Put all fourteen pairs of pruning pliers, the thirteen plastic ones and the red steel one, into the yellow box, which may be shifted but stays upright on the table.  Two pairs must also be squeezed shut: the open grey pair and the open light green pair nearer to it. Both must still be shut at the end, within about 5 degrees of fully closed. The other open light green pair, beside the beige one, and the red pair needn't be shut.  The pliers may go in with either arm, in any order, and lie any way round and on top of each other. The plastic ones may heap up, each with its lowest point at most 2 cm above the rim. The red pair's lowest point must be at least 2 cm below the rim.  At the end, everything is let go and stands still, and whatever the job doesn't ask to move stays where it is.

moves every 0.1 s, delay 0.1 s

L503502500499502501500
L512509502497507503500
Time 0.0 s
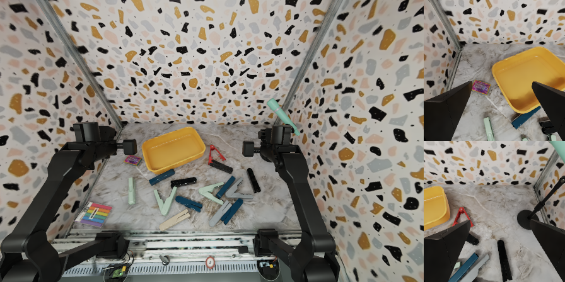C550 R553629356496561579600500505086 L404631356498565576600503501087

L524517503494514505500
L536526502491522508500
L547533498490528510500
L555539494489533512500
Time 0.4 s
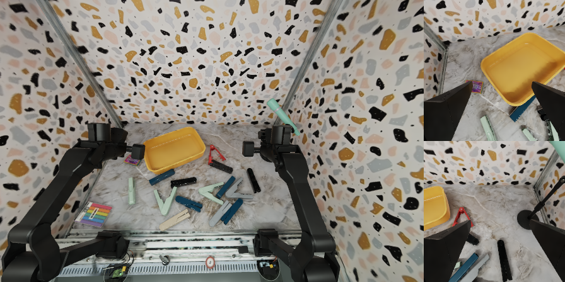C550 R553629356496561579600500505086 L415639356509572569597510478086

L561544487488538513500
L563546480488542513500
L564546471489545512500
L561545464490546511500
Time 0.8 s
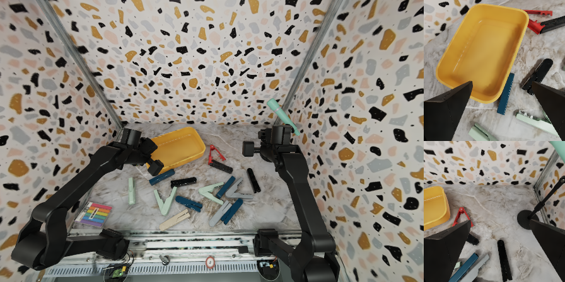C550 R553629356496561579600500505086 L438656349527585546569517429086

L557543458491545510500
L550540454491544508500
L543537452492542506500
L535532453493538505500
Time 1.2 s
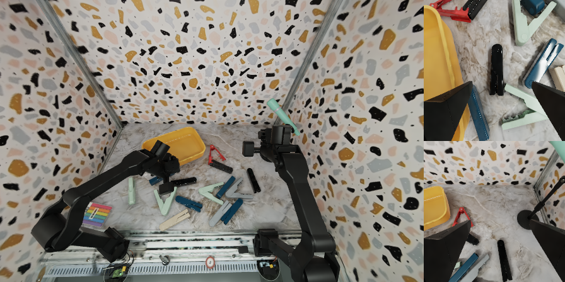C550 R553629356496561579600500505086 L459673331536592514512510401086

L527527457494533504500
L520521463495527502500
L513515472496520501500
L507508483498512501500
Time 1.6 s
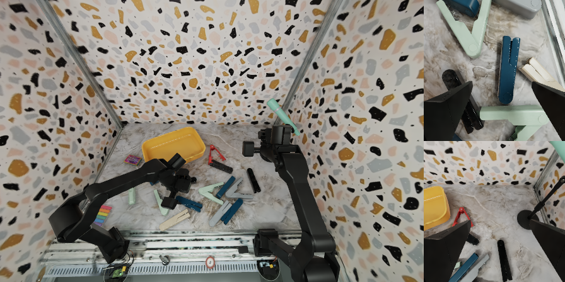C550 R553629356496561579600500505086 L468683315533594491468502405086

L502503493499504501500
hold
hold
hold
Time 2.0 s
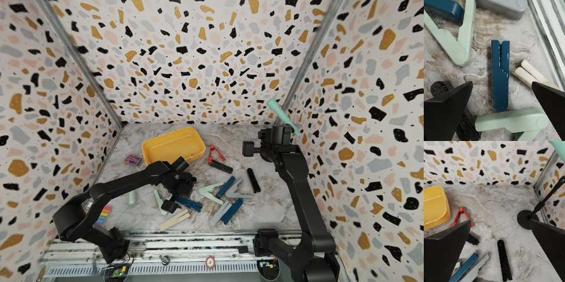C550 R553629356496561579600500505086 L469684312531594488462500408086

hold
L498506500500500499495
L497511499500500499495
L497509499500500499492
L499509500500500500492
L500512500500500500495
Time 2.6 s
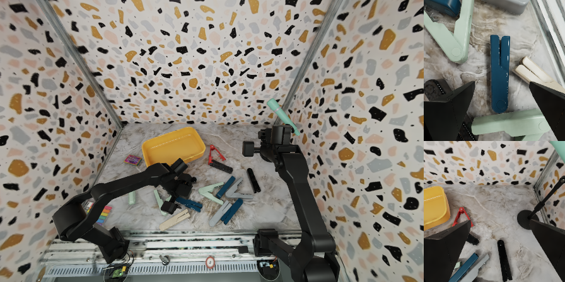C550 R553629356496561579600500505086 L468688311532594487462500407073

L501513501500500500492
L500511500500500500492
L500511500501500500492
L500513500501500500493
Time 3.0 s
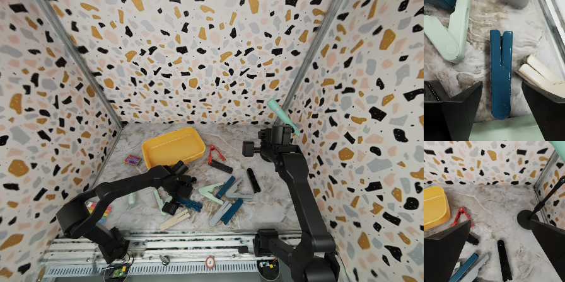C550 R553629356496561579600500505086 L468692312532594488462501407059

L500514500500500500492
L501512501
L501510501500500500492
L500508500500500500495
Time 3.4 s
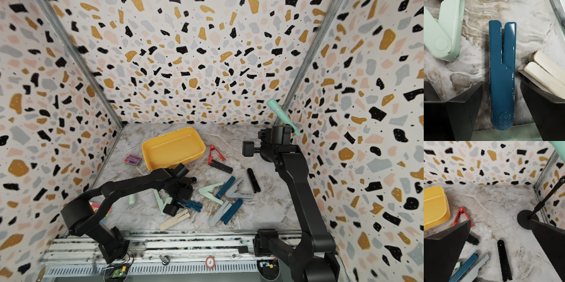C550 R553629356496561579600500505086 L468698312532594488462501407050

L500504500500500500492
L500501500500500500492
L500500500500500500492
L500500500500500500492
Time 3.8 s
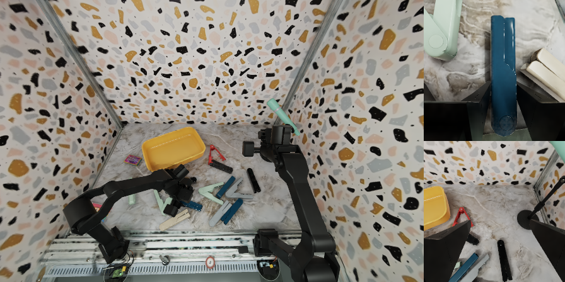C550 R553629356496561579600500505086 L468699312532594488462501407034

L500500500500500500492
L500500500500500499492
L500500500500500500495
L500500500500500500495
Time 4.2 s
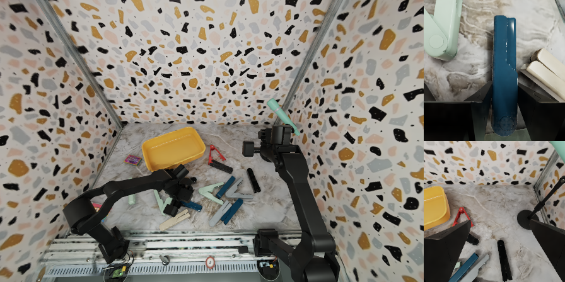C550 R553629356496561579600500505086 L468699312532594488462501407029

L500494500500500500506
L500488500
L500484500
L500484500
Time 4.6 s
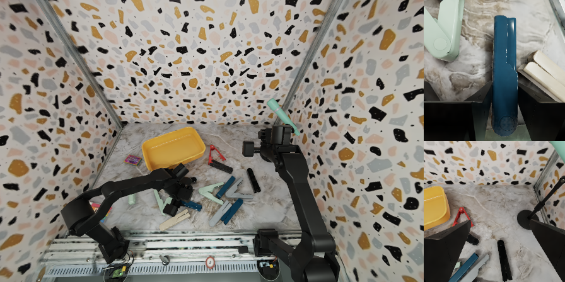C550 R553629356496561579600500505086 L468696311532594488462501407029

L500485501
L500485500
L500485500
L500487500
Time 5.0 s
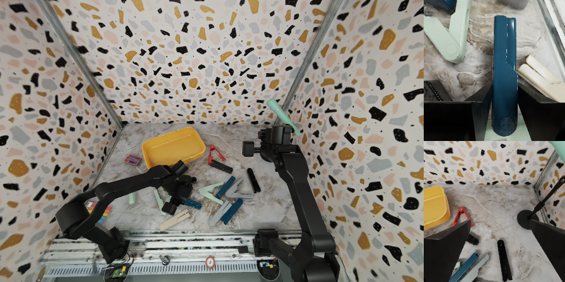C550 R553629356496561579600500505086 L468690311532594488462500407029

L500487502
L500485505501499500500
L500485506
L500485506501499499500
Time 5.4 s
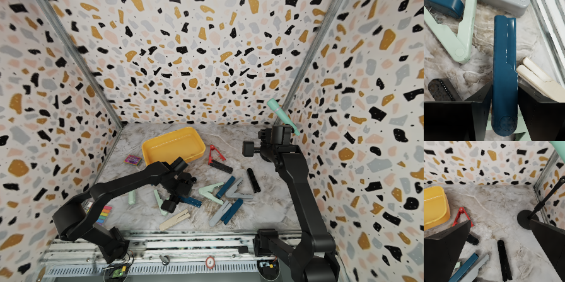C550 R553629356496561579600500505086 L468685313532594488463501407029

L500486506501499499500
L500491503
L500497501
hold
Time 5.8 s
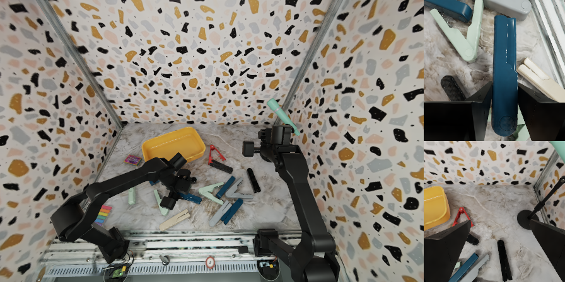C550 R553629356496561579600500505086 L468681314532594489464502407029

hold
L499499507501498500500
L498496528503493499500
L493493555505486498500
L484491580508480498500
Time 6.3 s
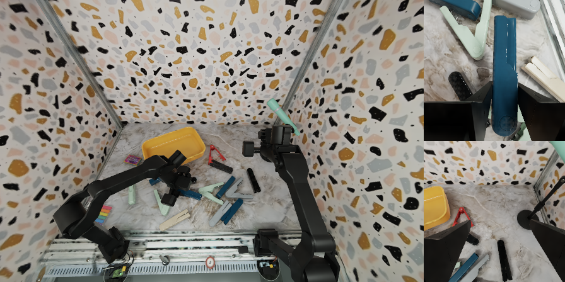C550 R553629356496561579600500505086 L468680322534594494470504405029

L470491596510476499500
L454490606511473499500
L438491606511471499500
L425492599511471500500
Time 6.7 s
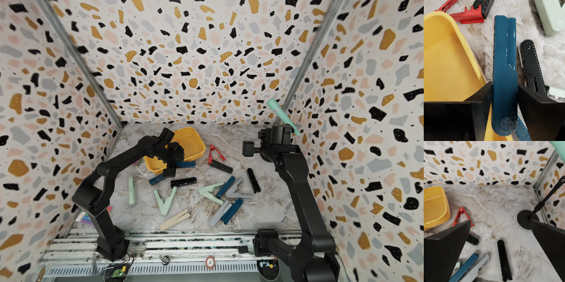C550 R553629356496561579600500505086 L454678360533593518504518402029

L417494585511473501500
L420495568510477501500
L434497548507482501500
L459498527504489501500
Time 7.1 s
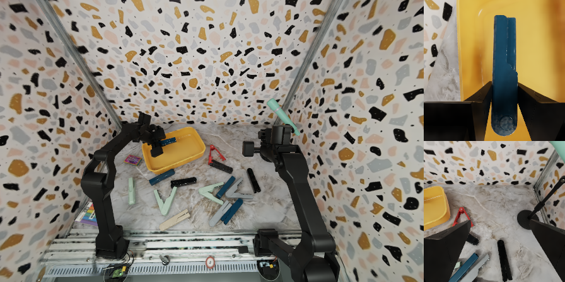C550 R553629356496561579600500505086 L423676392522589541537531412029

L484499510502496500500
L498500502
hold
hold
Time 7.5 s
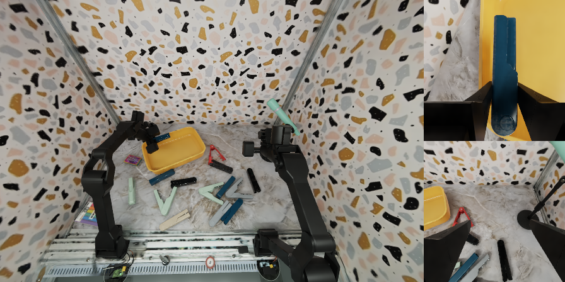C550 R553629356496561579600500505086 L417677397519588544543533416029

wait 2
L500505501
L499512501
L499516501
L500516501
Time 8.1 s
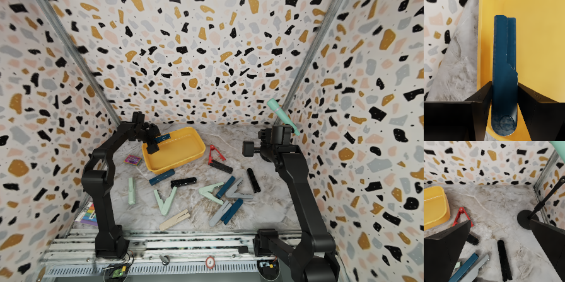C550 R553629356496561579600500505086 L417679397519588544543533416029

L500515501
L499515501
L499513500
L500513501
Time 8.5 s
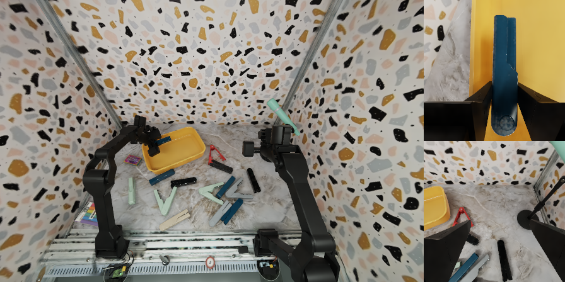C550 R553629356496561579600500505086 L416685398519588544543533416029

L500515501
L499517501
L500516501
L499515501
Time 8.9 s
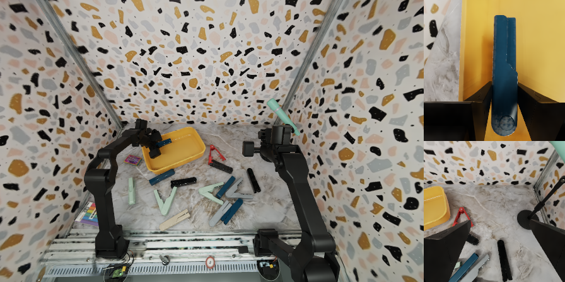C550 R553629356496561579600500505086 L416691398519588544543533416029

L499515501
L500514500
L500508500
L500502500
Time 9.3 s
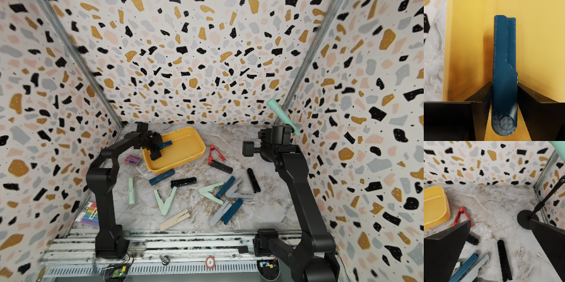C550 R553629356496561579600500505086 L416696398519588544543533416029

L500500500499500500514
L500500500499500501512
L500500500500500500506
hold
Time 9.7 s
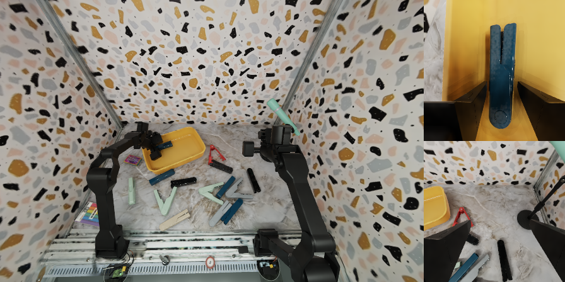C550 R553629356496561579600500505086 L416696398519588544543533416041

L500494500
L500488500
L500484500
L500486500
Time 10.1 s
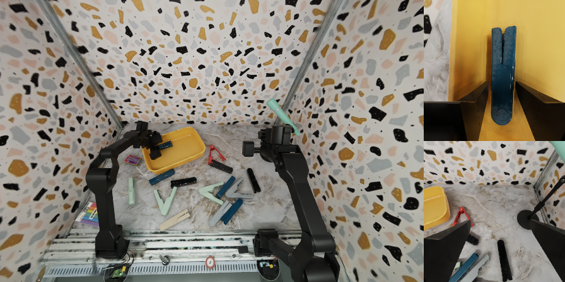C550 R553629356496561579600500505086 L416693398519588544543533416039

L500487500
L500486500
L500485499
L500485499
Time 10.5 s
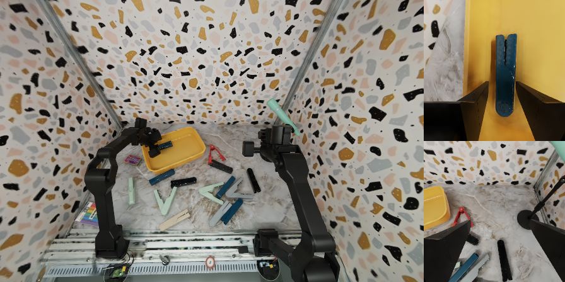C550 R553629356496561579600500505086 L416688398519588544543533416039

L500488500
L504490498499500500513
L507490495498501501513
L509489495498501501505
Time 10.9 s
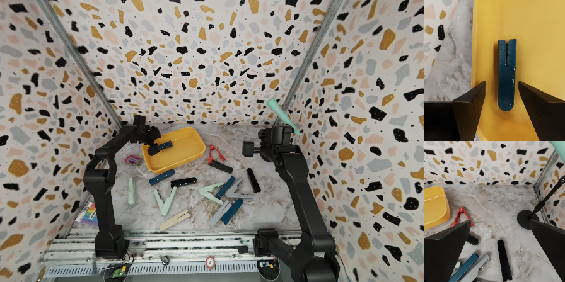C550 R553629356496561579600500505086 L416683398519588543542532415050

L509489495
L509489495499501500500
L508488495498501500500
L509488495
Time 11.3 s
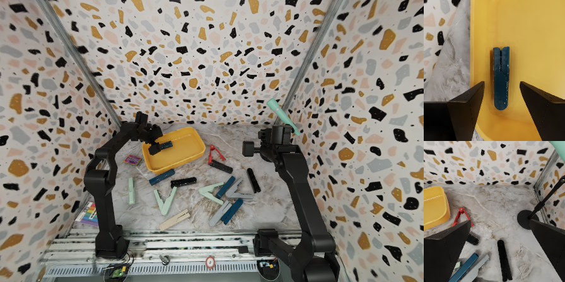C550 R553629356496561579600500505086 L420679396519589541541531414051

L509488495498500500500
L505493497
L501497499
hold
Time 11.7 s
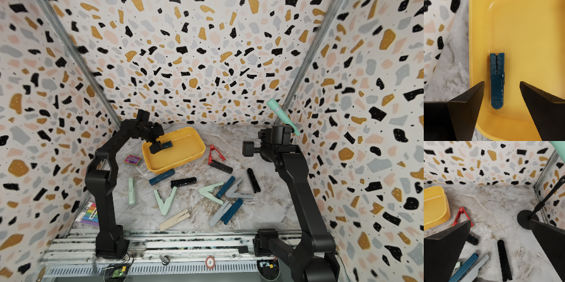C550 R553629356496561579600500505086 L423675394519590539540529413051

hold
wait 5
L509502494498501500500
L533506477493503501500
L560510454487506503500
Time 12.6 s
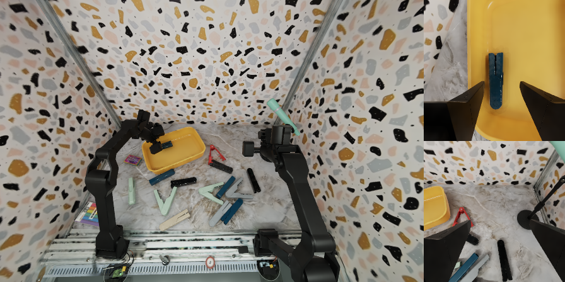C550 R553629356496561579600500505086 L425676392519591537540527412051

L575511431482508506500
L575511415481509509500
L563509408482510512500
L547505413485509513500
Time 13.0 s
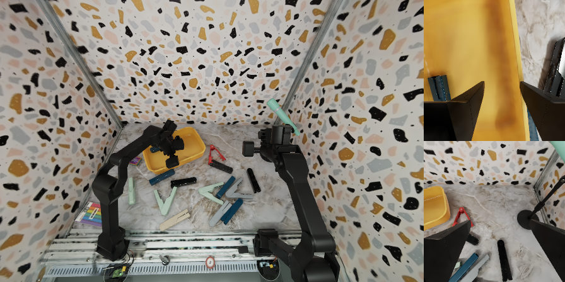C550 R553629356496561579600500505086 L453679363512598512527509404051

L529502429490507512500
L514501455494505508500
L504500482498502504500
L499499497
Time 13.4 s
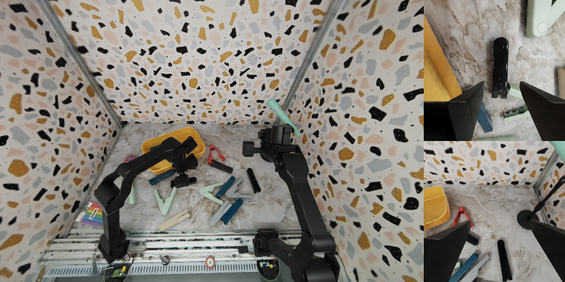C550 R553629356496561579600500505086 L464679339499600499518499402051

hold
hold
hold
L500506501
L500512501
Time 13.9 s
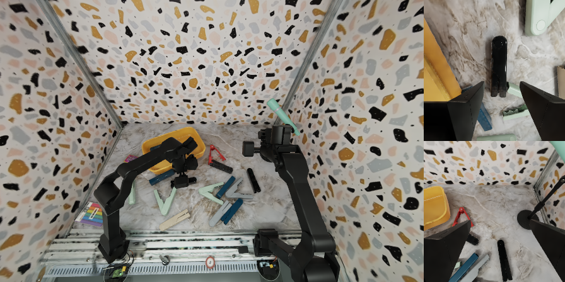C550 R553629356496561579600500505086 L463679338498600499518500402051

L500515500
L500516500
L500516500
L500514499
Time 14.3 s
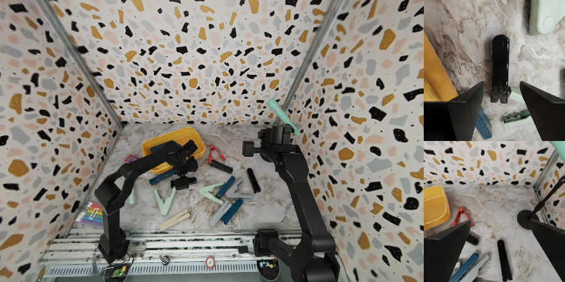C550 R553629356496561579600500505086 L463685338498600499518500402051

L500513500
L500514500
L501515500
L500515500
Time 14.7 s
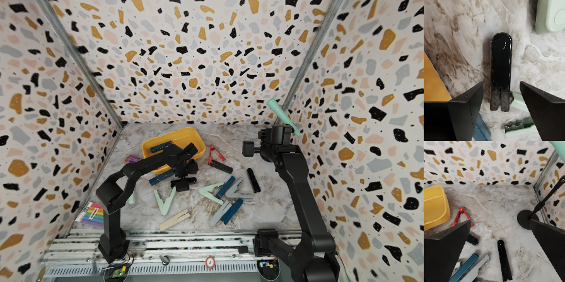C550 R553629356496561579600500505086 L463690338498600499518500402051

L500516499
L500514499
L500510500500499500495
L500508500500499500495
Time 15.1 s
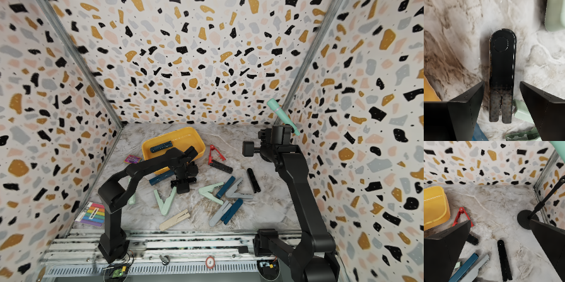C550 R553629356496561579600500505086 L463696338498600499518500402050

L500505500500500500492
L500502500500500500492
L500501500500500500495
L500501500500500500492
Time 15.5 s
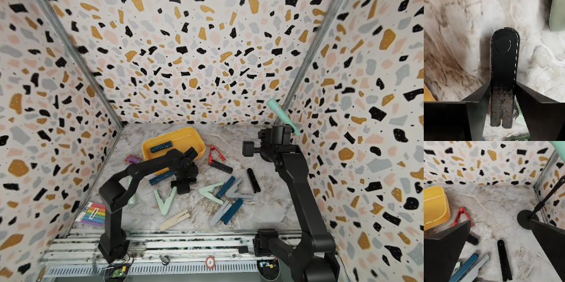C550 R553629356496561579600500505086 L463697338498600500518500402035

L500501499500500500492
L500500500500500500492
L500501500500500500492
L501501500500500500495
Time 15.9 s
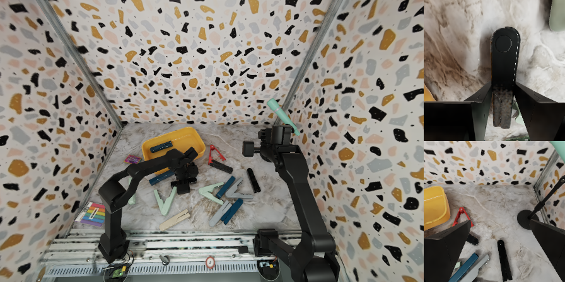C550 R553629356496561579600500505086 L463697338498600500519500402029

L500494499500500500492
L500488500500500500495
L500484500500500500495
L500483501500500500506
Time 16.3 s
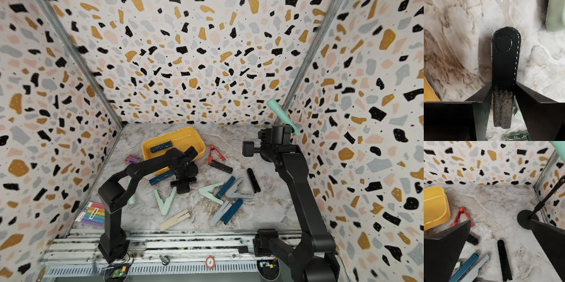C550 R553629356496561579600500505086 L463695338498600499518500402028

L500484501
L500485500
L500484500
L501485500
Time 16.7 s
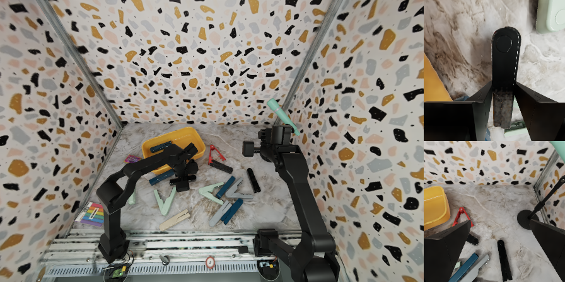C550 R553629356496561579600500505086 L463689338498600499519499402028

L499486502
L497487504500499500500
L497486506
L497485506501498499500
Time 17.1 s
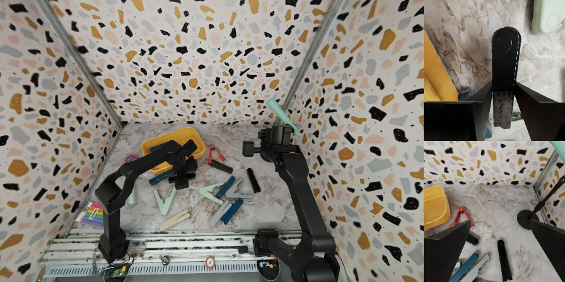C550 R553629356496561579600500505086 L463684339498600499519499402028

L497485505
L497486506
L497485506500499500500
L498490504
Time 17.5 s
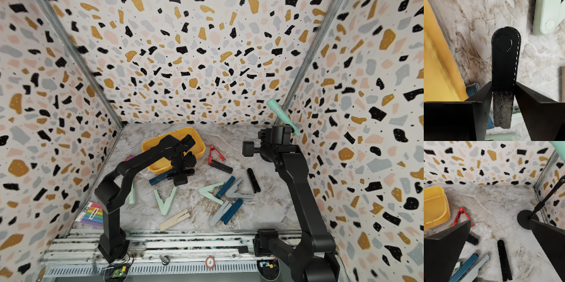C550 R553629356496561579600500505086 L461678342498600499521500402028

L499495502
hold
hold
hold
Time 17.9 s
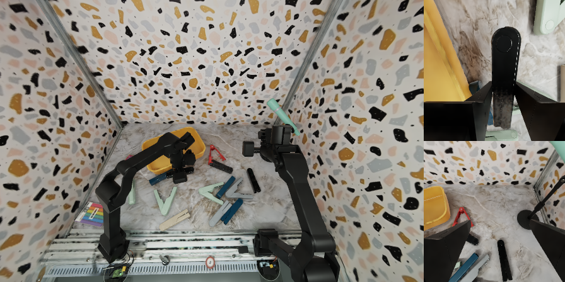C550 R553629356496561579600500505086 L461676342498600499522500402028

L495499508500498500500
L479498530500492500500
L458498552500487500500
L442499561501484500500
L440500553501485500500
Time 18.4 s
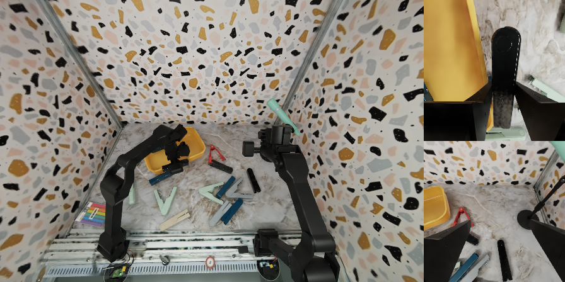C550 R553629356496561579600500505086 L450676356498600499534500406028

L456501534500489500500
L481500514500496500500
L497499502
hold
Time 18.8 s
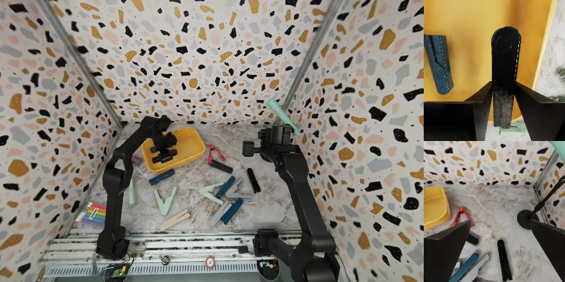C550 R553629356496561579600500505086 L436677368498600499545500411028

hold
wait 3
L501506501
L501512501
L500515501
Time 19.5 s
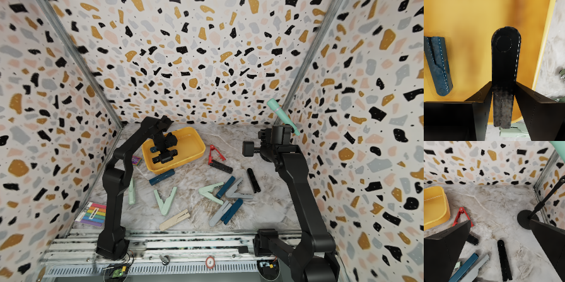C550 R553629356496561579600500505086 L436678368498600499545500411028

L500516500
L500515501
L500514500
L500514500
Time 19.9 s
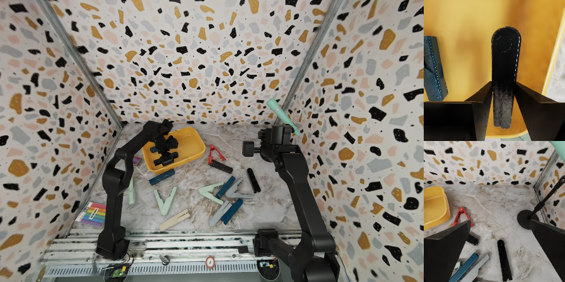C550 R553629356496561579600500505086 L436684368498600499545500411028

L501514501
L501515501
L500516501
L500516500
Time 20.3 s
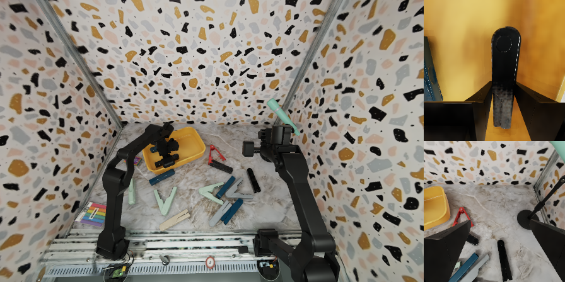C550 R553629356496561579600500505086 L436689369498600499545500411028

L500514500
L500513500
L500508501
L500504500
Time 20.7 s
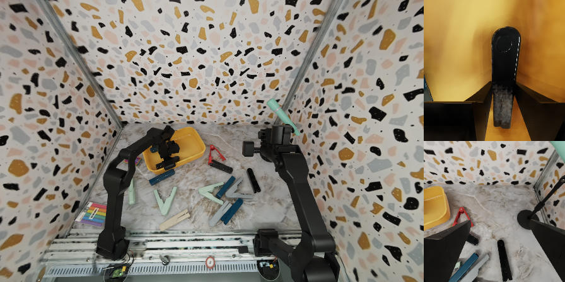C550 R553629356496561579600500505086 L437695369498600499545500411028

hold
L500500500500499500514
L500499500500499500514
L500500500500500500508
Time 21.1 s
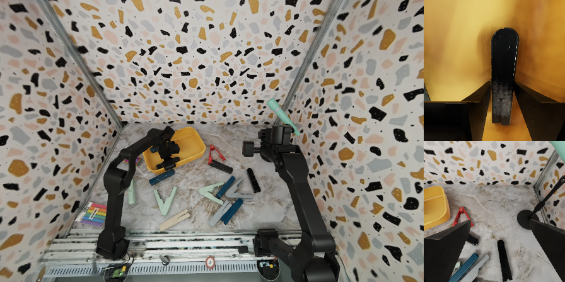C550 R553629356496561579600500505086 L437695369498600499545500411039

hold
L499494500
L500488500
L500489500
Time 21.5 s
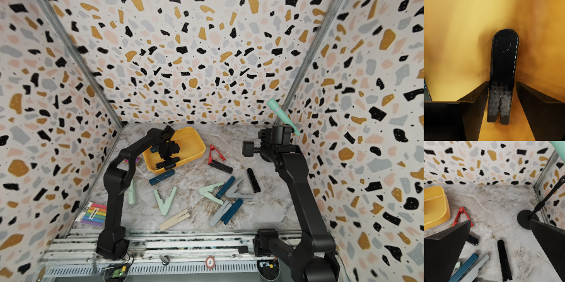C550 R553629356496561579600500505086 L437694369498600499545500411040

L500488500
L499487499
L499485499
L498485499501500499500
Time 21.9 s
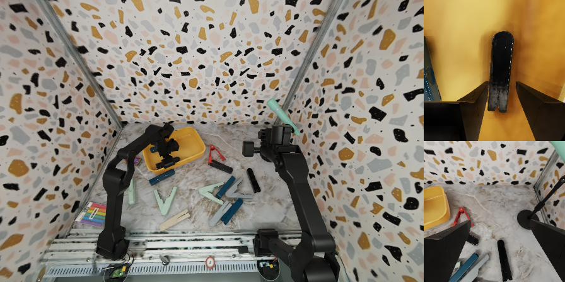C550 R553629356496561579600500505086 L436689368498600499545500411040

L499487499
L499493499
L500498500
hold
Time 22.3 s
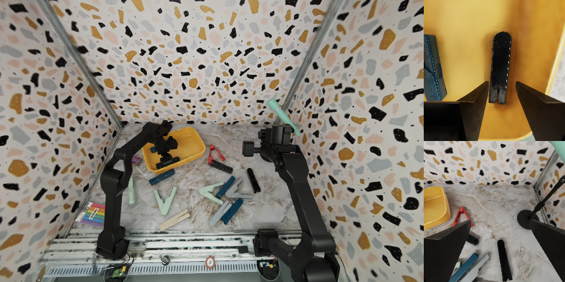C550 R553629356496561579600500505086 L436684368499600500545501411040

hold
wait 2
L500500499
L498498497501499498500
L496495495503499496500
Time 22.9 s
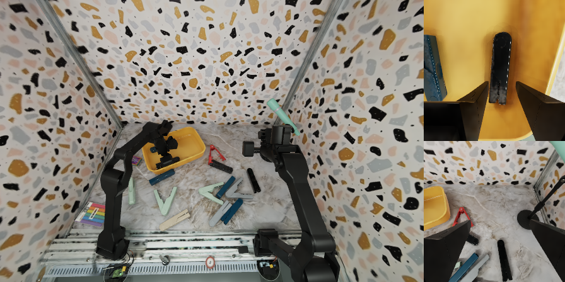C550 R553629356496561579600500505086 L436684368500600500545500411040

L493492493504499495500
L491491490505498494500
L490491487506498494500
L489491484507498493500
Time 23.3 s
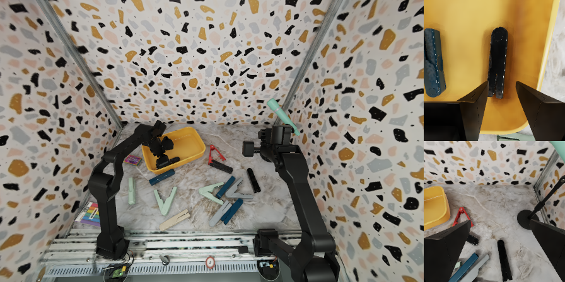C550 R553629356496561579600500505086 L433681365507600506547502412040

L488491481508499492500
L488493478509499492500
L489496476509499492500
L489498475509499493500
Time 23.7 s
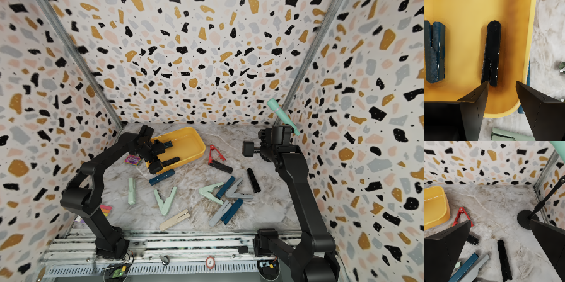C550 R553629356496561579600500505086 L428678357517597518550507414040

L490500475509499493500
L491502475509499494500
L493505476508500495500
L495505480508500496500
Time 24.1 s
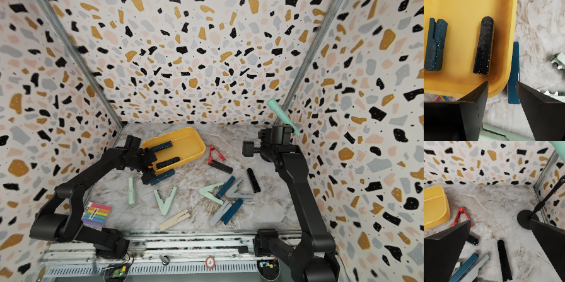C550 R553629356496561579600500505086 L425678347526592530552513416040

L496505483506500496500
L497503487505500497500
L498502492503500498500
L500501497
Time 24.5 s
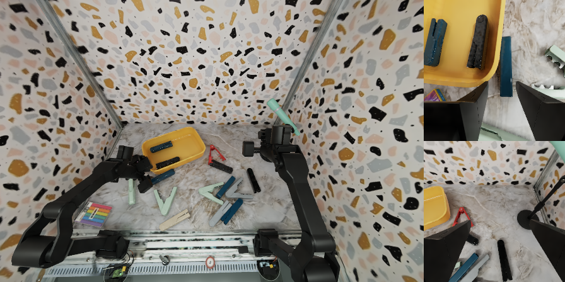C550 R553629356496561579600500505086 L423680341530588537553517417040

hold
hold
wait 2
L500506500
L500512501
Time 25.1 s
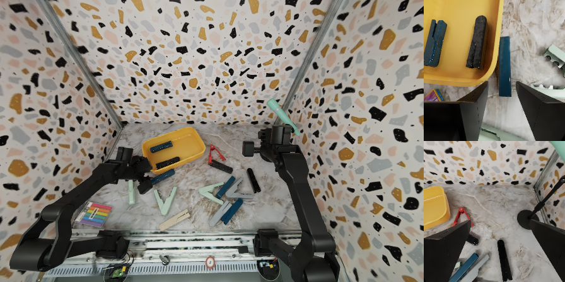C550 R553629356496561579600500505086 L423680341530587538552518417040

L500515500
L500514500
L500515500
L500514500
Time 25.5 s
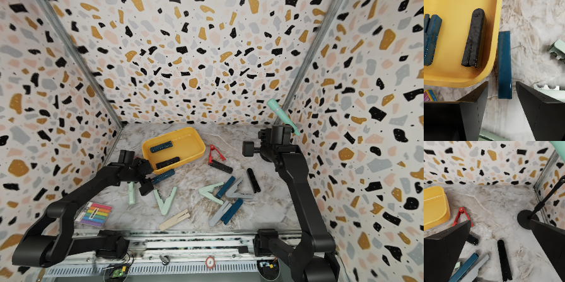C550 R553629356496561579600500505086 L423686341530587538553518417040

L500514500
L500514500
L500515500
L500515500
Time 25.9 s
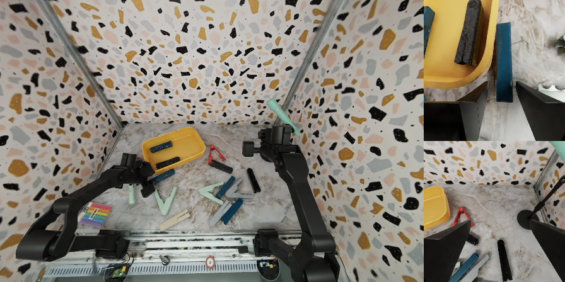C550 R553629356496561579600500505086 L423691341530587538553518417040

L500515501
L500514500
L500511500499500500495
L500508500500500500495
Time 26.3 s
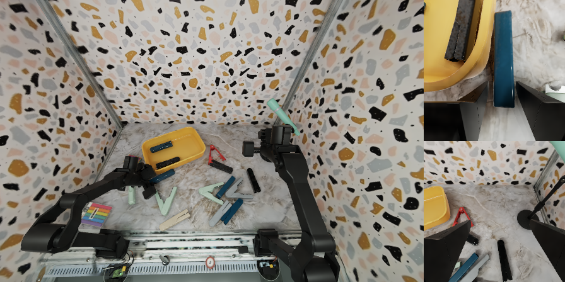C550 R553629356496561579600500505086 L423697341530587538553518417039

L500504500500500500492
L500502500500500500492
L500501500500500500492
L500501500500500500492
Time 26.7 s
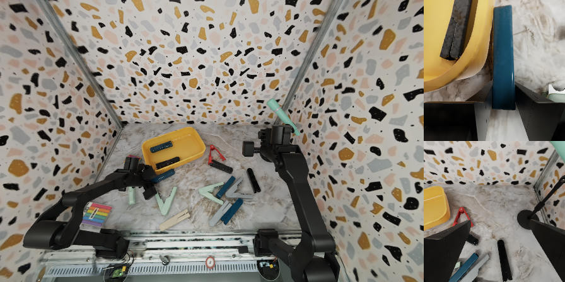C550 R553629356496561579600500505086 L423698341530587538553518417026

L500500500500500500495
L500500499500500500495
L502495496500500500495
L504492492499500500506
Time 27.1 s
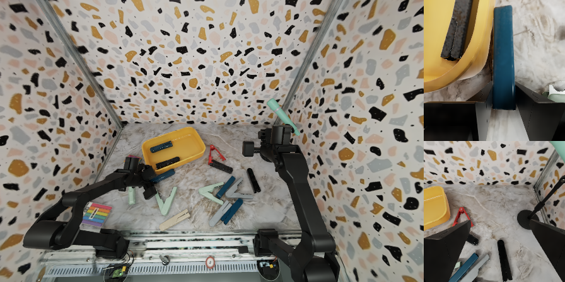C550 R553629356496561579600500505086 L423698341531587538552518417025

L505489491
L505488492
L504489492
L502487496
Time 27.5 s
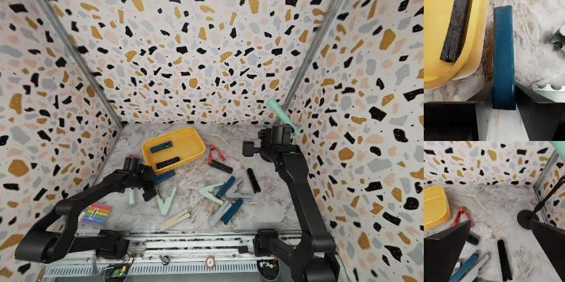C550 R553629356496561579600500505086 L425694337531588537552517416025

L501485499
L500483501
L500484500
L500491500
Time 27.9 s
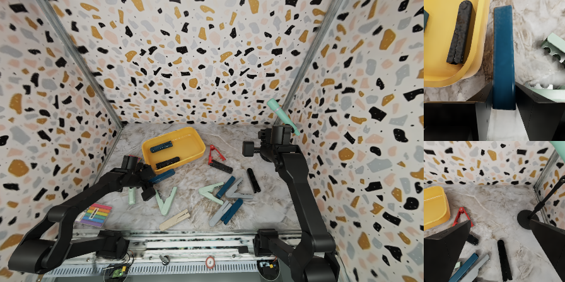C550 R553629356496561579600500505086 L426689336531588537552517416025

L500490500
L500487501
L500483502
L500484501
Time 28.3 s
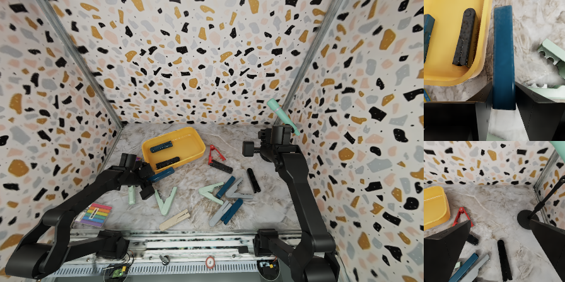C550 R553629356496561579600500505086 L426684336531588537552517416025

L500484500
L500484500
L500488500
L500494500
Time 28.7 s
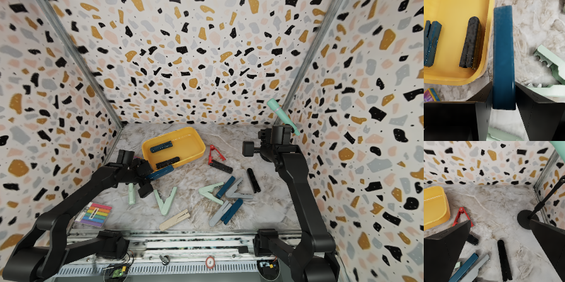C550 R553629356496561579600500505086 L426679336531588537552517416025

L500498501
hold
hold
L501498502
L503496508
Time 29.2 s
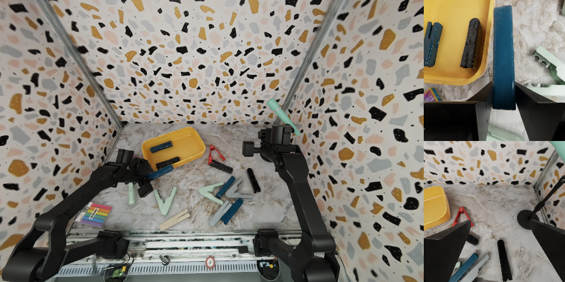C550 R553629356496561579600500505086 L426678336531588537552517416025

L506493515499500500500
L510492522497501500500
L513490528496501500500
L516491533496502500500
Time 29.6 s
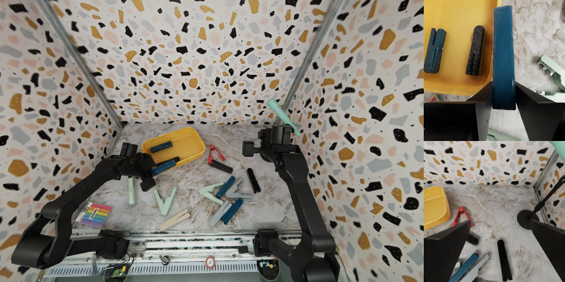C550 R553629356496561579600500505086 L429675343531589535551515416025

L519493536496502500500
L522496539496502500500
L525500540496502500500
L527505540495502500500
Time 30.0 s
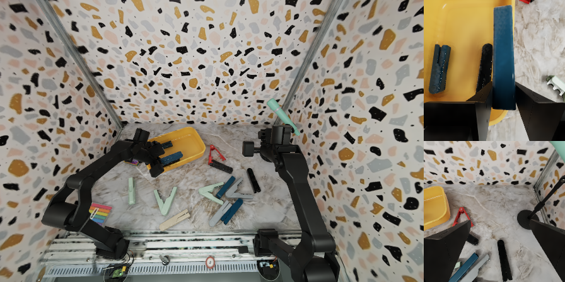C550 R553629356496561579600500505086 L437673358531591528549510413025

L527508538495502500500
L528512534496502500500
L527514530496501500500
L526516526496501500500
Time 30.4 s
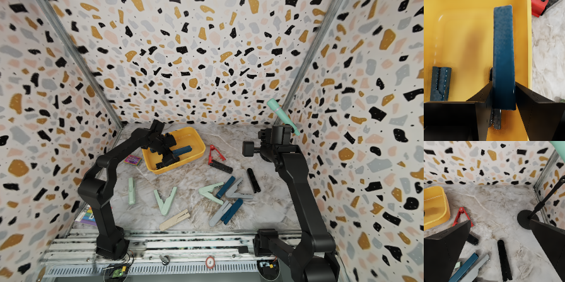C550 R553629356496561579600500505086 L448678372532592522547505412025

L522516521497501501500
L518514516498501501500
L514511511498501500500
L509507506
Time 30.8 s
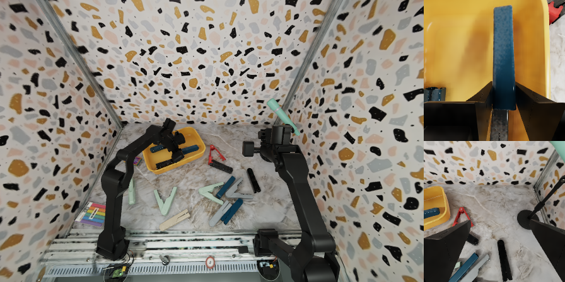C550 R553629356496561579600500505086 L456684380531594517545501411025

L503503503
hold
hold
hold
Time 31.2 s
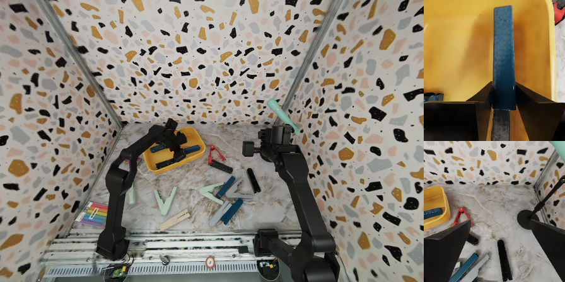C550 R553629356496561579600500505086 L457686381531594516545500411025

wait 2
L501506499
L501512498
L502514498
L502510499
L500505500
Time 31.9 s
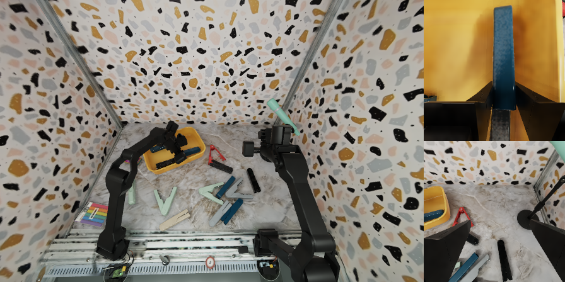C550 R553629356496561579600500505086 L458690380531594516545500411025

hold
L499501499500500500514
L499500500500500500511
L500501500500500501506
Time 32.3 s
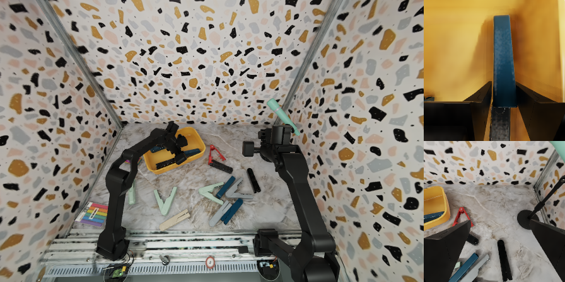C550 R553629356496561579600500505086 L458690380531594516545500411035

hold
L500494499
L500488499
L500490500
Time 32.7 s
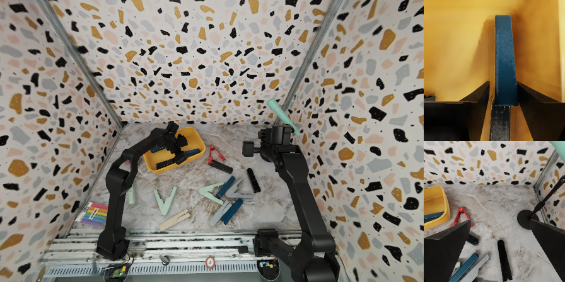C550 R553629356496561579600500505086 L458689380531594516545500411036

L498490500500499500509
L497489499500498500509
L496485499500498500505
L496485499
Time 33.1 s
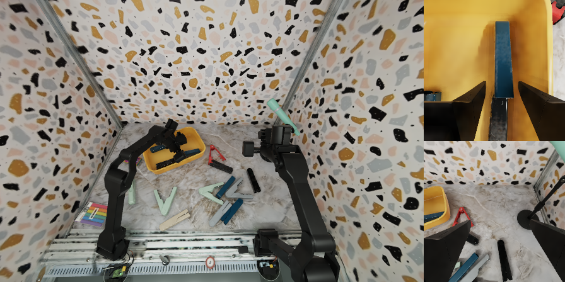C550 R553629356496561579600500505086 L457685380531594516546500411046

L496485499500498500500
L497488499
L499493499
L500498500
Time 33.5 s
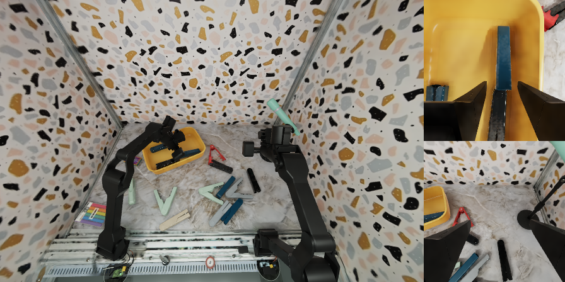C550 R553629356496561579600500505086 L456680379530594517548500412045

hold
hold
L498499500500499501500
L493498498500496501500
L486494496500492500500
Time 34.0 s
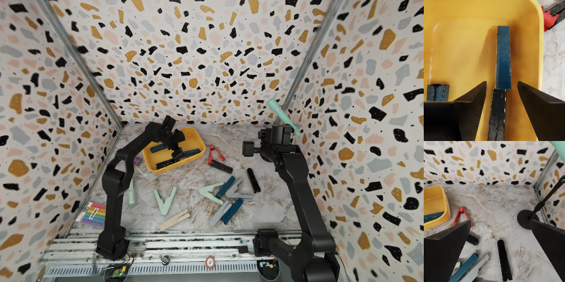C550 R553629356496561579600500505086 L455679379530594517549500413045

L479493492500488500500
L472491489500486501500
L467492485500483501500
L464491482501480501500
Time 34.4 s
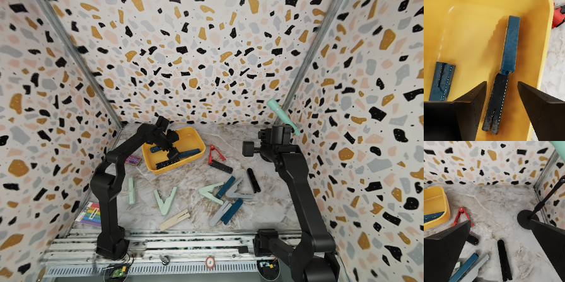C550 R553629356496561579600500505086 L446676376525594522563501422045

L460493477501477500500
L458496473501476500500
L457499469502475500500
L457501465502474500500
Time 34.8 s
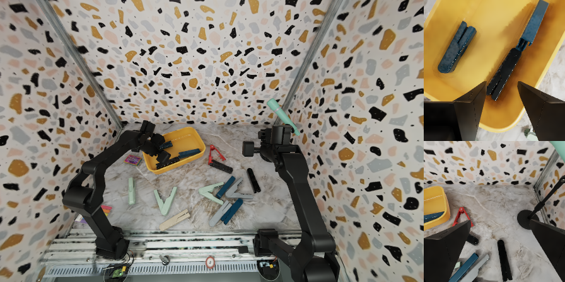C550 R553629356496561579600500505086 L431674366517594530584502446045

L459504462503474499500
L461508460503474499500
L463512460503474499500
L466514460503475499500
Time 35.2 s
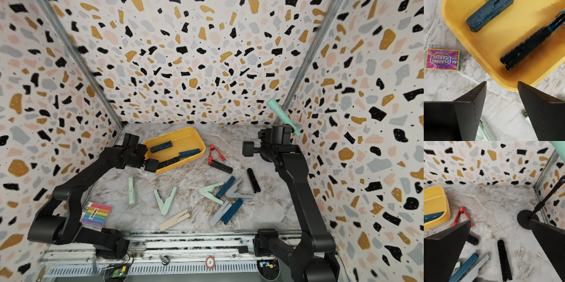C550 R553629356496561579600500505086 L415676351505593537598503479045

L470516462504477499500
L475517464504479499500
L478517467504481499500
L482516472504483499500
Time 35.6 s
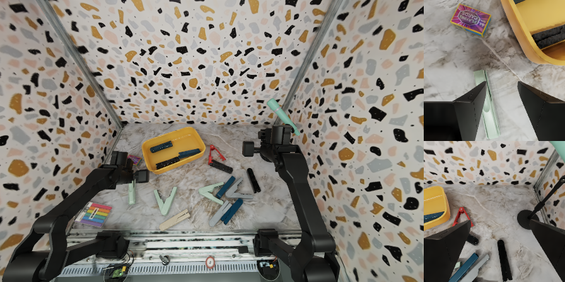C550 R553629356496561579600500505086 L403682337493591541599502511045

L486514478503486499500
L491510484503490499500
L494506491502495499500
L498502497
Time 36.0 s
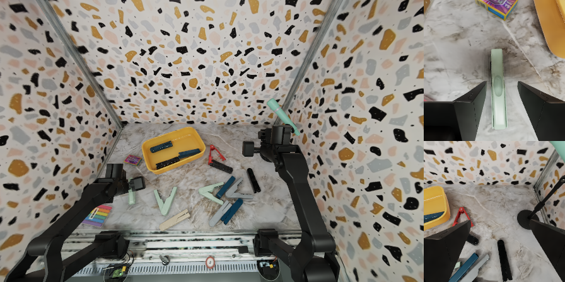C550 R553629356496561579600500505086 L398687329487589543596500528045

hold
hold
hold
hold
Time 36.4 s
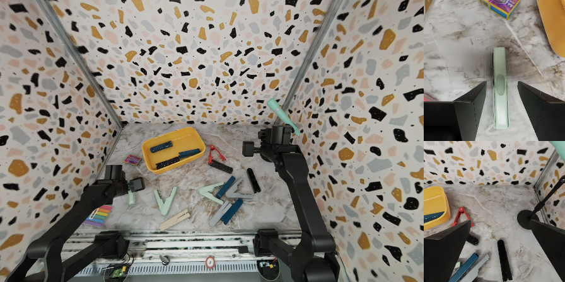C550 R553629356496561579600500505086 L398687329487589544596500529045

L500505500
L500512500
L500515500500499501500
L500515500
L500515500
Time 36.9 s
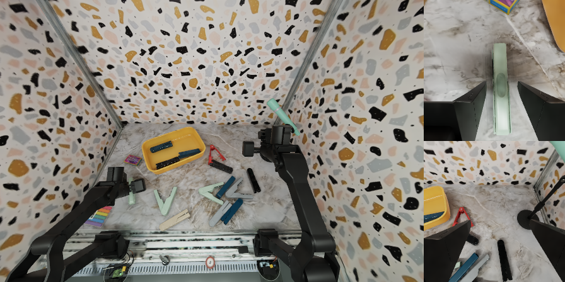C550 R553629356496561579600500505086 L398691329486589544596501529045

L499516500
L500512500
L500508500499500500495
L500507500499500500495
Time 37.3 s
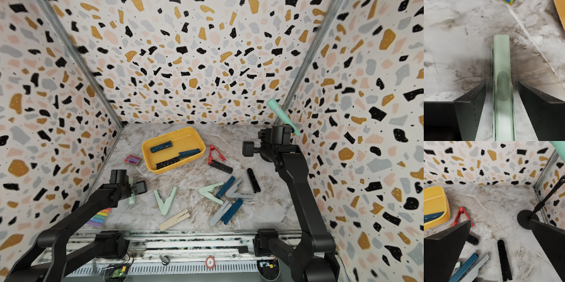C550 R553629356496561579600500505086 L398697329486589543596501530043

L500504500500500500492
L500502500500500500492
L500500500500500500495
L500500500500500500492
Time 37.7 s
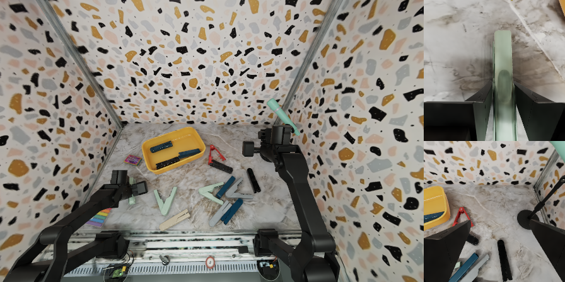C550 R553629356496561579600500505086 L398698328486589543596501529029

L500500500500500500492
L500500500500500500492
L500494500500500500495
L500488500500500500495
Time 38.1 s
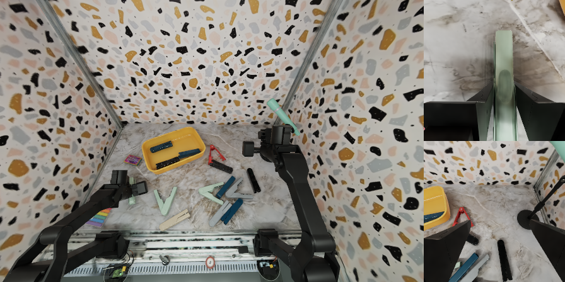C550 R553629356496561579600500505086 L398698328486589543596501529024

L500485500500500500506
L500485500
L500485500
L500484500
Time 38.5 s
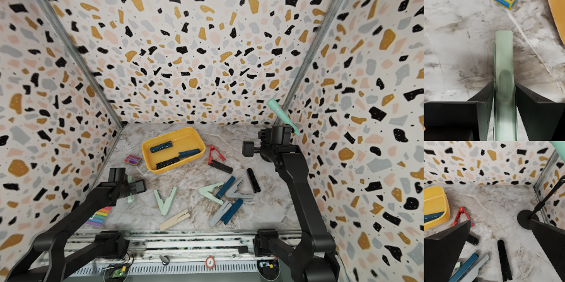C550 R553629356496561579600500505086 L398692328486589543596501529024

L500484500
L500487500
L500487501
L500486501
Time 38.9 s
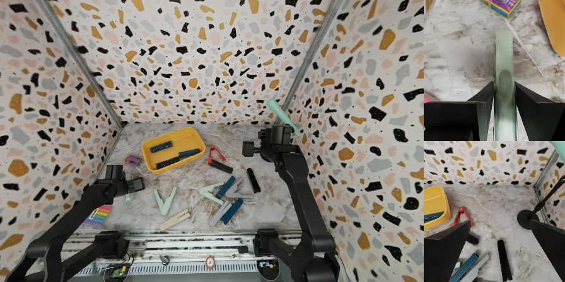C550 R553629356496561579600500505086 L398687328486589543596501529024

L500484500
L500489500
L500494500
L500499500
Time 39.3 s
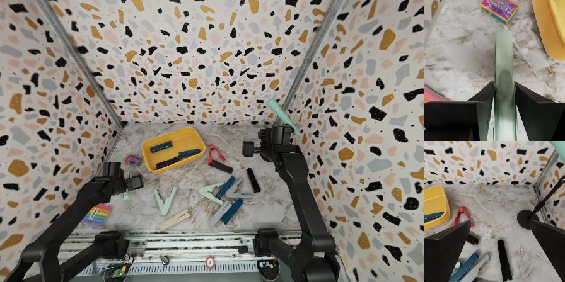C550 R553629356496561579600500505086 L398682328486589543596501529024

hold
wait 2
L500498502
L502496508500505500500
L506493515500510502500
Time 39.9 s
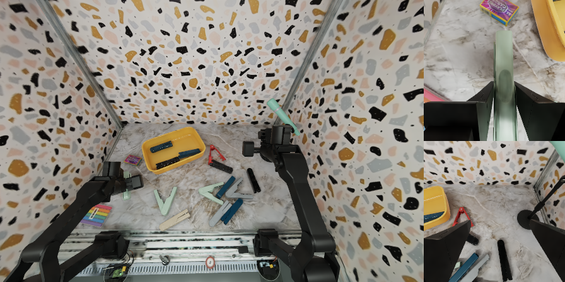C550 R553629356496561579600500505086 L398681329486589543596501529024

L509490523499516503500
L512488530499520504500
L514486537500523504500
L517487541500527505500
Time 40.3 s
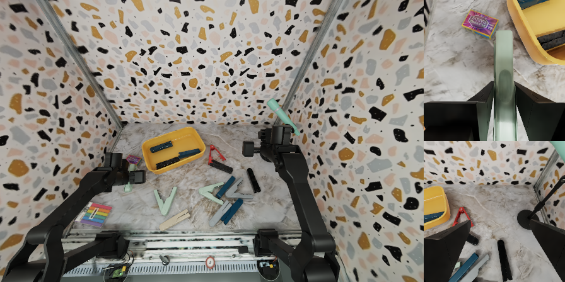C550 R553629356496561579600500505086 L402677339493589545600505506024

L519488545501529506500
L522490547502530507500
L523492549503531507500
L524496549503532507500
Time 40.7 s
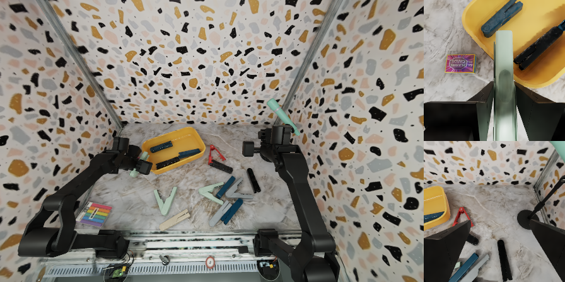C550 R553629356496561579600500505086 L410673356504588547593513467024

L524499548504531507500
L524501546505530507500
L523504541505527506500
L521506537505525505500
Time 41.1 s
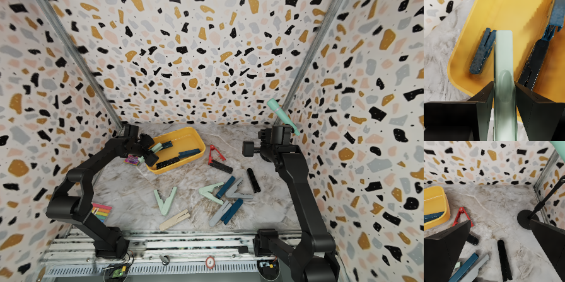C550 R553629356496561579600500505086 L418674374517587547570523432024

L519507531505522505500
L516506525505518504500
L512505518504513503500
L507503511503507501500
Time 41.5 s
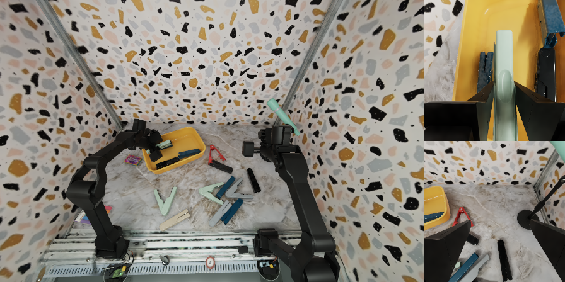C550 R553629356496561579600500505086 L425677386526585546546531417024

L503501504
hold
hold
hold
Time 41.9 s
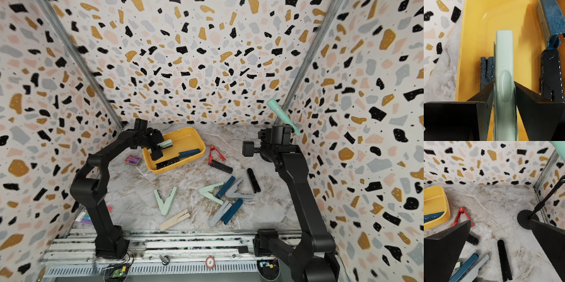C550 R553629356496561579600500505086 L426678388527584547543533416024

hold
L500506501
L499512502
L499516501
L500515501
L499515502500501499500
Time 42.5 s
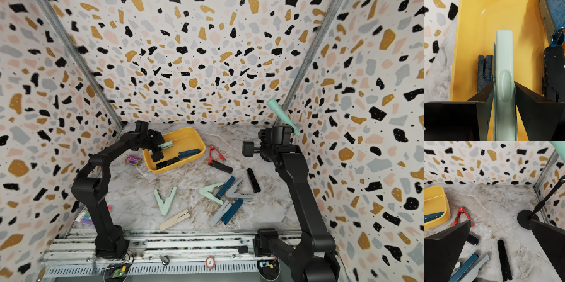C550 R553629356496561579600500505086 L426682388527584547543533416024

L499513502
L499514501
L499514502
L499516502
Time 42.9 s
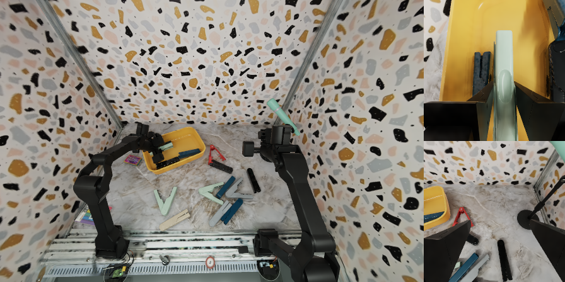C550 R553629356496561579600500505086 L426687389529584547543533416024

L499516502501500499500
L499515502
L499513501
L499507501
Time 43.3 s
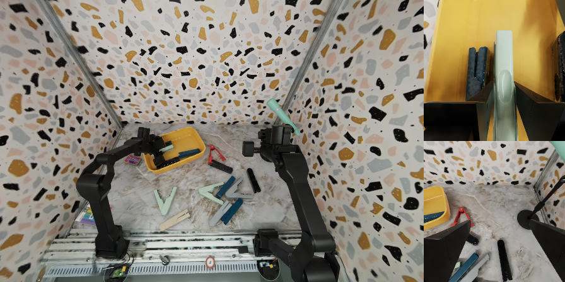C550 R553629356496561579600500505086 L426693389529583548543533416024

L500502500
L500500500500501500514
L500500500500501500512
L500499500500500500507
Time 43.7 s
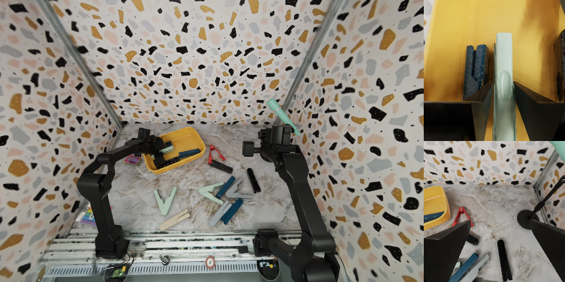C550 R553629356496561579600500505086 L426694389530583547542533416034

hold
L500495500
L500488500
L500485500
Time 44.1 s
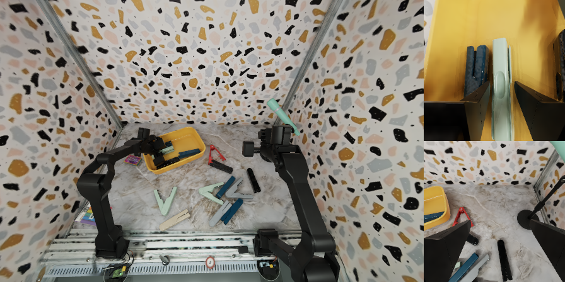C550 R553629356496561579600500505086 L425693389530583547542533416035

L500487500
L500488500
L500487499
L500484500
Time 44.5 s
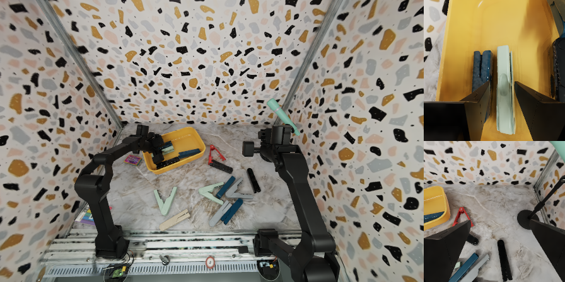C550 R553629356496561579600500505086 L425688389530583547542533416035

L500484500
L500488500
L503490497499499499540
L505490494498498499540
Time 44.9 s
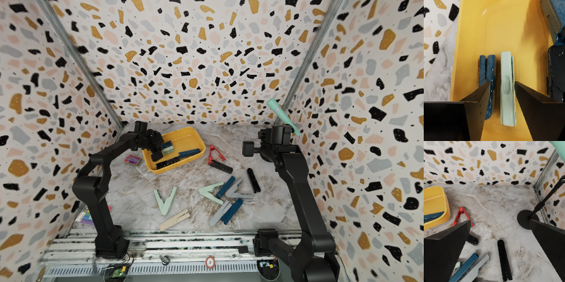C550 R553629356496561579600500505086 L426682389530583547542533416042

L506488494498498499535
L507488493498498499513
L506487494498497499500
L505488494497497499500
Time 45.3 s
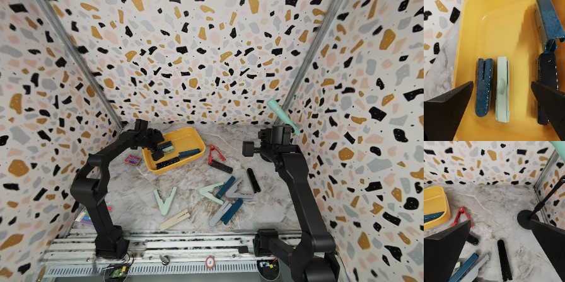C550 R553629356496561579600500505086 L428678387529584546545530416084

L506487494498497499500
L505490495498498499500
L502495497
hold
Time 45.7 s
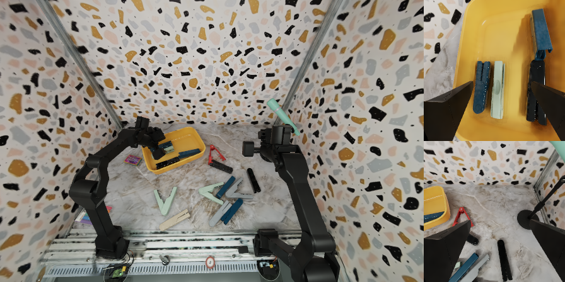C550 R553629356496561579600500505086 L430673385529585545549527417084

hold
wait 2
L501501499
L503502496499498499500
L508501492497496499500
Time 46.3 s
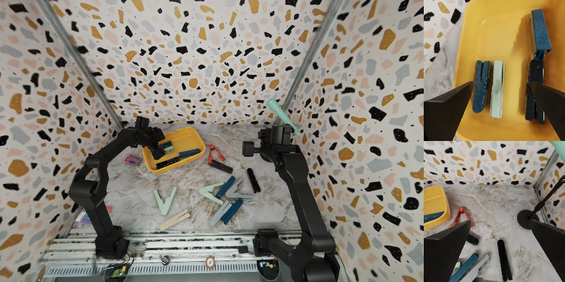C550 R553629356496561579600500505086 L430673384529585544549527417084

L511502488496495498500
L514503484495493498500
L516504479494491498500
L517504476493490498500
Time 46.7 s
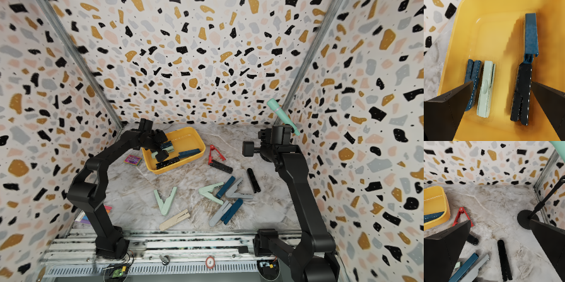C550 R553629356496561579600500505086 L435674379527587541556521420084

L518506473492489497500
L519507470492488497500
L518507467492486498500
L517507464492485498500
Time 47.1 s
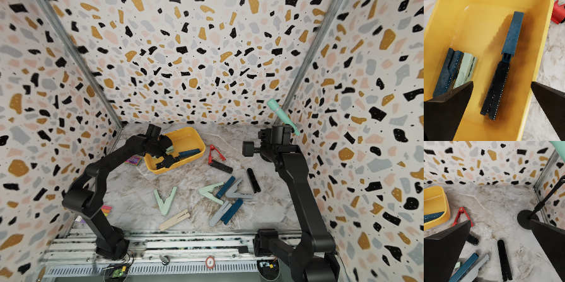C550 R553629356496561579600500505086 L443676368524590536569511428084

L515507462492484498500
L514507461492484499500
L512508460493483499500
L509509459494483499500
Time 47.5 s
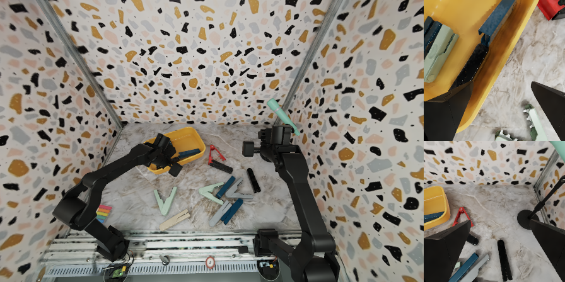C550 R553629356496561579600500505086 L449678352517594531583503445084

L506509460495482500500
L503508461496483500500
L501508462497483500500
L499509464498483500500
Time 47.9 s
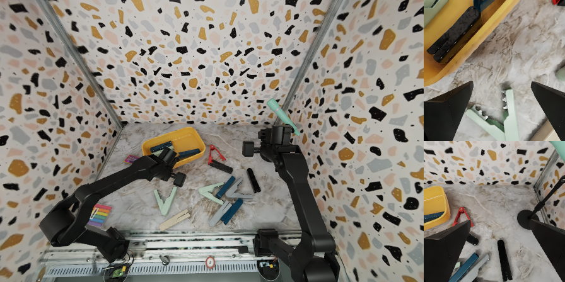C550 R553629356496561579600500505086 L452681336510595528594500466084

L496509466499484501500
L495508468500484500500
L494507471500486500500
L493507474501487500500
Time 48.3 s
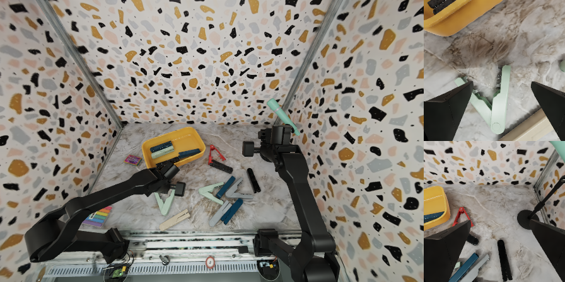C550 R553629356496561579600500505086 L451684323503596529599501488084

L492507477501488500500
L492506480502488500500
L493505483502490500500
L494505486502492500500
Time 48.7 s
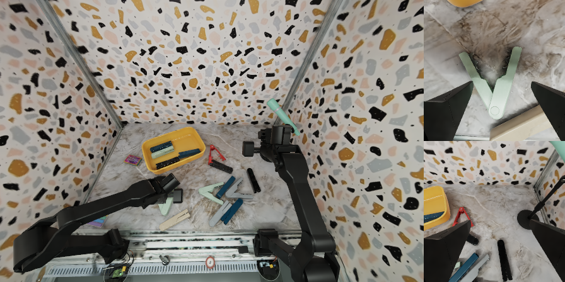C550 R553629356496561579600500505086 L448686315498595531600501505084

L494504490501494499500
L496503493501496500500
L497501496501497500500
L499500498
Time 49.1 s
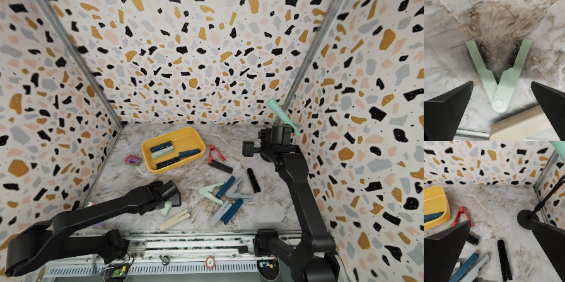C550 R553629356496561579600500505086 L446688311496595532599501512084

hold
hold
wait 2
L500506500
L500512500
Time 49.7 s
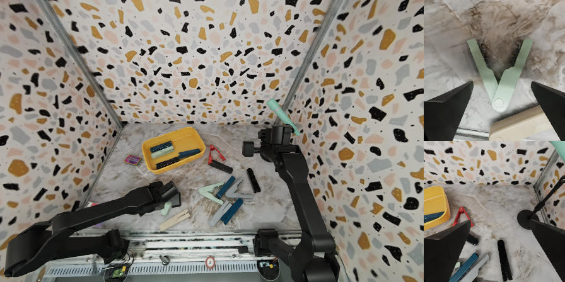C550 R553629356496561579600500505086 L445688311495594533599500513084

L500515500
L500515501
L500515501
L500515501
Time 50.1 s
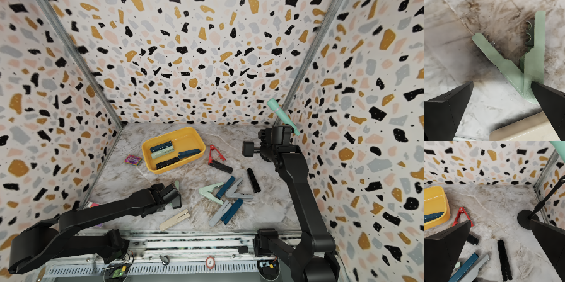C550 R553629356496561579600500505086 L446693311496594533599500513084

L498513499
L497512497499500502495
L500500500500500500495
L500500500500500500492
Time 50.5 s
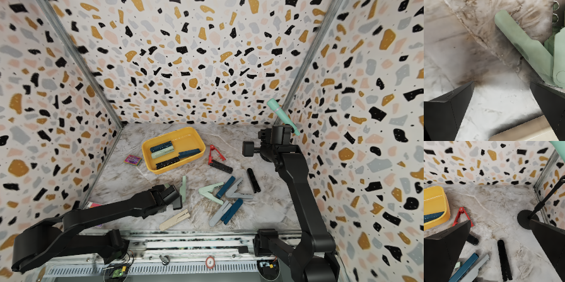C550 R553629356496561579600500505086 L446696311496594533599499513079

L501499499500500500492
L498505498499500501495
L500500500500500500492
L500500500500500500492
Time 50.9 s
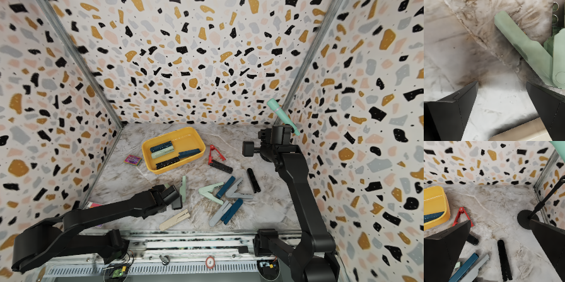C550 R553629356496561579600500505086 L446696311496594533599499513066

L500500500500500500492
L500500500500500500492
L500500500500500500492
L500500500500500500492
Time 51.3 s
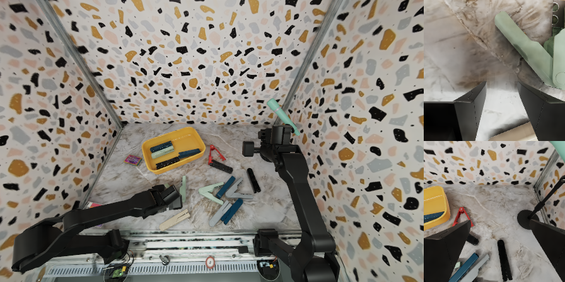C550 R553629356496561579600500505086 L446696311496594534599499513047

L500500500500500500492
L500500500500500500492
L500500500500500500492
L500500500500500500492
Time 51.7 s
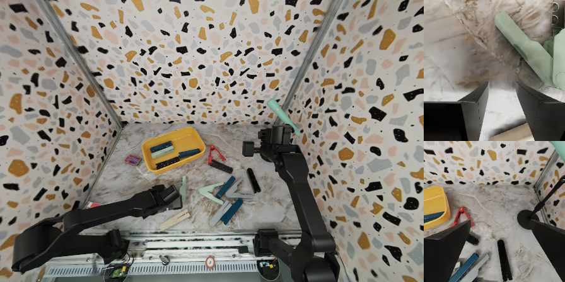C550 R553629356496561579600500505086 L446696311496594534599499513030

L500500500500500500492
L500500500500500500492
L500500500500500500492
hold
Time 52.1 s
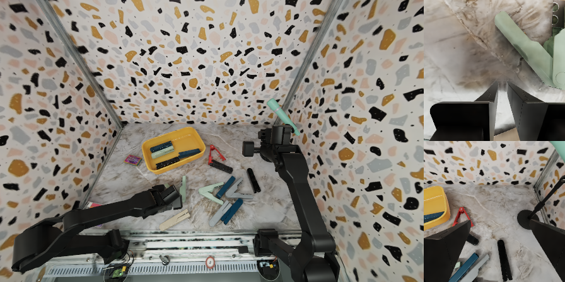C550 R553629356496561579600500505086 L446696311496594534599499513015

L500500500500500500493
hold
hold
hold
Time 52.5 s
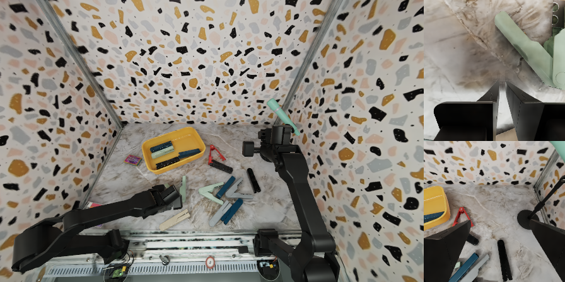C550 R553629356496561579600500505086 L446696311496594534599499513009

hold
L501494501500499500540
L502488502500497500540
L505487504500496500540
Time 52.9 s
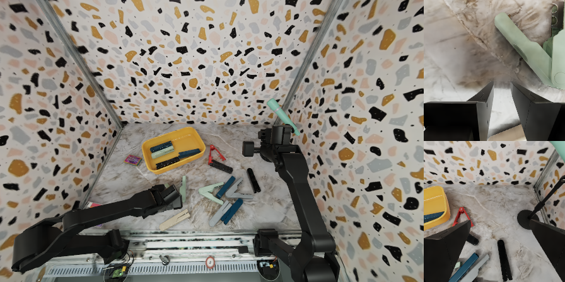C550 R553629356496561579600500505086 L446694311496594533599500514035

L506488506500495500539
L507489507500495500526
L509492508500494500507
L510495509499495500500
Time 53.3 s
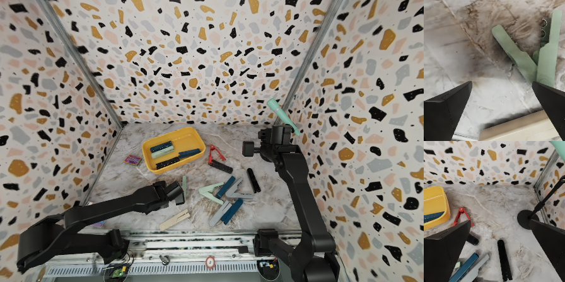C550 R553629356496561579600500505086 L449690314493594533598500521086

L511495510500495500500
L510495509500495500500
L506497505500497500500
L506498505500497500500
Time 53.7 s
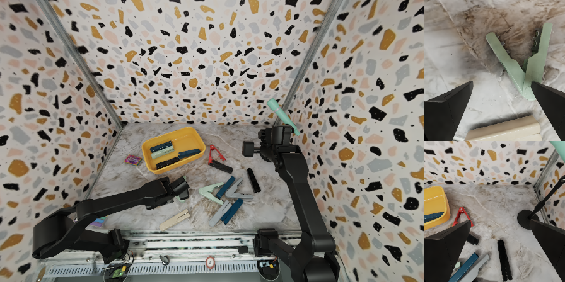C550 R553629356496561579600500505086 L453688317491594532596500528085

L508499507500496500500
L509499508500496500500
L507499507500496500500
L507499506500496500500
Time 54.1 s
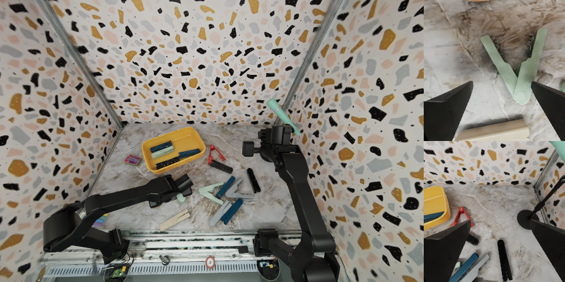C550 R553629356496561579600500505086 L456688320489594532595500532085

L506499505500497500500
L505500504
L504500504500498500500
L504499504
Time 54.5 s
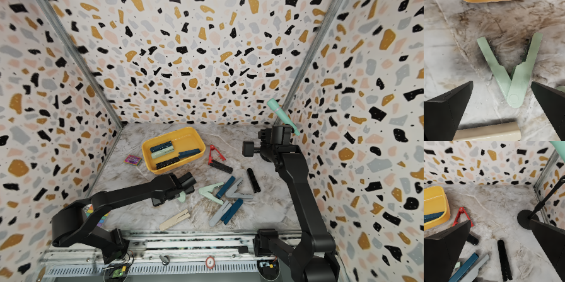C550 R553629356496561579600500505086 L458688322488594531593500536085

L505499504500497500500
L504499503
L504500503500498500500
L503500503
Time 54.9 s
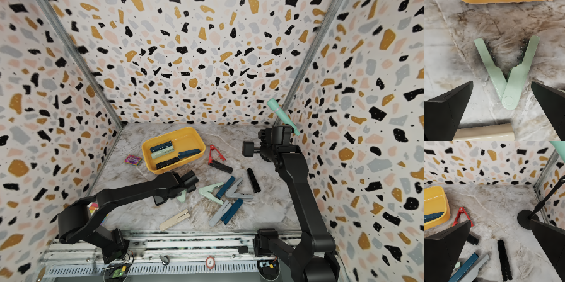C550 R553629356496561579600500505086 L459688323486594531592501539085

L504499504500498500500
L504499503
L503500503500498500500
L503500503500498500500
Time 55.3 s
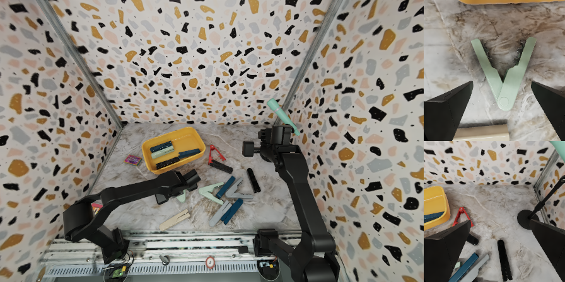C550 R553629356496561579600500505086 L461687324486594530591501540085

L503499504500498500500
L504499503500498500500
L504499503
L502500502
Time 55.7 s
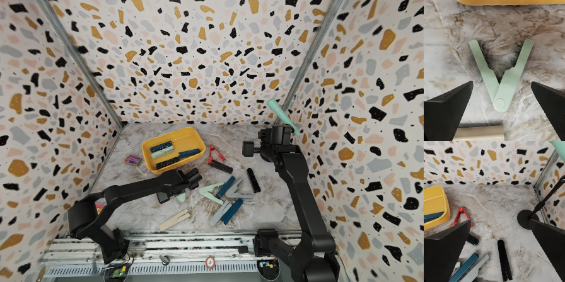C550 R553629356496561579600500505086 L462687326485594530590501543085

hold
hold
hold
L500506500
L500512500
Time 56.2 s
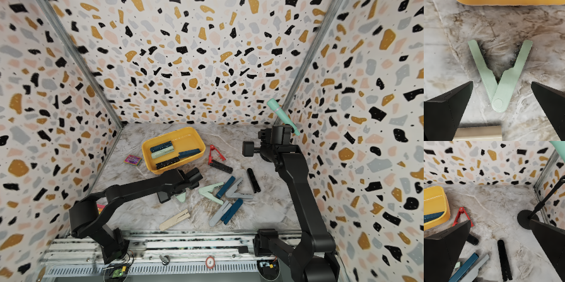C550 R553629356496561579600500505086 L462688326485594530590501543085

L500515500
L500516500
L500515500
L500515500
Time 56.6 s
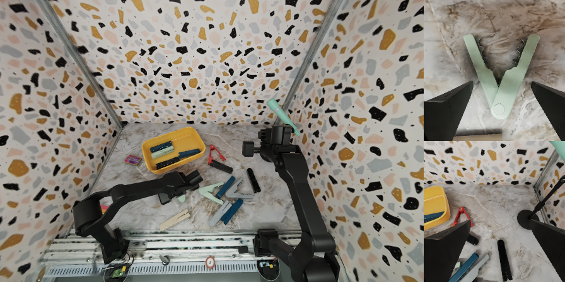C550 R553629356496561579600500505086 L462693326485594530590501543085

L500512500
L500509500500500500495
L501507501500500499495
L500505500500500500492
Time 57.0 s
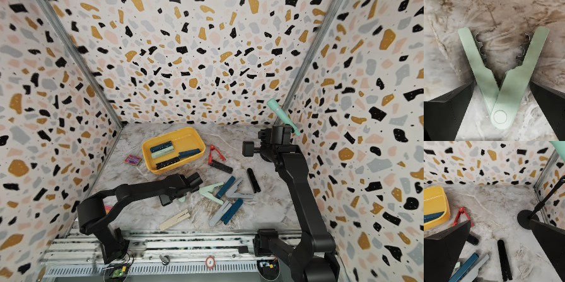C550 R553629356496561579600500505086 L462698326485594530590501543079

L500501500500500500492
L500500500500500500492
L500500500500500500492
L500500500500500500492
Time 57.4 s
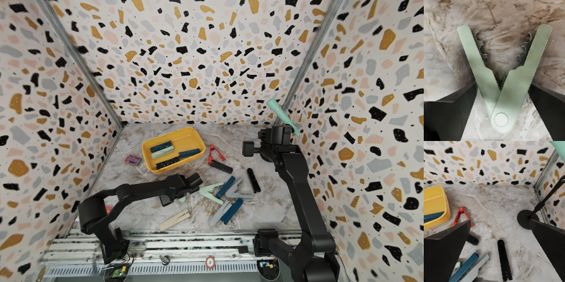C550 R553629356496561579600500505086 L462699326485594530590501543065

L500500500500500500492
L500500500500500500495
L500500500500500500492
L500500500500500500492
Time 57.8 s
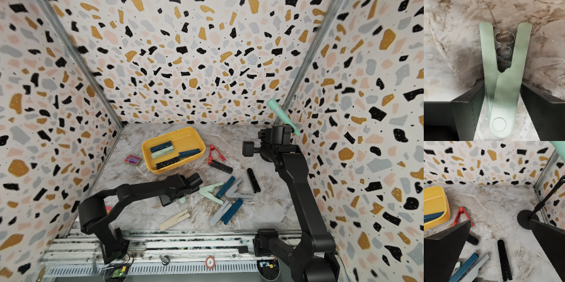C550 R553629356496561579600500505086 L462699326485594530590501543052

L500500500500500500492
L500500500500500500492
L500500500500500500492
L500500500500500500492
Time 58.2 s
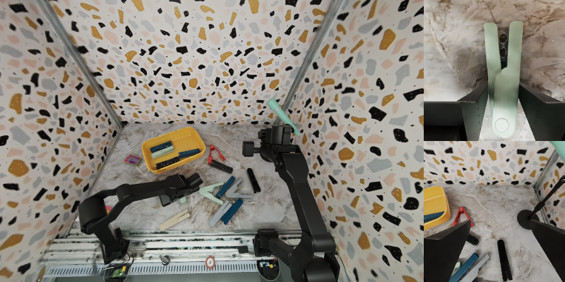C550 R553629356496561579600500505086 L462699326485594530590501543035

L500500500500500500492
L500500500500500500492
L500500500500500500492
L500494500500500500495
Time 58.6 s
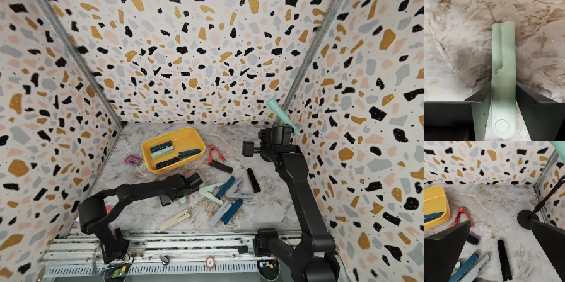C550 R553629356496561579600500505086 L462699326485594530590501543029

L500488500500500500495
L501484500500500500506
L500485500
L500484500
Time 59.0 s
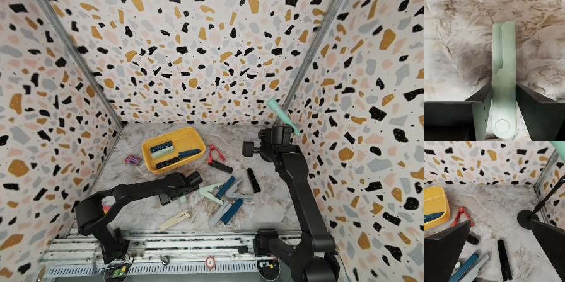C550 R553629356496561579600500505086 L462694326484594529590501543028

L500484500
L500484500
L500487501
L502487502
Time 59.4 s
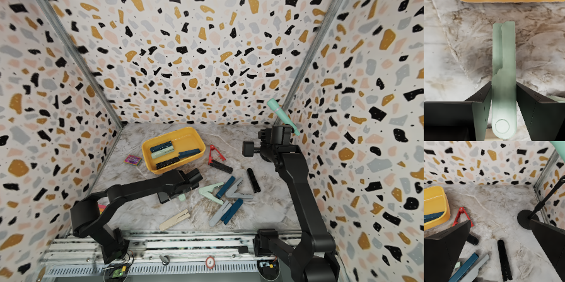C550 R553629356496561579600500505086 L462688326484594529590501543028

L502487504500500499500
L503485506
L503485506501500498500
L503486505
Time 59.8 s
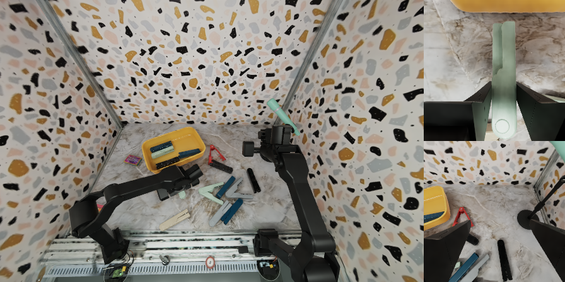C550 R553629356496561579600500505086 L463683328485594530590500544028

L502486505
L502485506
L501490504
L501496501
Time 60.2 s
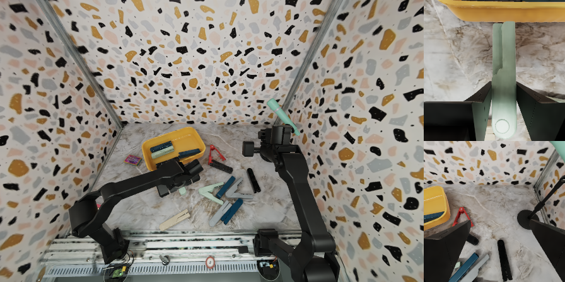C550 R553629356496561579600500505086 L464678330486594530590499544028

hold
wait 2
L503500506501499499500
L507499520502499497500
L512497540503499494500
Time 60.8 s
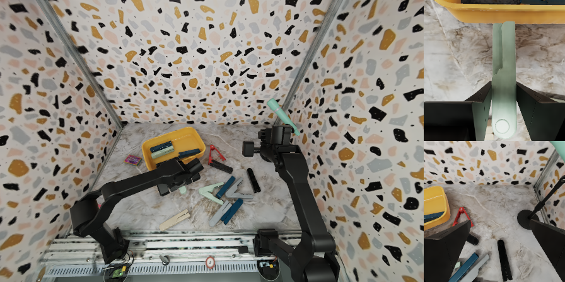C550 R553629356496561579600500505086 L465677332487594531590498544028

L514495559504499493500
L512495575506499492500
L505496586509498492500
L496497591510498492500
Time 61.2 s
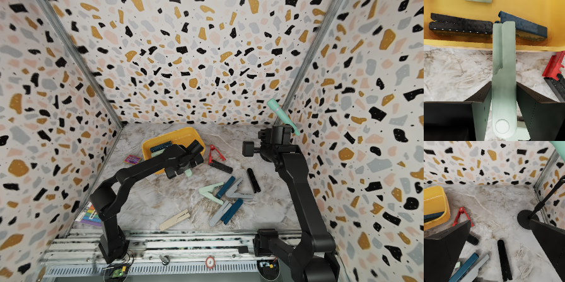C550 R553629356496561579600500505086 L469676357496593537588486545028

L487497591511498494500
L479498583511499496500
L476499571510499497500
L477499554508499498500
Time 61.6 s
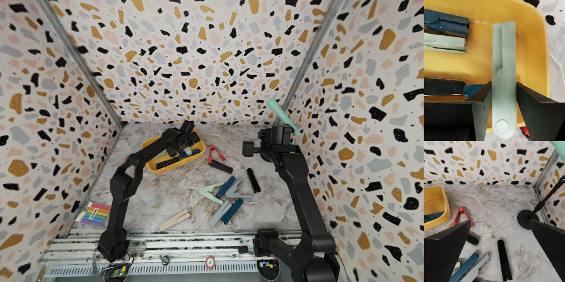C550 R553629356496561579600500505086 L464676392502587550585473544028

L485499532505499499500
L494500512
L501499502
hold
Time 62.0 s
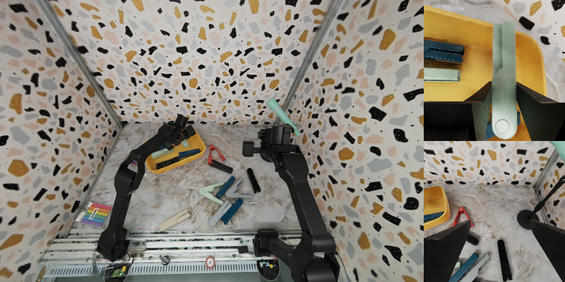C550 R553629356496561579600500505086 L459677404502584555584469544028

hold
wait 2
L500506500
L500511501500501499500
L500515501
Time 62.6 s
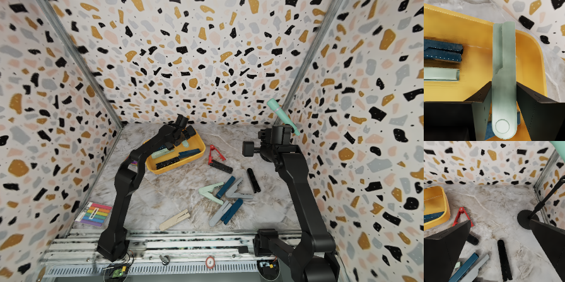C550 R553629356496561579600500505086 L459678404503584555585469543028

L501516501499501500500
L501516500
L501513500498500500500
L500513500
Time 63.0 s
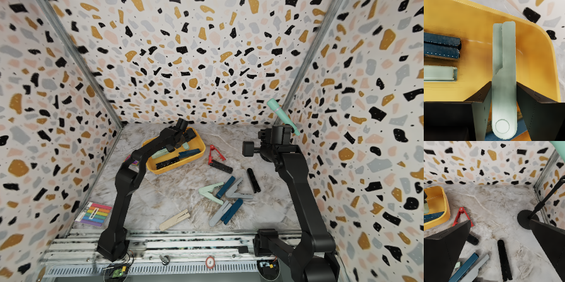C550 R553629356496561579600500505086 L459684404504584554585469543028

L501513501499500499500
L501516501
L501516500499501499500
L500515500
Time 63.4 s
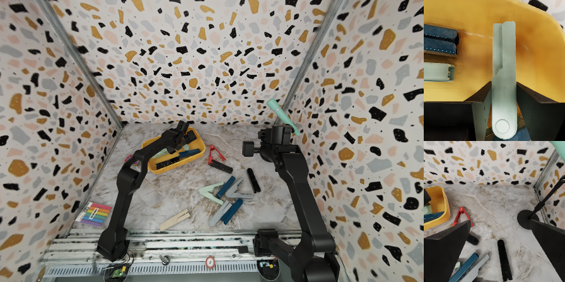C550 R553629356496561579600500505086 L459689404505585552585469543028

L501513500499501499500
L500507501
L500502500
L500499500500500500540
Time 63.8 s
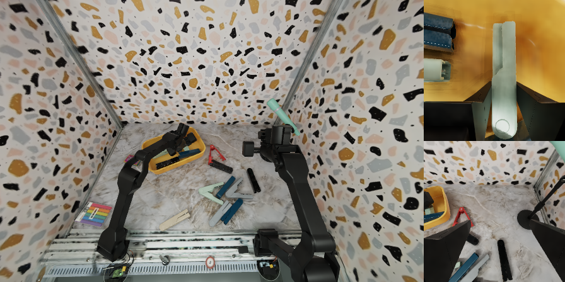C550 R553629356496561579600500505086 L460693404506586551585468543028

L500499500500500500540
L500500500500500500540
L500500500500500500524
L500500500500500500508
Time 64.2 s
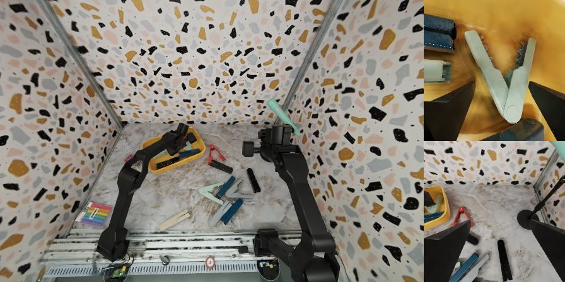C550 R553629356496561579600500505086 L459693404506586551585468543081

hold
L500494500
L500488500
L500484500
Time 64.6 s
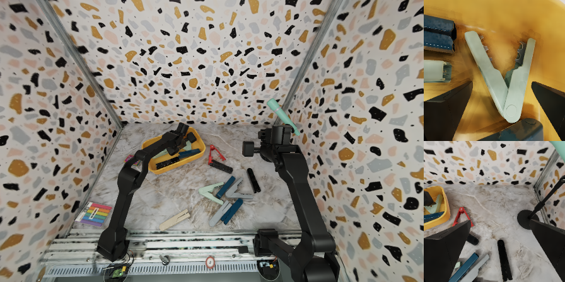C550 R553629356496561579600500505086 L459692404506586551585468543086

L500484500
L500488500
L500488500
L500486500
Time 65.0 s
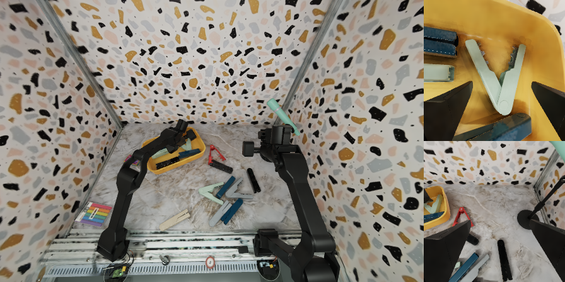C550 R553629356496561579600500505086 L459686404506586551585468543086

L500485500
L500484500
L500488499
L502488498501500500495
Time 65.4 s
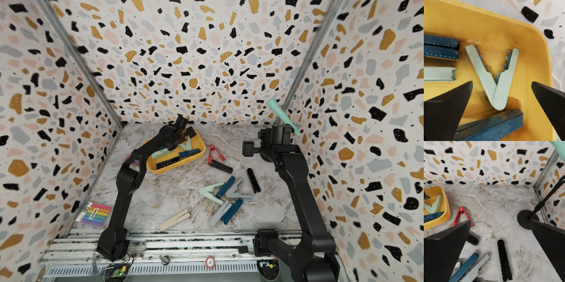C550 R553629356496561579600500505086 L459681404506585552585468543086

L504488497501501500495
L505487497501502500492
L505485497502502500492
L505486496502502499492
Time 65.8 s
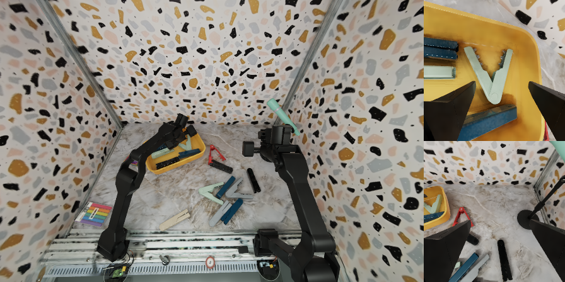C550 R553629356496561579600500505086 L461676403507585553585468541072

L505486496502501499492
L505487497502501500492
L503493499501501500493
L501498499500500500492
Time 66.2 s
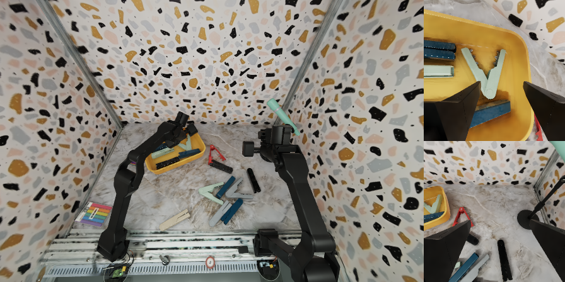C550 R553629356496561579600500505086 L463670402509583555586466538058

hold
hold
L500499501501500500494
hold
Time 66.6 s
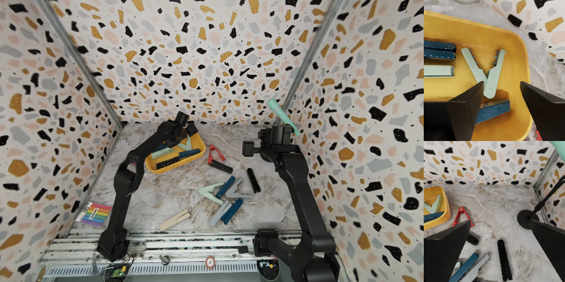C550 R553629356496561579600500505086 L463670402509583555586466538052

hold
hold
hold
L507501494499502501500
L527505478497509502500
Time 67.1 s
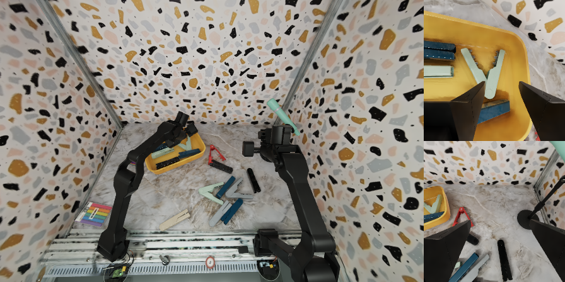C550 R553629356496561579600500505086 L463670401509583555586466538049

L553511455495518505500
L572517430492527508500
L581519407491533510500
L577521389491537512500
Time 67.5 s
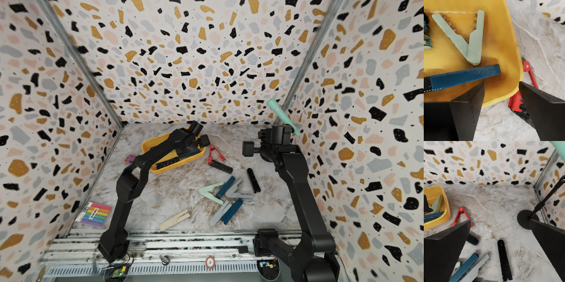C550 R553629356496561579600500505086 L485675380516588544596475515049

L566521377492539513500
L548521372492540514500
L530520375493539513500
L514518387495536512500
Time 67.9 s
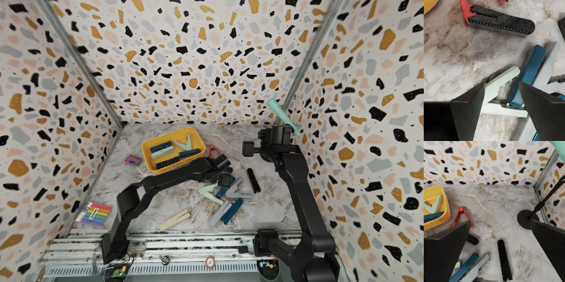C550 R553629356496561579600500505086 L508682329518595524593491464049

L502514405496530511500
L495511430498523509500
L495506459499514505500
L497503484499505502500
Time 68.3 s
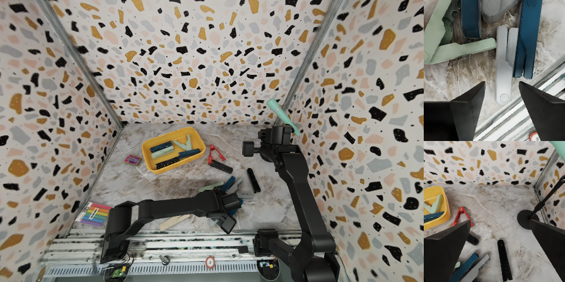C550 R553629356496561579600500505086 L508687294512598513573500432049

L499500497
hold
hold
hold
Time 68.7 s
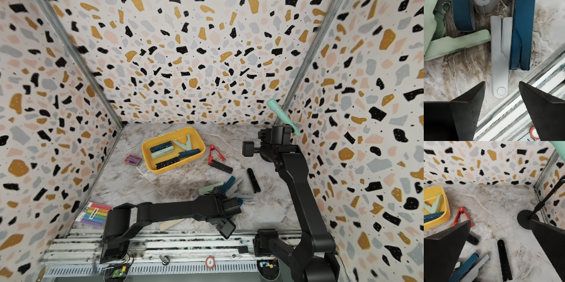C550 R553629356496561579600500505086 L508687292512599512571500430049

hold
L501506501
L500512502500501500500
L499516500
L499516500
L500516499
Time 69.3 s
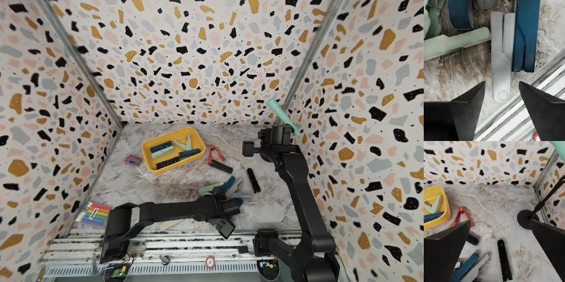C550 R553629356496561579600500505086 L508691292512598512571500430049

L500516499
L500513500
L500510500500500500495
L500508500500500500495
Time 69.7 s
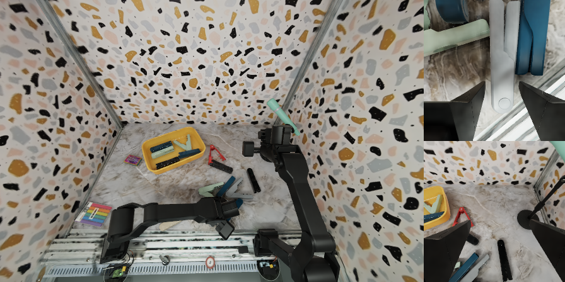C550 R553629356496561579600500505086 L508697292512598512571500429048

L499505500500500500492
L499502499500500500492
L500501500500500500492
L500501499500500501492
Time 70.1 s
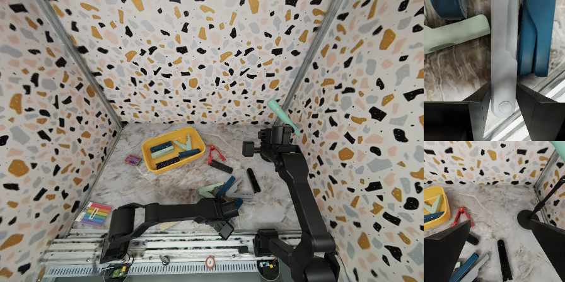C550 R553629356496561579600500505086 L508698292512598512571500429032

L500501500500500500495
L500500500500500500492
L499501500500500501492
L500501500500500500495
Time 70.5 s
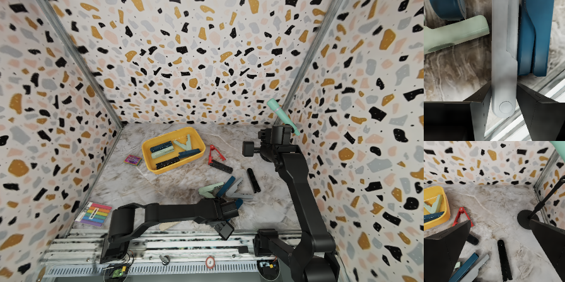C550 R553629356496561579600500505086 L508698292512598512571500429030

L499495500500500500506
L500488500
L500485499
L501486500
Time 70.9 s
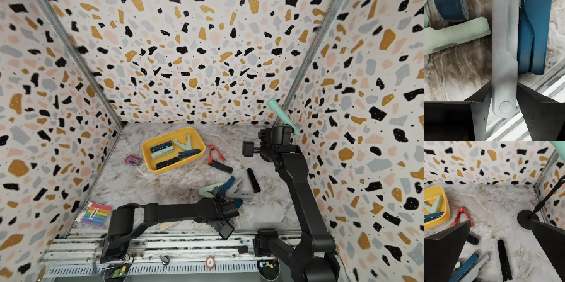C550 R553629356496561579600500505086 L508696292512599512571501429029

L500487500
L500486500
L500484500
L500484500
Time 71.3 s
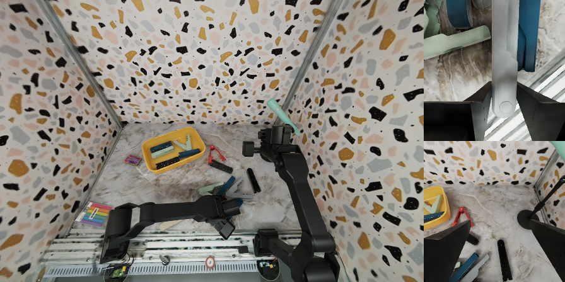C550 R553629356496561579600500505086 L508691292512599512571501429029

L500487500
L500494500
hold
hold
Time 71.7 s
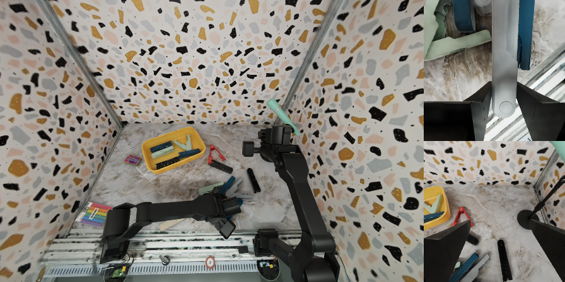C550 R553629356496561579600500505086 L508687292512599512571500429029

hold
L500498503
L499498511500501501500
L496497523500502501500
L492495534501503502500
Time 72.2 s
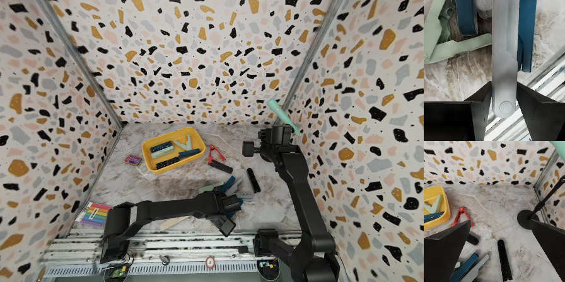C550 R553629356496561579600500505086 L507686295511599512570501429029

L488493544501503503500
L483492552501504504500
L477492560501504504500
L470492564500505504500
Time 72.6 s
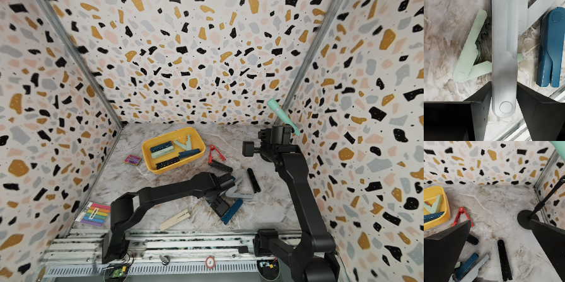C550 R553629356496561579600500505086 L502683314508599513567504426029

L463490566500506503500
L455489566500506503500
L448489565500506504500
L442490561499506504500
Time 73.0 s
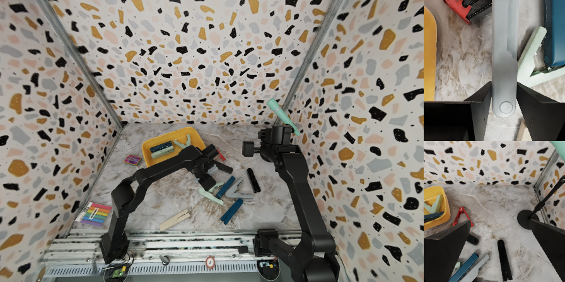C550 R553629356496561579600500505086 L486679340505599512561507421029

L437490557499507503500
L434490550499507503500
L433490543499506502500
L434492536499505502500
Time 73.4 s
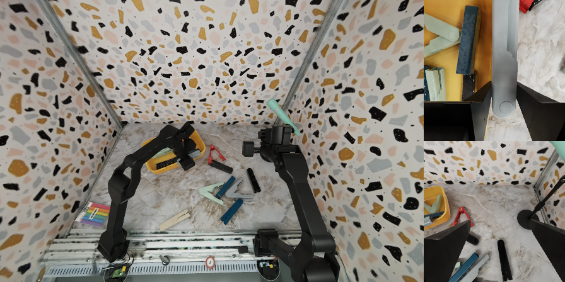C550 R553629356496561579600500505086 L460675363502599510553508416029

L437493529499505502500
L442493523500505502500
L449494516500504501500
L459496511499503500500
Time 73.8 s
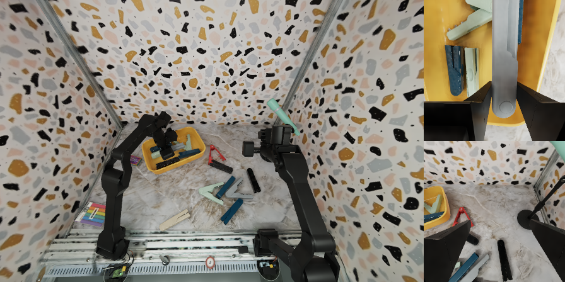C550 R553629356496561579600500505086 L435672374501600510548508412029

L470498507499503500500
L482498504
L494500501
hold
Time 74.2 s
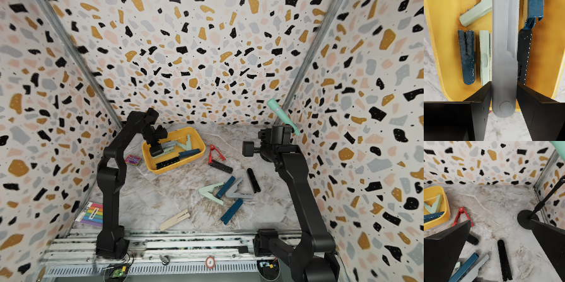C550 R553629356496561579600500505086 L424671377502600509545507411029

hold
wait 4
L500506500
L500512500499500500500
L500515500
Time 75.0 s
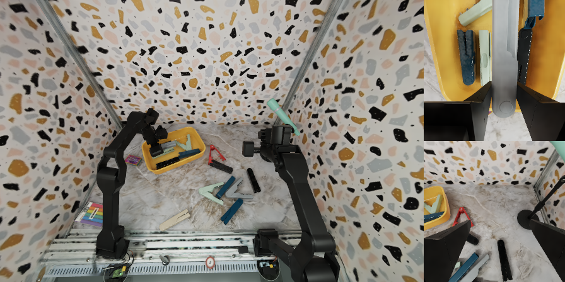C550 R553629356496561579600500505086 L425672377502600509545507411029

L499515499498500500500
L500515500
L500515500498500500500
L500516500
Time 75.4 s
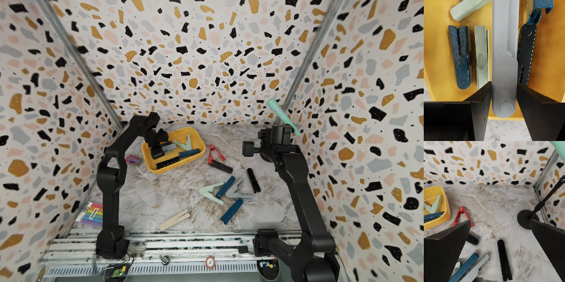C550 R553629356496561579600500505086 L425678377502600507545505411030

L500514499
L500514499498500499500
L500514500
L500515500
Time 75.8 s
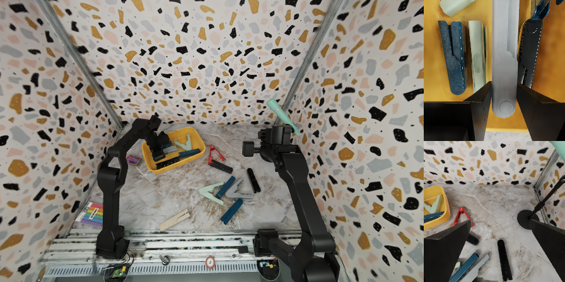C550 R553629356496561579600500505086 L425684377502600505545503411030

L500516500498500500500
L500515499
L500513500
L500513499499500500500
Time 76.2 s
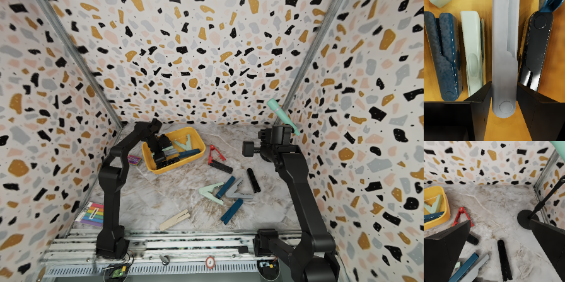C550 R553629356496561579600500505086 L424690376503600503545501411030

L501509499
L501504499
hold
L500500500499500500514
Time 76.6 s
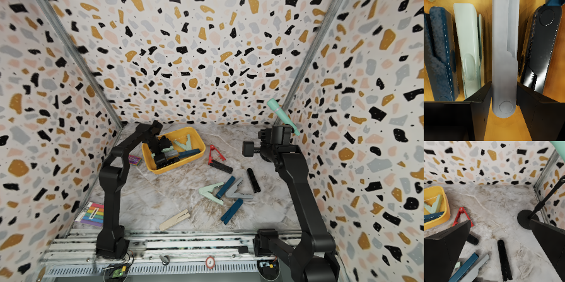C550 R553629356496561579600500505086 L424692376503600502545501411030

L500500500499500500510
L500500500500500500505
hold
L500494500
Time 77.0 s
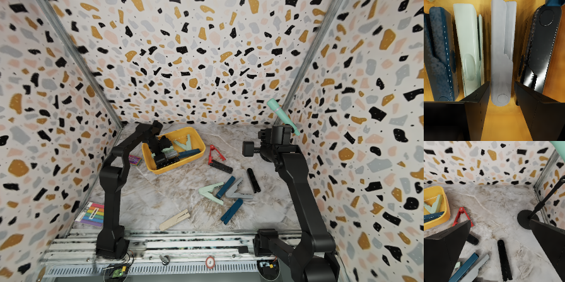C550 R553629356496561579600500505086 L424692376503600502545500411038

L500488500
L500491500
L500491499500500500512
L500488500500500500512
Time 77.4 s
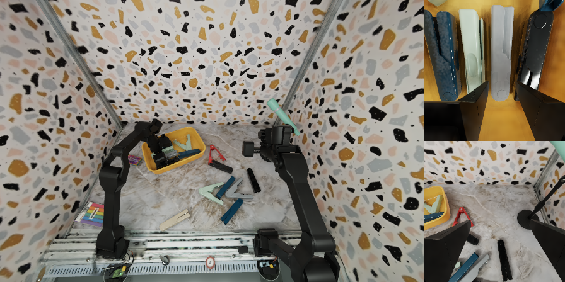C550 R553629356496561579600500505086 L424689376503600502545500411043

L500485500500500500505
L500484500
L500487500
L500493500
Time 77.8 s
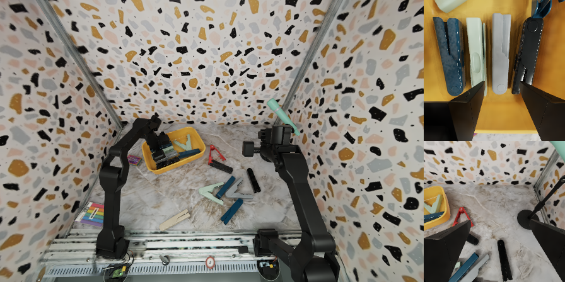C550 R553629356496561579600500505086 L424683376503600502545500411050

hold
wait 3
L502499499
L507497496
L515494491502501500500
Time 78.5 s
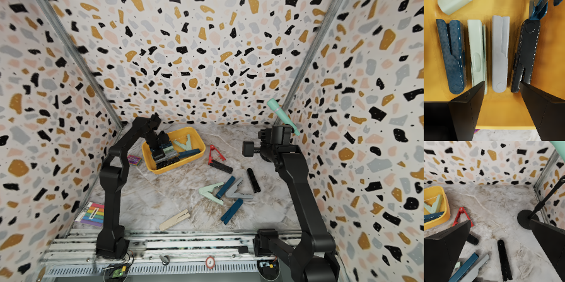C550 R553629356496561579600500505086 L425682376503600502545500411050

L522491486503500499500
L528490481504500499500
L533488475504499499500
L536487469505500498500
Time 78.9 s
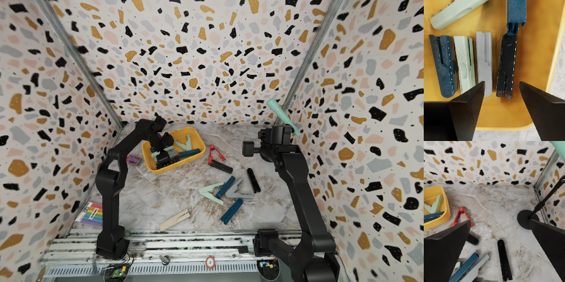C550 R553629356496561579600500505086 L435678370504600506545503411050

L537488463505500497500
L536490457505499497500
L535491452506499496500
L531494448506499495500
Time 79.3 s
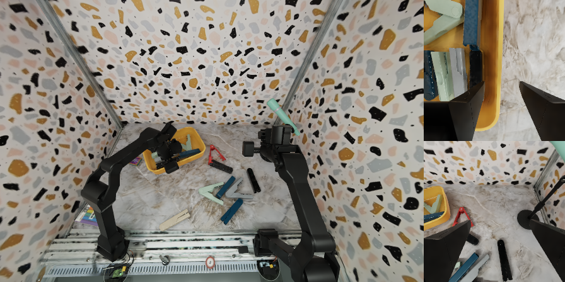C550 R553629356496561579600500505086 L449674354507599513545508411050

L527497445505500494500
L521501442504500493500
L516504441504500492500
L511508442504500492500
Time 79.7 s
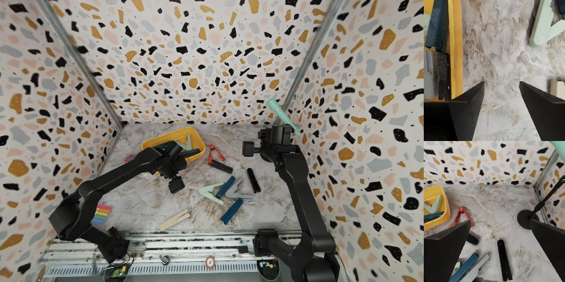C550 R553629356496561579600500505086 L459672331516597520546511412050

L506512445503500492500
L502514449502500492500
L499516453501500492500
L497518457500500492500
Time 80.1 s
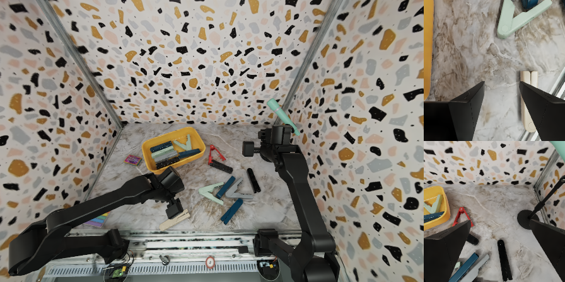C550 R553629356496561579600500505086 L462677309526594523547509412050

L494519462500500492500
L493518468499500493500
L494516474499500494500
L495513480499500495500
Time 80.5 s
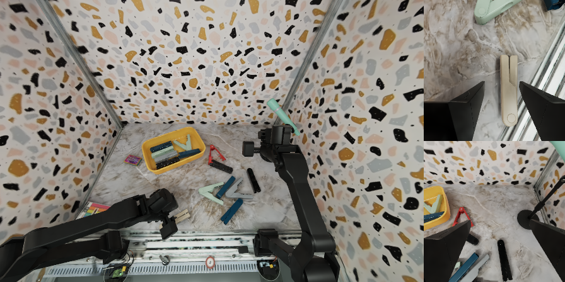C550 R553629356496561579600500505086 L459684295535591523548504412050

L496511486500500496500
L498506493
L499502497
hold
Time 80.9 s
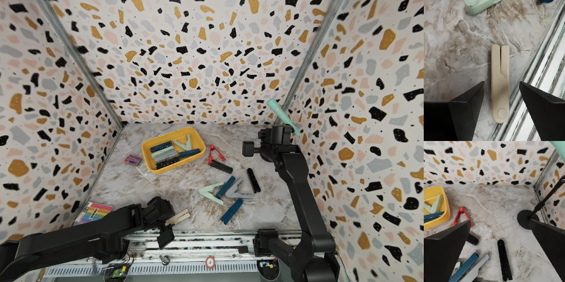C550 R553629356496561579600500505086 L458687290539589523548501412050

hold
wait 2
L500506500
L500512500
L500516500
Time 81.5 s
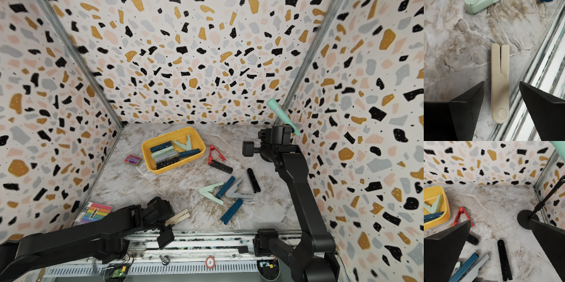C550 R553629356496561579600500505086 L458689290539589523548501412050

L501515500
L500515500500501500500
L500515501
L500512500
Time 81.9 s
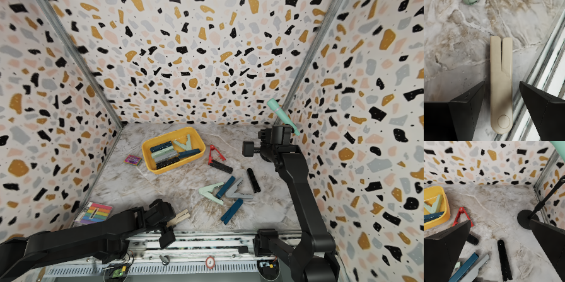C550 R553629356496561579600500505086 L458695290539589523548502412050

L501509500500500500495
L501507500500500500495
L500504500500500500492
L500502500500500500492
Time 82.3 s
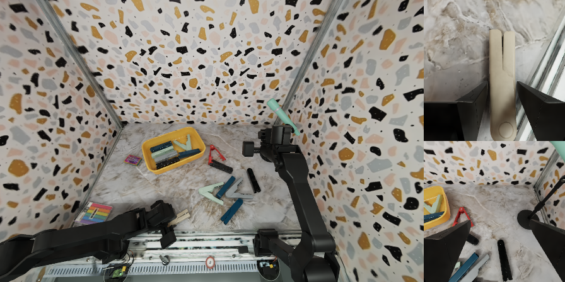C550 R553629356496561579600500505086 L458698290539589523547502412042

L500501500499500500495
L500500500500500500492
L500500500500500500492
L500500500500500500492
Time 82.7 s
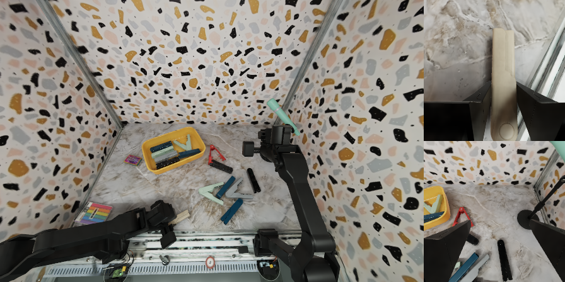C550 R553629356496561579600500505086 L458699290539589522547501412030

L499500500500500500492
L500500500500500500495
L500494500500500500492
L500488500500500500495
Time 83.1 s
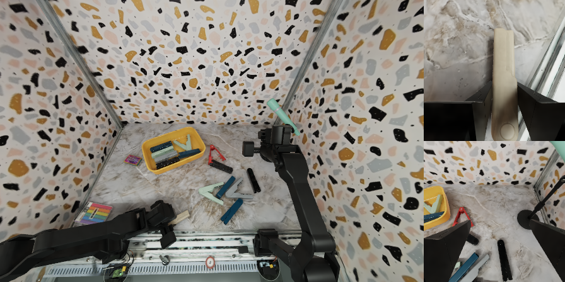C550 R553629356496561579600500505086 L458698290539589523548501412028

L500484500500500500495
L500485500500500500506
L500485500
L500485500
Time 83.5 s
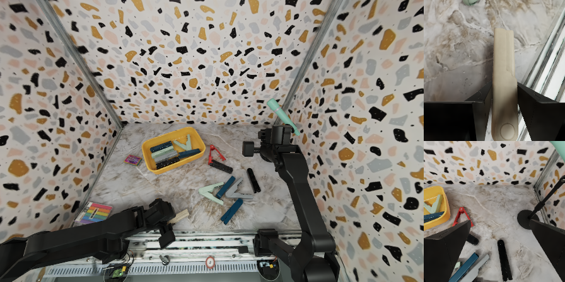C550 R553629356496561579600500505086 L458693290539589522548501412028

L500484500
L500490500
L500496500
hold
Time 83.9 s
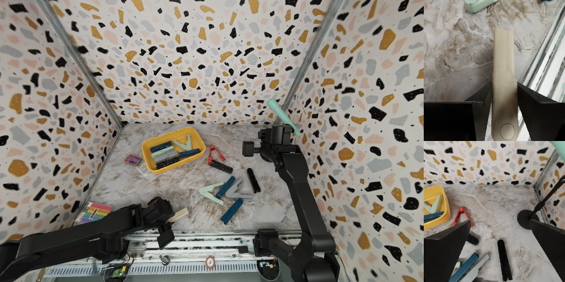C550 R553629356496561579600500505086 L458688290539589523548501412028

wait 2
L502499502
L505494510
L509489520502501501500
L513483532503501501500
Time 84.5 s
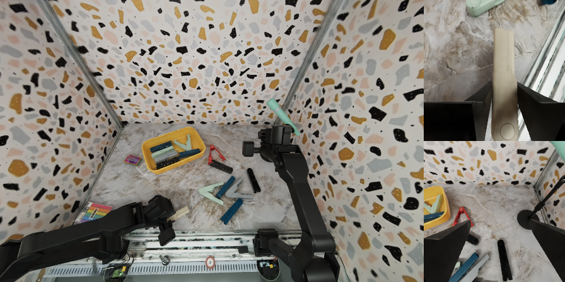C550 R553629356496561579600500505086 L459686293539589523548502412028

L515480544504501501500
L514479557504501501500
L509480569505501501500
L503482580505501501500
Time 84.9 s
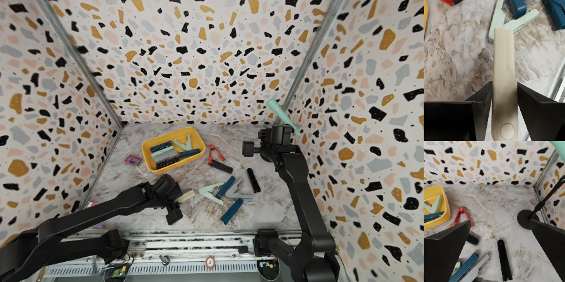C550 R553629356496561579600500505086 L465679312538588527547507412028

L494486589506501502500
L482490596507501502500
L469495597508501502500
L457501595508501503500
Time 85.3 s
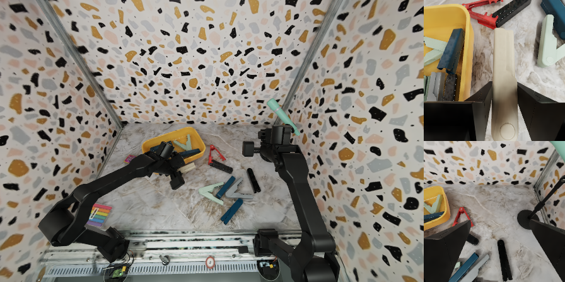C550 R553629356496561579600500505086 L461675348537587534545515412028

L446507590508501504500
L438509581508501503500
L435512568507500503500
L438513555507500503500
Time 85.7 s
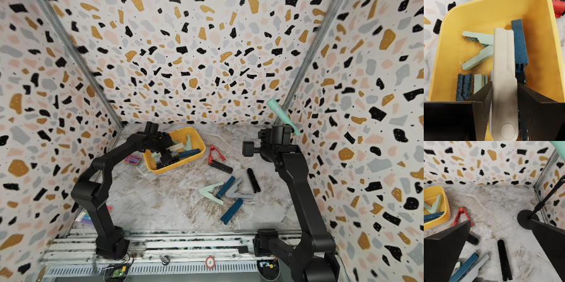C550 R553629356496561579600500505086 L439678383534584542544526414028

L446513542505500503500
L457510530504501503500
L474506516503500502500
L491503506
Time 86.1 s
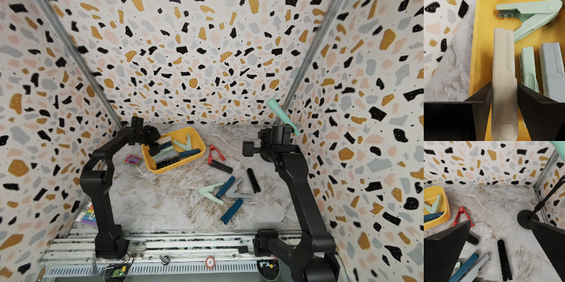C550 R553629356496561579600500505086 L419683399531582548543533416028

hold
hold
hold
hold
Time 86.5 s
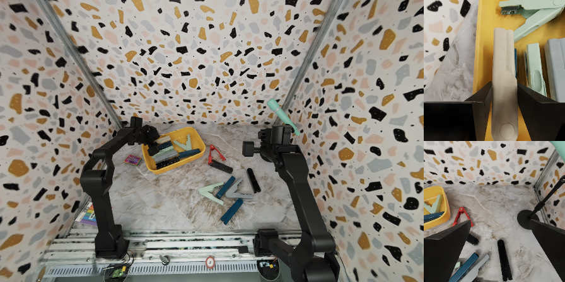C550 R553629356496561579600500505086 L418683400531582549542534416028

hold
L500506499499500501500
L501512498498500502500
L501515497498499503500
L502514498498499502500
L501510499499499502500
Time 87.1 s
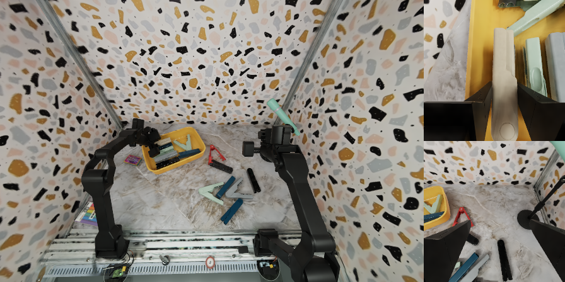C550 R553629356496561579600500505086 L418688399529583547542533416028

L500505499
L500502499
L500499500500500500514
L500500500500500500513
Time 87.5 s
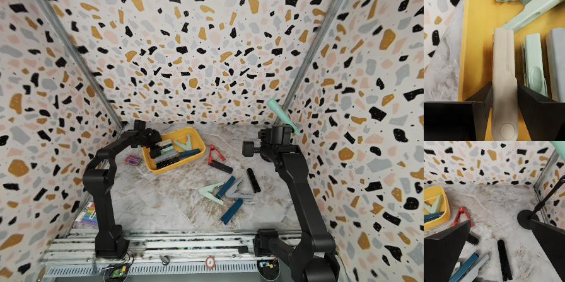C550 R553629356496561579600500505086 L418690399527584547542533416031

L500499500500500500507
hold
L500494500
L500488500
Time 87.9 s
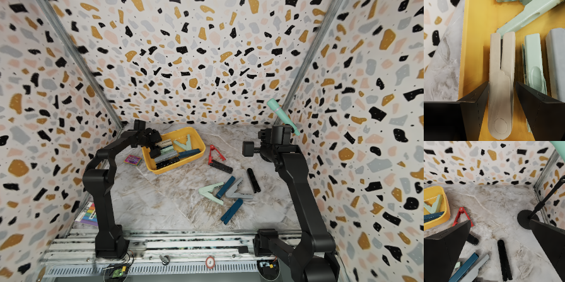C550 R553629356496561579600500505086 L418689399527584547542533415039

L500485500
L500484500
L500487500
L500487500500500500506
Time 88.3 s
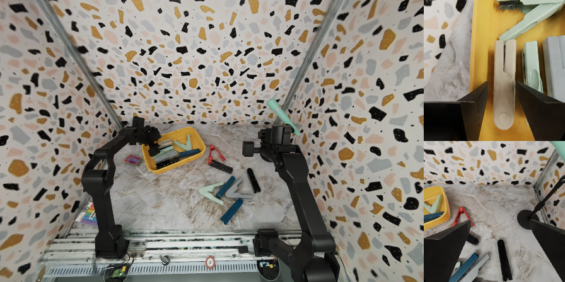C550 R553629356496561579600500505086 L418684399527584547542533416039

L500487499500500500506
L500491499
L500496500
hold
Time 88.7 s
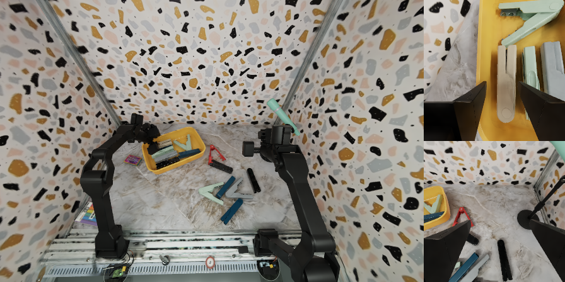C550 R553629356496561579600500505086 L418679399527584547542533416045

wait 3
L499497499500498500500
L497488495500495498500
L494476489501490497500
L491465483502484496500
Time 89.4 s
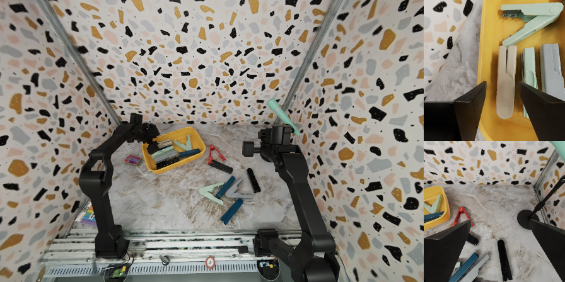C550 R553629356496561579600500505086 L418676397526584548546533418045

L488458477502479494500
L487454471503476491500
L486452465504475490500
L485453460505473489500
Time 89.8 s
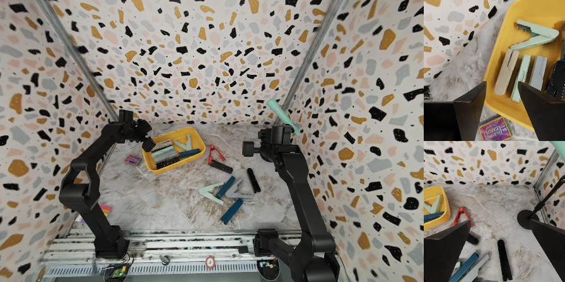C550 R553629356496561579600500505086 L414659388518580558571530436045

L485455457506473487500
L484460455507473486500
L485466455507475486500
L487473457507477487500
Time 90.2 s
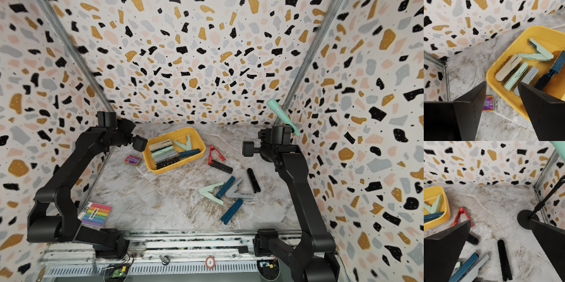C550 R553629356496561579600500505086 L408640372507572569593520470045

L488478462507480488500
L490484468507483489500
L493490476505488491500
L496495486503493495500
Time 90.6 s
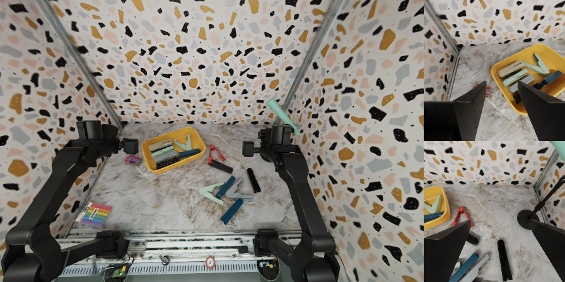C550 R553629356496561579600500505086 L404632358499565576600506497045

L498498494501497498500
hold
hold
hold
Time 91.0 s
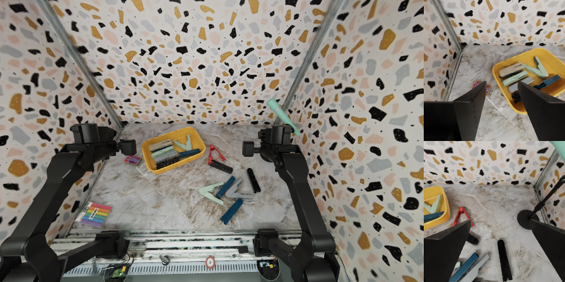C550 R553629356496561579600500505086 L403631356497563577600503501045

hold
R498503501499499499500
R494510505497495497500
R488520511494489495500
R483531514491483492500
R478538515489478491500
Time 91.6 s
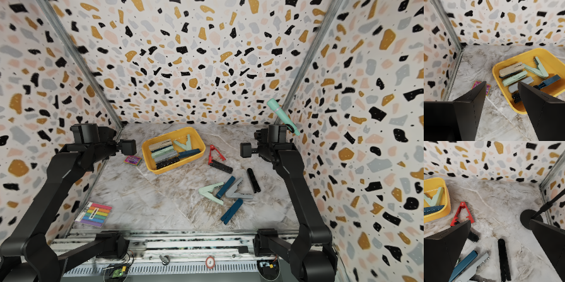C550 R550634359491566575599496515086 L403630356497563577600503501045

R474544515489474491500
R471549514489472491500
R470553510489471492500
R470552506490470493500
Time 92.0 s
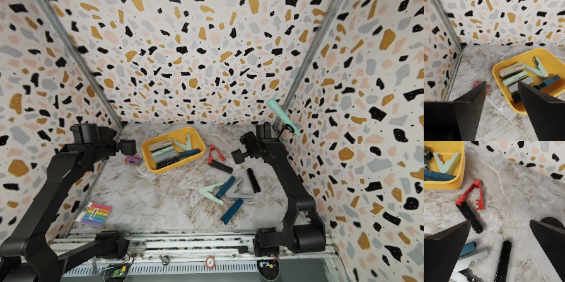C550 R540653364475579557586491551086 L403630356497563577600503501045

R471551502490470495500
R473548499492472497500
R476542497493476499500
R480535496495480500500
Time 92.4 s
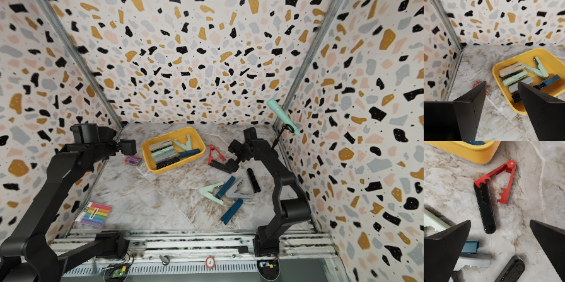C550 R529673364461586532558496581086 L403630356497563577600503501045

R486525497497485500500
R492515497498491500500
R497506499499496500500
hold
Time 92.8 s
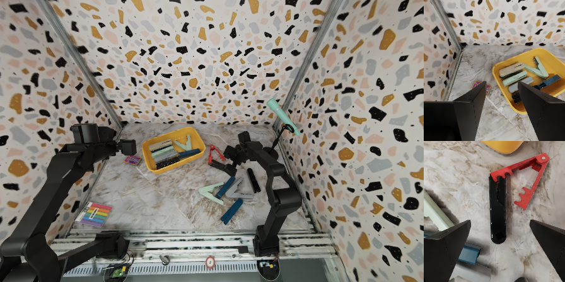C550 R524682362456587521543500590086 L403630356497563577600503501045

hold
hold
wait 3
R500506500499500499495
R500511500499500497495
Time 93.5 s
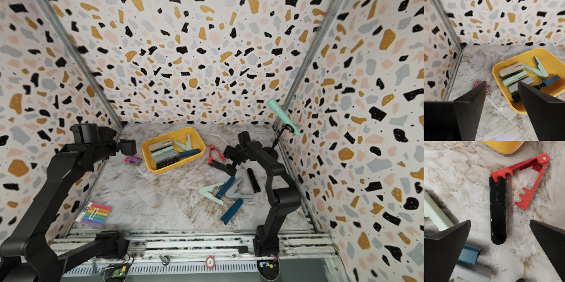C550 R524682362456587520543501590085 L403630356497563577600503501045

R500510499499500498492
R500510499500500499492
R500512500500500500492
R500515500500500500492
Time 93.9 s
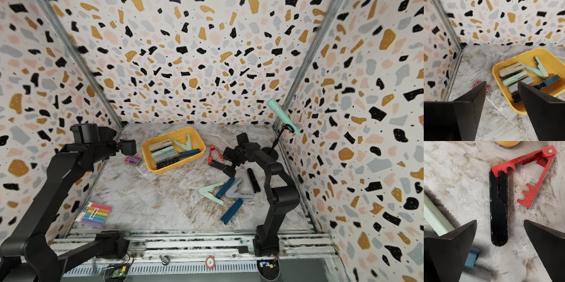C550 R524686362457588520542500591069 L403630356497563577600503501045

R501516500500500500492
R500515500500500500492
R499516500500500500492
R499513499499500500492
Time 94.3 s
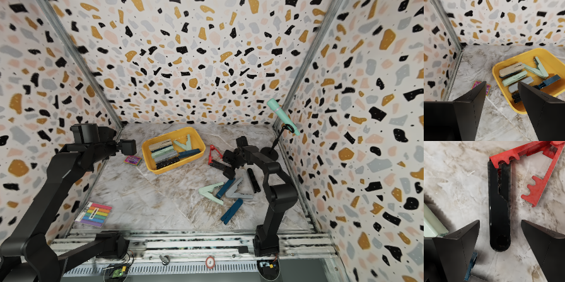C550 R524692362458588520542500591055 L403630356497563577600503501045

R500509500
R500507500500500500495
R500508500500500500492
R500505500500500500492
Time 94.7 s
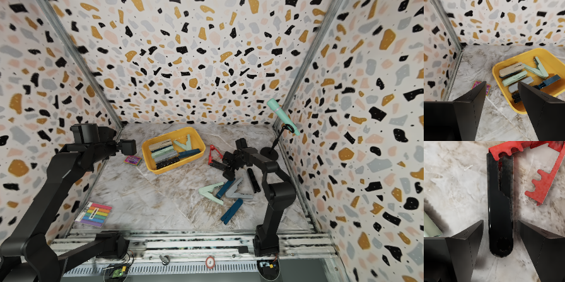C550 R524696362458588520542500591044 L403630356497563577600503501045

R500502499500500500492
R500501499500500500492
R500500499500500500492
R500500499500500500495
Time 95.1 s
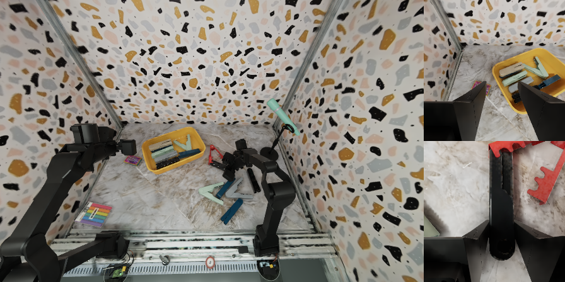C550 R524697362458588520542500591032 L403630356497563577600503501045

R500501499500500500492
R500500500500500500492
R500500500500500500495
R505499498500500500495
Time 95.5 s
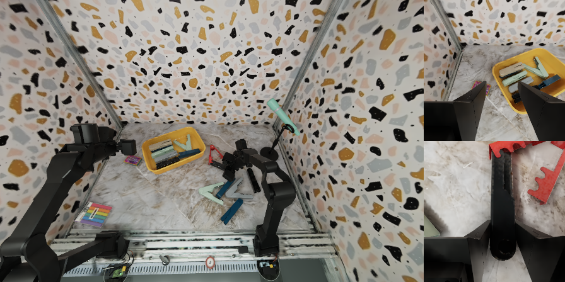C550 R524697362457588520542500591029 L403630356497563577600503501045

R511499495500500500506
R514501493
R513500494
R508500496
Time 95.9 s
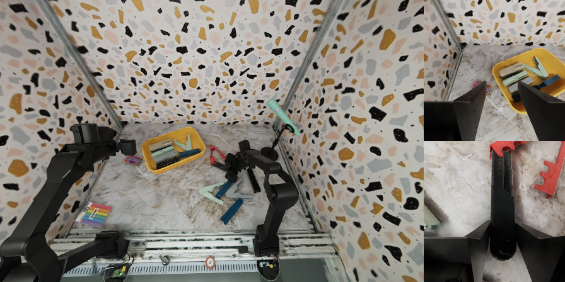C550 R528697360458588520543500590029 L403630356497563577600503501045

R503493498
R500488499
R500485500
R500485500
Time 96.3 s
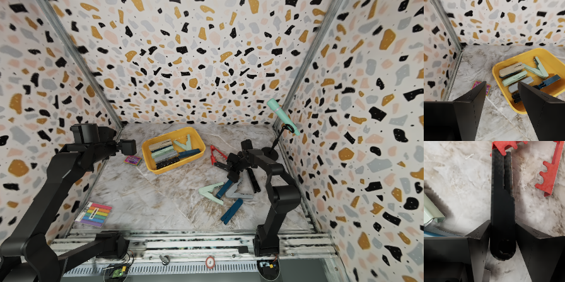C550 R530694359458588519543501590029 L403630356497563577600503501045

R500484500
R500484500
R500484500
R500488500
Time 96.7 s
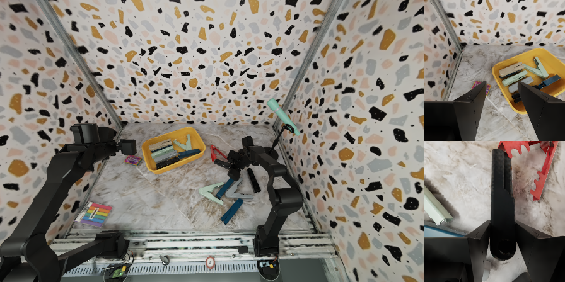C550 R530688359458588519543501590029 L403630356497563577600503501045

R498488503
R497487504500501499500
R496485505
R496486505501501500500
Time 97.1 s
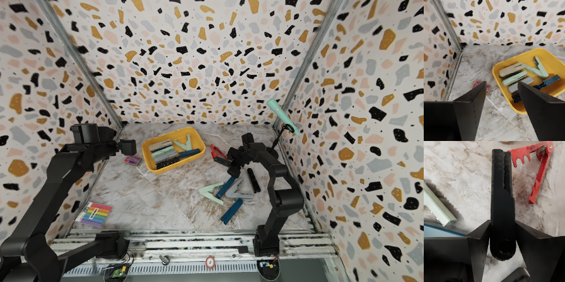C550 R529683360458589520543500590029 L403630356497563577600503501045

R497486506501501500500
R497487506500502500500
R497486505
R498491503
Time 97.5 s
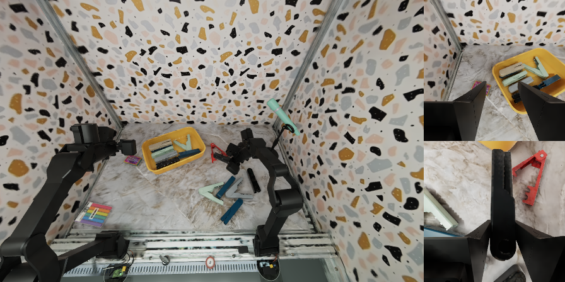C550 R528677363459589521545499589029 L403630356497563577600503501045

R499496502
hold
hold
hold
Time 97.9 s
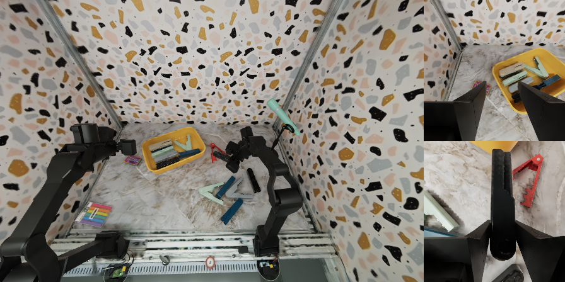C550 R527675364459589521545500589029 L403630356497563577600503501045

hold
R498500503501501499500
R493500510501503499500
R485498520502505499500
R477497530503508500500
R468497537505511500500
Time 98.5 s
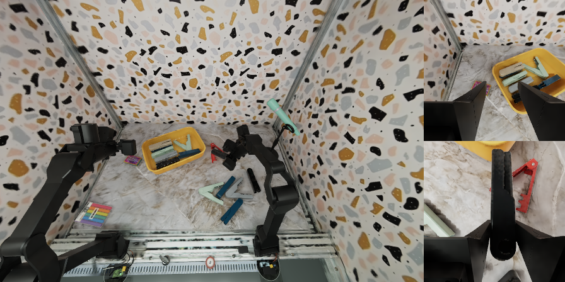C550 R523675369461589525549497587029 L403630356497563577600503501045

R460495542506513501500
R452495543506514503500
R445495542507515505500
R440495537507516507500
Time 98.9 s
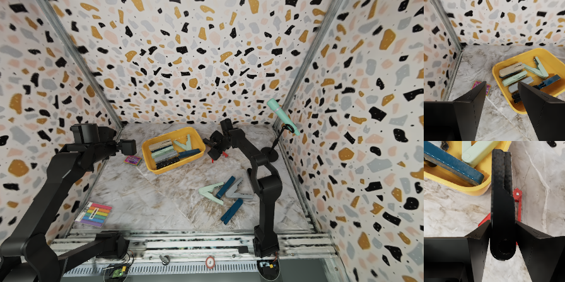C550 R506675386466586538564492576029 L403630356497563577600503501045

R437495532507516509500
R436495526507514511500
R439496519507513512500
R446495513506512512500
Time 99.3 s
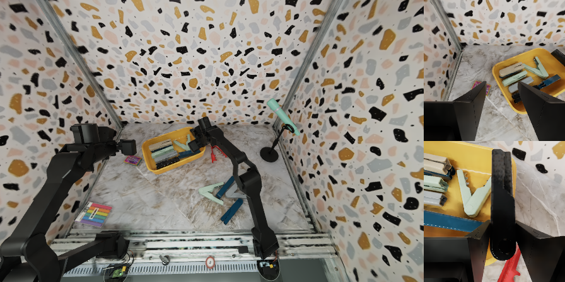C550 R481674398466577554579493560029 L403630356497563577600503501045

R454496508504510511500
R466497504503507509500
R481498502502504505500
R493500501
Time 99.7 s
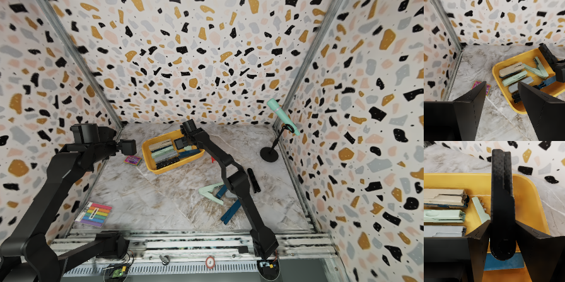C550 R464674400464570562587500550029 L403630356497563577600503501045

R499499501
R500499501
hold
hold
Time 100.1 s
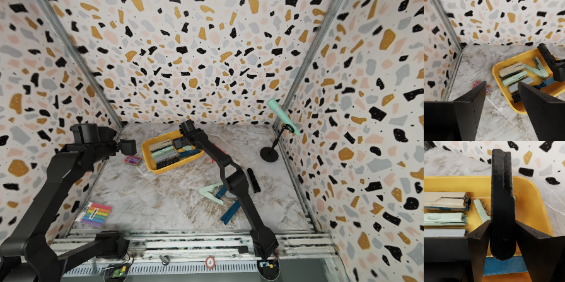C550 R463673401464569563587501549029 L403630356497563577600503501045

hold
hold
R501507500
R500512501499500499500
R500516501
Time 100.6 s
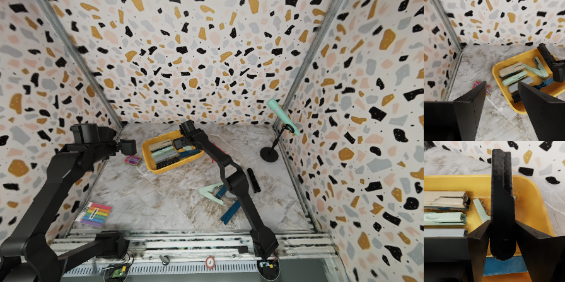C550 R463675401464569563587501549029 L403630356497563577600503501045

R500512500498500499500
R500513500
R499513501498500499500
R499515501
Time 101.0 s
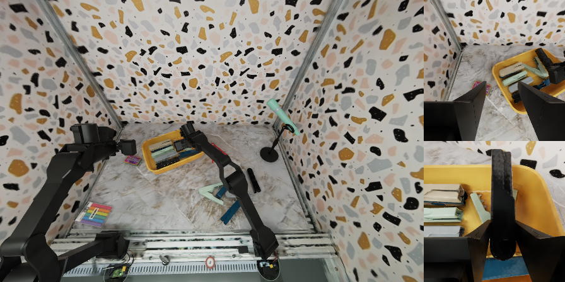C550 R463680401466571561587500549029 L403630356497563577600503501045

R500515501499500499500
R500513500499500499500
R500506500
hold
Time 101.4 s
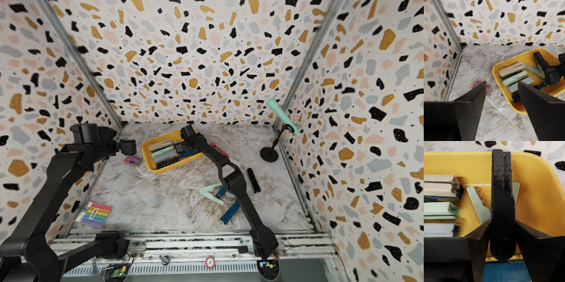C550 R463685401467573560587500549029 L403630356497563577600503501045

R500500500500500500514
R500499500500500500510
R500500500
hold
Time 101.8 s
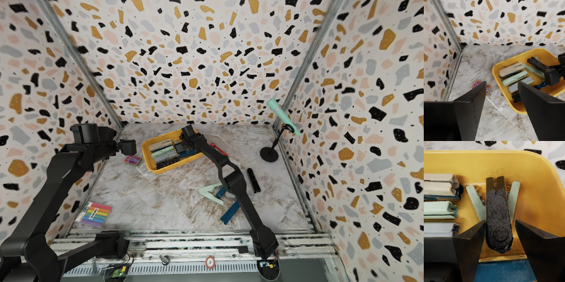C550 R463686401467573560587500549040 L403630356497563577600503501045

R500494500
R500488500
R500490500
R503491500500500500540
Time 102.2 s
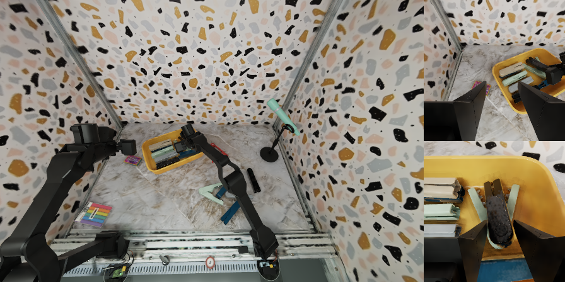C550 R463683401467573560587500549037 L403630356497563577600503501045

R505490500501501500540
R507487500501501501532
R507486500501501501510
R507487500
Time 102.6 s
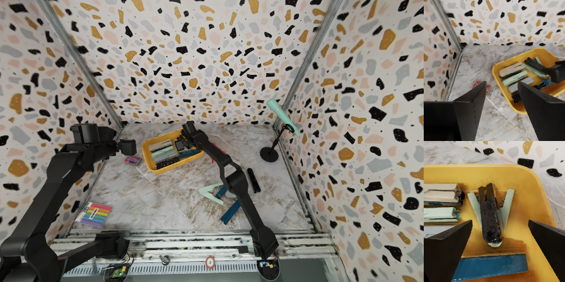C550 R465678401467572561588500548082 L403630356497563577600503501045

R506490500501501500500
R503494500
hold
hold
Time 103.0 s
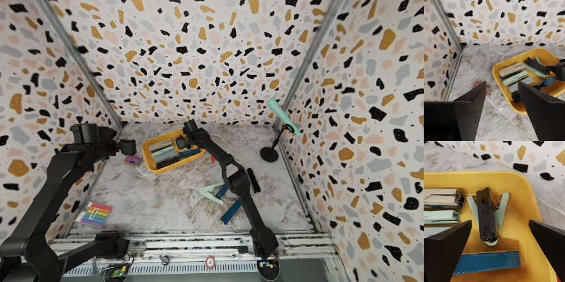C550 R467675402467571562588500547083 L403630356497563577600503501045

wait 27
R502500500
R511499500500501500500
R523499499499503500500
R534498498499505500500
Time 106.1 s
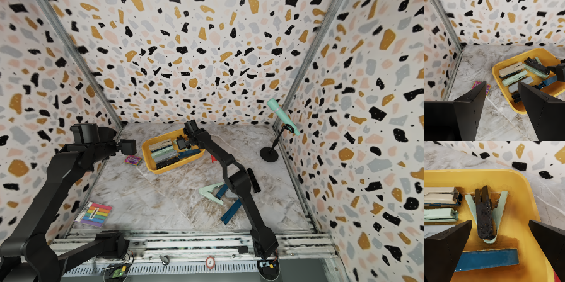C550 R470675401468572562589500546083 L403630356497563577600503501045

R541499495499506500500
R546501492499507500500
R549502489499507499500
R548503486499507499500
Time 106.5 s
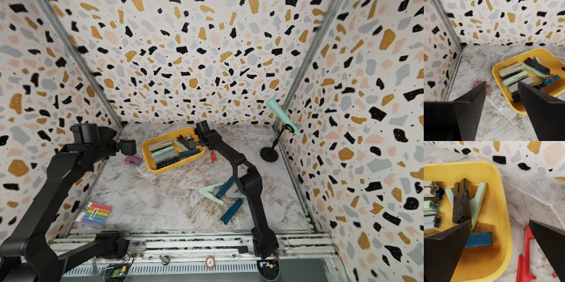C550 R486675399474572564592500538083 L403630356497563577600503501045

R544503484500507500500
R537504484500506500500
R528504486500504500500
R518502491
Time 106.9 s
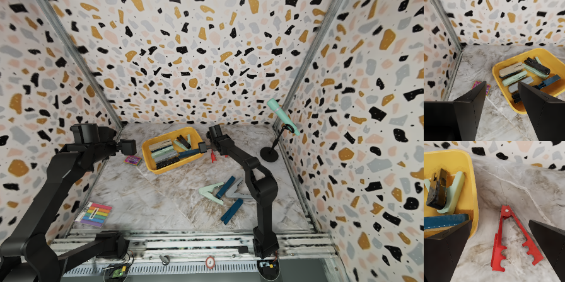C550 R503676392480573565595500530083 L403630356497563577600503501045

R507500496
hold
hold
hold
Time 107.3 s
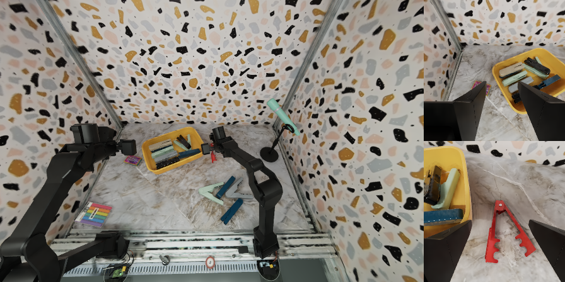C550 R506676391481573566596500528083 L403630356497563577600503501045

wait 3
R502504507499496499500
R505510519500487499500
R507511523501484499500
R504507513501490500500
R500501503
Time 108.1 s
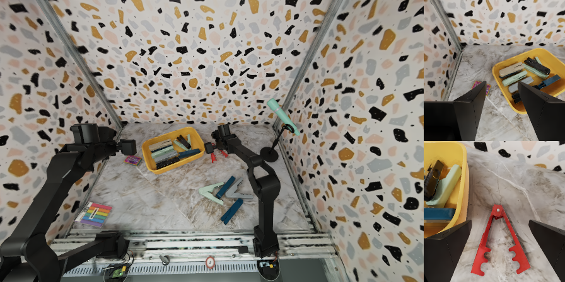C550 R508679397471573562590500543083 L403630356497563577600503501045

hold
hold
hold
R500507500
R500512501
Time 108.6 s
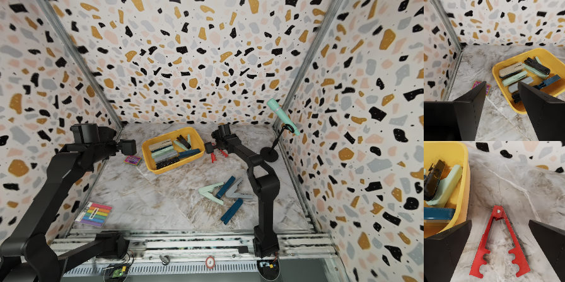C550 R508679397470573562590500544083 L403630356497563577600503501045

R500516501
R500516501
R500514500
R500513500
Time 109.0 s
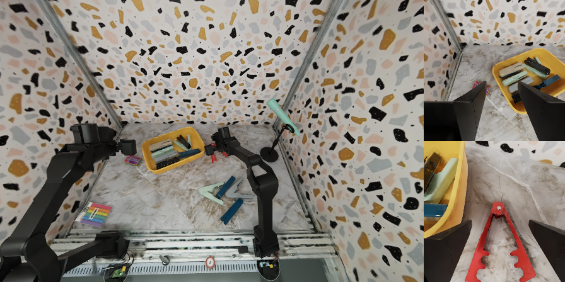C550 R508685397470573562590500544083 L403630356497563577600503501045

R500514501
R500515501
R500516501
R500515501
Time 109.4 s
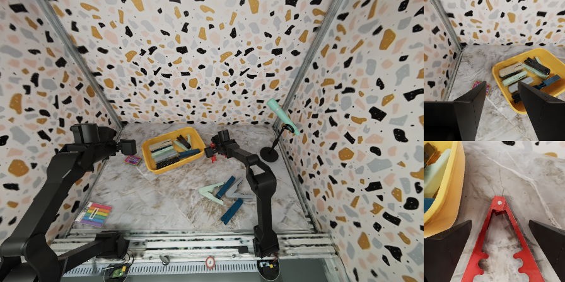C550 R508690397470573562590500544083 L403630356497563577600503501045

R500511500500500500495
R500508500500500500495
R500505500500500500492
R500502500500500500492
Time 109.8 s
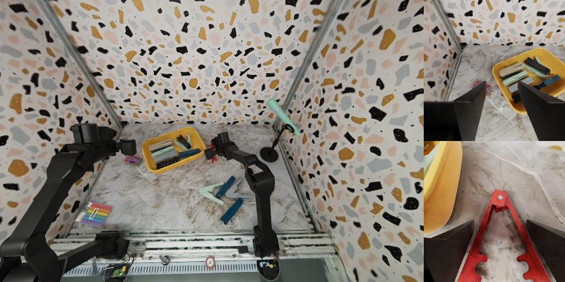C550 R508694397470573562590500544076 L403630356497563577600503501045

R500501500500500500492
R500501500500500500492
R500501500499500500495
R500501500499500500492
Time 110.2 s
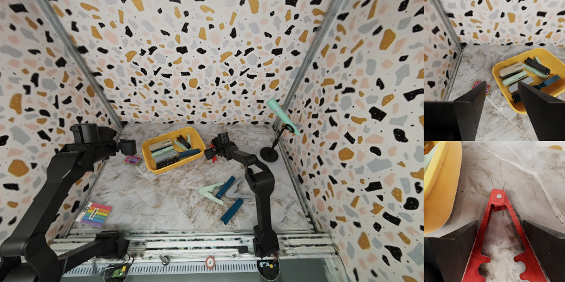C550 R508695397470572562590500544061 L403630356497563577600503501045

R501500500500500500492
R500500500500500500492
R500501500500500499492
R500500500500500500492
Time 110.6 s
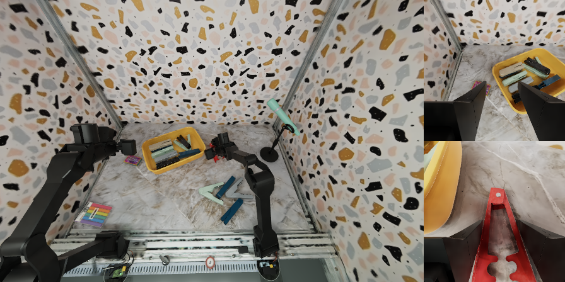C550 R508695397470573562590500544048 L403630356497563577600503501045

R500500500500500500492
R500500500500500500492
R501500500500500500492
R500500500500500500492
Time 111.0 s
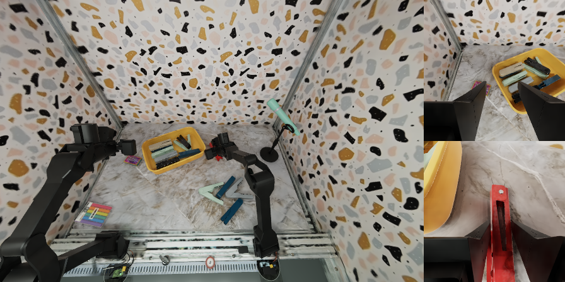C550 R508695397470573562590500544030 L403630356497563577600503501045

R500500500500500500492
R500500500500500500492
R500494500500500500492
R500488499500500500495
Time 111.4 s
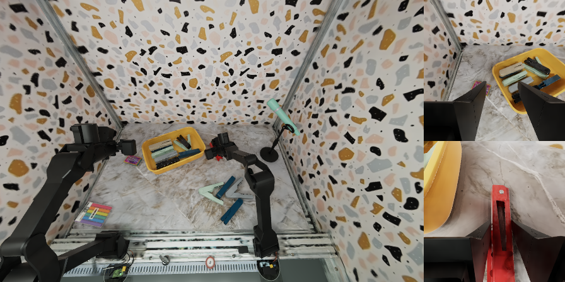C550 R508695397470573562590500544027 L403630356497563577600503501045

R500484500500500500495
R500482501501500500506
R500483500
R500484500
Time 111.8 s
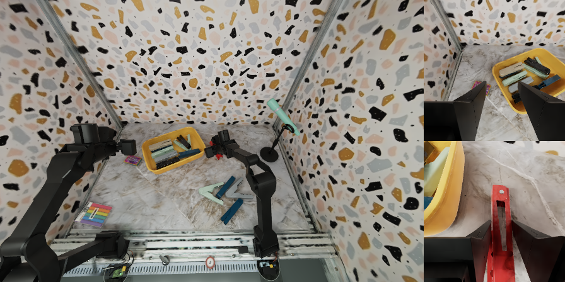C550 R508689397470573561590500544026 L403630356497563577600503501045

R500483500
R500485500
R497485501
R495485502
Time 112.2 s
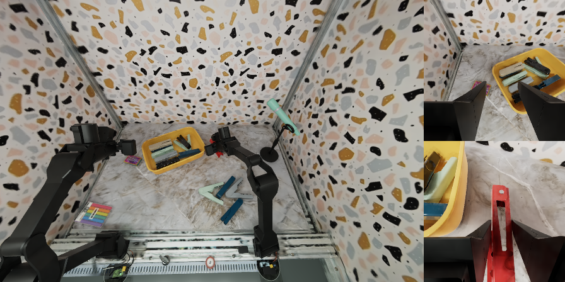C550 R508684397470573561590500544026 L403630356497563577600503501045

R493484501
R493484501501500501500
R493485501
R494485501
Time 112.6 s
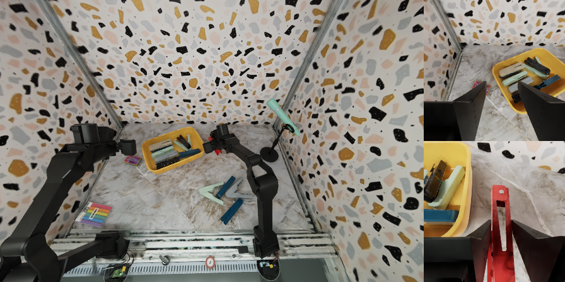C550 R505679398470573562590500544026 L403630356497563577600503501045

R494484501
R495488501501500501500
R497493501
R499498500
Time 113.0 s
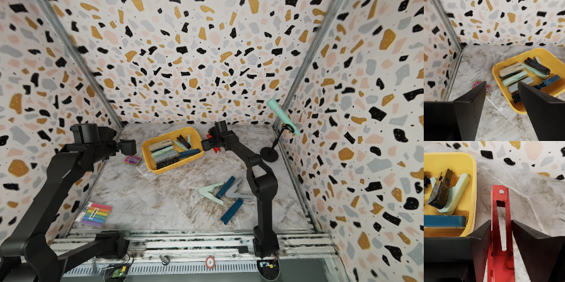C550 R503674398469572562590500544026 L403630356497563577600503501045

hold
hold
R500498501
R500498501
hold
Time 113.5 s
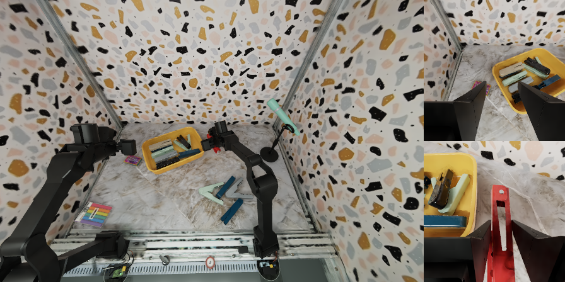C550 R503674398469572562590500544026 L403630356497563577600503501045

hold
hold
R491498501500500501500
R467496502501499503500
R435494501502499506500
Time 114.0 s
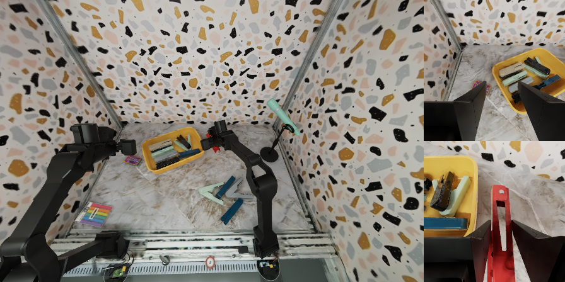C550 R500673399469571563590501544026 L403630356497563577600503501045

R408493495502499509500
R390492485502498512500
R383493472502497514500
R387495461501497514500
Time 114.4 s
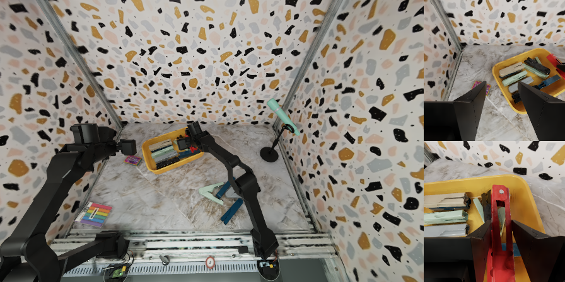C550 R463671395459565564588511546026 L403630356497563577600503501045

R401496455500498513500
R423498458499498511500
R454500472499499507500
R483501489500500503500
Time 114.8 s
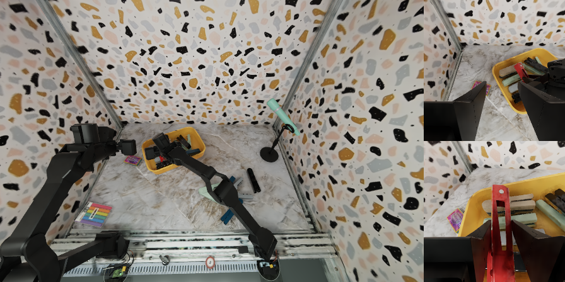C550 R426669378447557563584525549026 L403630356497563577600503501045

R498502499
R502501502
hold
hold
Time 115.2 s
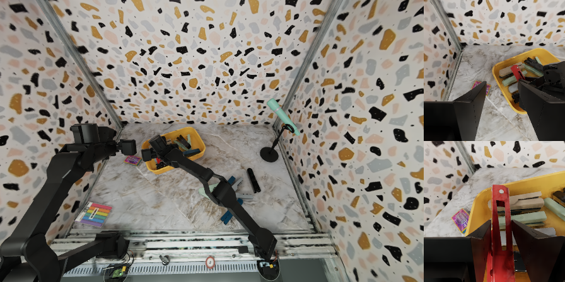C550 R424670377446556563584526548026 L403630356497563577600503501045

hold
R499507500
R498513500499500499500
R498516499
R499514499
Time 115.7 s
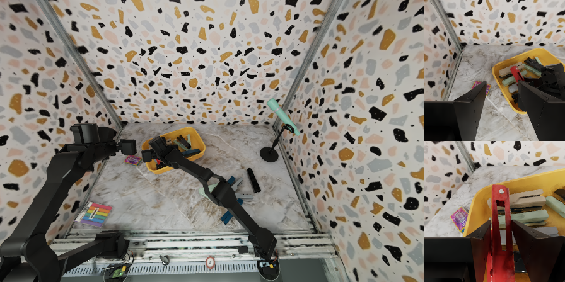C550 R424673377447556563584525549026 L403630356497563577600503501045

R499514500500501499500
R499514500
R499515499499500498500
R499514499
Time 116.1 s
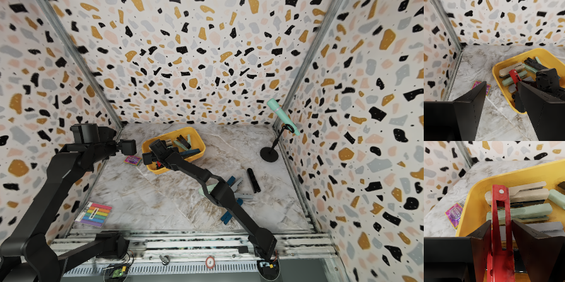C550 R423678377448557563584524548026 L403630356497563577600503501045

R499512500
R499507500
R499503500
R500500500500501500540
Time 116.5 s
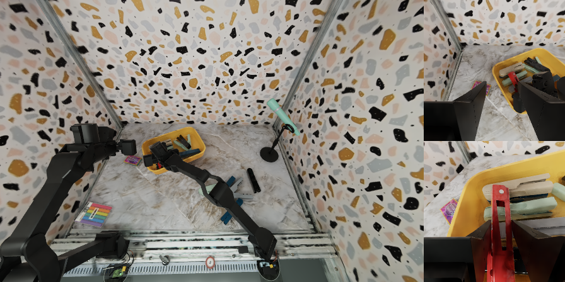C550 R423682377448558563584524548026 L403630356497563577600503501045

R500500500500501500540
R500501500500500499540
R500500500500500500524
R501501500500500500510
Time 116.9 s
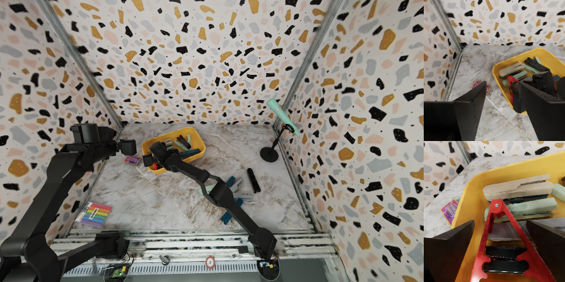C550 R423682377448558563585523548079 L403630356497563577600503501045

R501502500
R500493500
R500487499
R501489500
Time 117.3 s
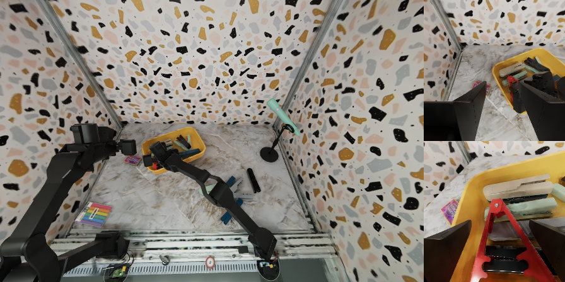C550 R423681377448558563585523548084 L403630356497563577600503501045

R500489500500500501495
R500487500501500501495
R501485500501500501492
R501484500501500502492
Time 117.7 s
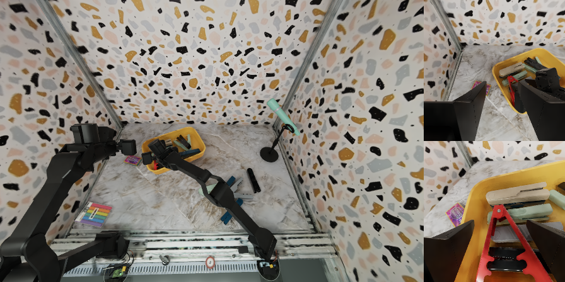C550 R423676377448557563584524548077 L403630356497563577600503501045

R501488500501500501492
R500495499501500500492
R500498500500500500492
R501500501500500500492
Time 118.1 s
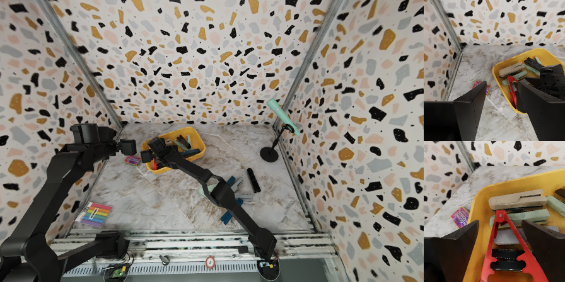C550 R423672377447556564584524548059 L403630356497563577600503501045

R501500501500500500492
R500501500500500500495
hold
hold
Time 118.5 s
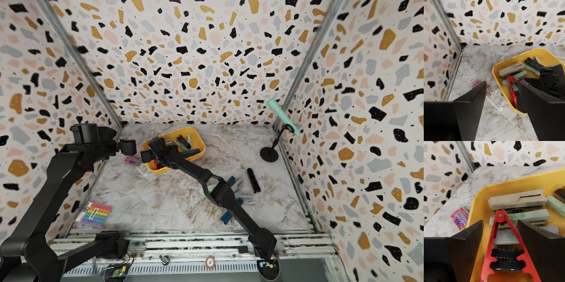C550 R423672377447556564584524548050 L403630356497563577600503501045

hold
hold
R503500502
R511499507500501499500
R522497513500502498500
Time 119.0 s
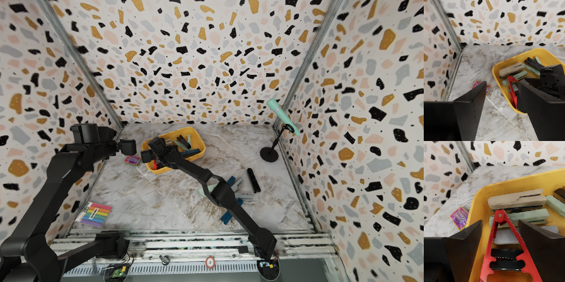C550 R424672377448556564584524548052 L403630356497563577600503501045

R533494519500502497500
R545493523500502496500
R556493526500503495500
R565493525500503494500
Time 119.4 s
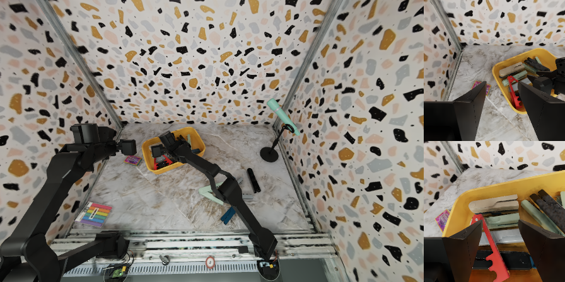C550 R439670385452559565587521545052 L403630356497563577600503501045

R574493522500504494500
R581495518500504494500
R587497512499504494500
R591498504499504493500
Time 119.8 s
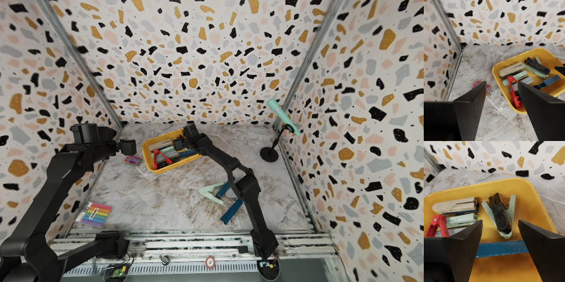C550 R469667393460563567590514540052 L403630356497563577600503501045

R593500496499504493500
R592503487498504494500
R590507478498504495500
R585509470498504495500
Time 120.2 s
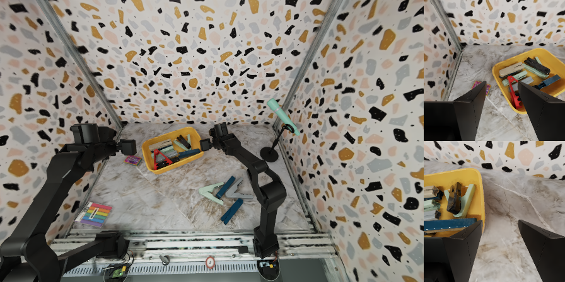C550 R507667390470567567593507535052 L403630356497563577600503501045

R579512464498504495500
R571515458498504496500
R563517454498504497500
R554518453498503497500
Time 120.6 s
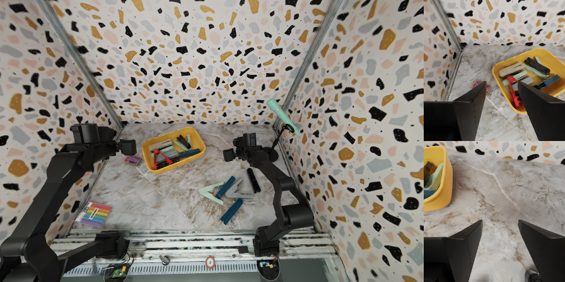C550 R537671375477571567596503529052 L403630356497563577600503501045

R545521453498503497500
R538521455499503498500
R530520458500503498500
R523519463499502498500
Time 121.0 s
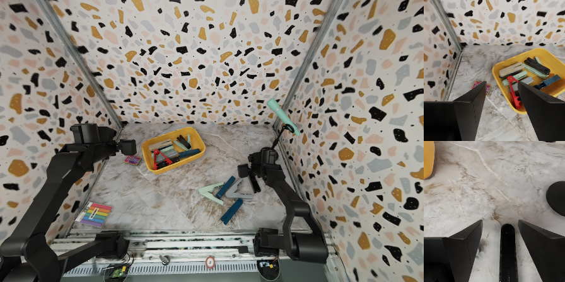C550 R555679356482573566597501525052 L403630356497563577600503501045

R517516469500502499500
R512513475500502499500
R507510481
R504506490
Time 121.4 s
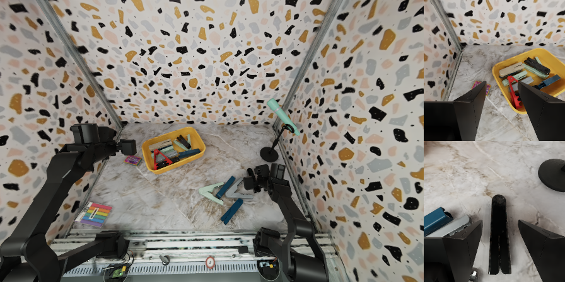C550 R561685344485573567598500522052 L403630356497563577600503501045

R502503496
R500500499
hold
hold
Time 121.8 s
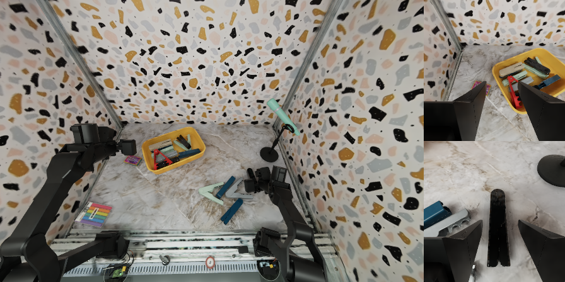C550 R562686342485573567598500522052 L403630356497563577600503501045

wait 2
R500506500
R500511501
R499515501
R499515501
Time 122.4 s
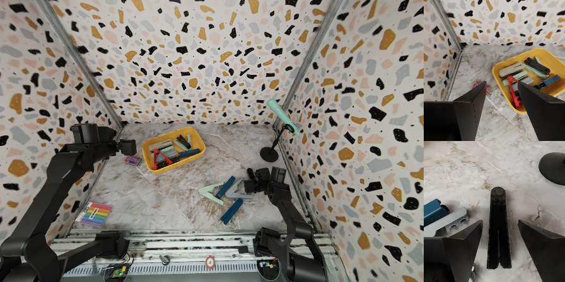C550 R562688342485573567598499522052 L403630356497563577600503501045

R500516501
R500516500
R500512500
R500509500500501500495
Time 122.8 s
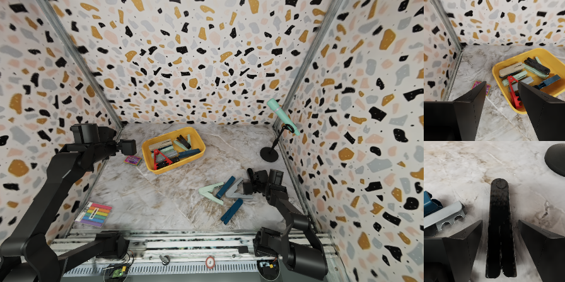C550 R561694342485573567597499522052 L403630356497563577600503501045

R500508500500501500495
R500505499500500500492
R500503499499500500492
R500501500499500500492
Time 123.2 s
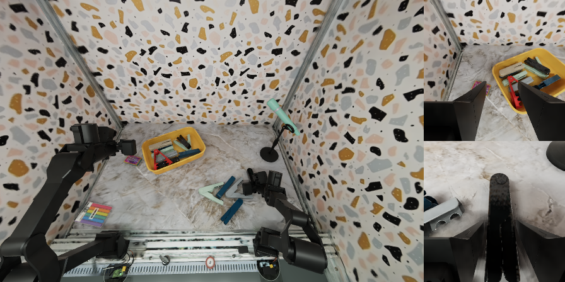C550 R561696342486573567598499521039 L403630356497563577600503501045

R500501500500500500492
R500500500500500500492
R500500500500500500492
R500500500500500500492
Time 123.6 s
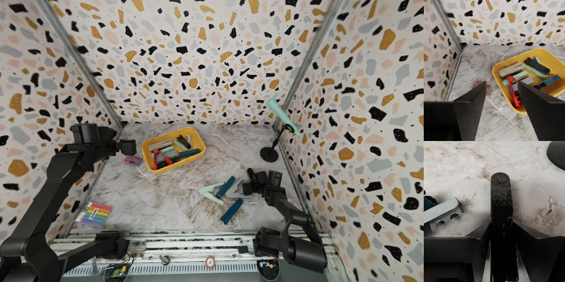C550 R561697342486573567598499521028 L403630356497563577600503501045

R500500500500500500495
R499494500500500500492
R500488500500500500495
R500485500500500500495
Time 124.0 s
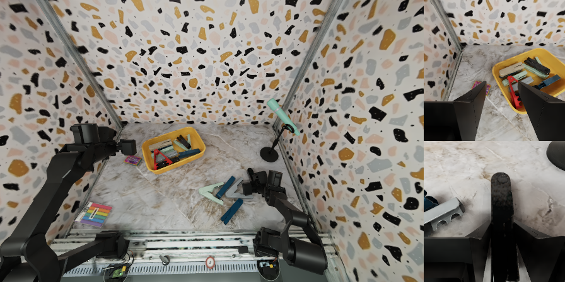C550 R561695342486573567598499522027 L403630356497563577600503501045

R500485500500500500506
R499484500
R500484500
R500484500
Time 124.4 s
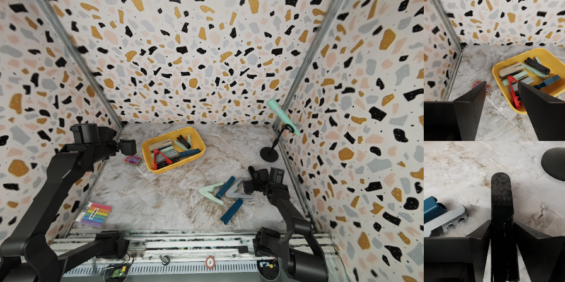C550 R561689342486573566598500521027 L403630356497563577600503501045

R500490500
R500496500
hold
hold
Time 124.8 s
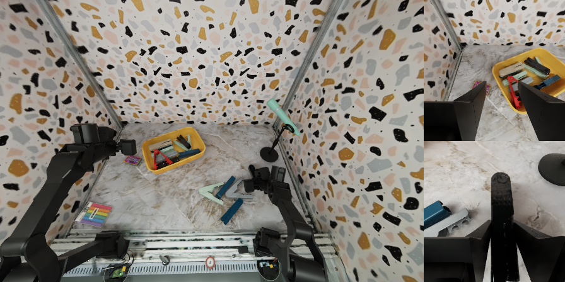C550 R561686342486573566598500521027 L403630356497563577600503501045

hold
R499499502
R497496508
R492491516500498500500
R488487524500497500500
R484484530500497500500
R478483536500497499500
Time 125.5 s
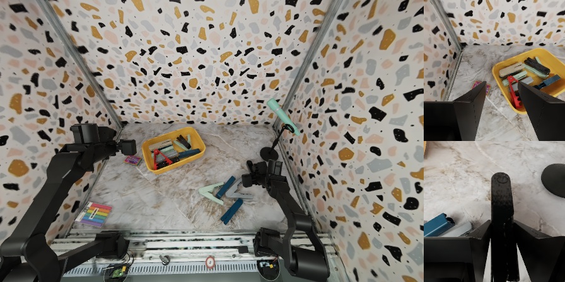C550 R558683349484573566597499524027 L403630356497563577600503501045

R470482541500497499500
R461482545501496500500
R453483547501496500500
R444484547501495500500
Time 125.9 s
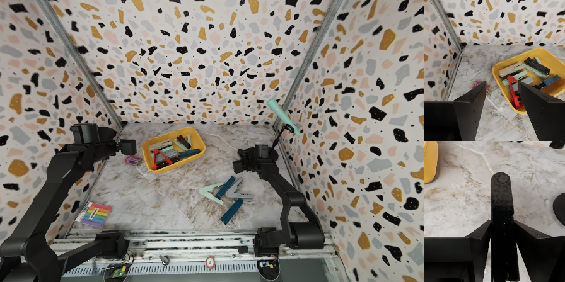C550 R545676366481573565596498530027 L403630356497563577600503501045

R434485544501495500500
R426489539502495501500
R420492533502495501500
R415495527502495501500
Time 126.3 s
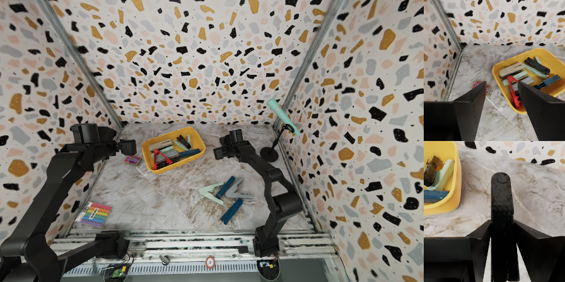C550 R518672383476572565593498536027 L403630356497563577600503501045

R412498519502496502500
R411501510503496502500
R414503501502496502500
R418504494502495502500
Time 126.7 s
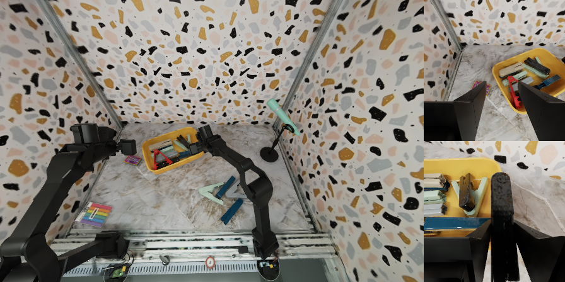C550 R483672390471570565591498542027 L403630356497563577600503501045

R424506488502496503500
R433507485502497503500
R443507483502497502500
R455505484501498502500
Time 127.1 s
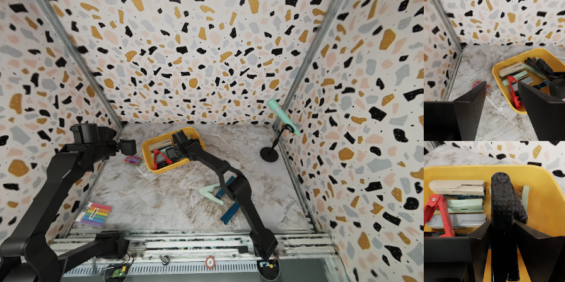C550 R454675385465567565588499548027 L403630356497563577600503501045

R469505488501499501500
R482503493
R493501498
hold
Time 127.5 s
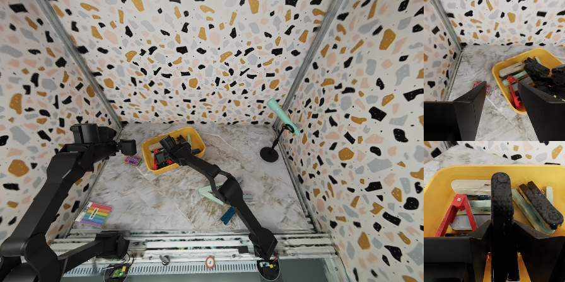C550 R442677381464566566587499549027 L403630356497563577600503501045

hold
hold
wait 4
R500506499
R501512500
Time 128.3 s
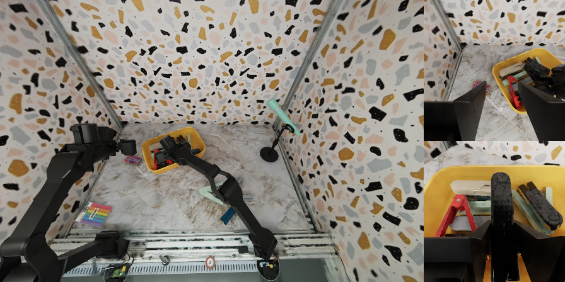C550 R442677381464566566587499549027 L403630356497563577600503501045

R501516500
R501515500
R500512499
R500506500
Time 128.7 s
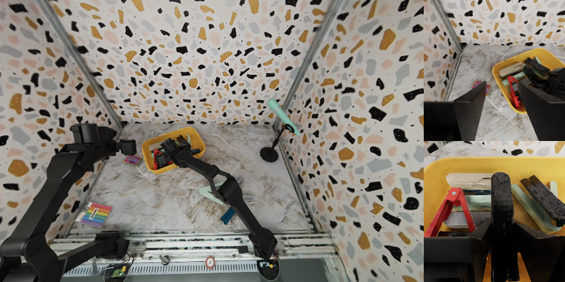C550 R443683381464566566587499549027 L403630356497563577600503501045

hold
R500500500500500500514
R500499500500500500514
R500500500500500500508
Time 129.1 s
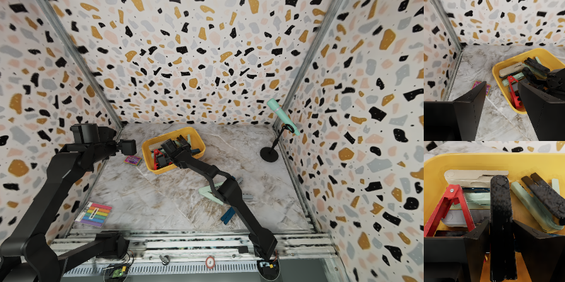C550 R443684381464566566587499549038 L403630356497563577600503501045

hold
R500494500
R501488499
R500484499
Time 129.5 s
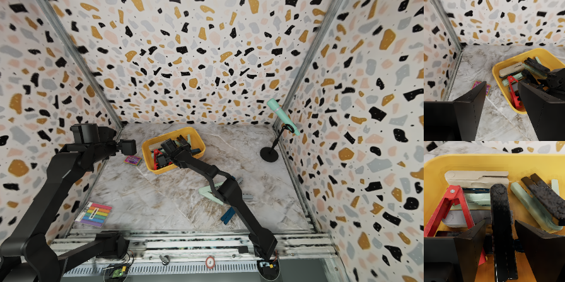C550 R443683381464566566587499549041 L403630356497563577600503501045

R500484500
R500485499
R500485499
R504487499500498498505
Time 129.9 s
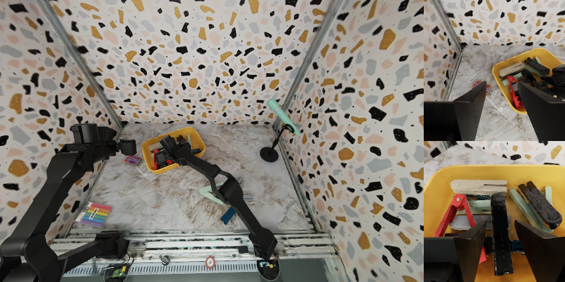C550 R443676381464566566587499549041 L403630356497563577600503501045

R509488500500497496505
R511489500499496495500
R509492500499497496500
R508490500500497496500
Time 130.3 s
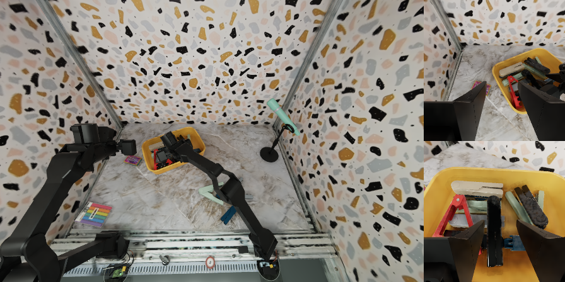C550 R446672381465568564585495552046 L403630356497563577600503501045

R509490499500497495500
R510489500500496495500
R508491500500497496500
R504496500
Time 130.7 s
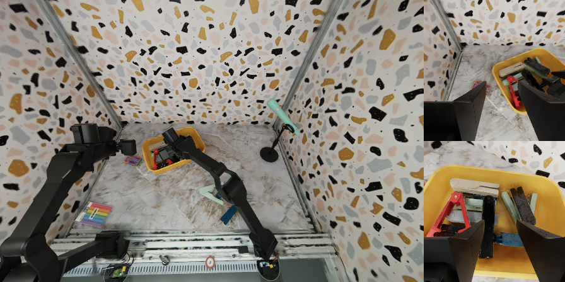C550 R449668381466571562582490556046 L403630356497563577600503501045

hold
hold
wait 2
R502501500
R504502500499499498500
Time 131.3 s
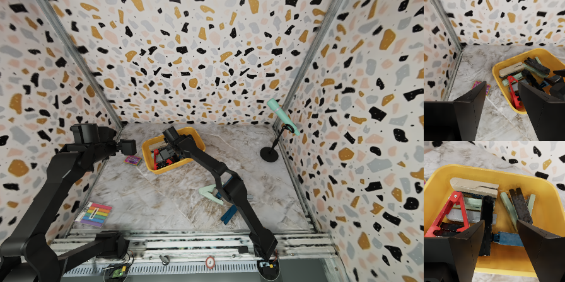C550 R450667381466571562581489557046 L403630356497563577600503501045

R508504499499497496500
R512504499499495494500
R517507498499493491500
R521507497498492490500
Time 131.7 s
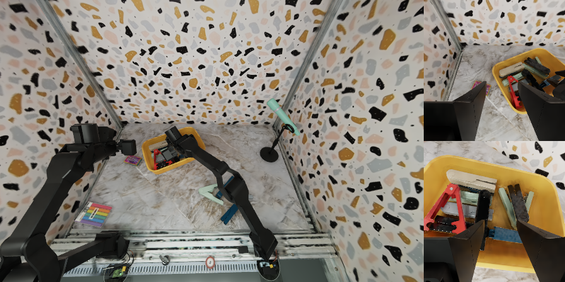C550 R454669380468574559578485561046 L403630356497563577600503501045

R525509495498490489500
R528510494497488488500
R531511492497487487500
R533511490496486487500
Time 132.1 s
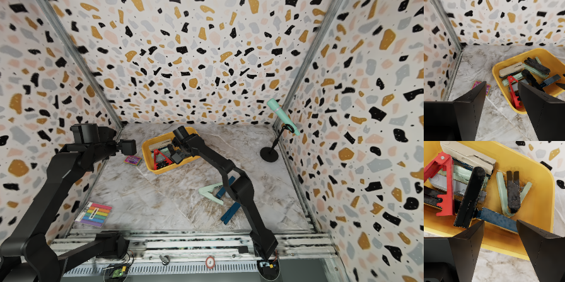C550 R465672378471581552565477572046 L403630356497563577600503501045

R536513487495484486500
R538513485494483486500
R539512481494482487500
R540513479493481488500
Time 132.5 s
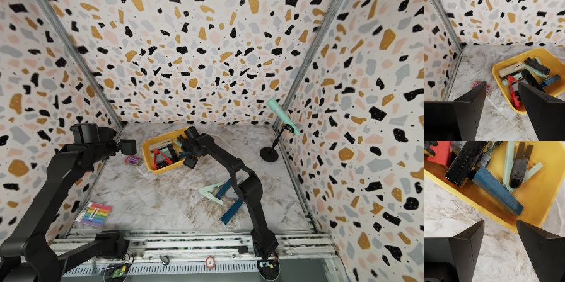C550 R480676373477589539543473586046 L403630356497563577600503501045

R541513476493480489500
R541512473492479491500
R539511470492479492500
R538511468491479493500
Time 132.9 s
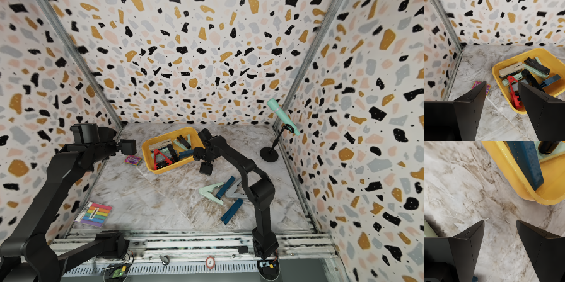C550 R496680363480595523514480597046 L403630356497563577600503501045

R537510466491479495500
R535509463491478497500
R533508462491479498500
R531508461491480500500
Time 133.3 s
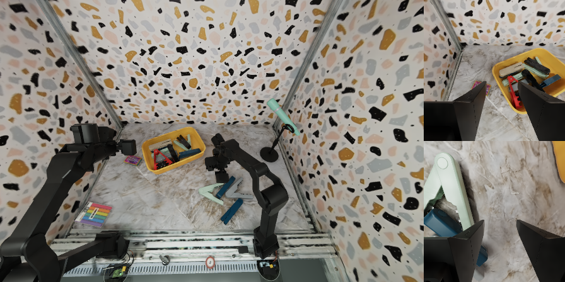C550 R511683349481598505484492598046 L403630356497563577600503501045

R528506461492481502500
R525505461492481503500
R522504461493481504500
R519504462493483505500
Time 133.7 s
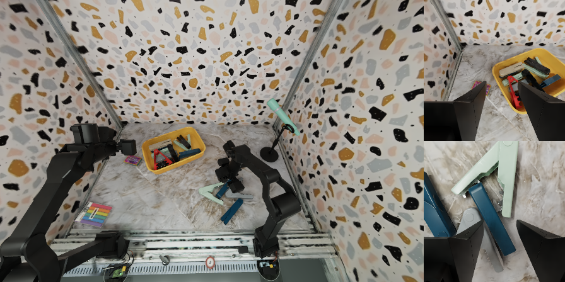C550 R522685334478597488458502591046 L403630356497563577600503501045

R516503464494485506500
R514502466494486507500
R512502468495487507500
R509501471496489507500
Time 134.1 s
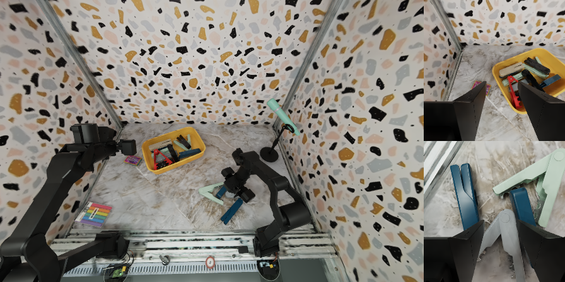C550 R528685320473593475440504580046 L403630356497563577600503501045

R508501474497491506500
R506500477497492506500
R504500481498493505500
R503500485499494504500
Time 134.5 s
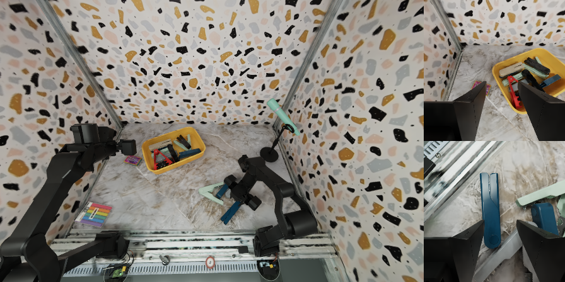C550 R531685310468589467430502572046 L403630356497563577600503501045

R502501489499496503500
R501500494499498502500
R500500497
hold
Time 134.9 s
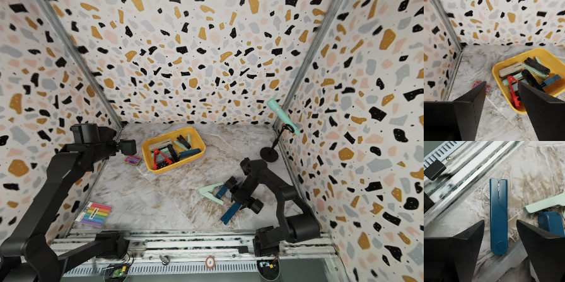C550 R532685307466587465427500569046 L403630356497563577600503501045

hold
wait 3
R500506501
R500512500
R500515500
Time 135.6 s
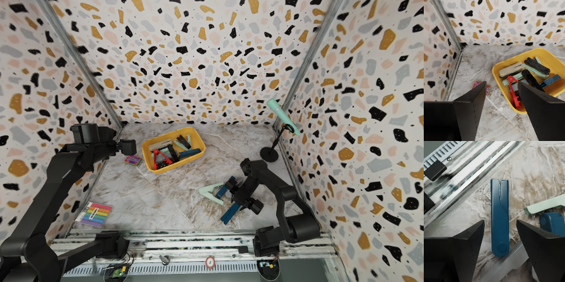C550 R532687306466587464427500569046 L403630356497563577600503501045

R500515500
R500515500
R500515500
R500512500
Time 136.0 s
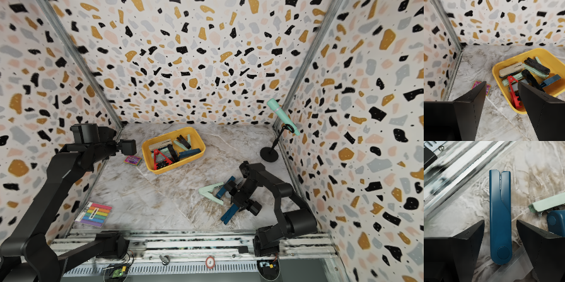C550 R532693307466587465427500569046 L403630356497563577600503501045

R500509500500500500495
R501508499500500500495
R500505500500500500492
R500501500500500500492
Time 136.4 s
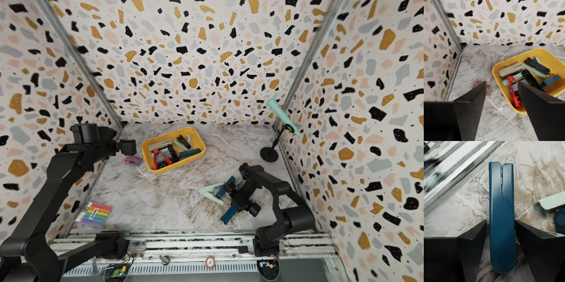C550 R532696306466587465427499569039 L403630356497563577600503501045

R500500500500500500495
R500500500500500500492
R500500500500500500495
R500500500500500500492
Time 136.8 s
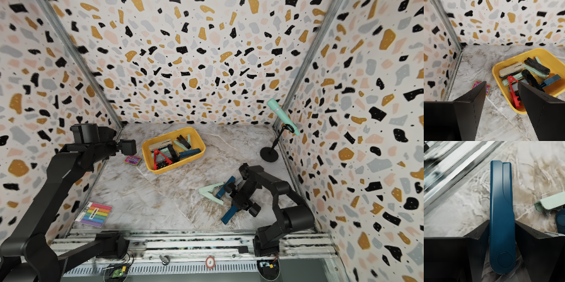C550 R532697306466587465427500569030 L403630356497563577600503501045

R500494499500500500492
R500488500500500500495
R500485501500500500492
R500485500500500500495
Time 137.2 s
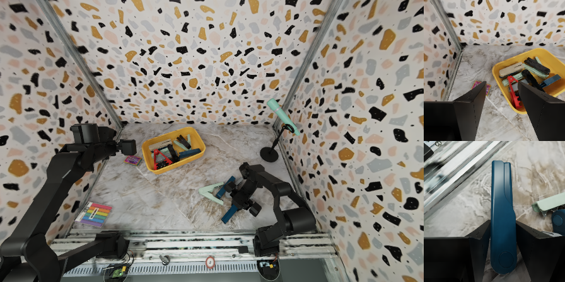C550 R532694306466587465427500569028 L403630356497563577600503501045

R500485500500500500495
R500484500500500500506
R500484500
R500486500
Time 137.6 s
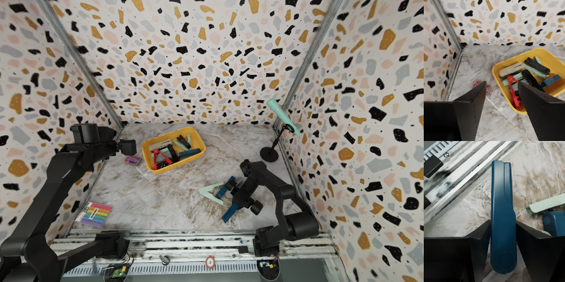C550 R532688306466587464427500569028 L403630356497563577600503501045

R500487500
R500486500
R500489500
R500495500
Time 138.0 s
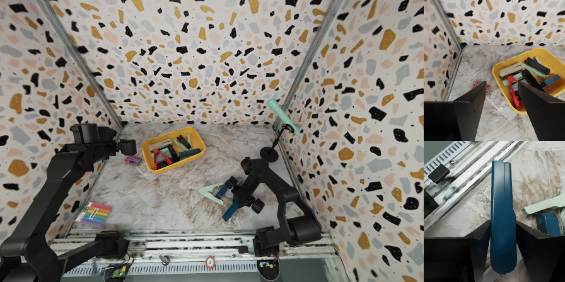C550 R532683306466587464427500569028 L403630356497563577600503501045

hold
hold
hold
R500499502
R499499505501502499500
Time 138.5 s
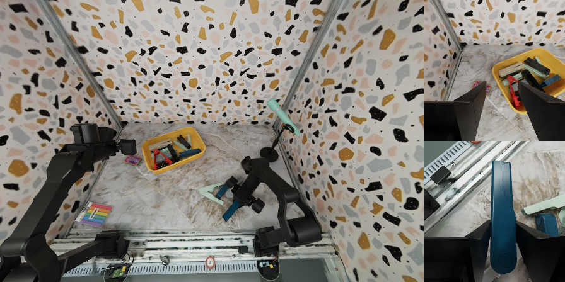C550 R532682306466587464427500569028 L403630356497563577600503501045

R497499511502504498500
R497499515501506497500
R496498521502508497500
R494498526503509496500
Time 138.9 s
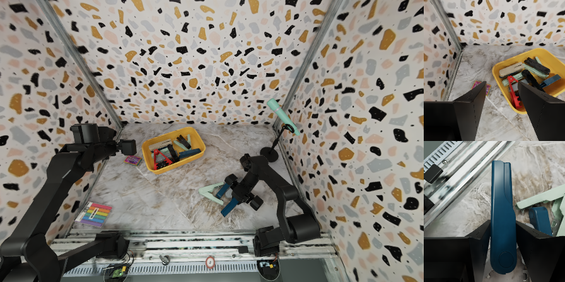C550 R531681311467589468432500573028 L403630356497563577600503501045

R492497531504511495500
R490497535504513495500
R488496537504515496500
R487495540505516497500
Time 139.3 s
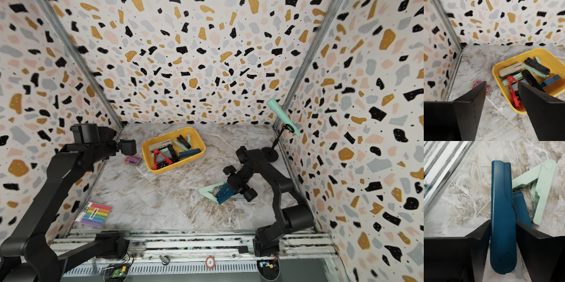C550 R528680323468592478444501583028 L403630356497563577600503501045

R485494543506518497500
R483494545505519498500
R480492546506520499500
R478491547506521500500
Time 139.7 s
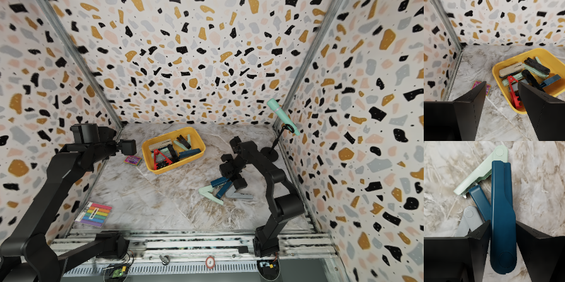C550 R521678340469595492467497594028 L403630356497563577600503501045

R477491547506521502500
R475490547506522503500
R474489546506522505500
R473488545506522506500
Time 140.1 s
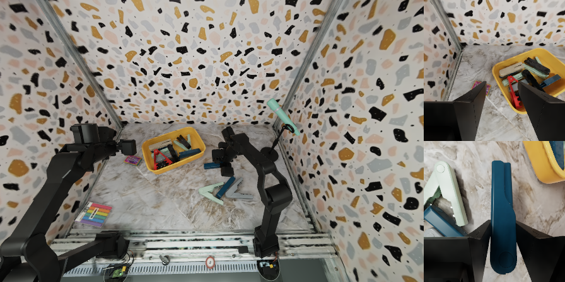C550 R512675359468594510496488599028 L403630356497563577600503501045

R471487543505522508500
R470486541505521509500
R470486539505521510500
R470487536504520511500
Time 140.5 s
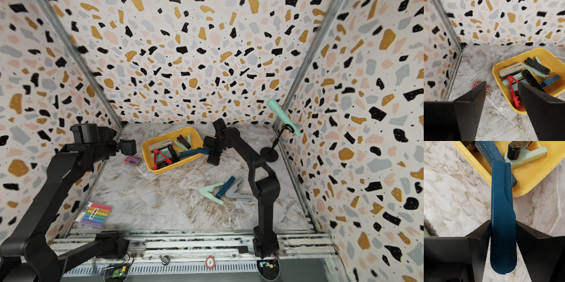C550 R500671376464589527528482594028 L403630356497563577600503501045

R471486533504519512500
R472486530503517512500
R472487526503516512500
R474487524502515512500
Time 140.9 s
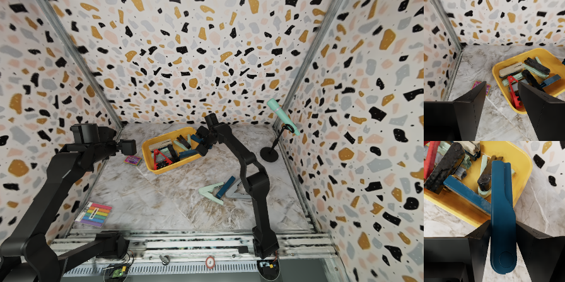C550 R489667389461582542554484583028 L403630356497563577600503501045

R477488521502513512500
R479489517502511512500
R482491514501510510500
R484492512501508509500
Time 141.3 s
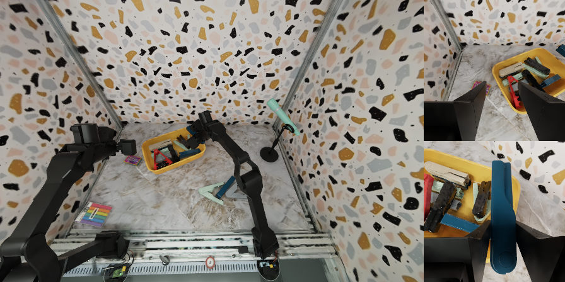C550 R479663397457574551570491571028 L403630356497563577600503501045

R488493509501506507500
R491495506501504505500
R494497504500503503500
R498498502
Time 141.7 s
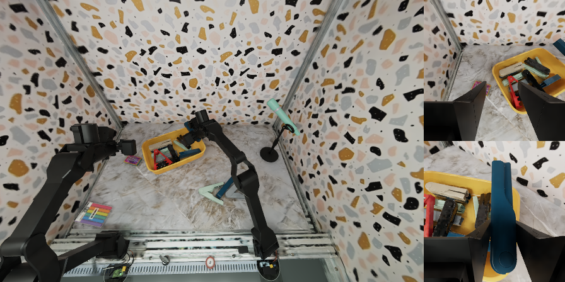C550 R475661400455570555576497565028 L403630356497563577600503501045

hold
hold
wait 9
R500507500499500499500
R499512500498499499500
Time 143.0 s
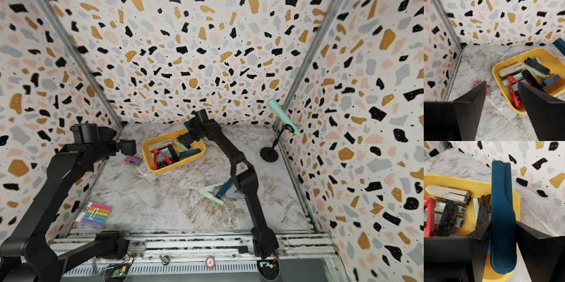C550 R474660400455570556576498564028 L403630356497563577600503501045

R500517501497500499500
R500517501497500498500
R501516501497500498500
R501515501
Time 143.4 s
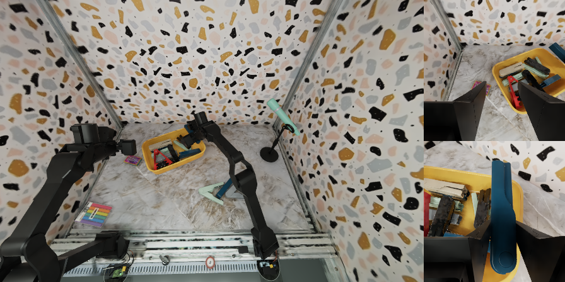C550 R474666401457573553576498565028 L403630356497563577600503501045

R500514501498500499500
R500515501497500498500
R500514500497500498500
R500514500
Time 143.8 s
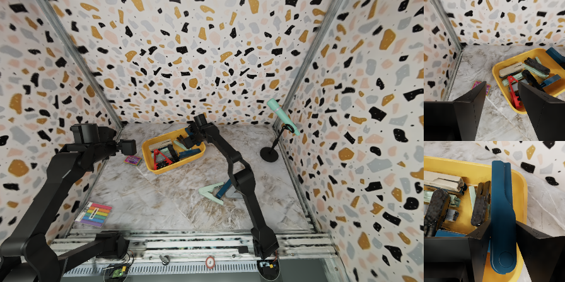C550 R475672401458576550576499565028 L403630356497563577600503501045

R501516501498500498500
R500517501497500498500
R500515501497500498500
R499512501
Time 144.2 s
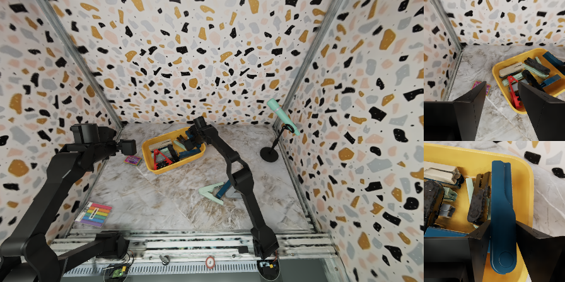C550 R475678401460578548576500565028 L403630356497563577600503501045

R500509500498500499500
R500504500
hold
R500500500500500500514
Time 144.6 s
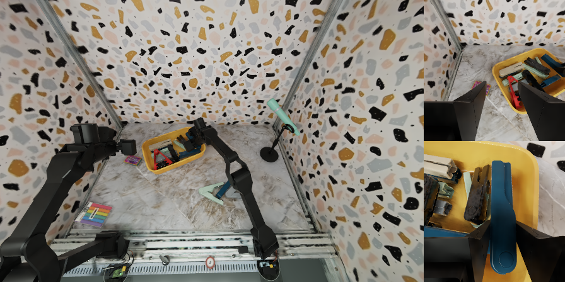C550 R475681401461580546576500565028 L403630356497563577600503501045

R500499500501500500511
R500500500500500500506
hold
R500494500501500501500
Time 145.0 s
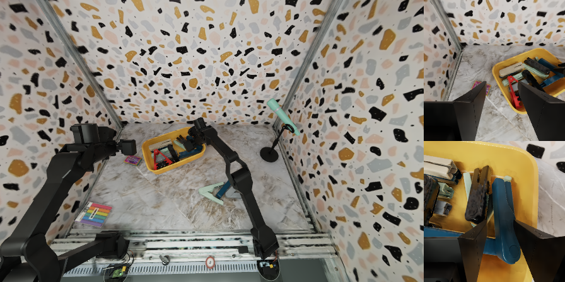C550 R475681401461579546576500565038 L403630356497563577600503501045

R500489500503500502500
R501490500
R501488500502500501540
R500487499502500501540
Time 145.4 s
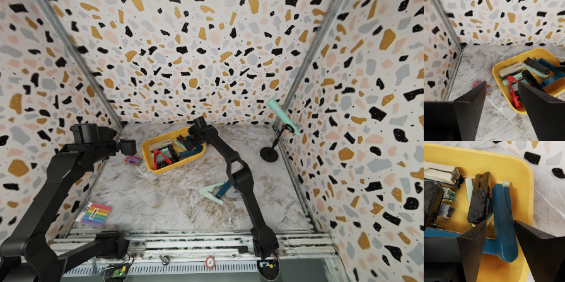C550 R475678401459578548576499565046 L403630356497563577600503501045

R500485499502500501532
R500485499501500501510
R500489500
R500495499
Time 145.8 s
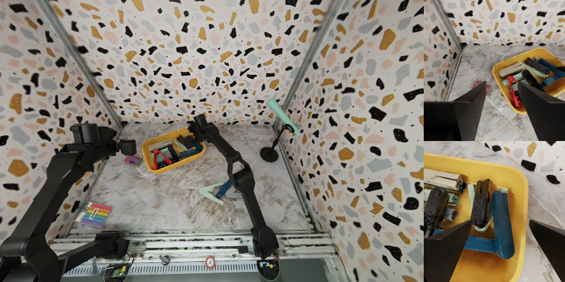C550 R475672401459576550576499565084 L403630356497563577600503501045

hold
hold
hold
hold
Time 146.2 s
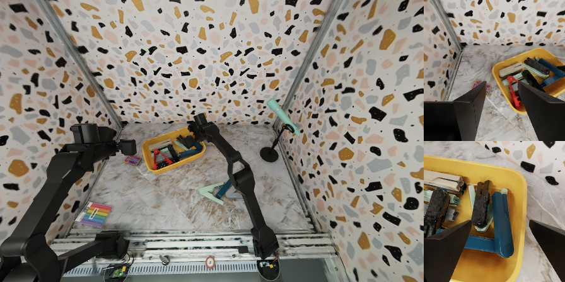C550 R475671401459576550576499565084 L403630356497563577600503501045

R503497500501501500500
R512489501501503501500
R524479500501505501500
R536469498502507501500
R546462494503509501500
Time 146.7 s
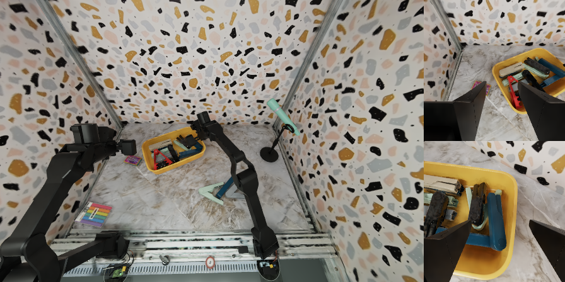C550 R481665401460575553579499562084 L403630356497563577600503501045

R554458489503511502500
R561456484503512502500
R565456477504513502500
R567459470504514502500
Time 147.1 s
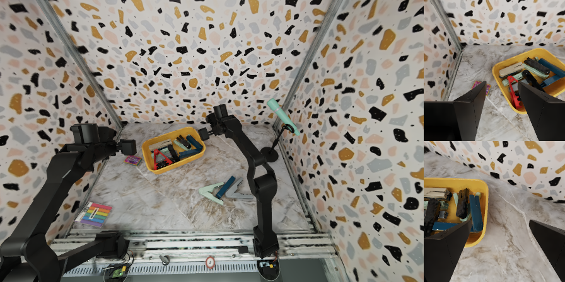C550 R503648396467571562587498549084 L403630356497563577600503501045

R567463464504515503500
R563469459505514503500
R560475455505514502500
R554482454504514501500
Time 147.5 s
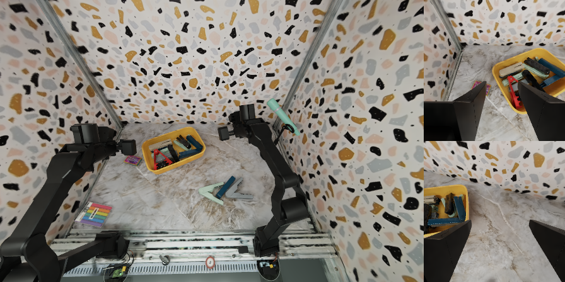C550 R529633381478565572595499530084 L403630356497563577600503501045

R547486455504513502500
R539493457504512502500
R532497462503510501500
R525499469503508501500
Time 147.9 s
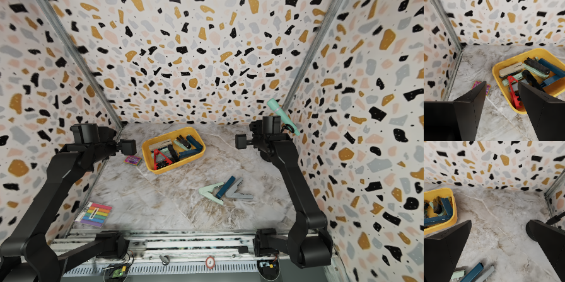C550 R547627364490560579599499513084 L403630356497563577600503501045

R518501477502506501500
R510502486501504500500
R503500495
hold
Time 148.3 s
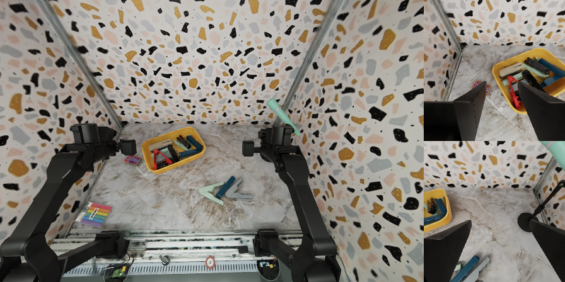C550 R553627356496558581600499506084 L403630356497563577600503501045

hold
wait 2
L504501502499501500500
L514505507497503499500
L528508513495507498500
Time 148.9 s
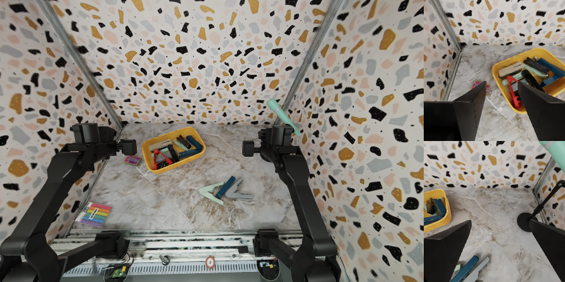C550 R553627356496558581600499505084 L405631356498564577600503500045

L543513518492510498500
L558519520489513498500
L573525518486515498500
L585530512484516499500
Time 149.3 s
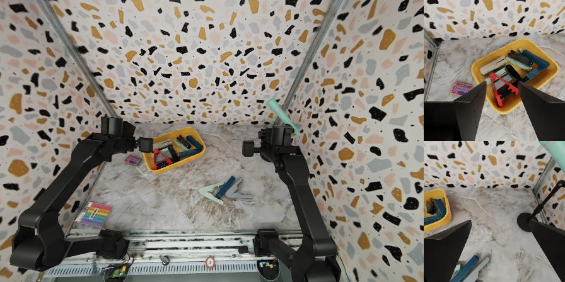C550 R553627356496558581600499505084 L424637363511573567599499485045

L595536504484517501500
L600541493484518503500
L603545480484518505500
L601549467485518507500
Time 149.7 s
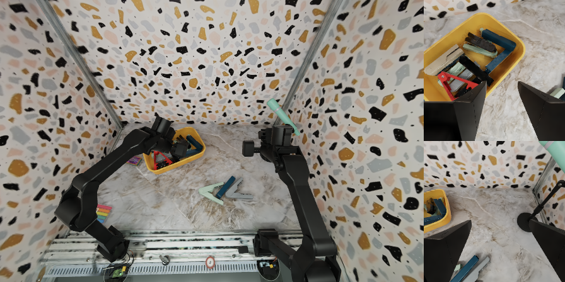C550 R553627356496558581600499505084 L462652361523587545592496462045

L595551456486517508500
L585550449488516509500
L572547445490514509500
L558543445492513509500
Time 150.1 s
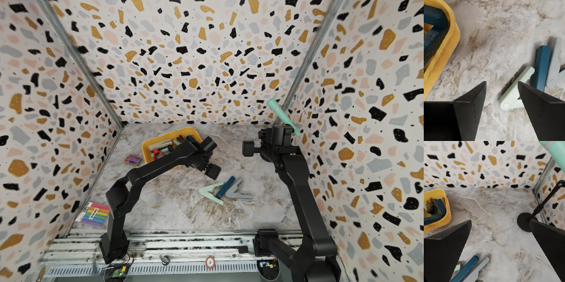C550 R553627356496558581600499505084 L498673342520595522581497442045

L544536452494510508500
L530527462496508506500
L517516477498504504500
L506506492
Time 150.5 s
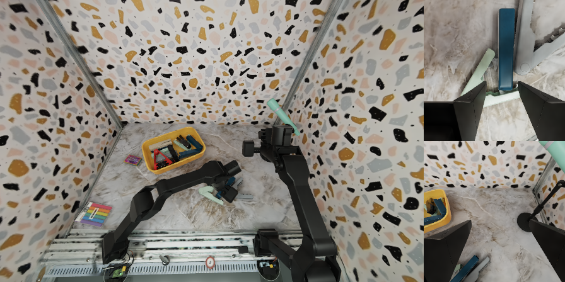C550 R553627356496558581600499505084 L514686323512598513573500431045

hold
hold
hold
hold
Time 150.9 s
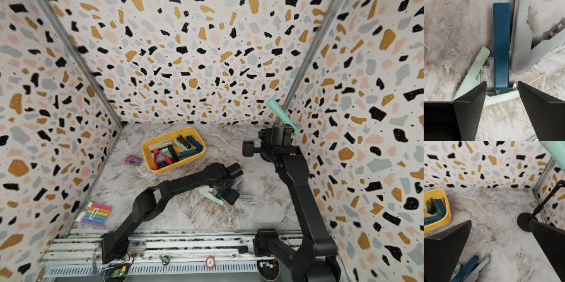C550 R553627356496558581600499505084 L515687323511599513573501431045

hold
L500506500500499500495
L499510500500498499495
L499514500500498500495
L500514500
L500515501
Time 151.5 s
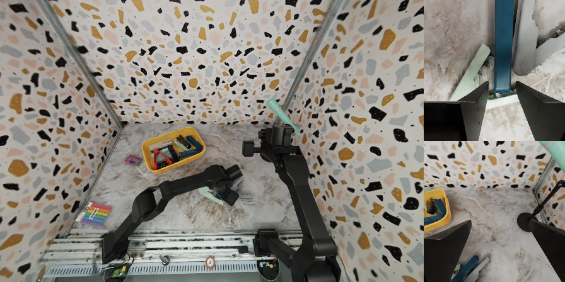C550 R553627356496558581600499505084 L515691323511599513574500433036

L500516500
L500514500
L500510500500500500495
L500508501500500500495
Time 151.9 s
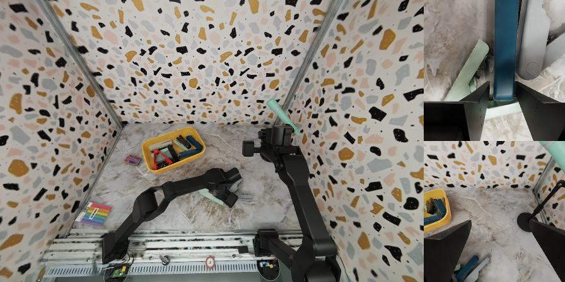C550 R553627356496558581600499505084 L515697322511599513574501433034

L500505500500500500492
L500502500500500500492
L500500500500500500492
L500500500500500500492
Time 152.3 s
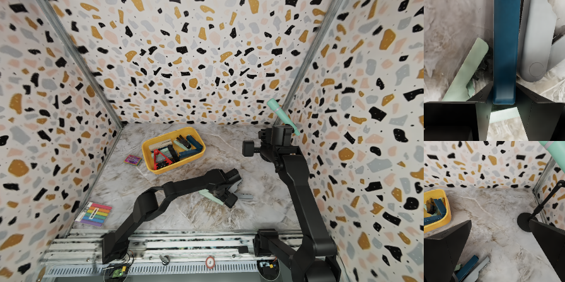C550 R553627356496558581600499505084 L515698322511599513574501433025

L500494500500500500495
L500488500500500500495
L500485500500500500506
L500484500
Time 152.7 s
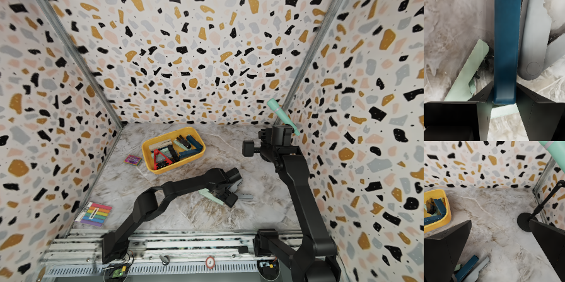C550 R553627356496558581600499505084 L515696322510599513574501433024

L500484500
L500484500
L500484500
L500487500
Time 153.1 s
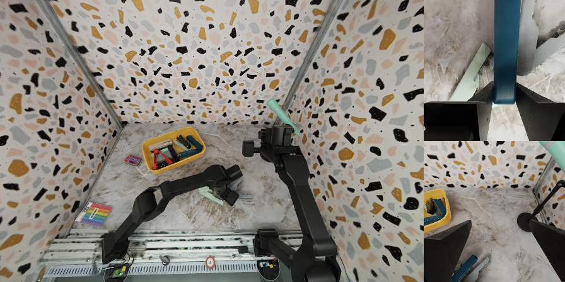C550 R553627356496558581600499505084 L515690323510599513574501433024

L499487502500499499500
L498486504500498499500
L498485506500497499500
L498484506500497499500
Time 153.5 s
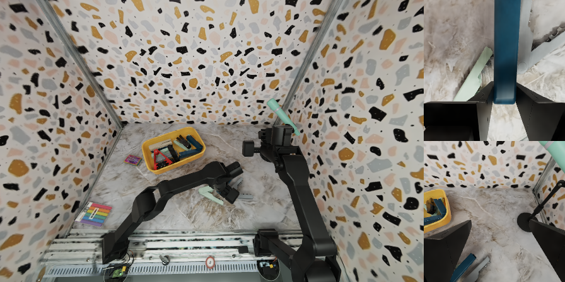C550 R553627356496558581600499505084 L514684323511599513575500434024

L498487504
L499493502
L500497501
hold
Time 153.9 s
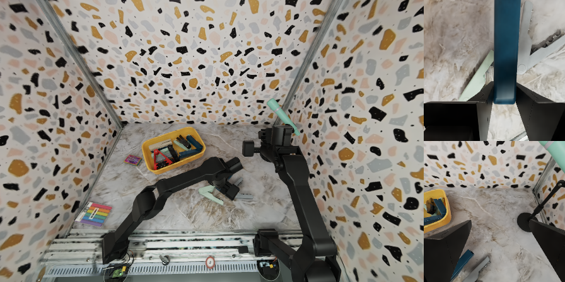C550 R553627356496558581600499505084 L514680325511599513576500436024

hold
hold
L498499506500496498500
L490497522499488496500
L479495542498477494500
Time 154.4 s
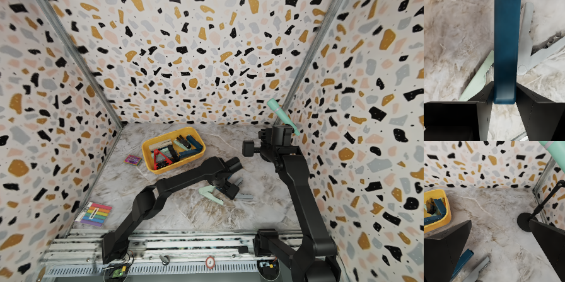C550 R553627356496558581600499505084 L513680327512598513579499438024

L466492561497467492500
L454490572497460489500
L443489576497456487500
L433489575497454487500
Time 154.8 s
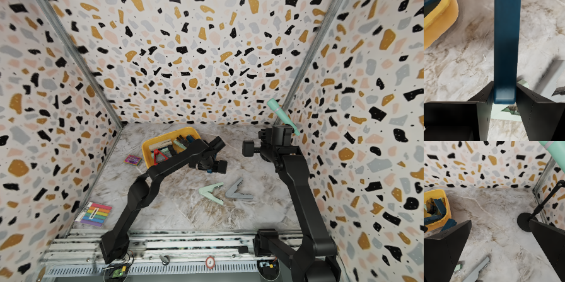C550 R553627356496558581600499505084 L499677352516597517597487482024

L429488569497455487500
L429488560498459487500
L435490548499464488500
L449493534499473491500
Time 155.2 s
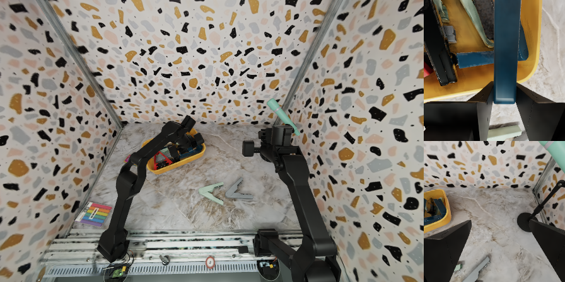C550 R553627356496558581600499505084 L471672380520595525587471541024

L468495519500484495500
L488497507500494498500
hold
hold
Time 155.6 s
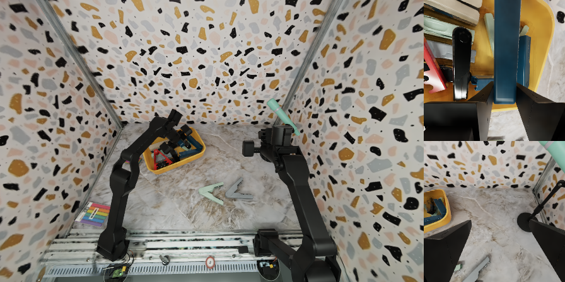C550 R553627356496558581600499505084 L460670388520593529575466557024

hold
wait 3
L501507500
L501513500501499501500
L500515500501499502500
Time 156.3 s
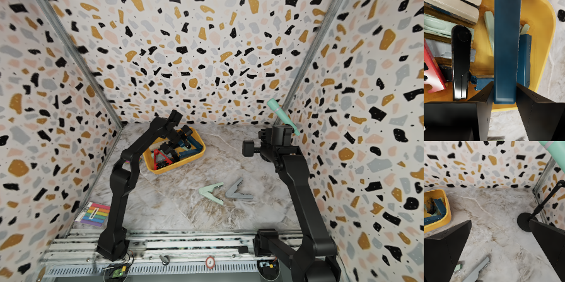C550 R553627356496558581600499505084 L460672388520594529575466557024

L500512500
L500512500501499502500
L500514500
L500515500501499502500
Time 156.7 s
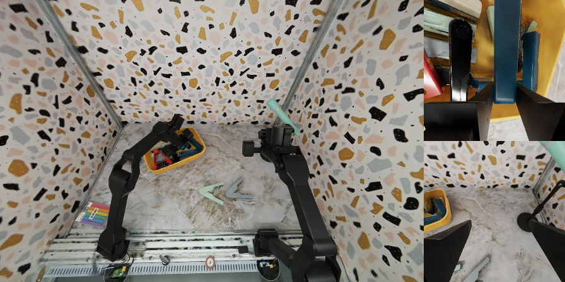C550 R553627356496558581600499505084 L460677388518594530575467558024

L499515500
L500512500501499502500
L500507500
L500503500
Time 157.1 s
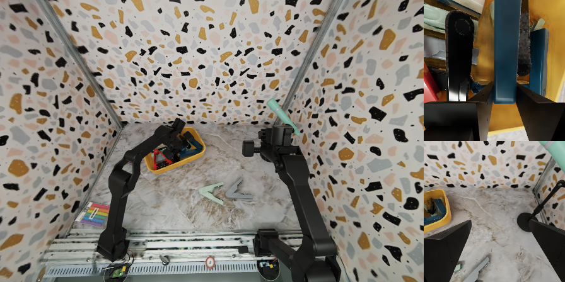C550 R553627356496558581600499505084 L460682388516593532575468558024

L500501500500500500514
L500501500500500500512
L500502499500500500507
hold
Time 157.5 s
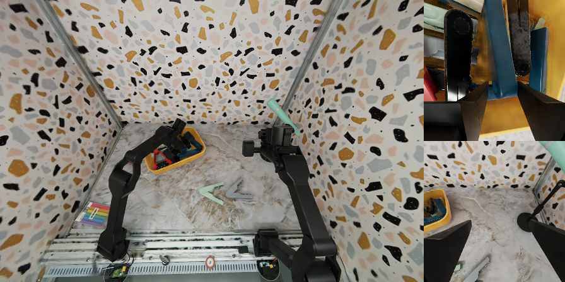C550 R553627356496558581600499505084 L461683388515593532575468558036

L499494500
L499488500
L500484500
L500490500
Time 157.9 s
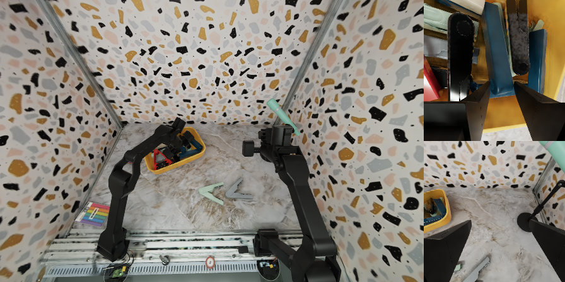C550 R553627356496558581600499505084 L460680387515594532575468558035

L504493499501502500540
L509492497501505501540
L511488497502506501536
L511488497502506501514
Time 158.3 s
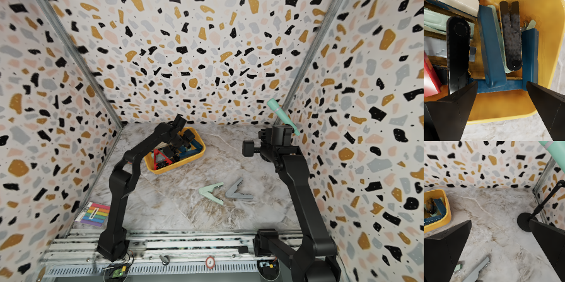C550 R553627356496558581600499505084 L463676387516593532577468555076

L510490497502506500500
L511489497502506500500
L510489497502506501500
L511488497502506501500
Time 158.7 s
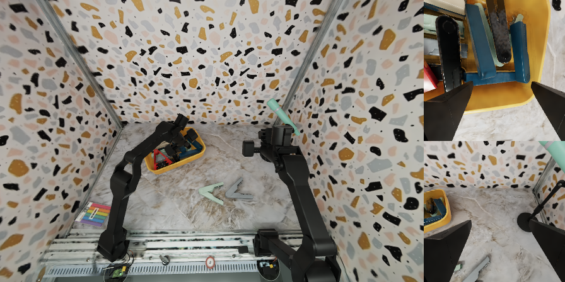C550 R553627356496558581600499505084 L466672385518593533581467548085

L506494498501504500500
L502498499
hold
hold
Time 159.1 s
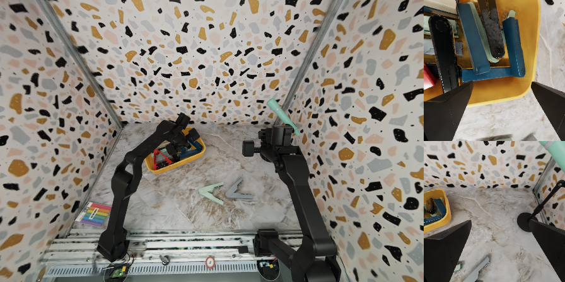C550 R553627356496558581600499505084 L469670385519593533584467544085

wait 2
L503500499501501501500
L512501496502506502500
L524505491502514503500
L535507486503521504500
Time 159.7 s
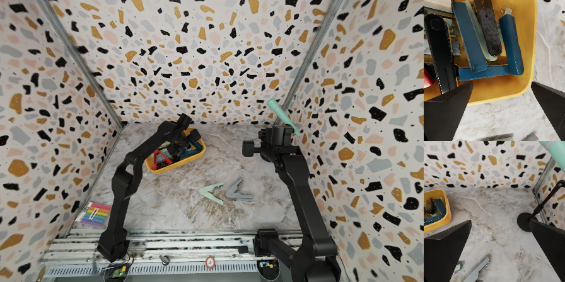C550 R553627356496558581600499505084 L472670383519592533587468538085

L543510480504525505500
L551511474506530505500
L555512468507534506500
L557514463508537507500
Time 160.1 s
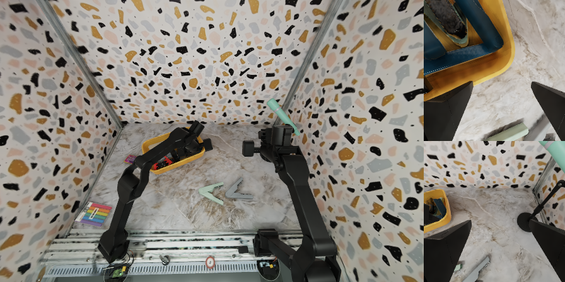C550 R553627356496558581600499505084 L489674374526592531596472502085

L558513458508538507500
L558515454509538506500
L555514450510538505500
L550514449510537505500
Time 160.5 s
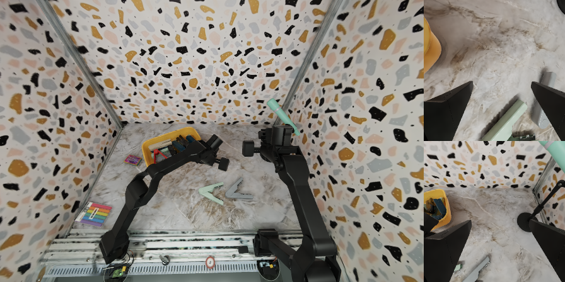C550 R553627356496558581600499505084 L512680355534591526585483450085

L545513449510535505500
L538512452509532504500
L532510457508528503500
L525509463506523502500
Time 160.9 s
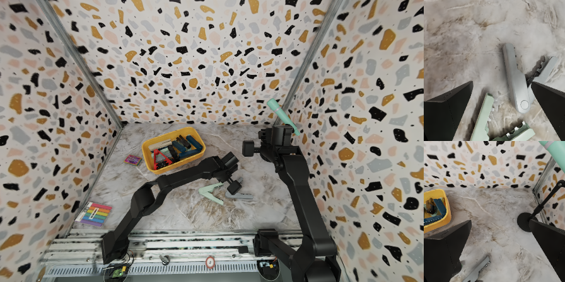C550 R553627356496558581600499505084 L528685335540590519552495415085

L518507472505516501500
L510504483503510501500
L503502494501504501500
hold
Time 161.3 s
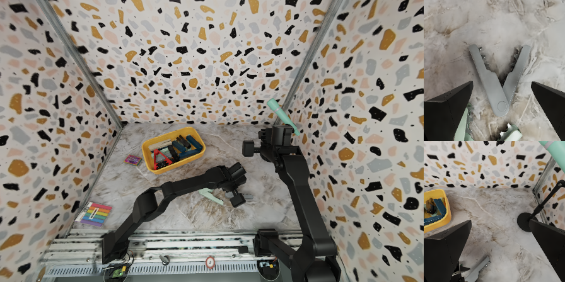C550 R553627356496558581600499505084 L534687325542589516533501406085

hold
hold
hold
L501507500
L501512499
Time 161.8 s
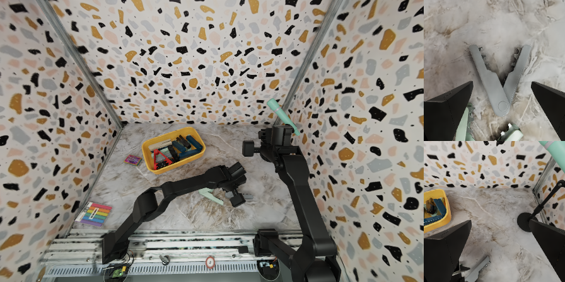C550 R553627356496558581600499505084 L534687325542589516533501406085

L500516500
L500516500
L500516500
L500515500500499500500
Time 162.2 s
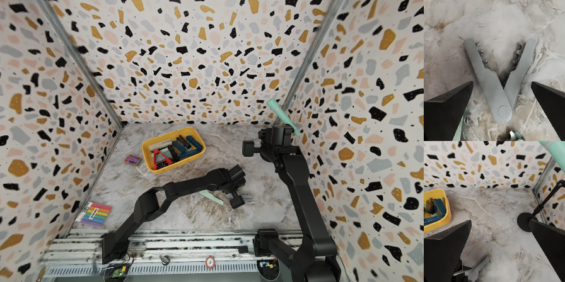C550 R553627356496558581600499505084 L534693325542589516533501406085

L500512500
L500509501500499500495
L501508500500500500495
L500505500500500500492
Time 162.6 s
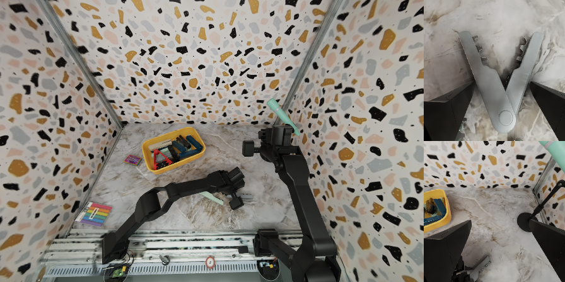C550 R553627356496558581600499505084 L534698325542589516533501406079

L500501500500500500492
L500500500500500500492
L500500500500500499492
L500500500500500500492
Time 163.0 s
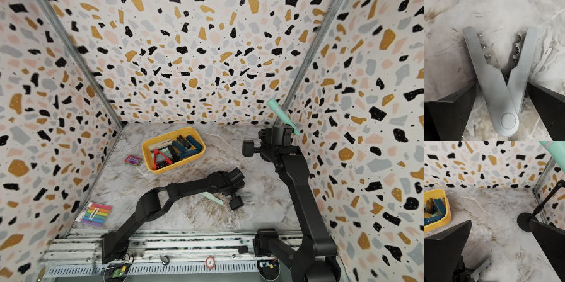C550 R553627356496558581600499505084 L534699325542589516533501406064

L500500500500500500492
L500499501500500500492
L500501500500500500492
L500500500500500500492
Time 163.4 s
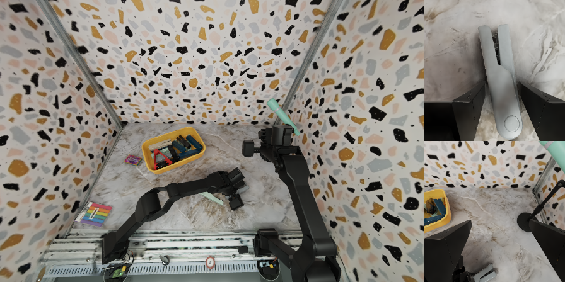C550 R553627356496558581600499505084 L534699325542589516533501406048

L500500499500500500492
L500500500500500500492
L499501500500500500492
L500499501500500500492
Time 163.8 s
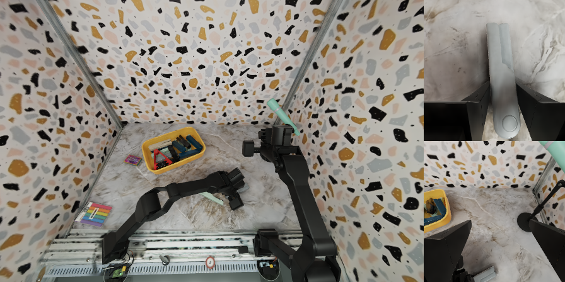C550 R553627356496558581600499505084 L534699325542589516533501406032

L500500500500500500492
L501499500500500499495
L500500500500500500492
L500493500500500500495
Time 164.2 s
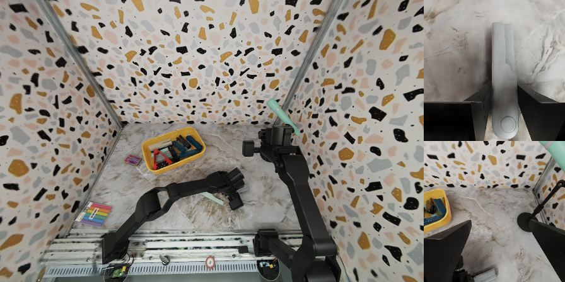C550 R553627356496558581600499505084 L534699325542589516533501406029

L500488500500500500495
L500485500500500500506
L500487500
L500488500
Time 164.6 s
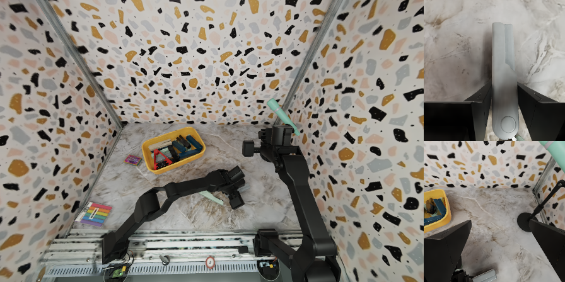C550 R553627356496558581600499505084 L534694325542589516533501406029

L500487499
L500485499
L500484500
L500488500
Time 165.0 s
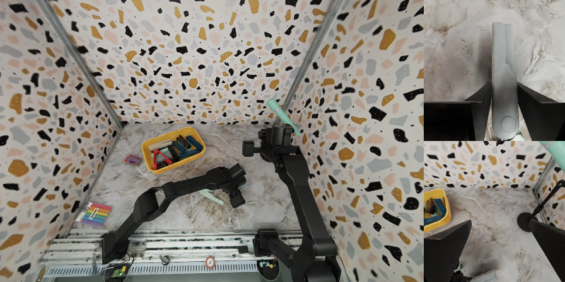C550 R553627356496558581600499505084 L534689325542589516533501406029

L500494500
hold
hold
hold
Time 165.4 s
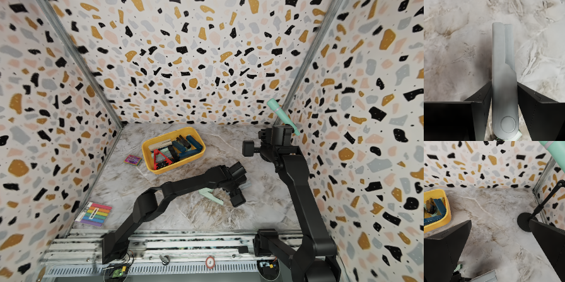C550 R553627356496558581600499505084 L534687325542589516533501406029

L498500506500497499500
L490497524498489498500
L479493547497478497500
L466488569496467495500
L453487581495460493500
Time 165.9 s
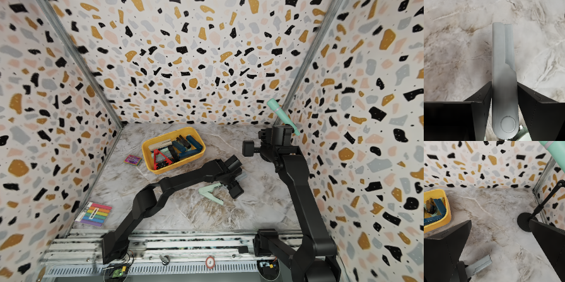C550 R553627356496558581600499505084 L529685338541588522552497415029

L441485588494456491500
L430484589495453489500
L422482584496452488500
L418484575497454488500
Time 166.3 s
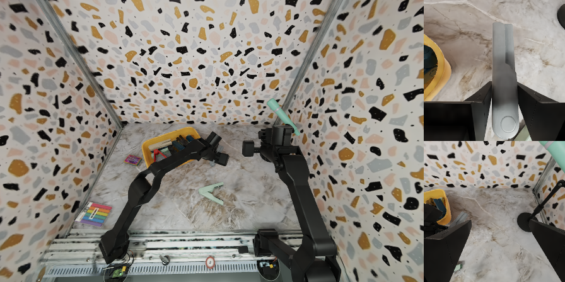C550 R553627356496558581600499505084 L506679373532586540591484462029

L420485564498458488500
L429488549499465490500
L444490534500473492500
L466494519500484495500
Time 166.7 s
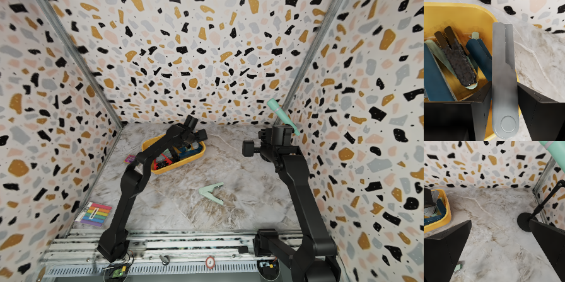C550 R553627356496558581600499505084 L476673399518583552594470516029

L487498507500494498500
hold
hold
hold
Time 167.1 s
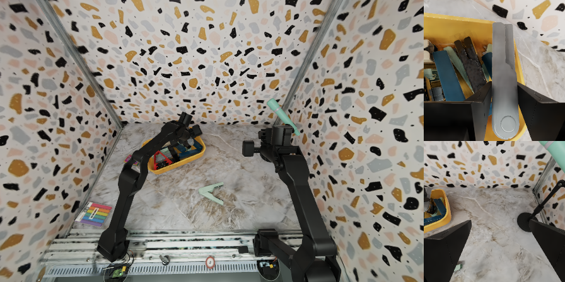C550 R553627356496558581600499505084 L470672402515583554591467525029

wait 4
L500507501
L502513501499500500500
L503515501498500501500
L502515502
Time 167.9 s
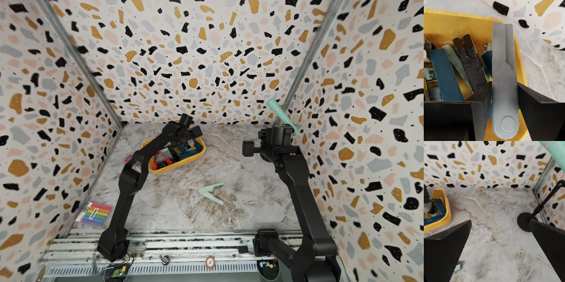C550 R553627356496558581600499505084 L470675402515583553591468525029

L502514502499500501500
L501509501
L501503500
hold
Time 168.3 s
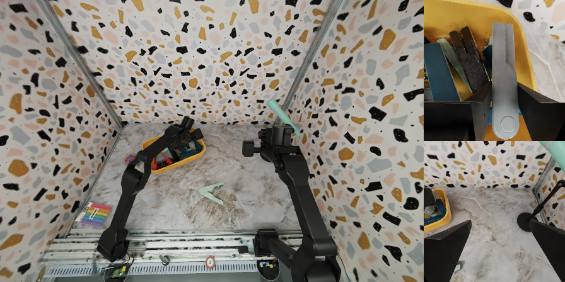C550 R553627356496558581600499505084 L471680403514585552592469525029

L500499500500500499514
L499499501500500499511
L500499500500500500506
hold
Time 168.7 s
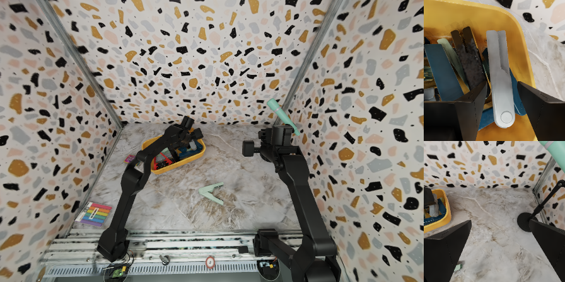C550 R553627356496558581600499505084 L471679403515584552592469525040

L500494500
L501488500501500499500
L499485500502500499500
L499485500
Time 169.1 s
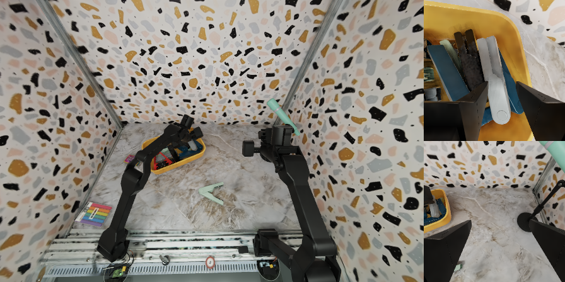C550 R553627356496558581600499505084 L471676403515584552592468525040

L504488496502503500540
L507490493502506501540
L509492491502509502531
L508492491502509502509
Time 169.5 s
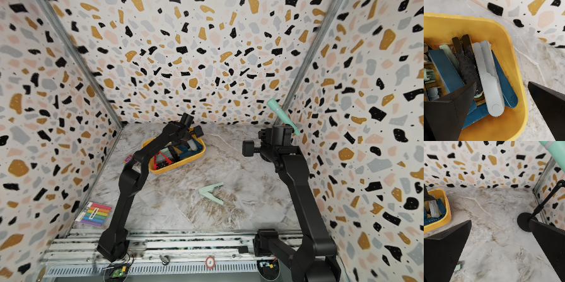C550 R553627356496558581600499505084 L473672401517582554593468519080

L508492491502508501500
L508492490502508501500
L508492490502508502500
L508492491502508502500
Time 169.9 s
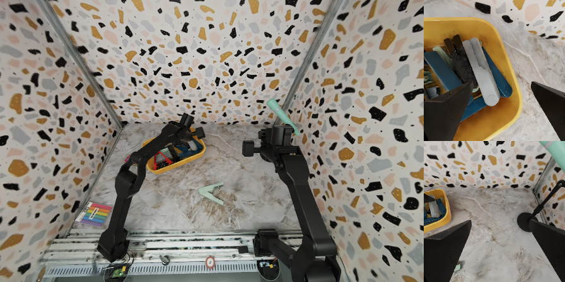C550 R553627356496558581600499505084 L476668397522581554595469507084

L505495495501505501500
L501499498
L499500500
hold
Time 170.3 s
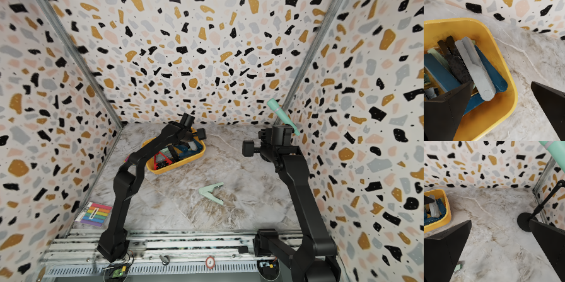C550 R553627356496558581600499505084 L478667395525581554595470501084

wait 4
L501501499500501501500
L505502495500504502500
L510505488500510504500
L514509481499515506500
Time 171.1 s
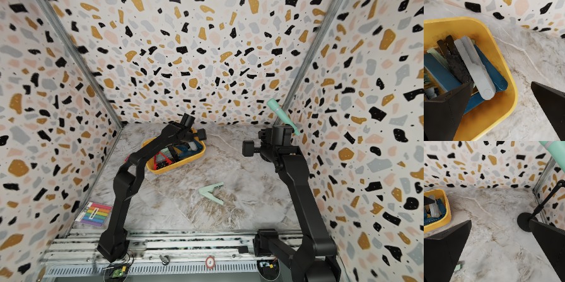C550 R553627356496558581600499505084 L479667394525581553596472498084

L518510476499520507500
L521512470500524508500
L522514465500527509500
L522515461501530509500
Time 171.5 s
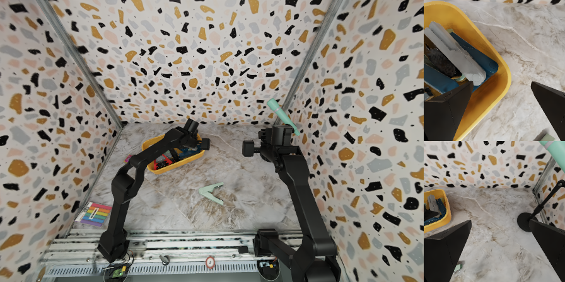C550 R553627356496558581600499505084 L486672383531584544593481470084

L522515457501532509500
L521516454501534508500
L520516451502535507500
L517516450502534506500
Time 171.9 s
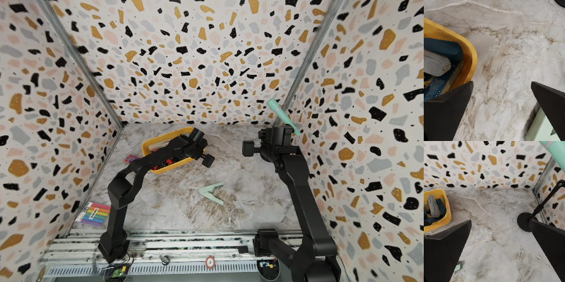C550 R553627356496558581600499505084 L493677364539588529572491431084

L514515451503534505500
L512514451503533504500
L509513453503531503500
L506510457503529502500
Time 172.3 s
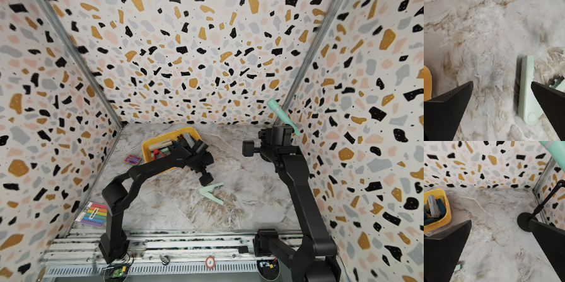C550 R553627356496558581600499505084 L498683344543589512533497406084

L504510461503526501500
L502508466503523500500
L501507472502518500500
L500505479501513500500
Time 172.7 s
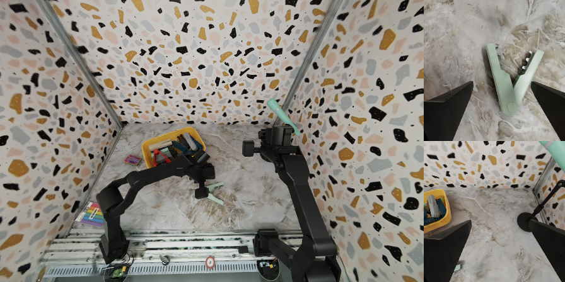C550 R553627356496558581600499505084 L499687329545589500500500400084

L500503488501508500500
L500501495501503500500
hold
hold
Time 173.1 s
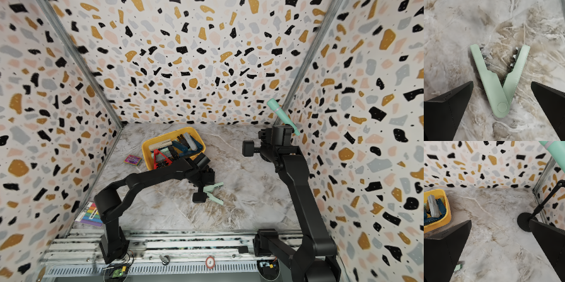C550 R553627356496558581600499505084 L498687325545589497490501401084

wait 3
L500505500
L500512500
L500516500
L501516501
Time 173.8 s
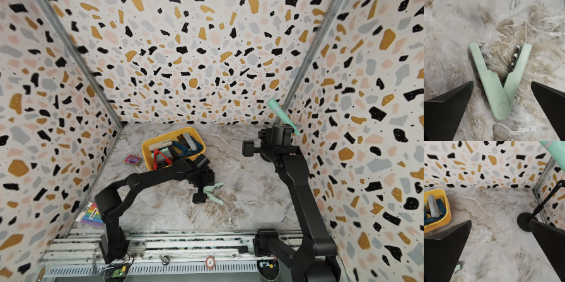C550 R553627356496558581600499505084 L498690325545589497490502401084

L501516501
L500515500
L500512500
L500509500500500500495
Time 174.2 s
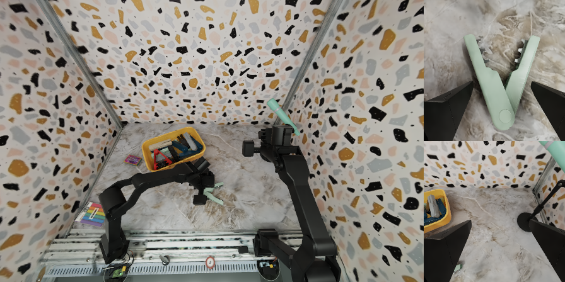C550 R553627356496558581600499505084 L498696325545589497490502401084

L500508500500500500495
L500505500500500500492
L500502500500500500492
L500500500500500500495
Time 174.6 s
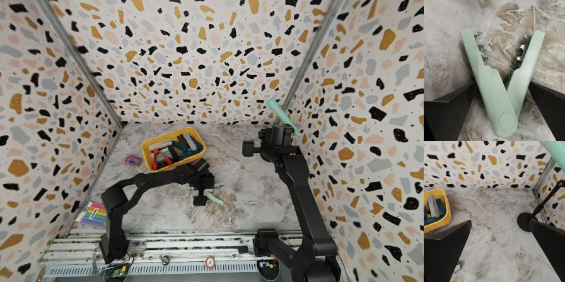C550 R553627356496558581600499505084 L498698325545589497490502401072

L500500500500500500492
L500500500500500500492
L500501500500500500492
L500500500500500500492
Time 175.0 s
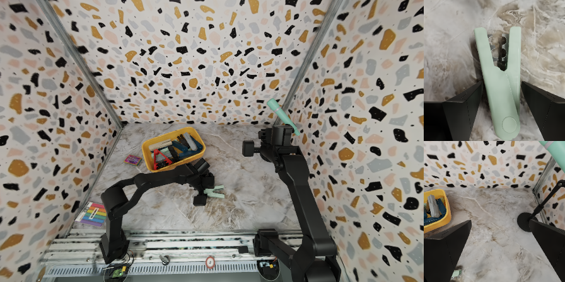C550 R553627356496558581600499505084 L498698325545589497490502401057

L500500500500500500492
L500500500500500500492
L500500500500500500492
L500500500500500500492
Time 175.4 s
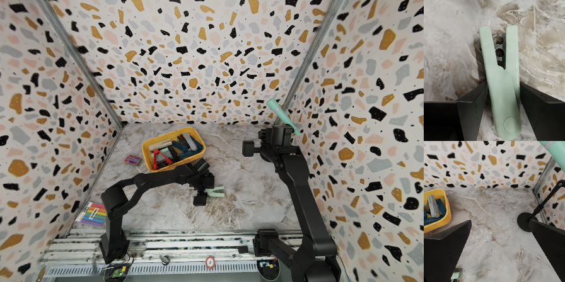C550 R553627356496558581600499505084 L498698325545589497490502401039

L500500500500500500492
L500500500500500500492
L500500500500500500492
L500500500500500500495
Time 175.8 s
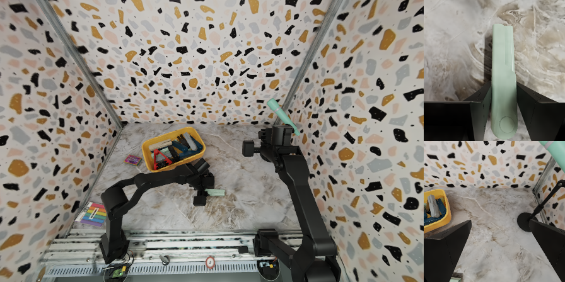C550 R553627356496558581600499505084 L498698325545589497490502401030

L500500500500500500495
L500494500500500500492
L500488500500500500495
L500485500500500500495
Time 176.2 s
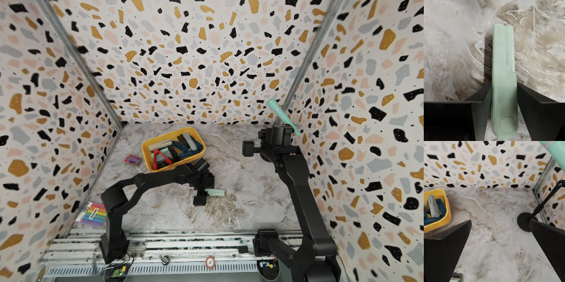C550 R553627356496558581600499505084 L498697325545589497490501400029

L500484500500500500495
L500484500500500500506
L500485500
L500485500
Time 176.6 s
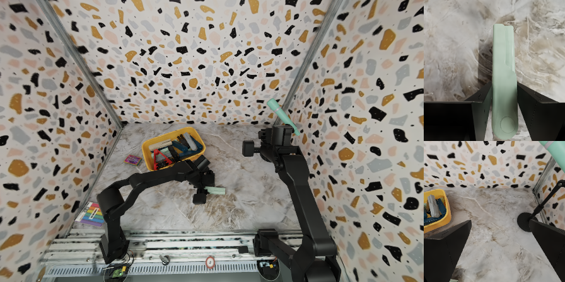C550 R553627356496558581600499505084 L498691325545589497490501400029

L500486500
L500487500
L500486500
L500485500
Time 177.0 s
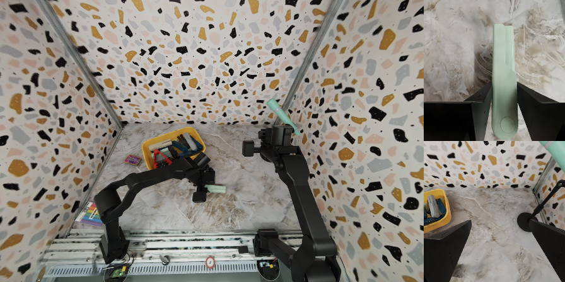C550 R553627356496558581600499505084 L498686325545589497490501400029

L499489500
L500494500
hold
hold
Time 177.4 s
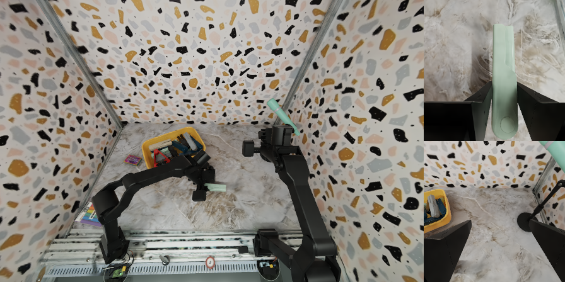C550 R553627356496558581600499505084 L498682325545589497490501400029

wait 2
L498499507500499499500
L491495528500494499500
L480490555500487498500
L465486579501481498500
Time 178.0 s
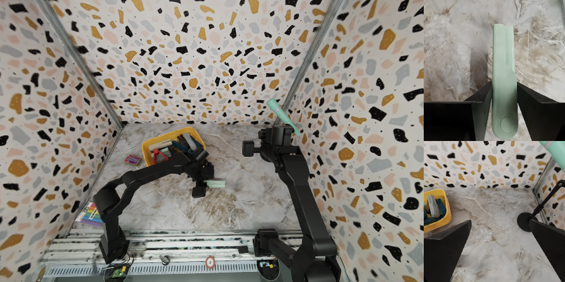C550 R553627356496558581600499505084 L496681333546589499496501400029

L449484593501477498500
L431483598501475497500
L415483594502474497500
L405485584502474497500
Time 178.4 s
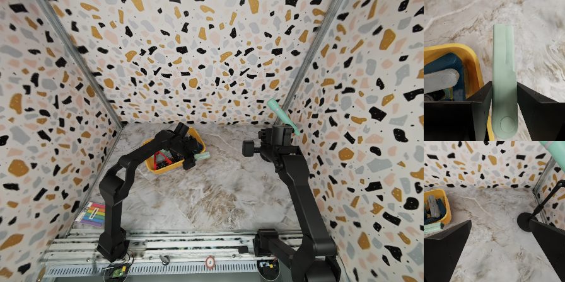C550 R553627356496558581600499505084 L474675370546587516529502404029

L403487569502476498500
L410490552502480498500
L427493535501484499500
L455496519500491499500
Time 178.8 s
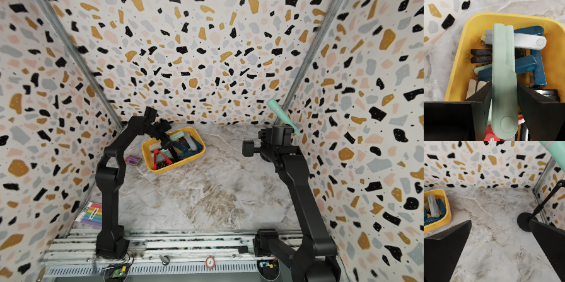C550 R553627356496558581600499505084 L438671396541585532558503418029

L484498506500497500500
hold
L502500499
hold
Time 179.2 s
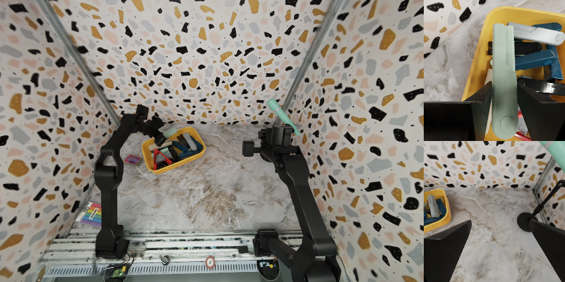C550 R553627356496558581600499505084 L431670399540585534562503421029

hold
hold
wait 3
L500507500499500500500
L501513500498500501500
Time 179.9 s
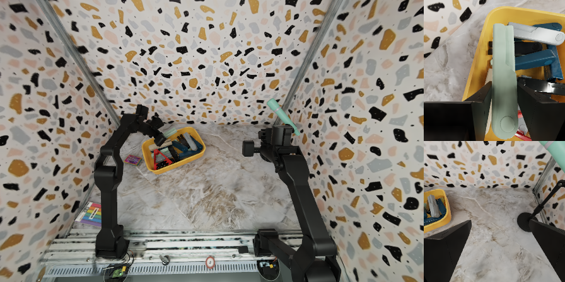C550 R553627356496558581600499505084 L430670399539585534562503421029

L500515501498500502500
L500515500498500502500
L499515500498500501500
L500515500497500501500
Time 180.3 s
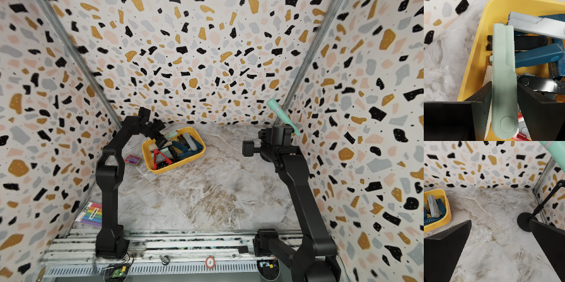C550 R553627356496558581600499505084 L430676399538587532561502421029

L500514501497500502500
L501511500
L500506500
L499503500
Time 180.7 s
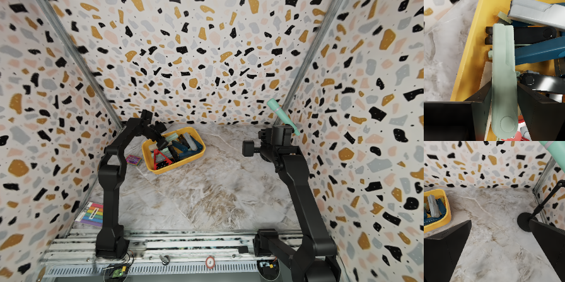C550 R553627356496558581600499505084 L430681399536589529561501421029

L500500500500500500514
L500499500500500500512
L500499501500500500506
L500499501
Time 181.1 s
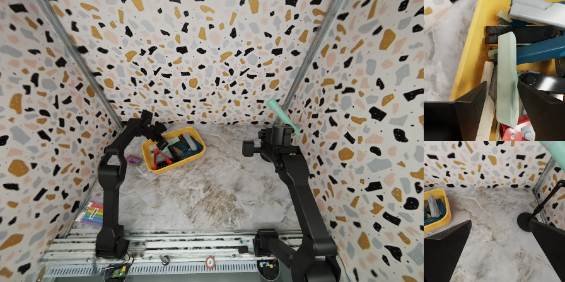C550 R553627356496558581600499505084 L430681399536589529561501421041

L500494500
L500490499
L500491500
L500490500502500500540
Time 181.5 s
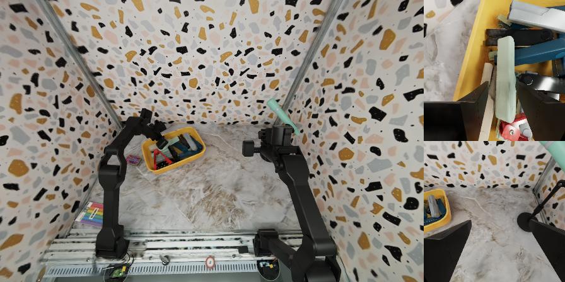C550 R553627356496558581600499505084 L430678399536589529561501421039

L500488500503500500540
L500485500503500499532
L501485500504500499511
L501487500503500499500
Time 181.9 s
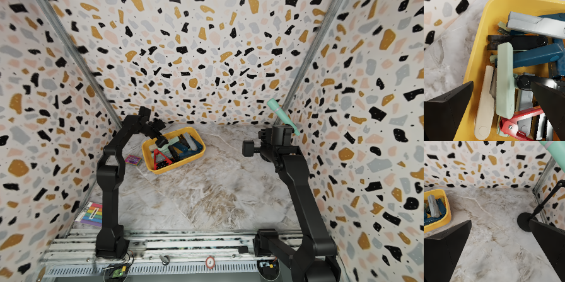C550 R553627356496558581600499505084 L430674399537587532561504421084

L501493500
L500497500
hold
hold
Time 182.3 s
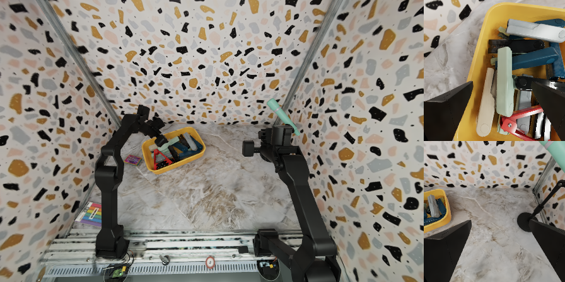C550 R553627356496558581600499505084 L430671399537586534561505421085

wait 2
L500497500501499500500
L496491497501497500500
L491482493502493501500
L487473488503489500500
L484467483503486500500
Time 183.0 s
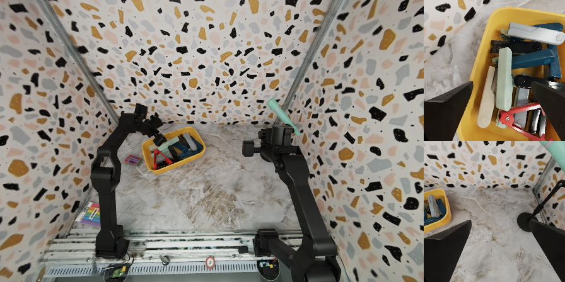C550 R553627356496558581600499505084 L428666397535586538566507425085

L481463478504483499500
L478461472506481498500
L476462468507480498500
L476464464507479497500
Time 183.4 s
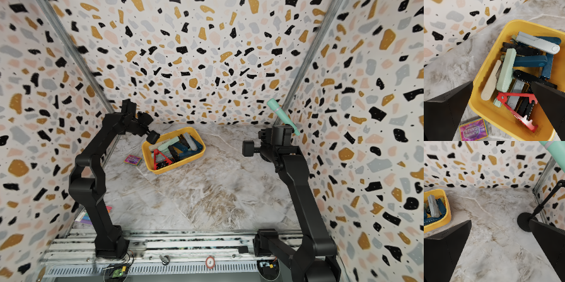C550 R553627356496558581600499505084 L421651389525582551582510443085

L476466460508478496500
L476470458509478495500
L479476458509480495500
L480482460508481494500
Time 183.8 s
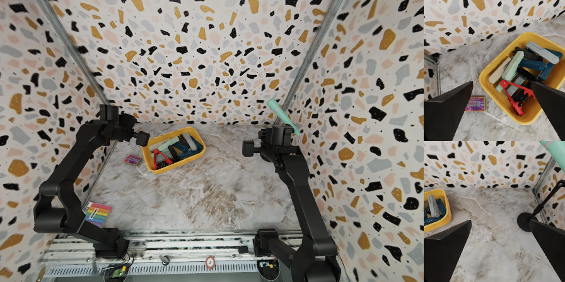C550 R553627356496558581600499505084 L412637373512574566595511471085

L482486463508483494500
L484491468508485495500
L487494473507488496500
L490497480505491497500
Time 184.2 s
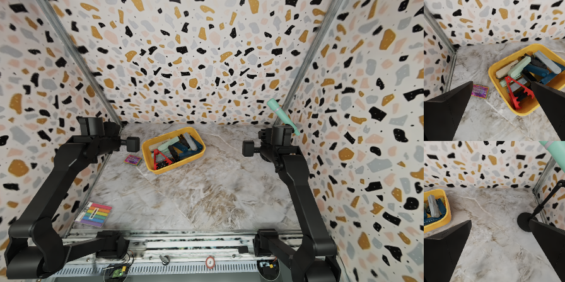C550 R553627356496558581600499505084 L405631360501566575600506494085

L494498488503494498500
L498500496
hold
hold
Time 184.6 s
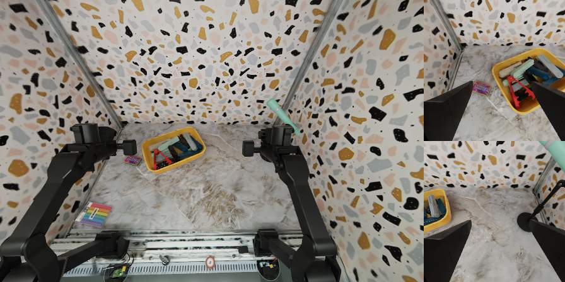C550 R553627356496558581600499505084 L404630356497563578600503501085

hold
hold
hold
hold
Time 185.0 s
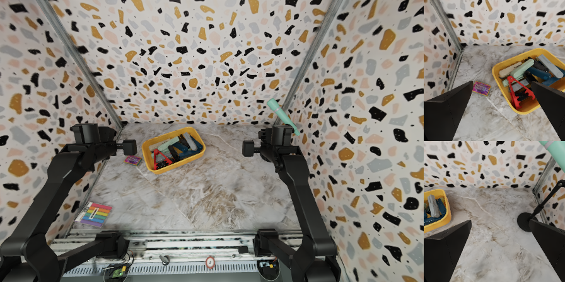C550 R553627356496558581600499505084 L404631356497563578600503501085

hold
hold
hold
hold
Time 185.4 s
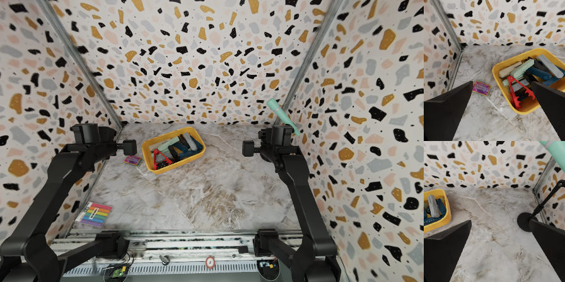C550 R553627356496558581600499505084 L403631356497563577600503501085

hold
hold
hold
hold
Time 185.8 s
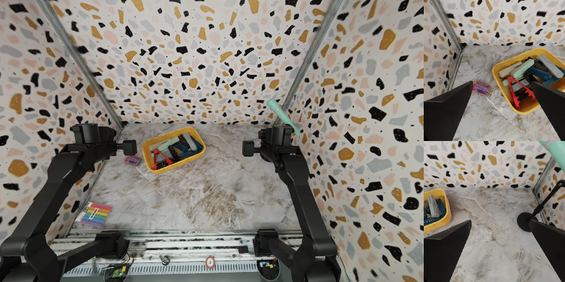C550 R553627356496558581600499505084 L403631356497563577600503501085

done
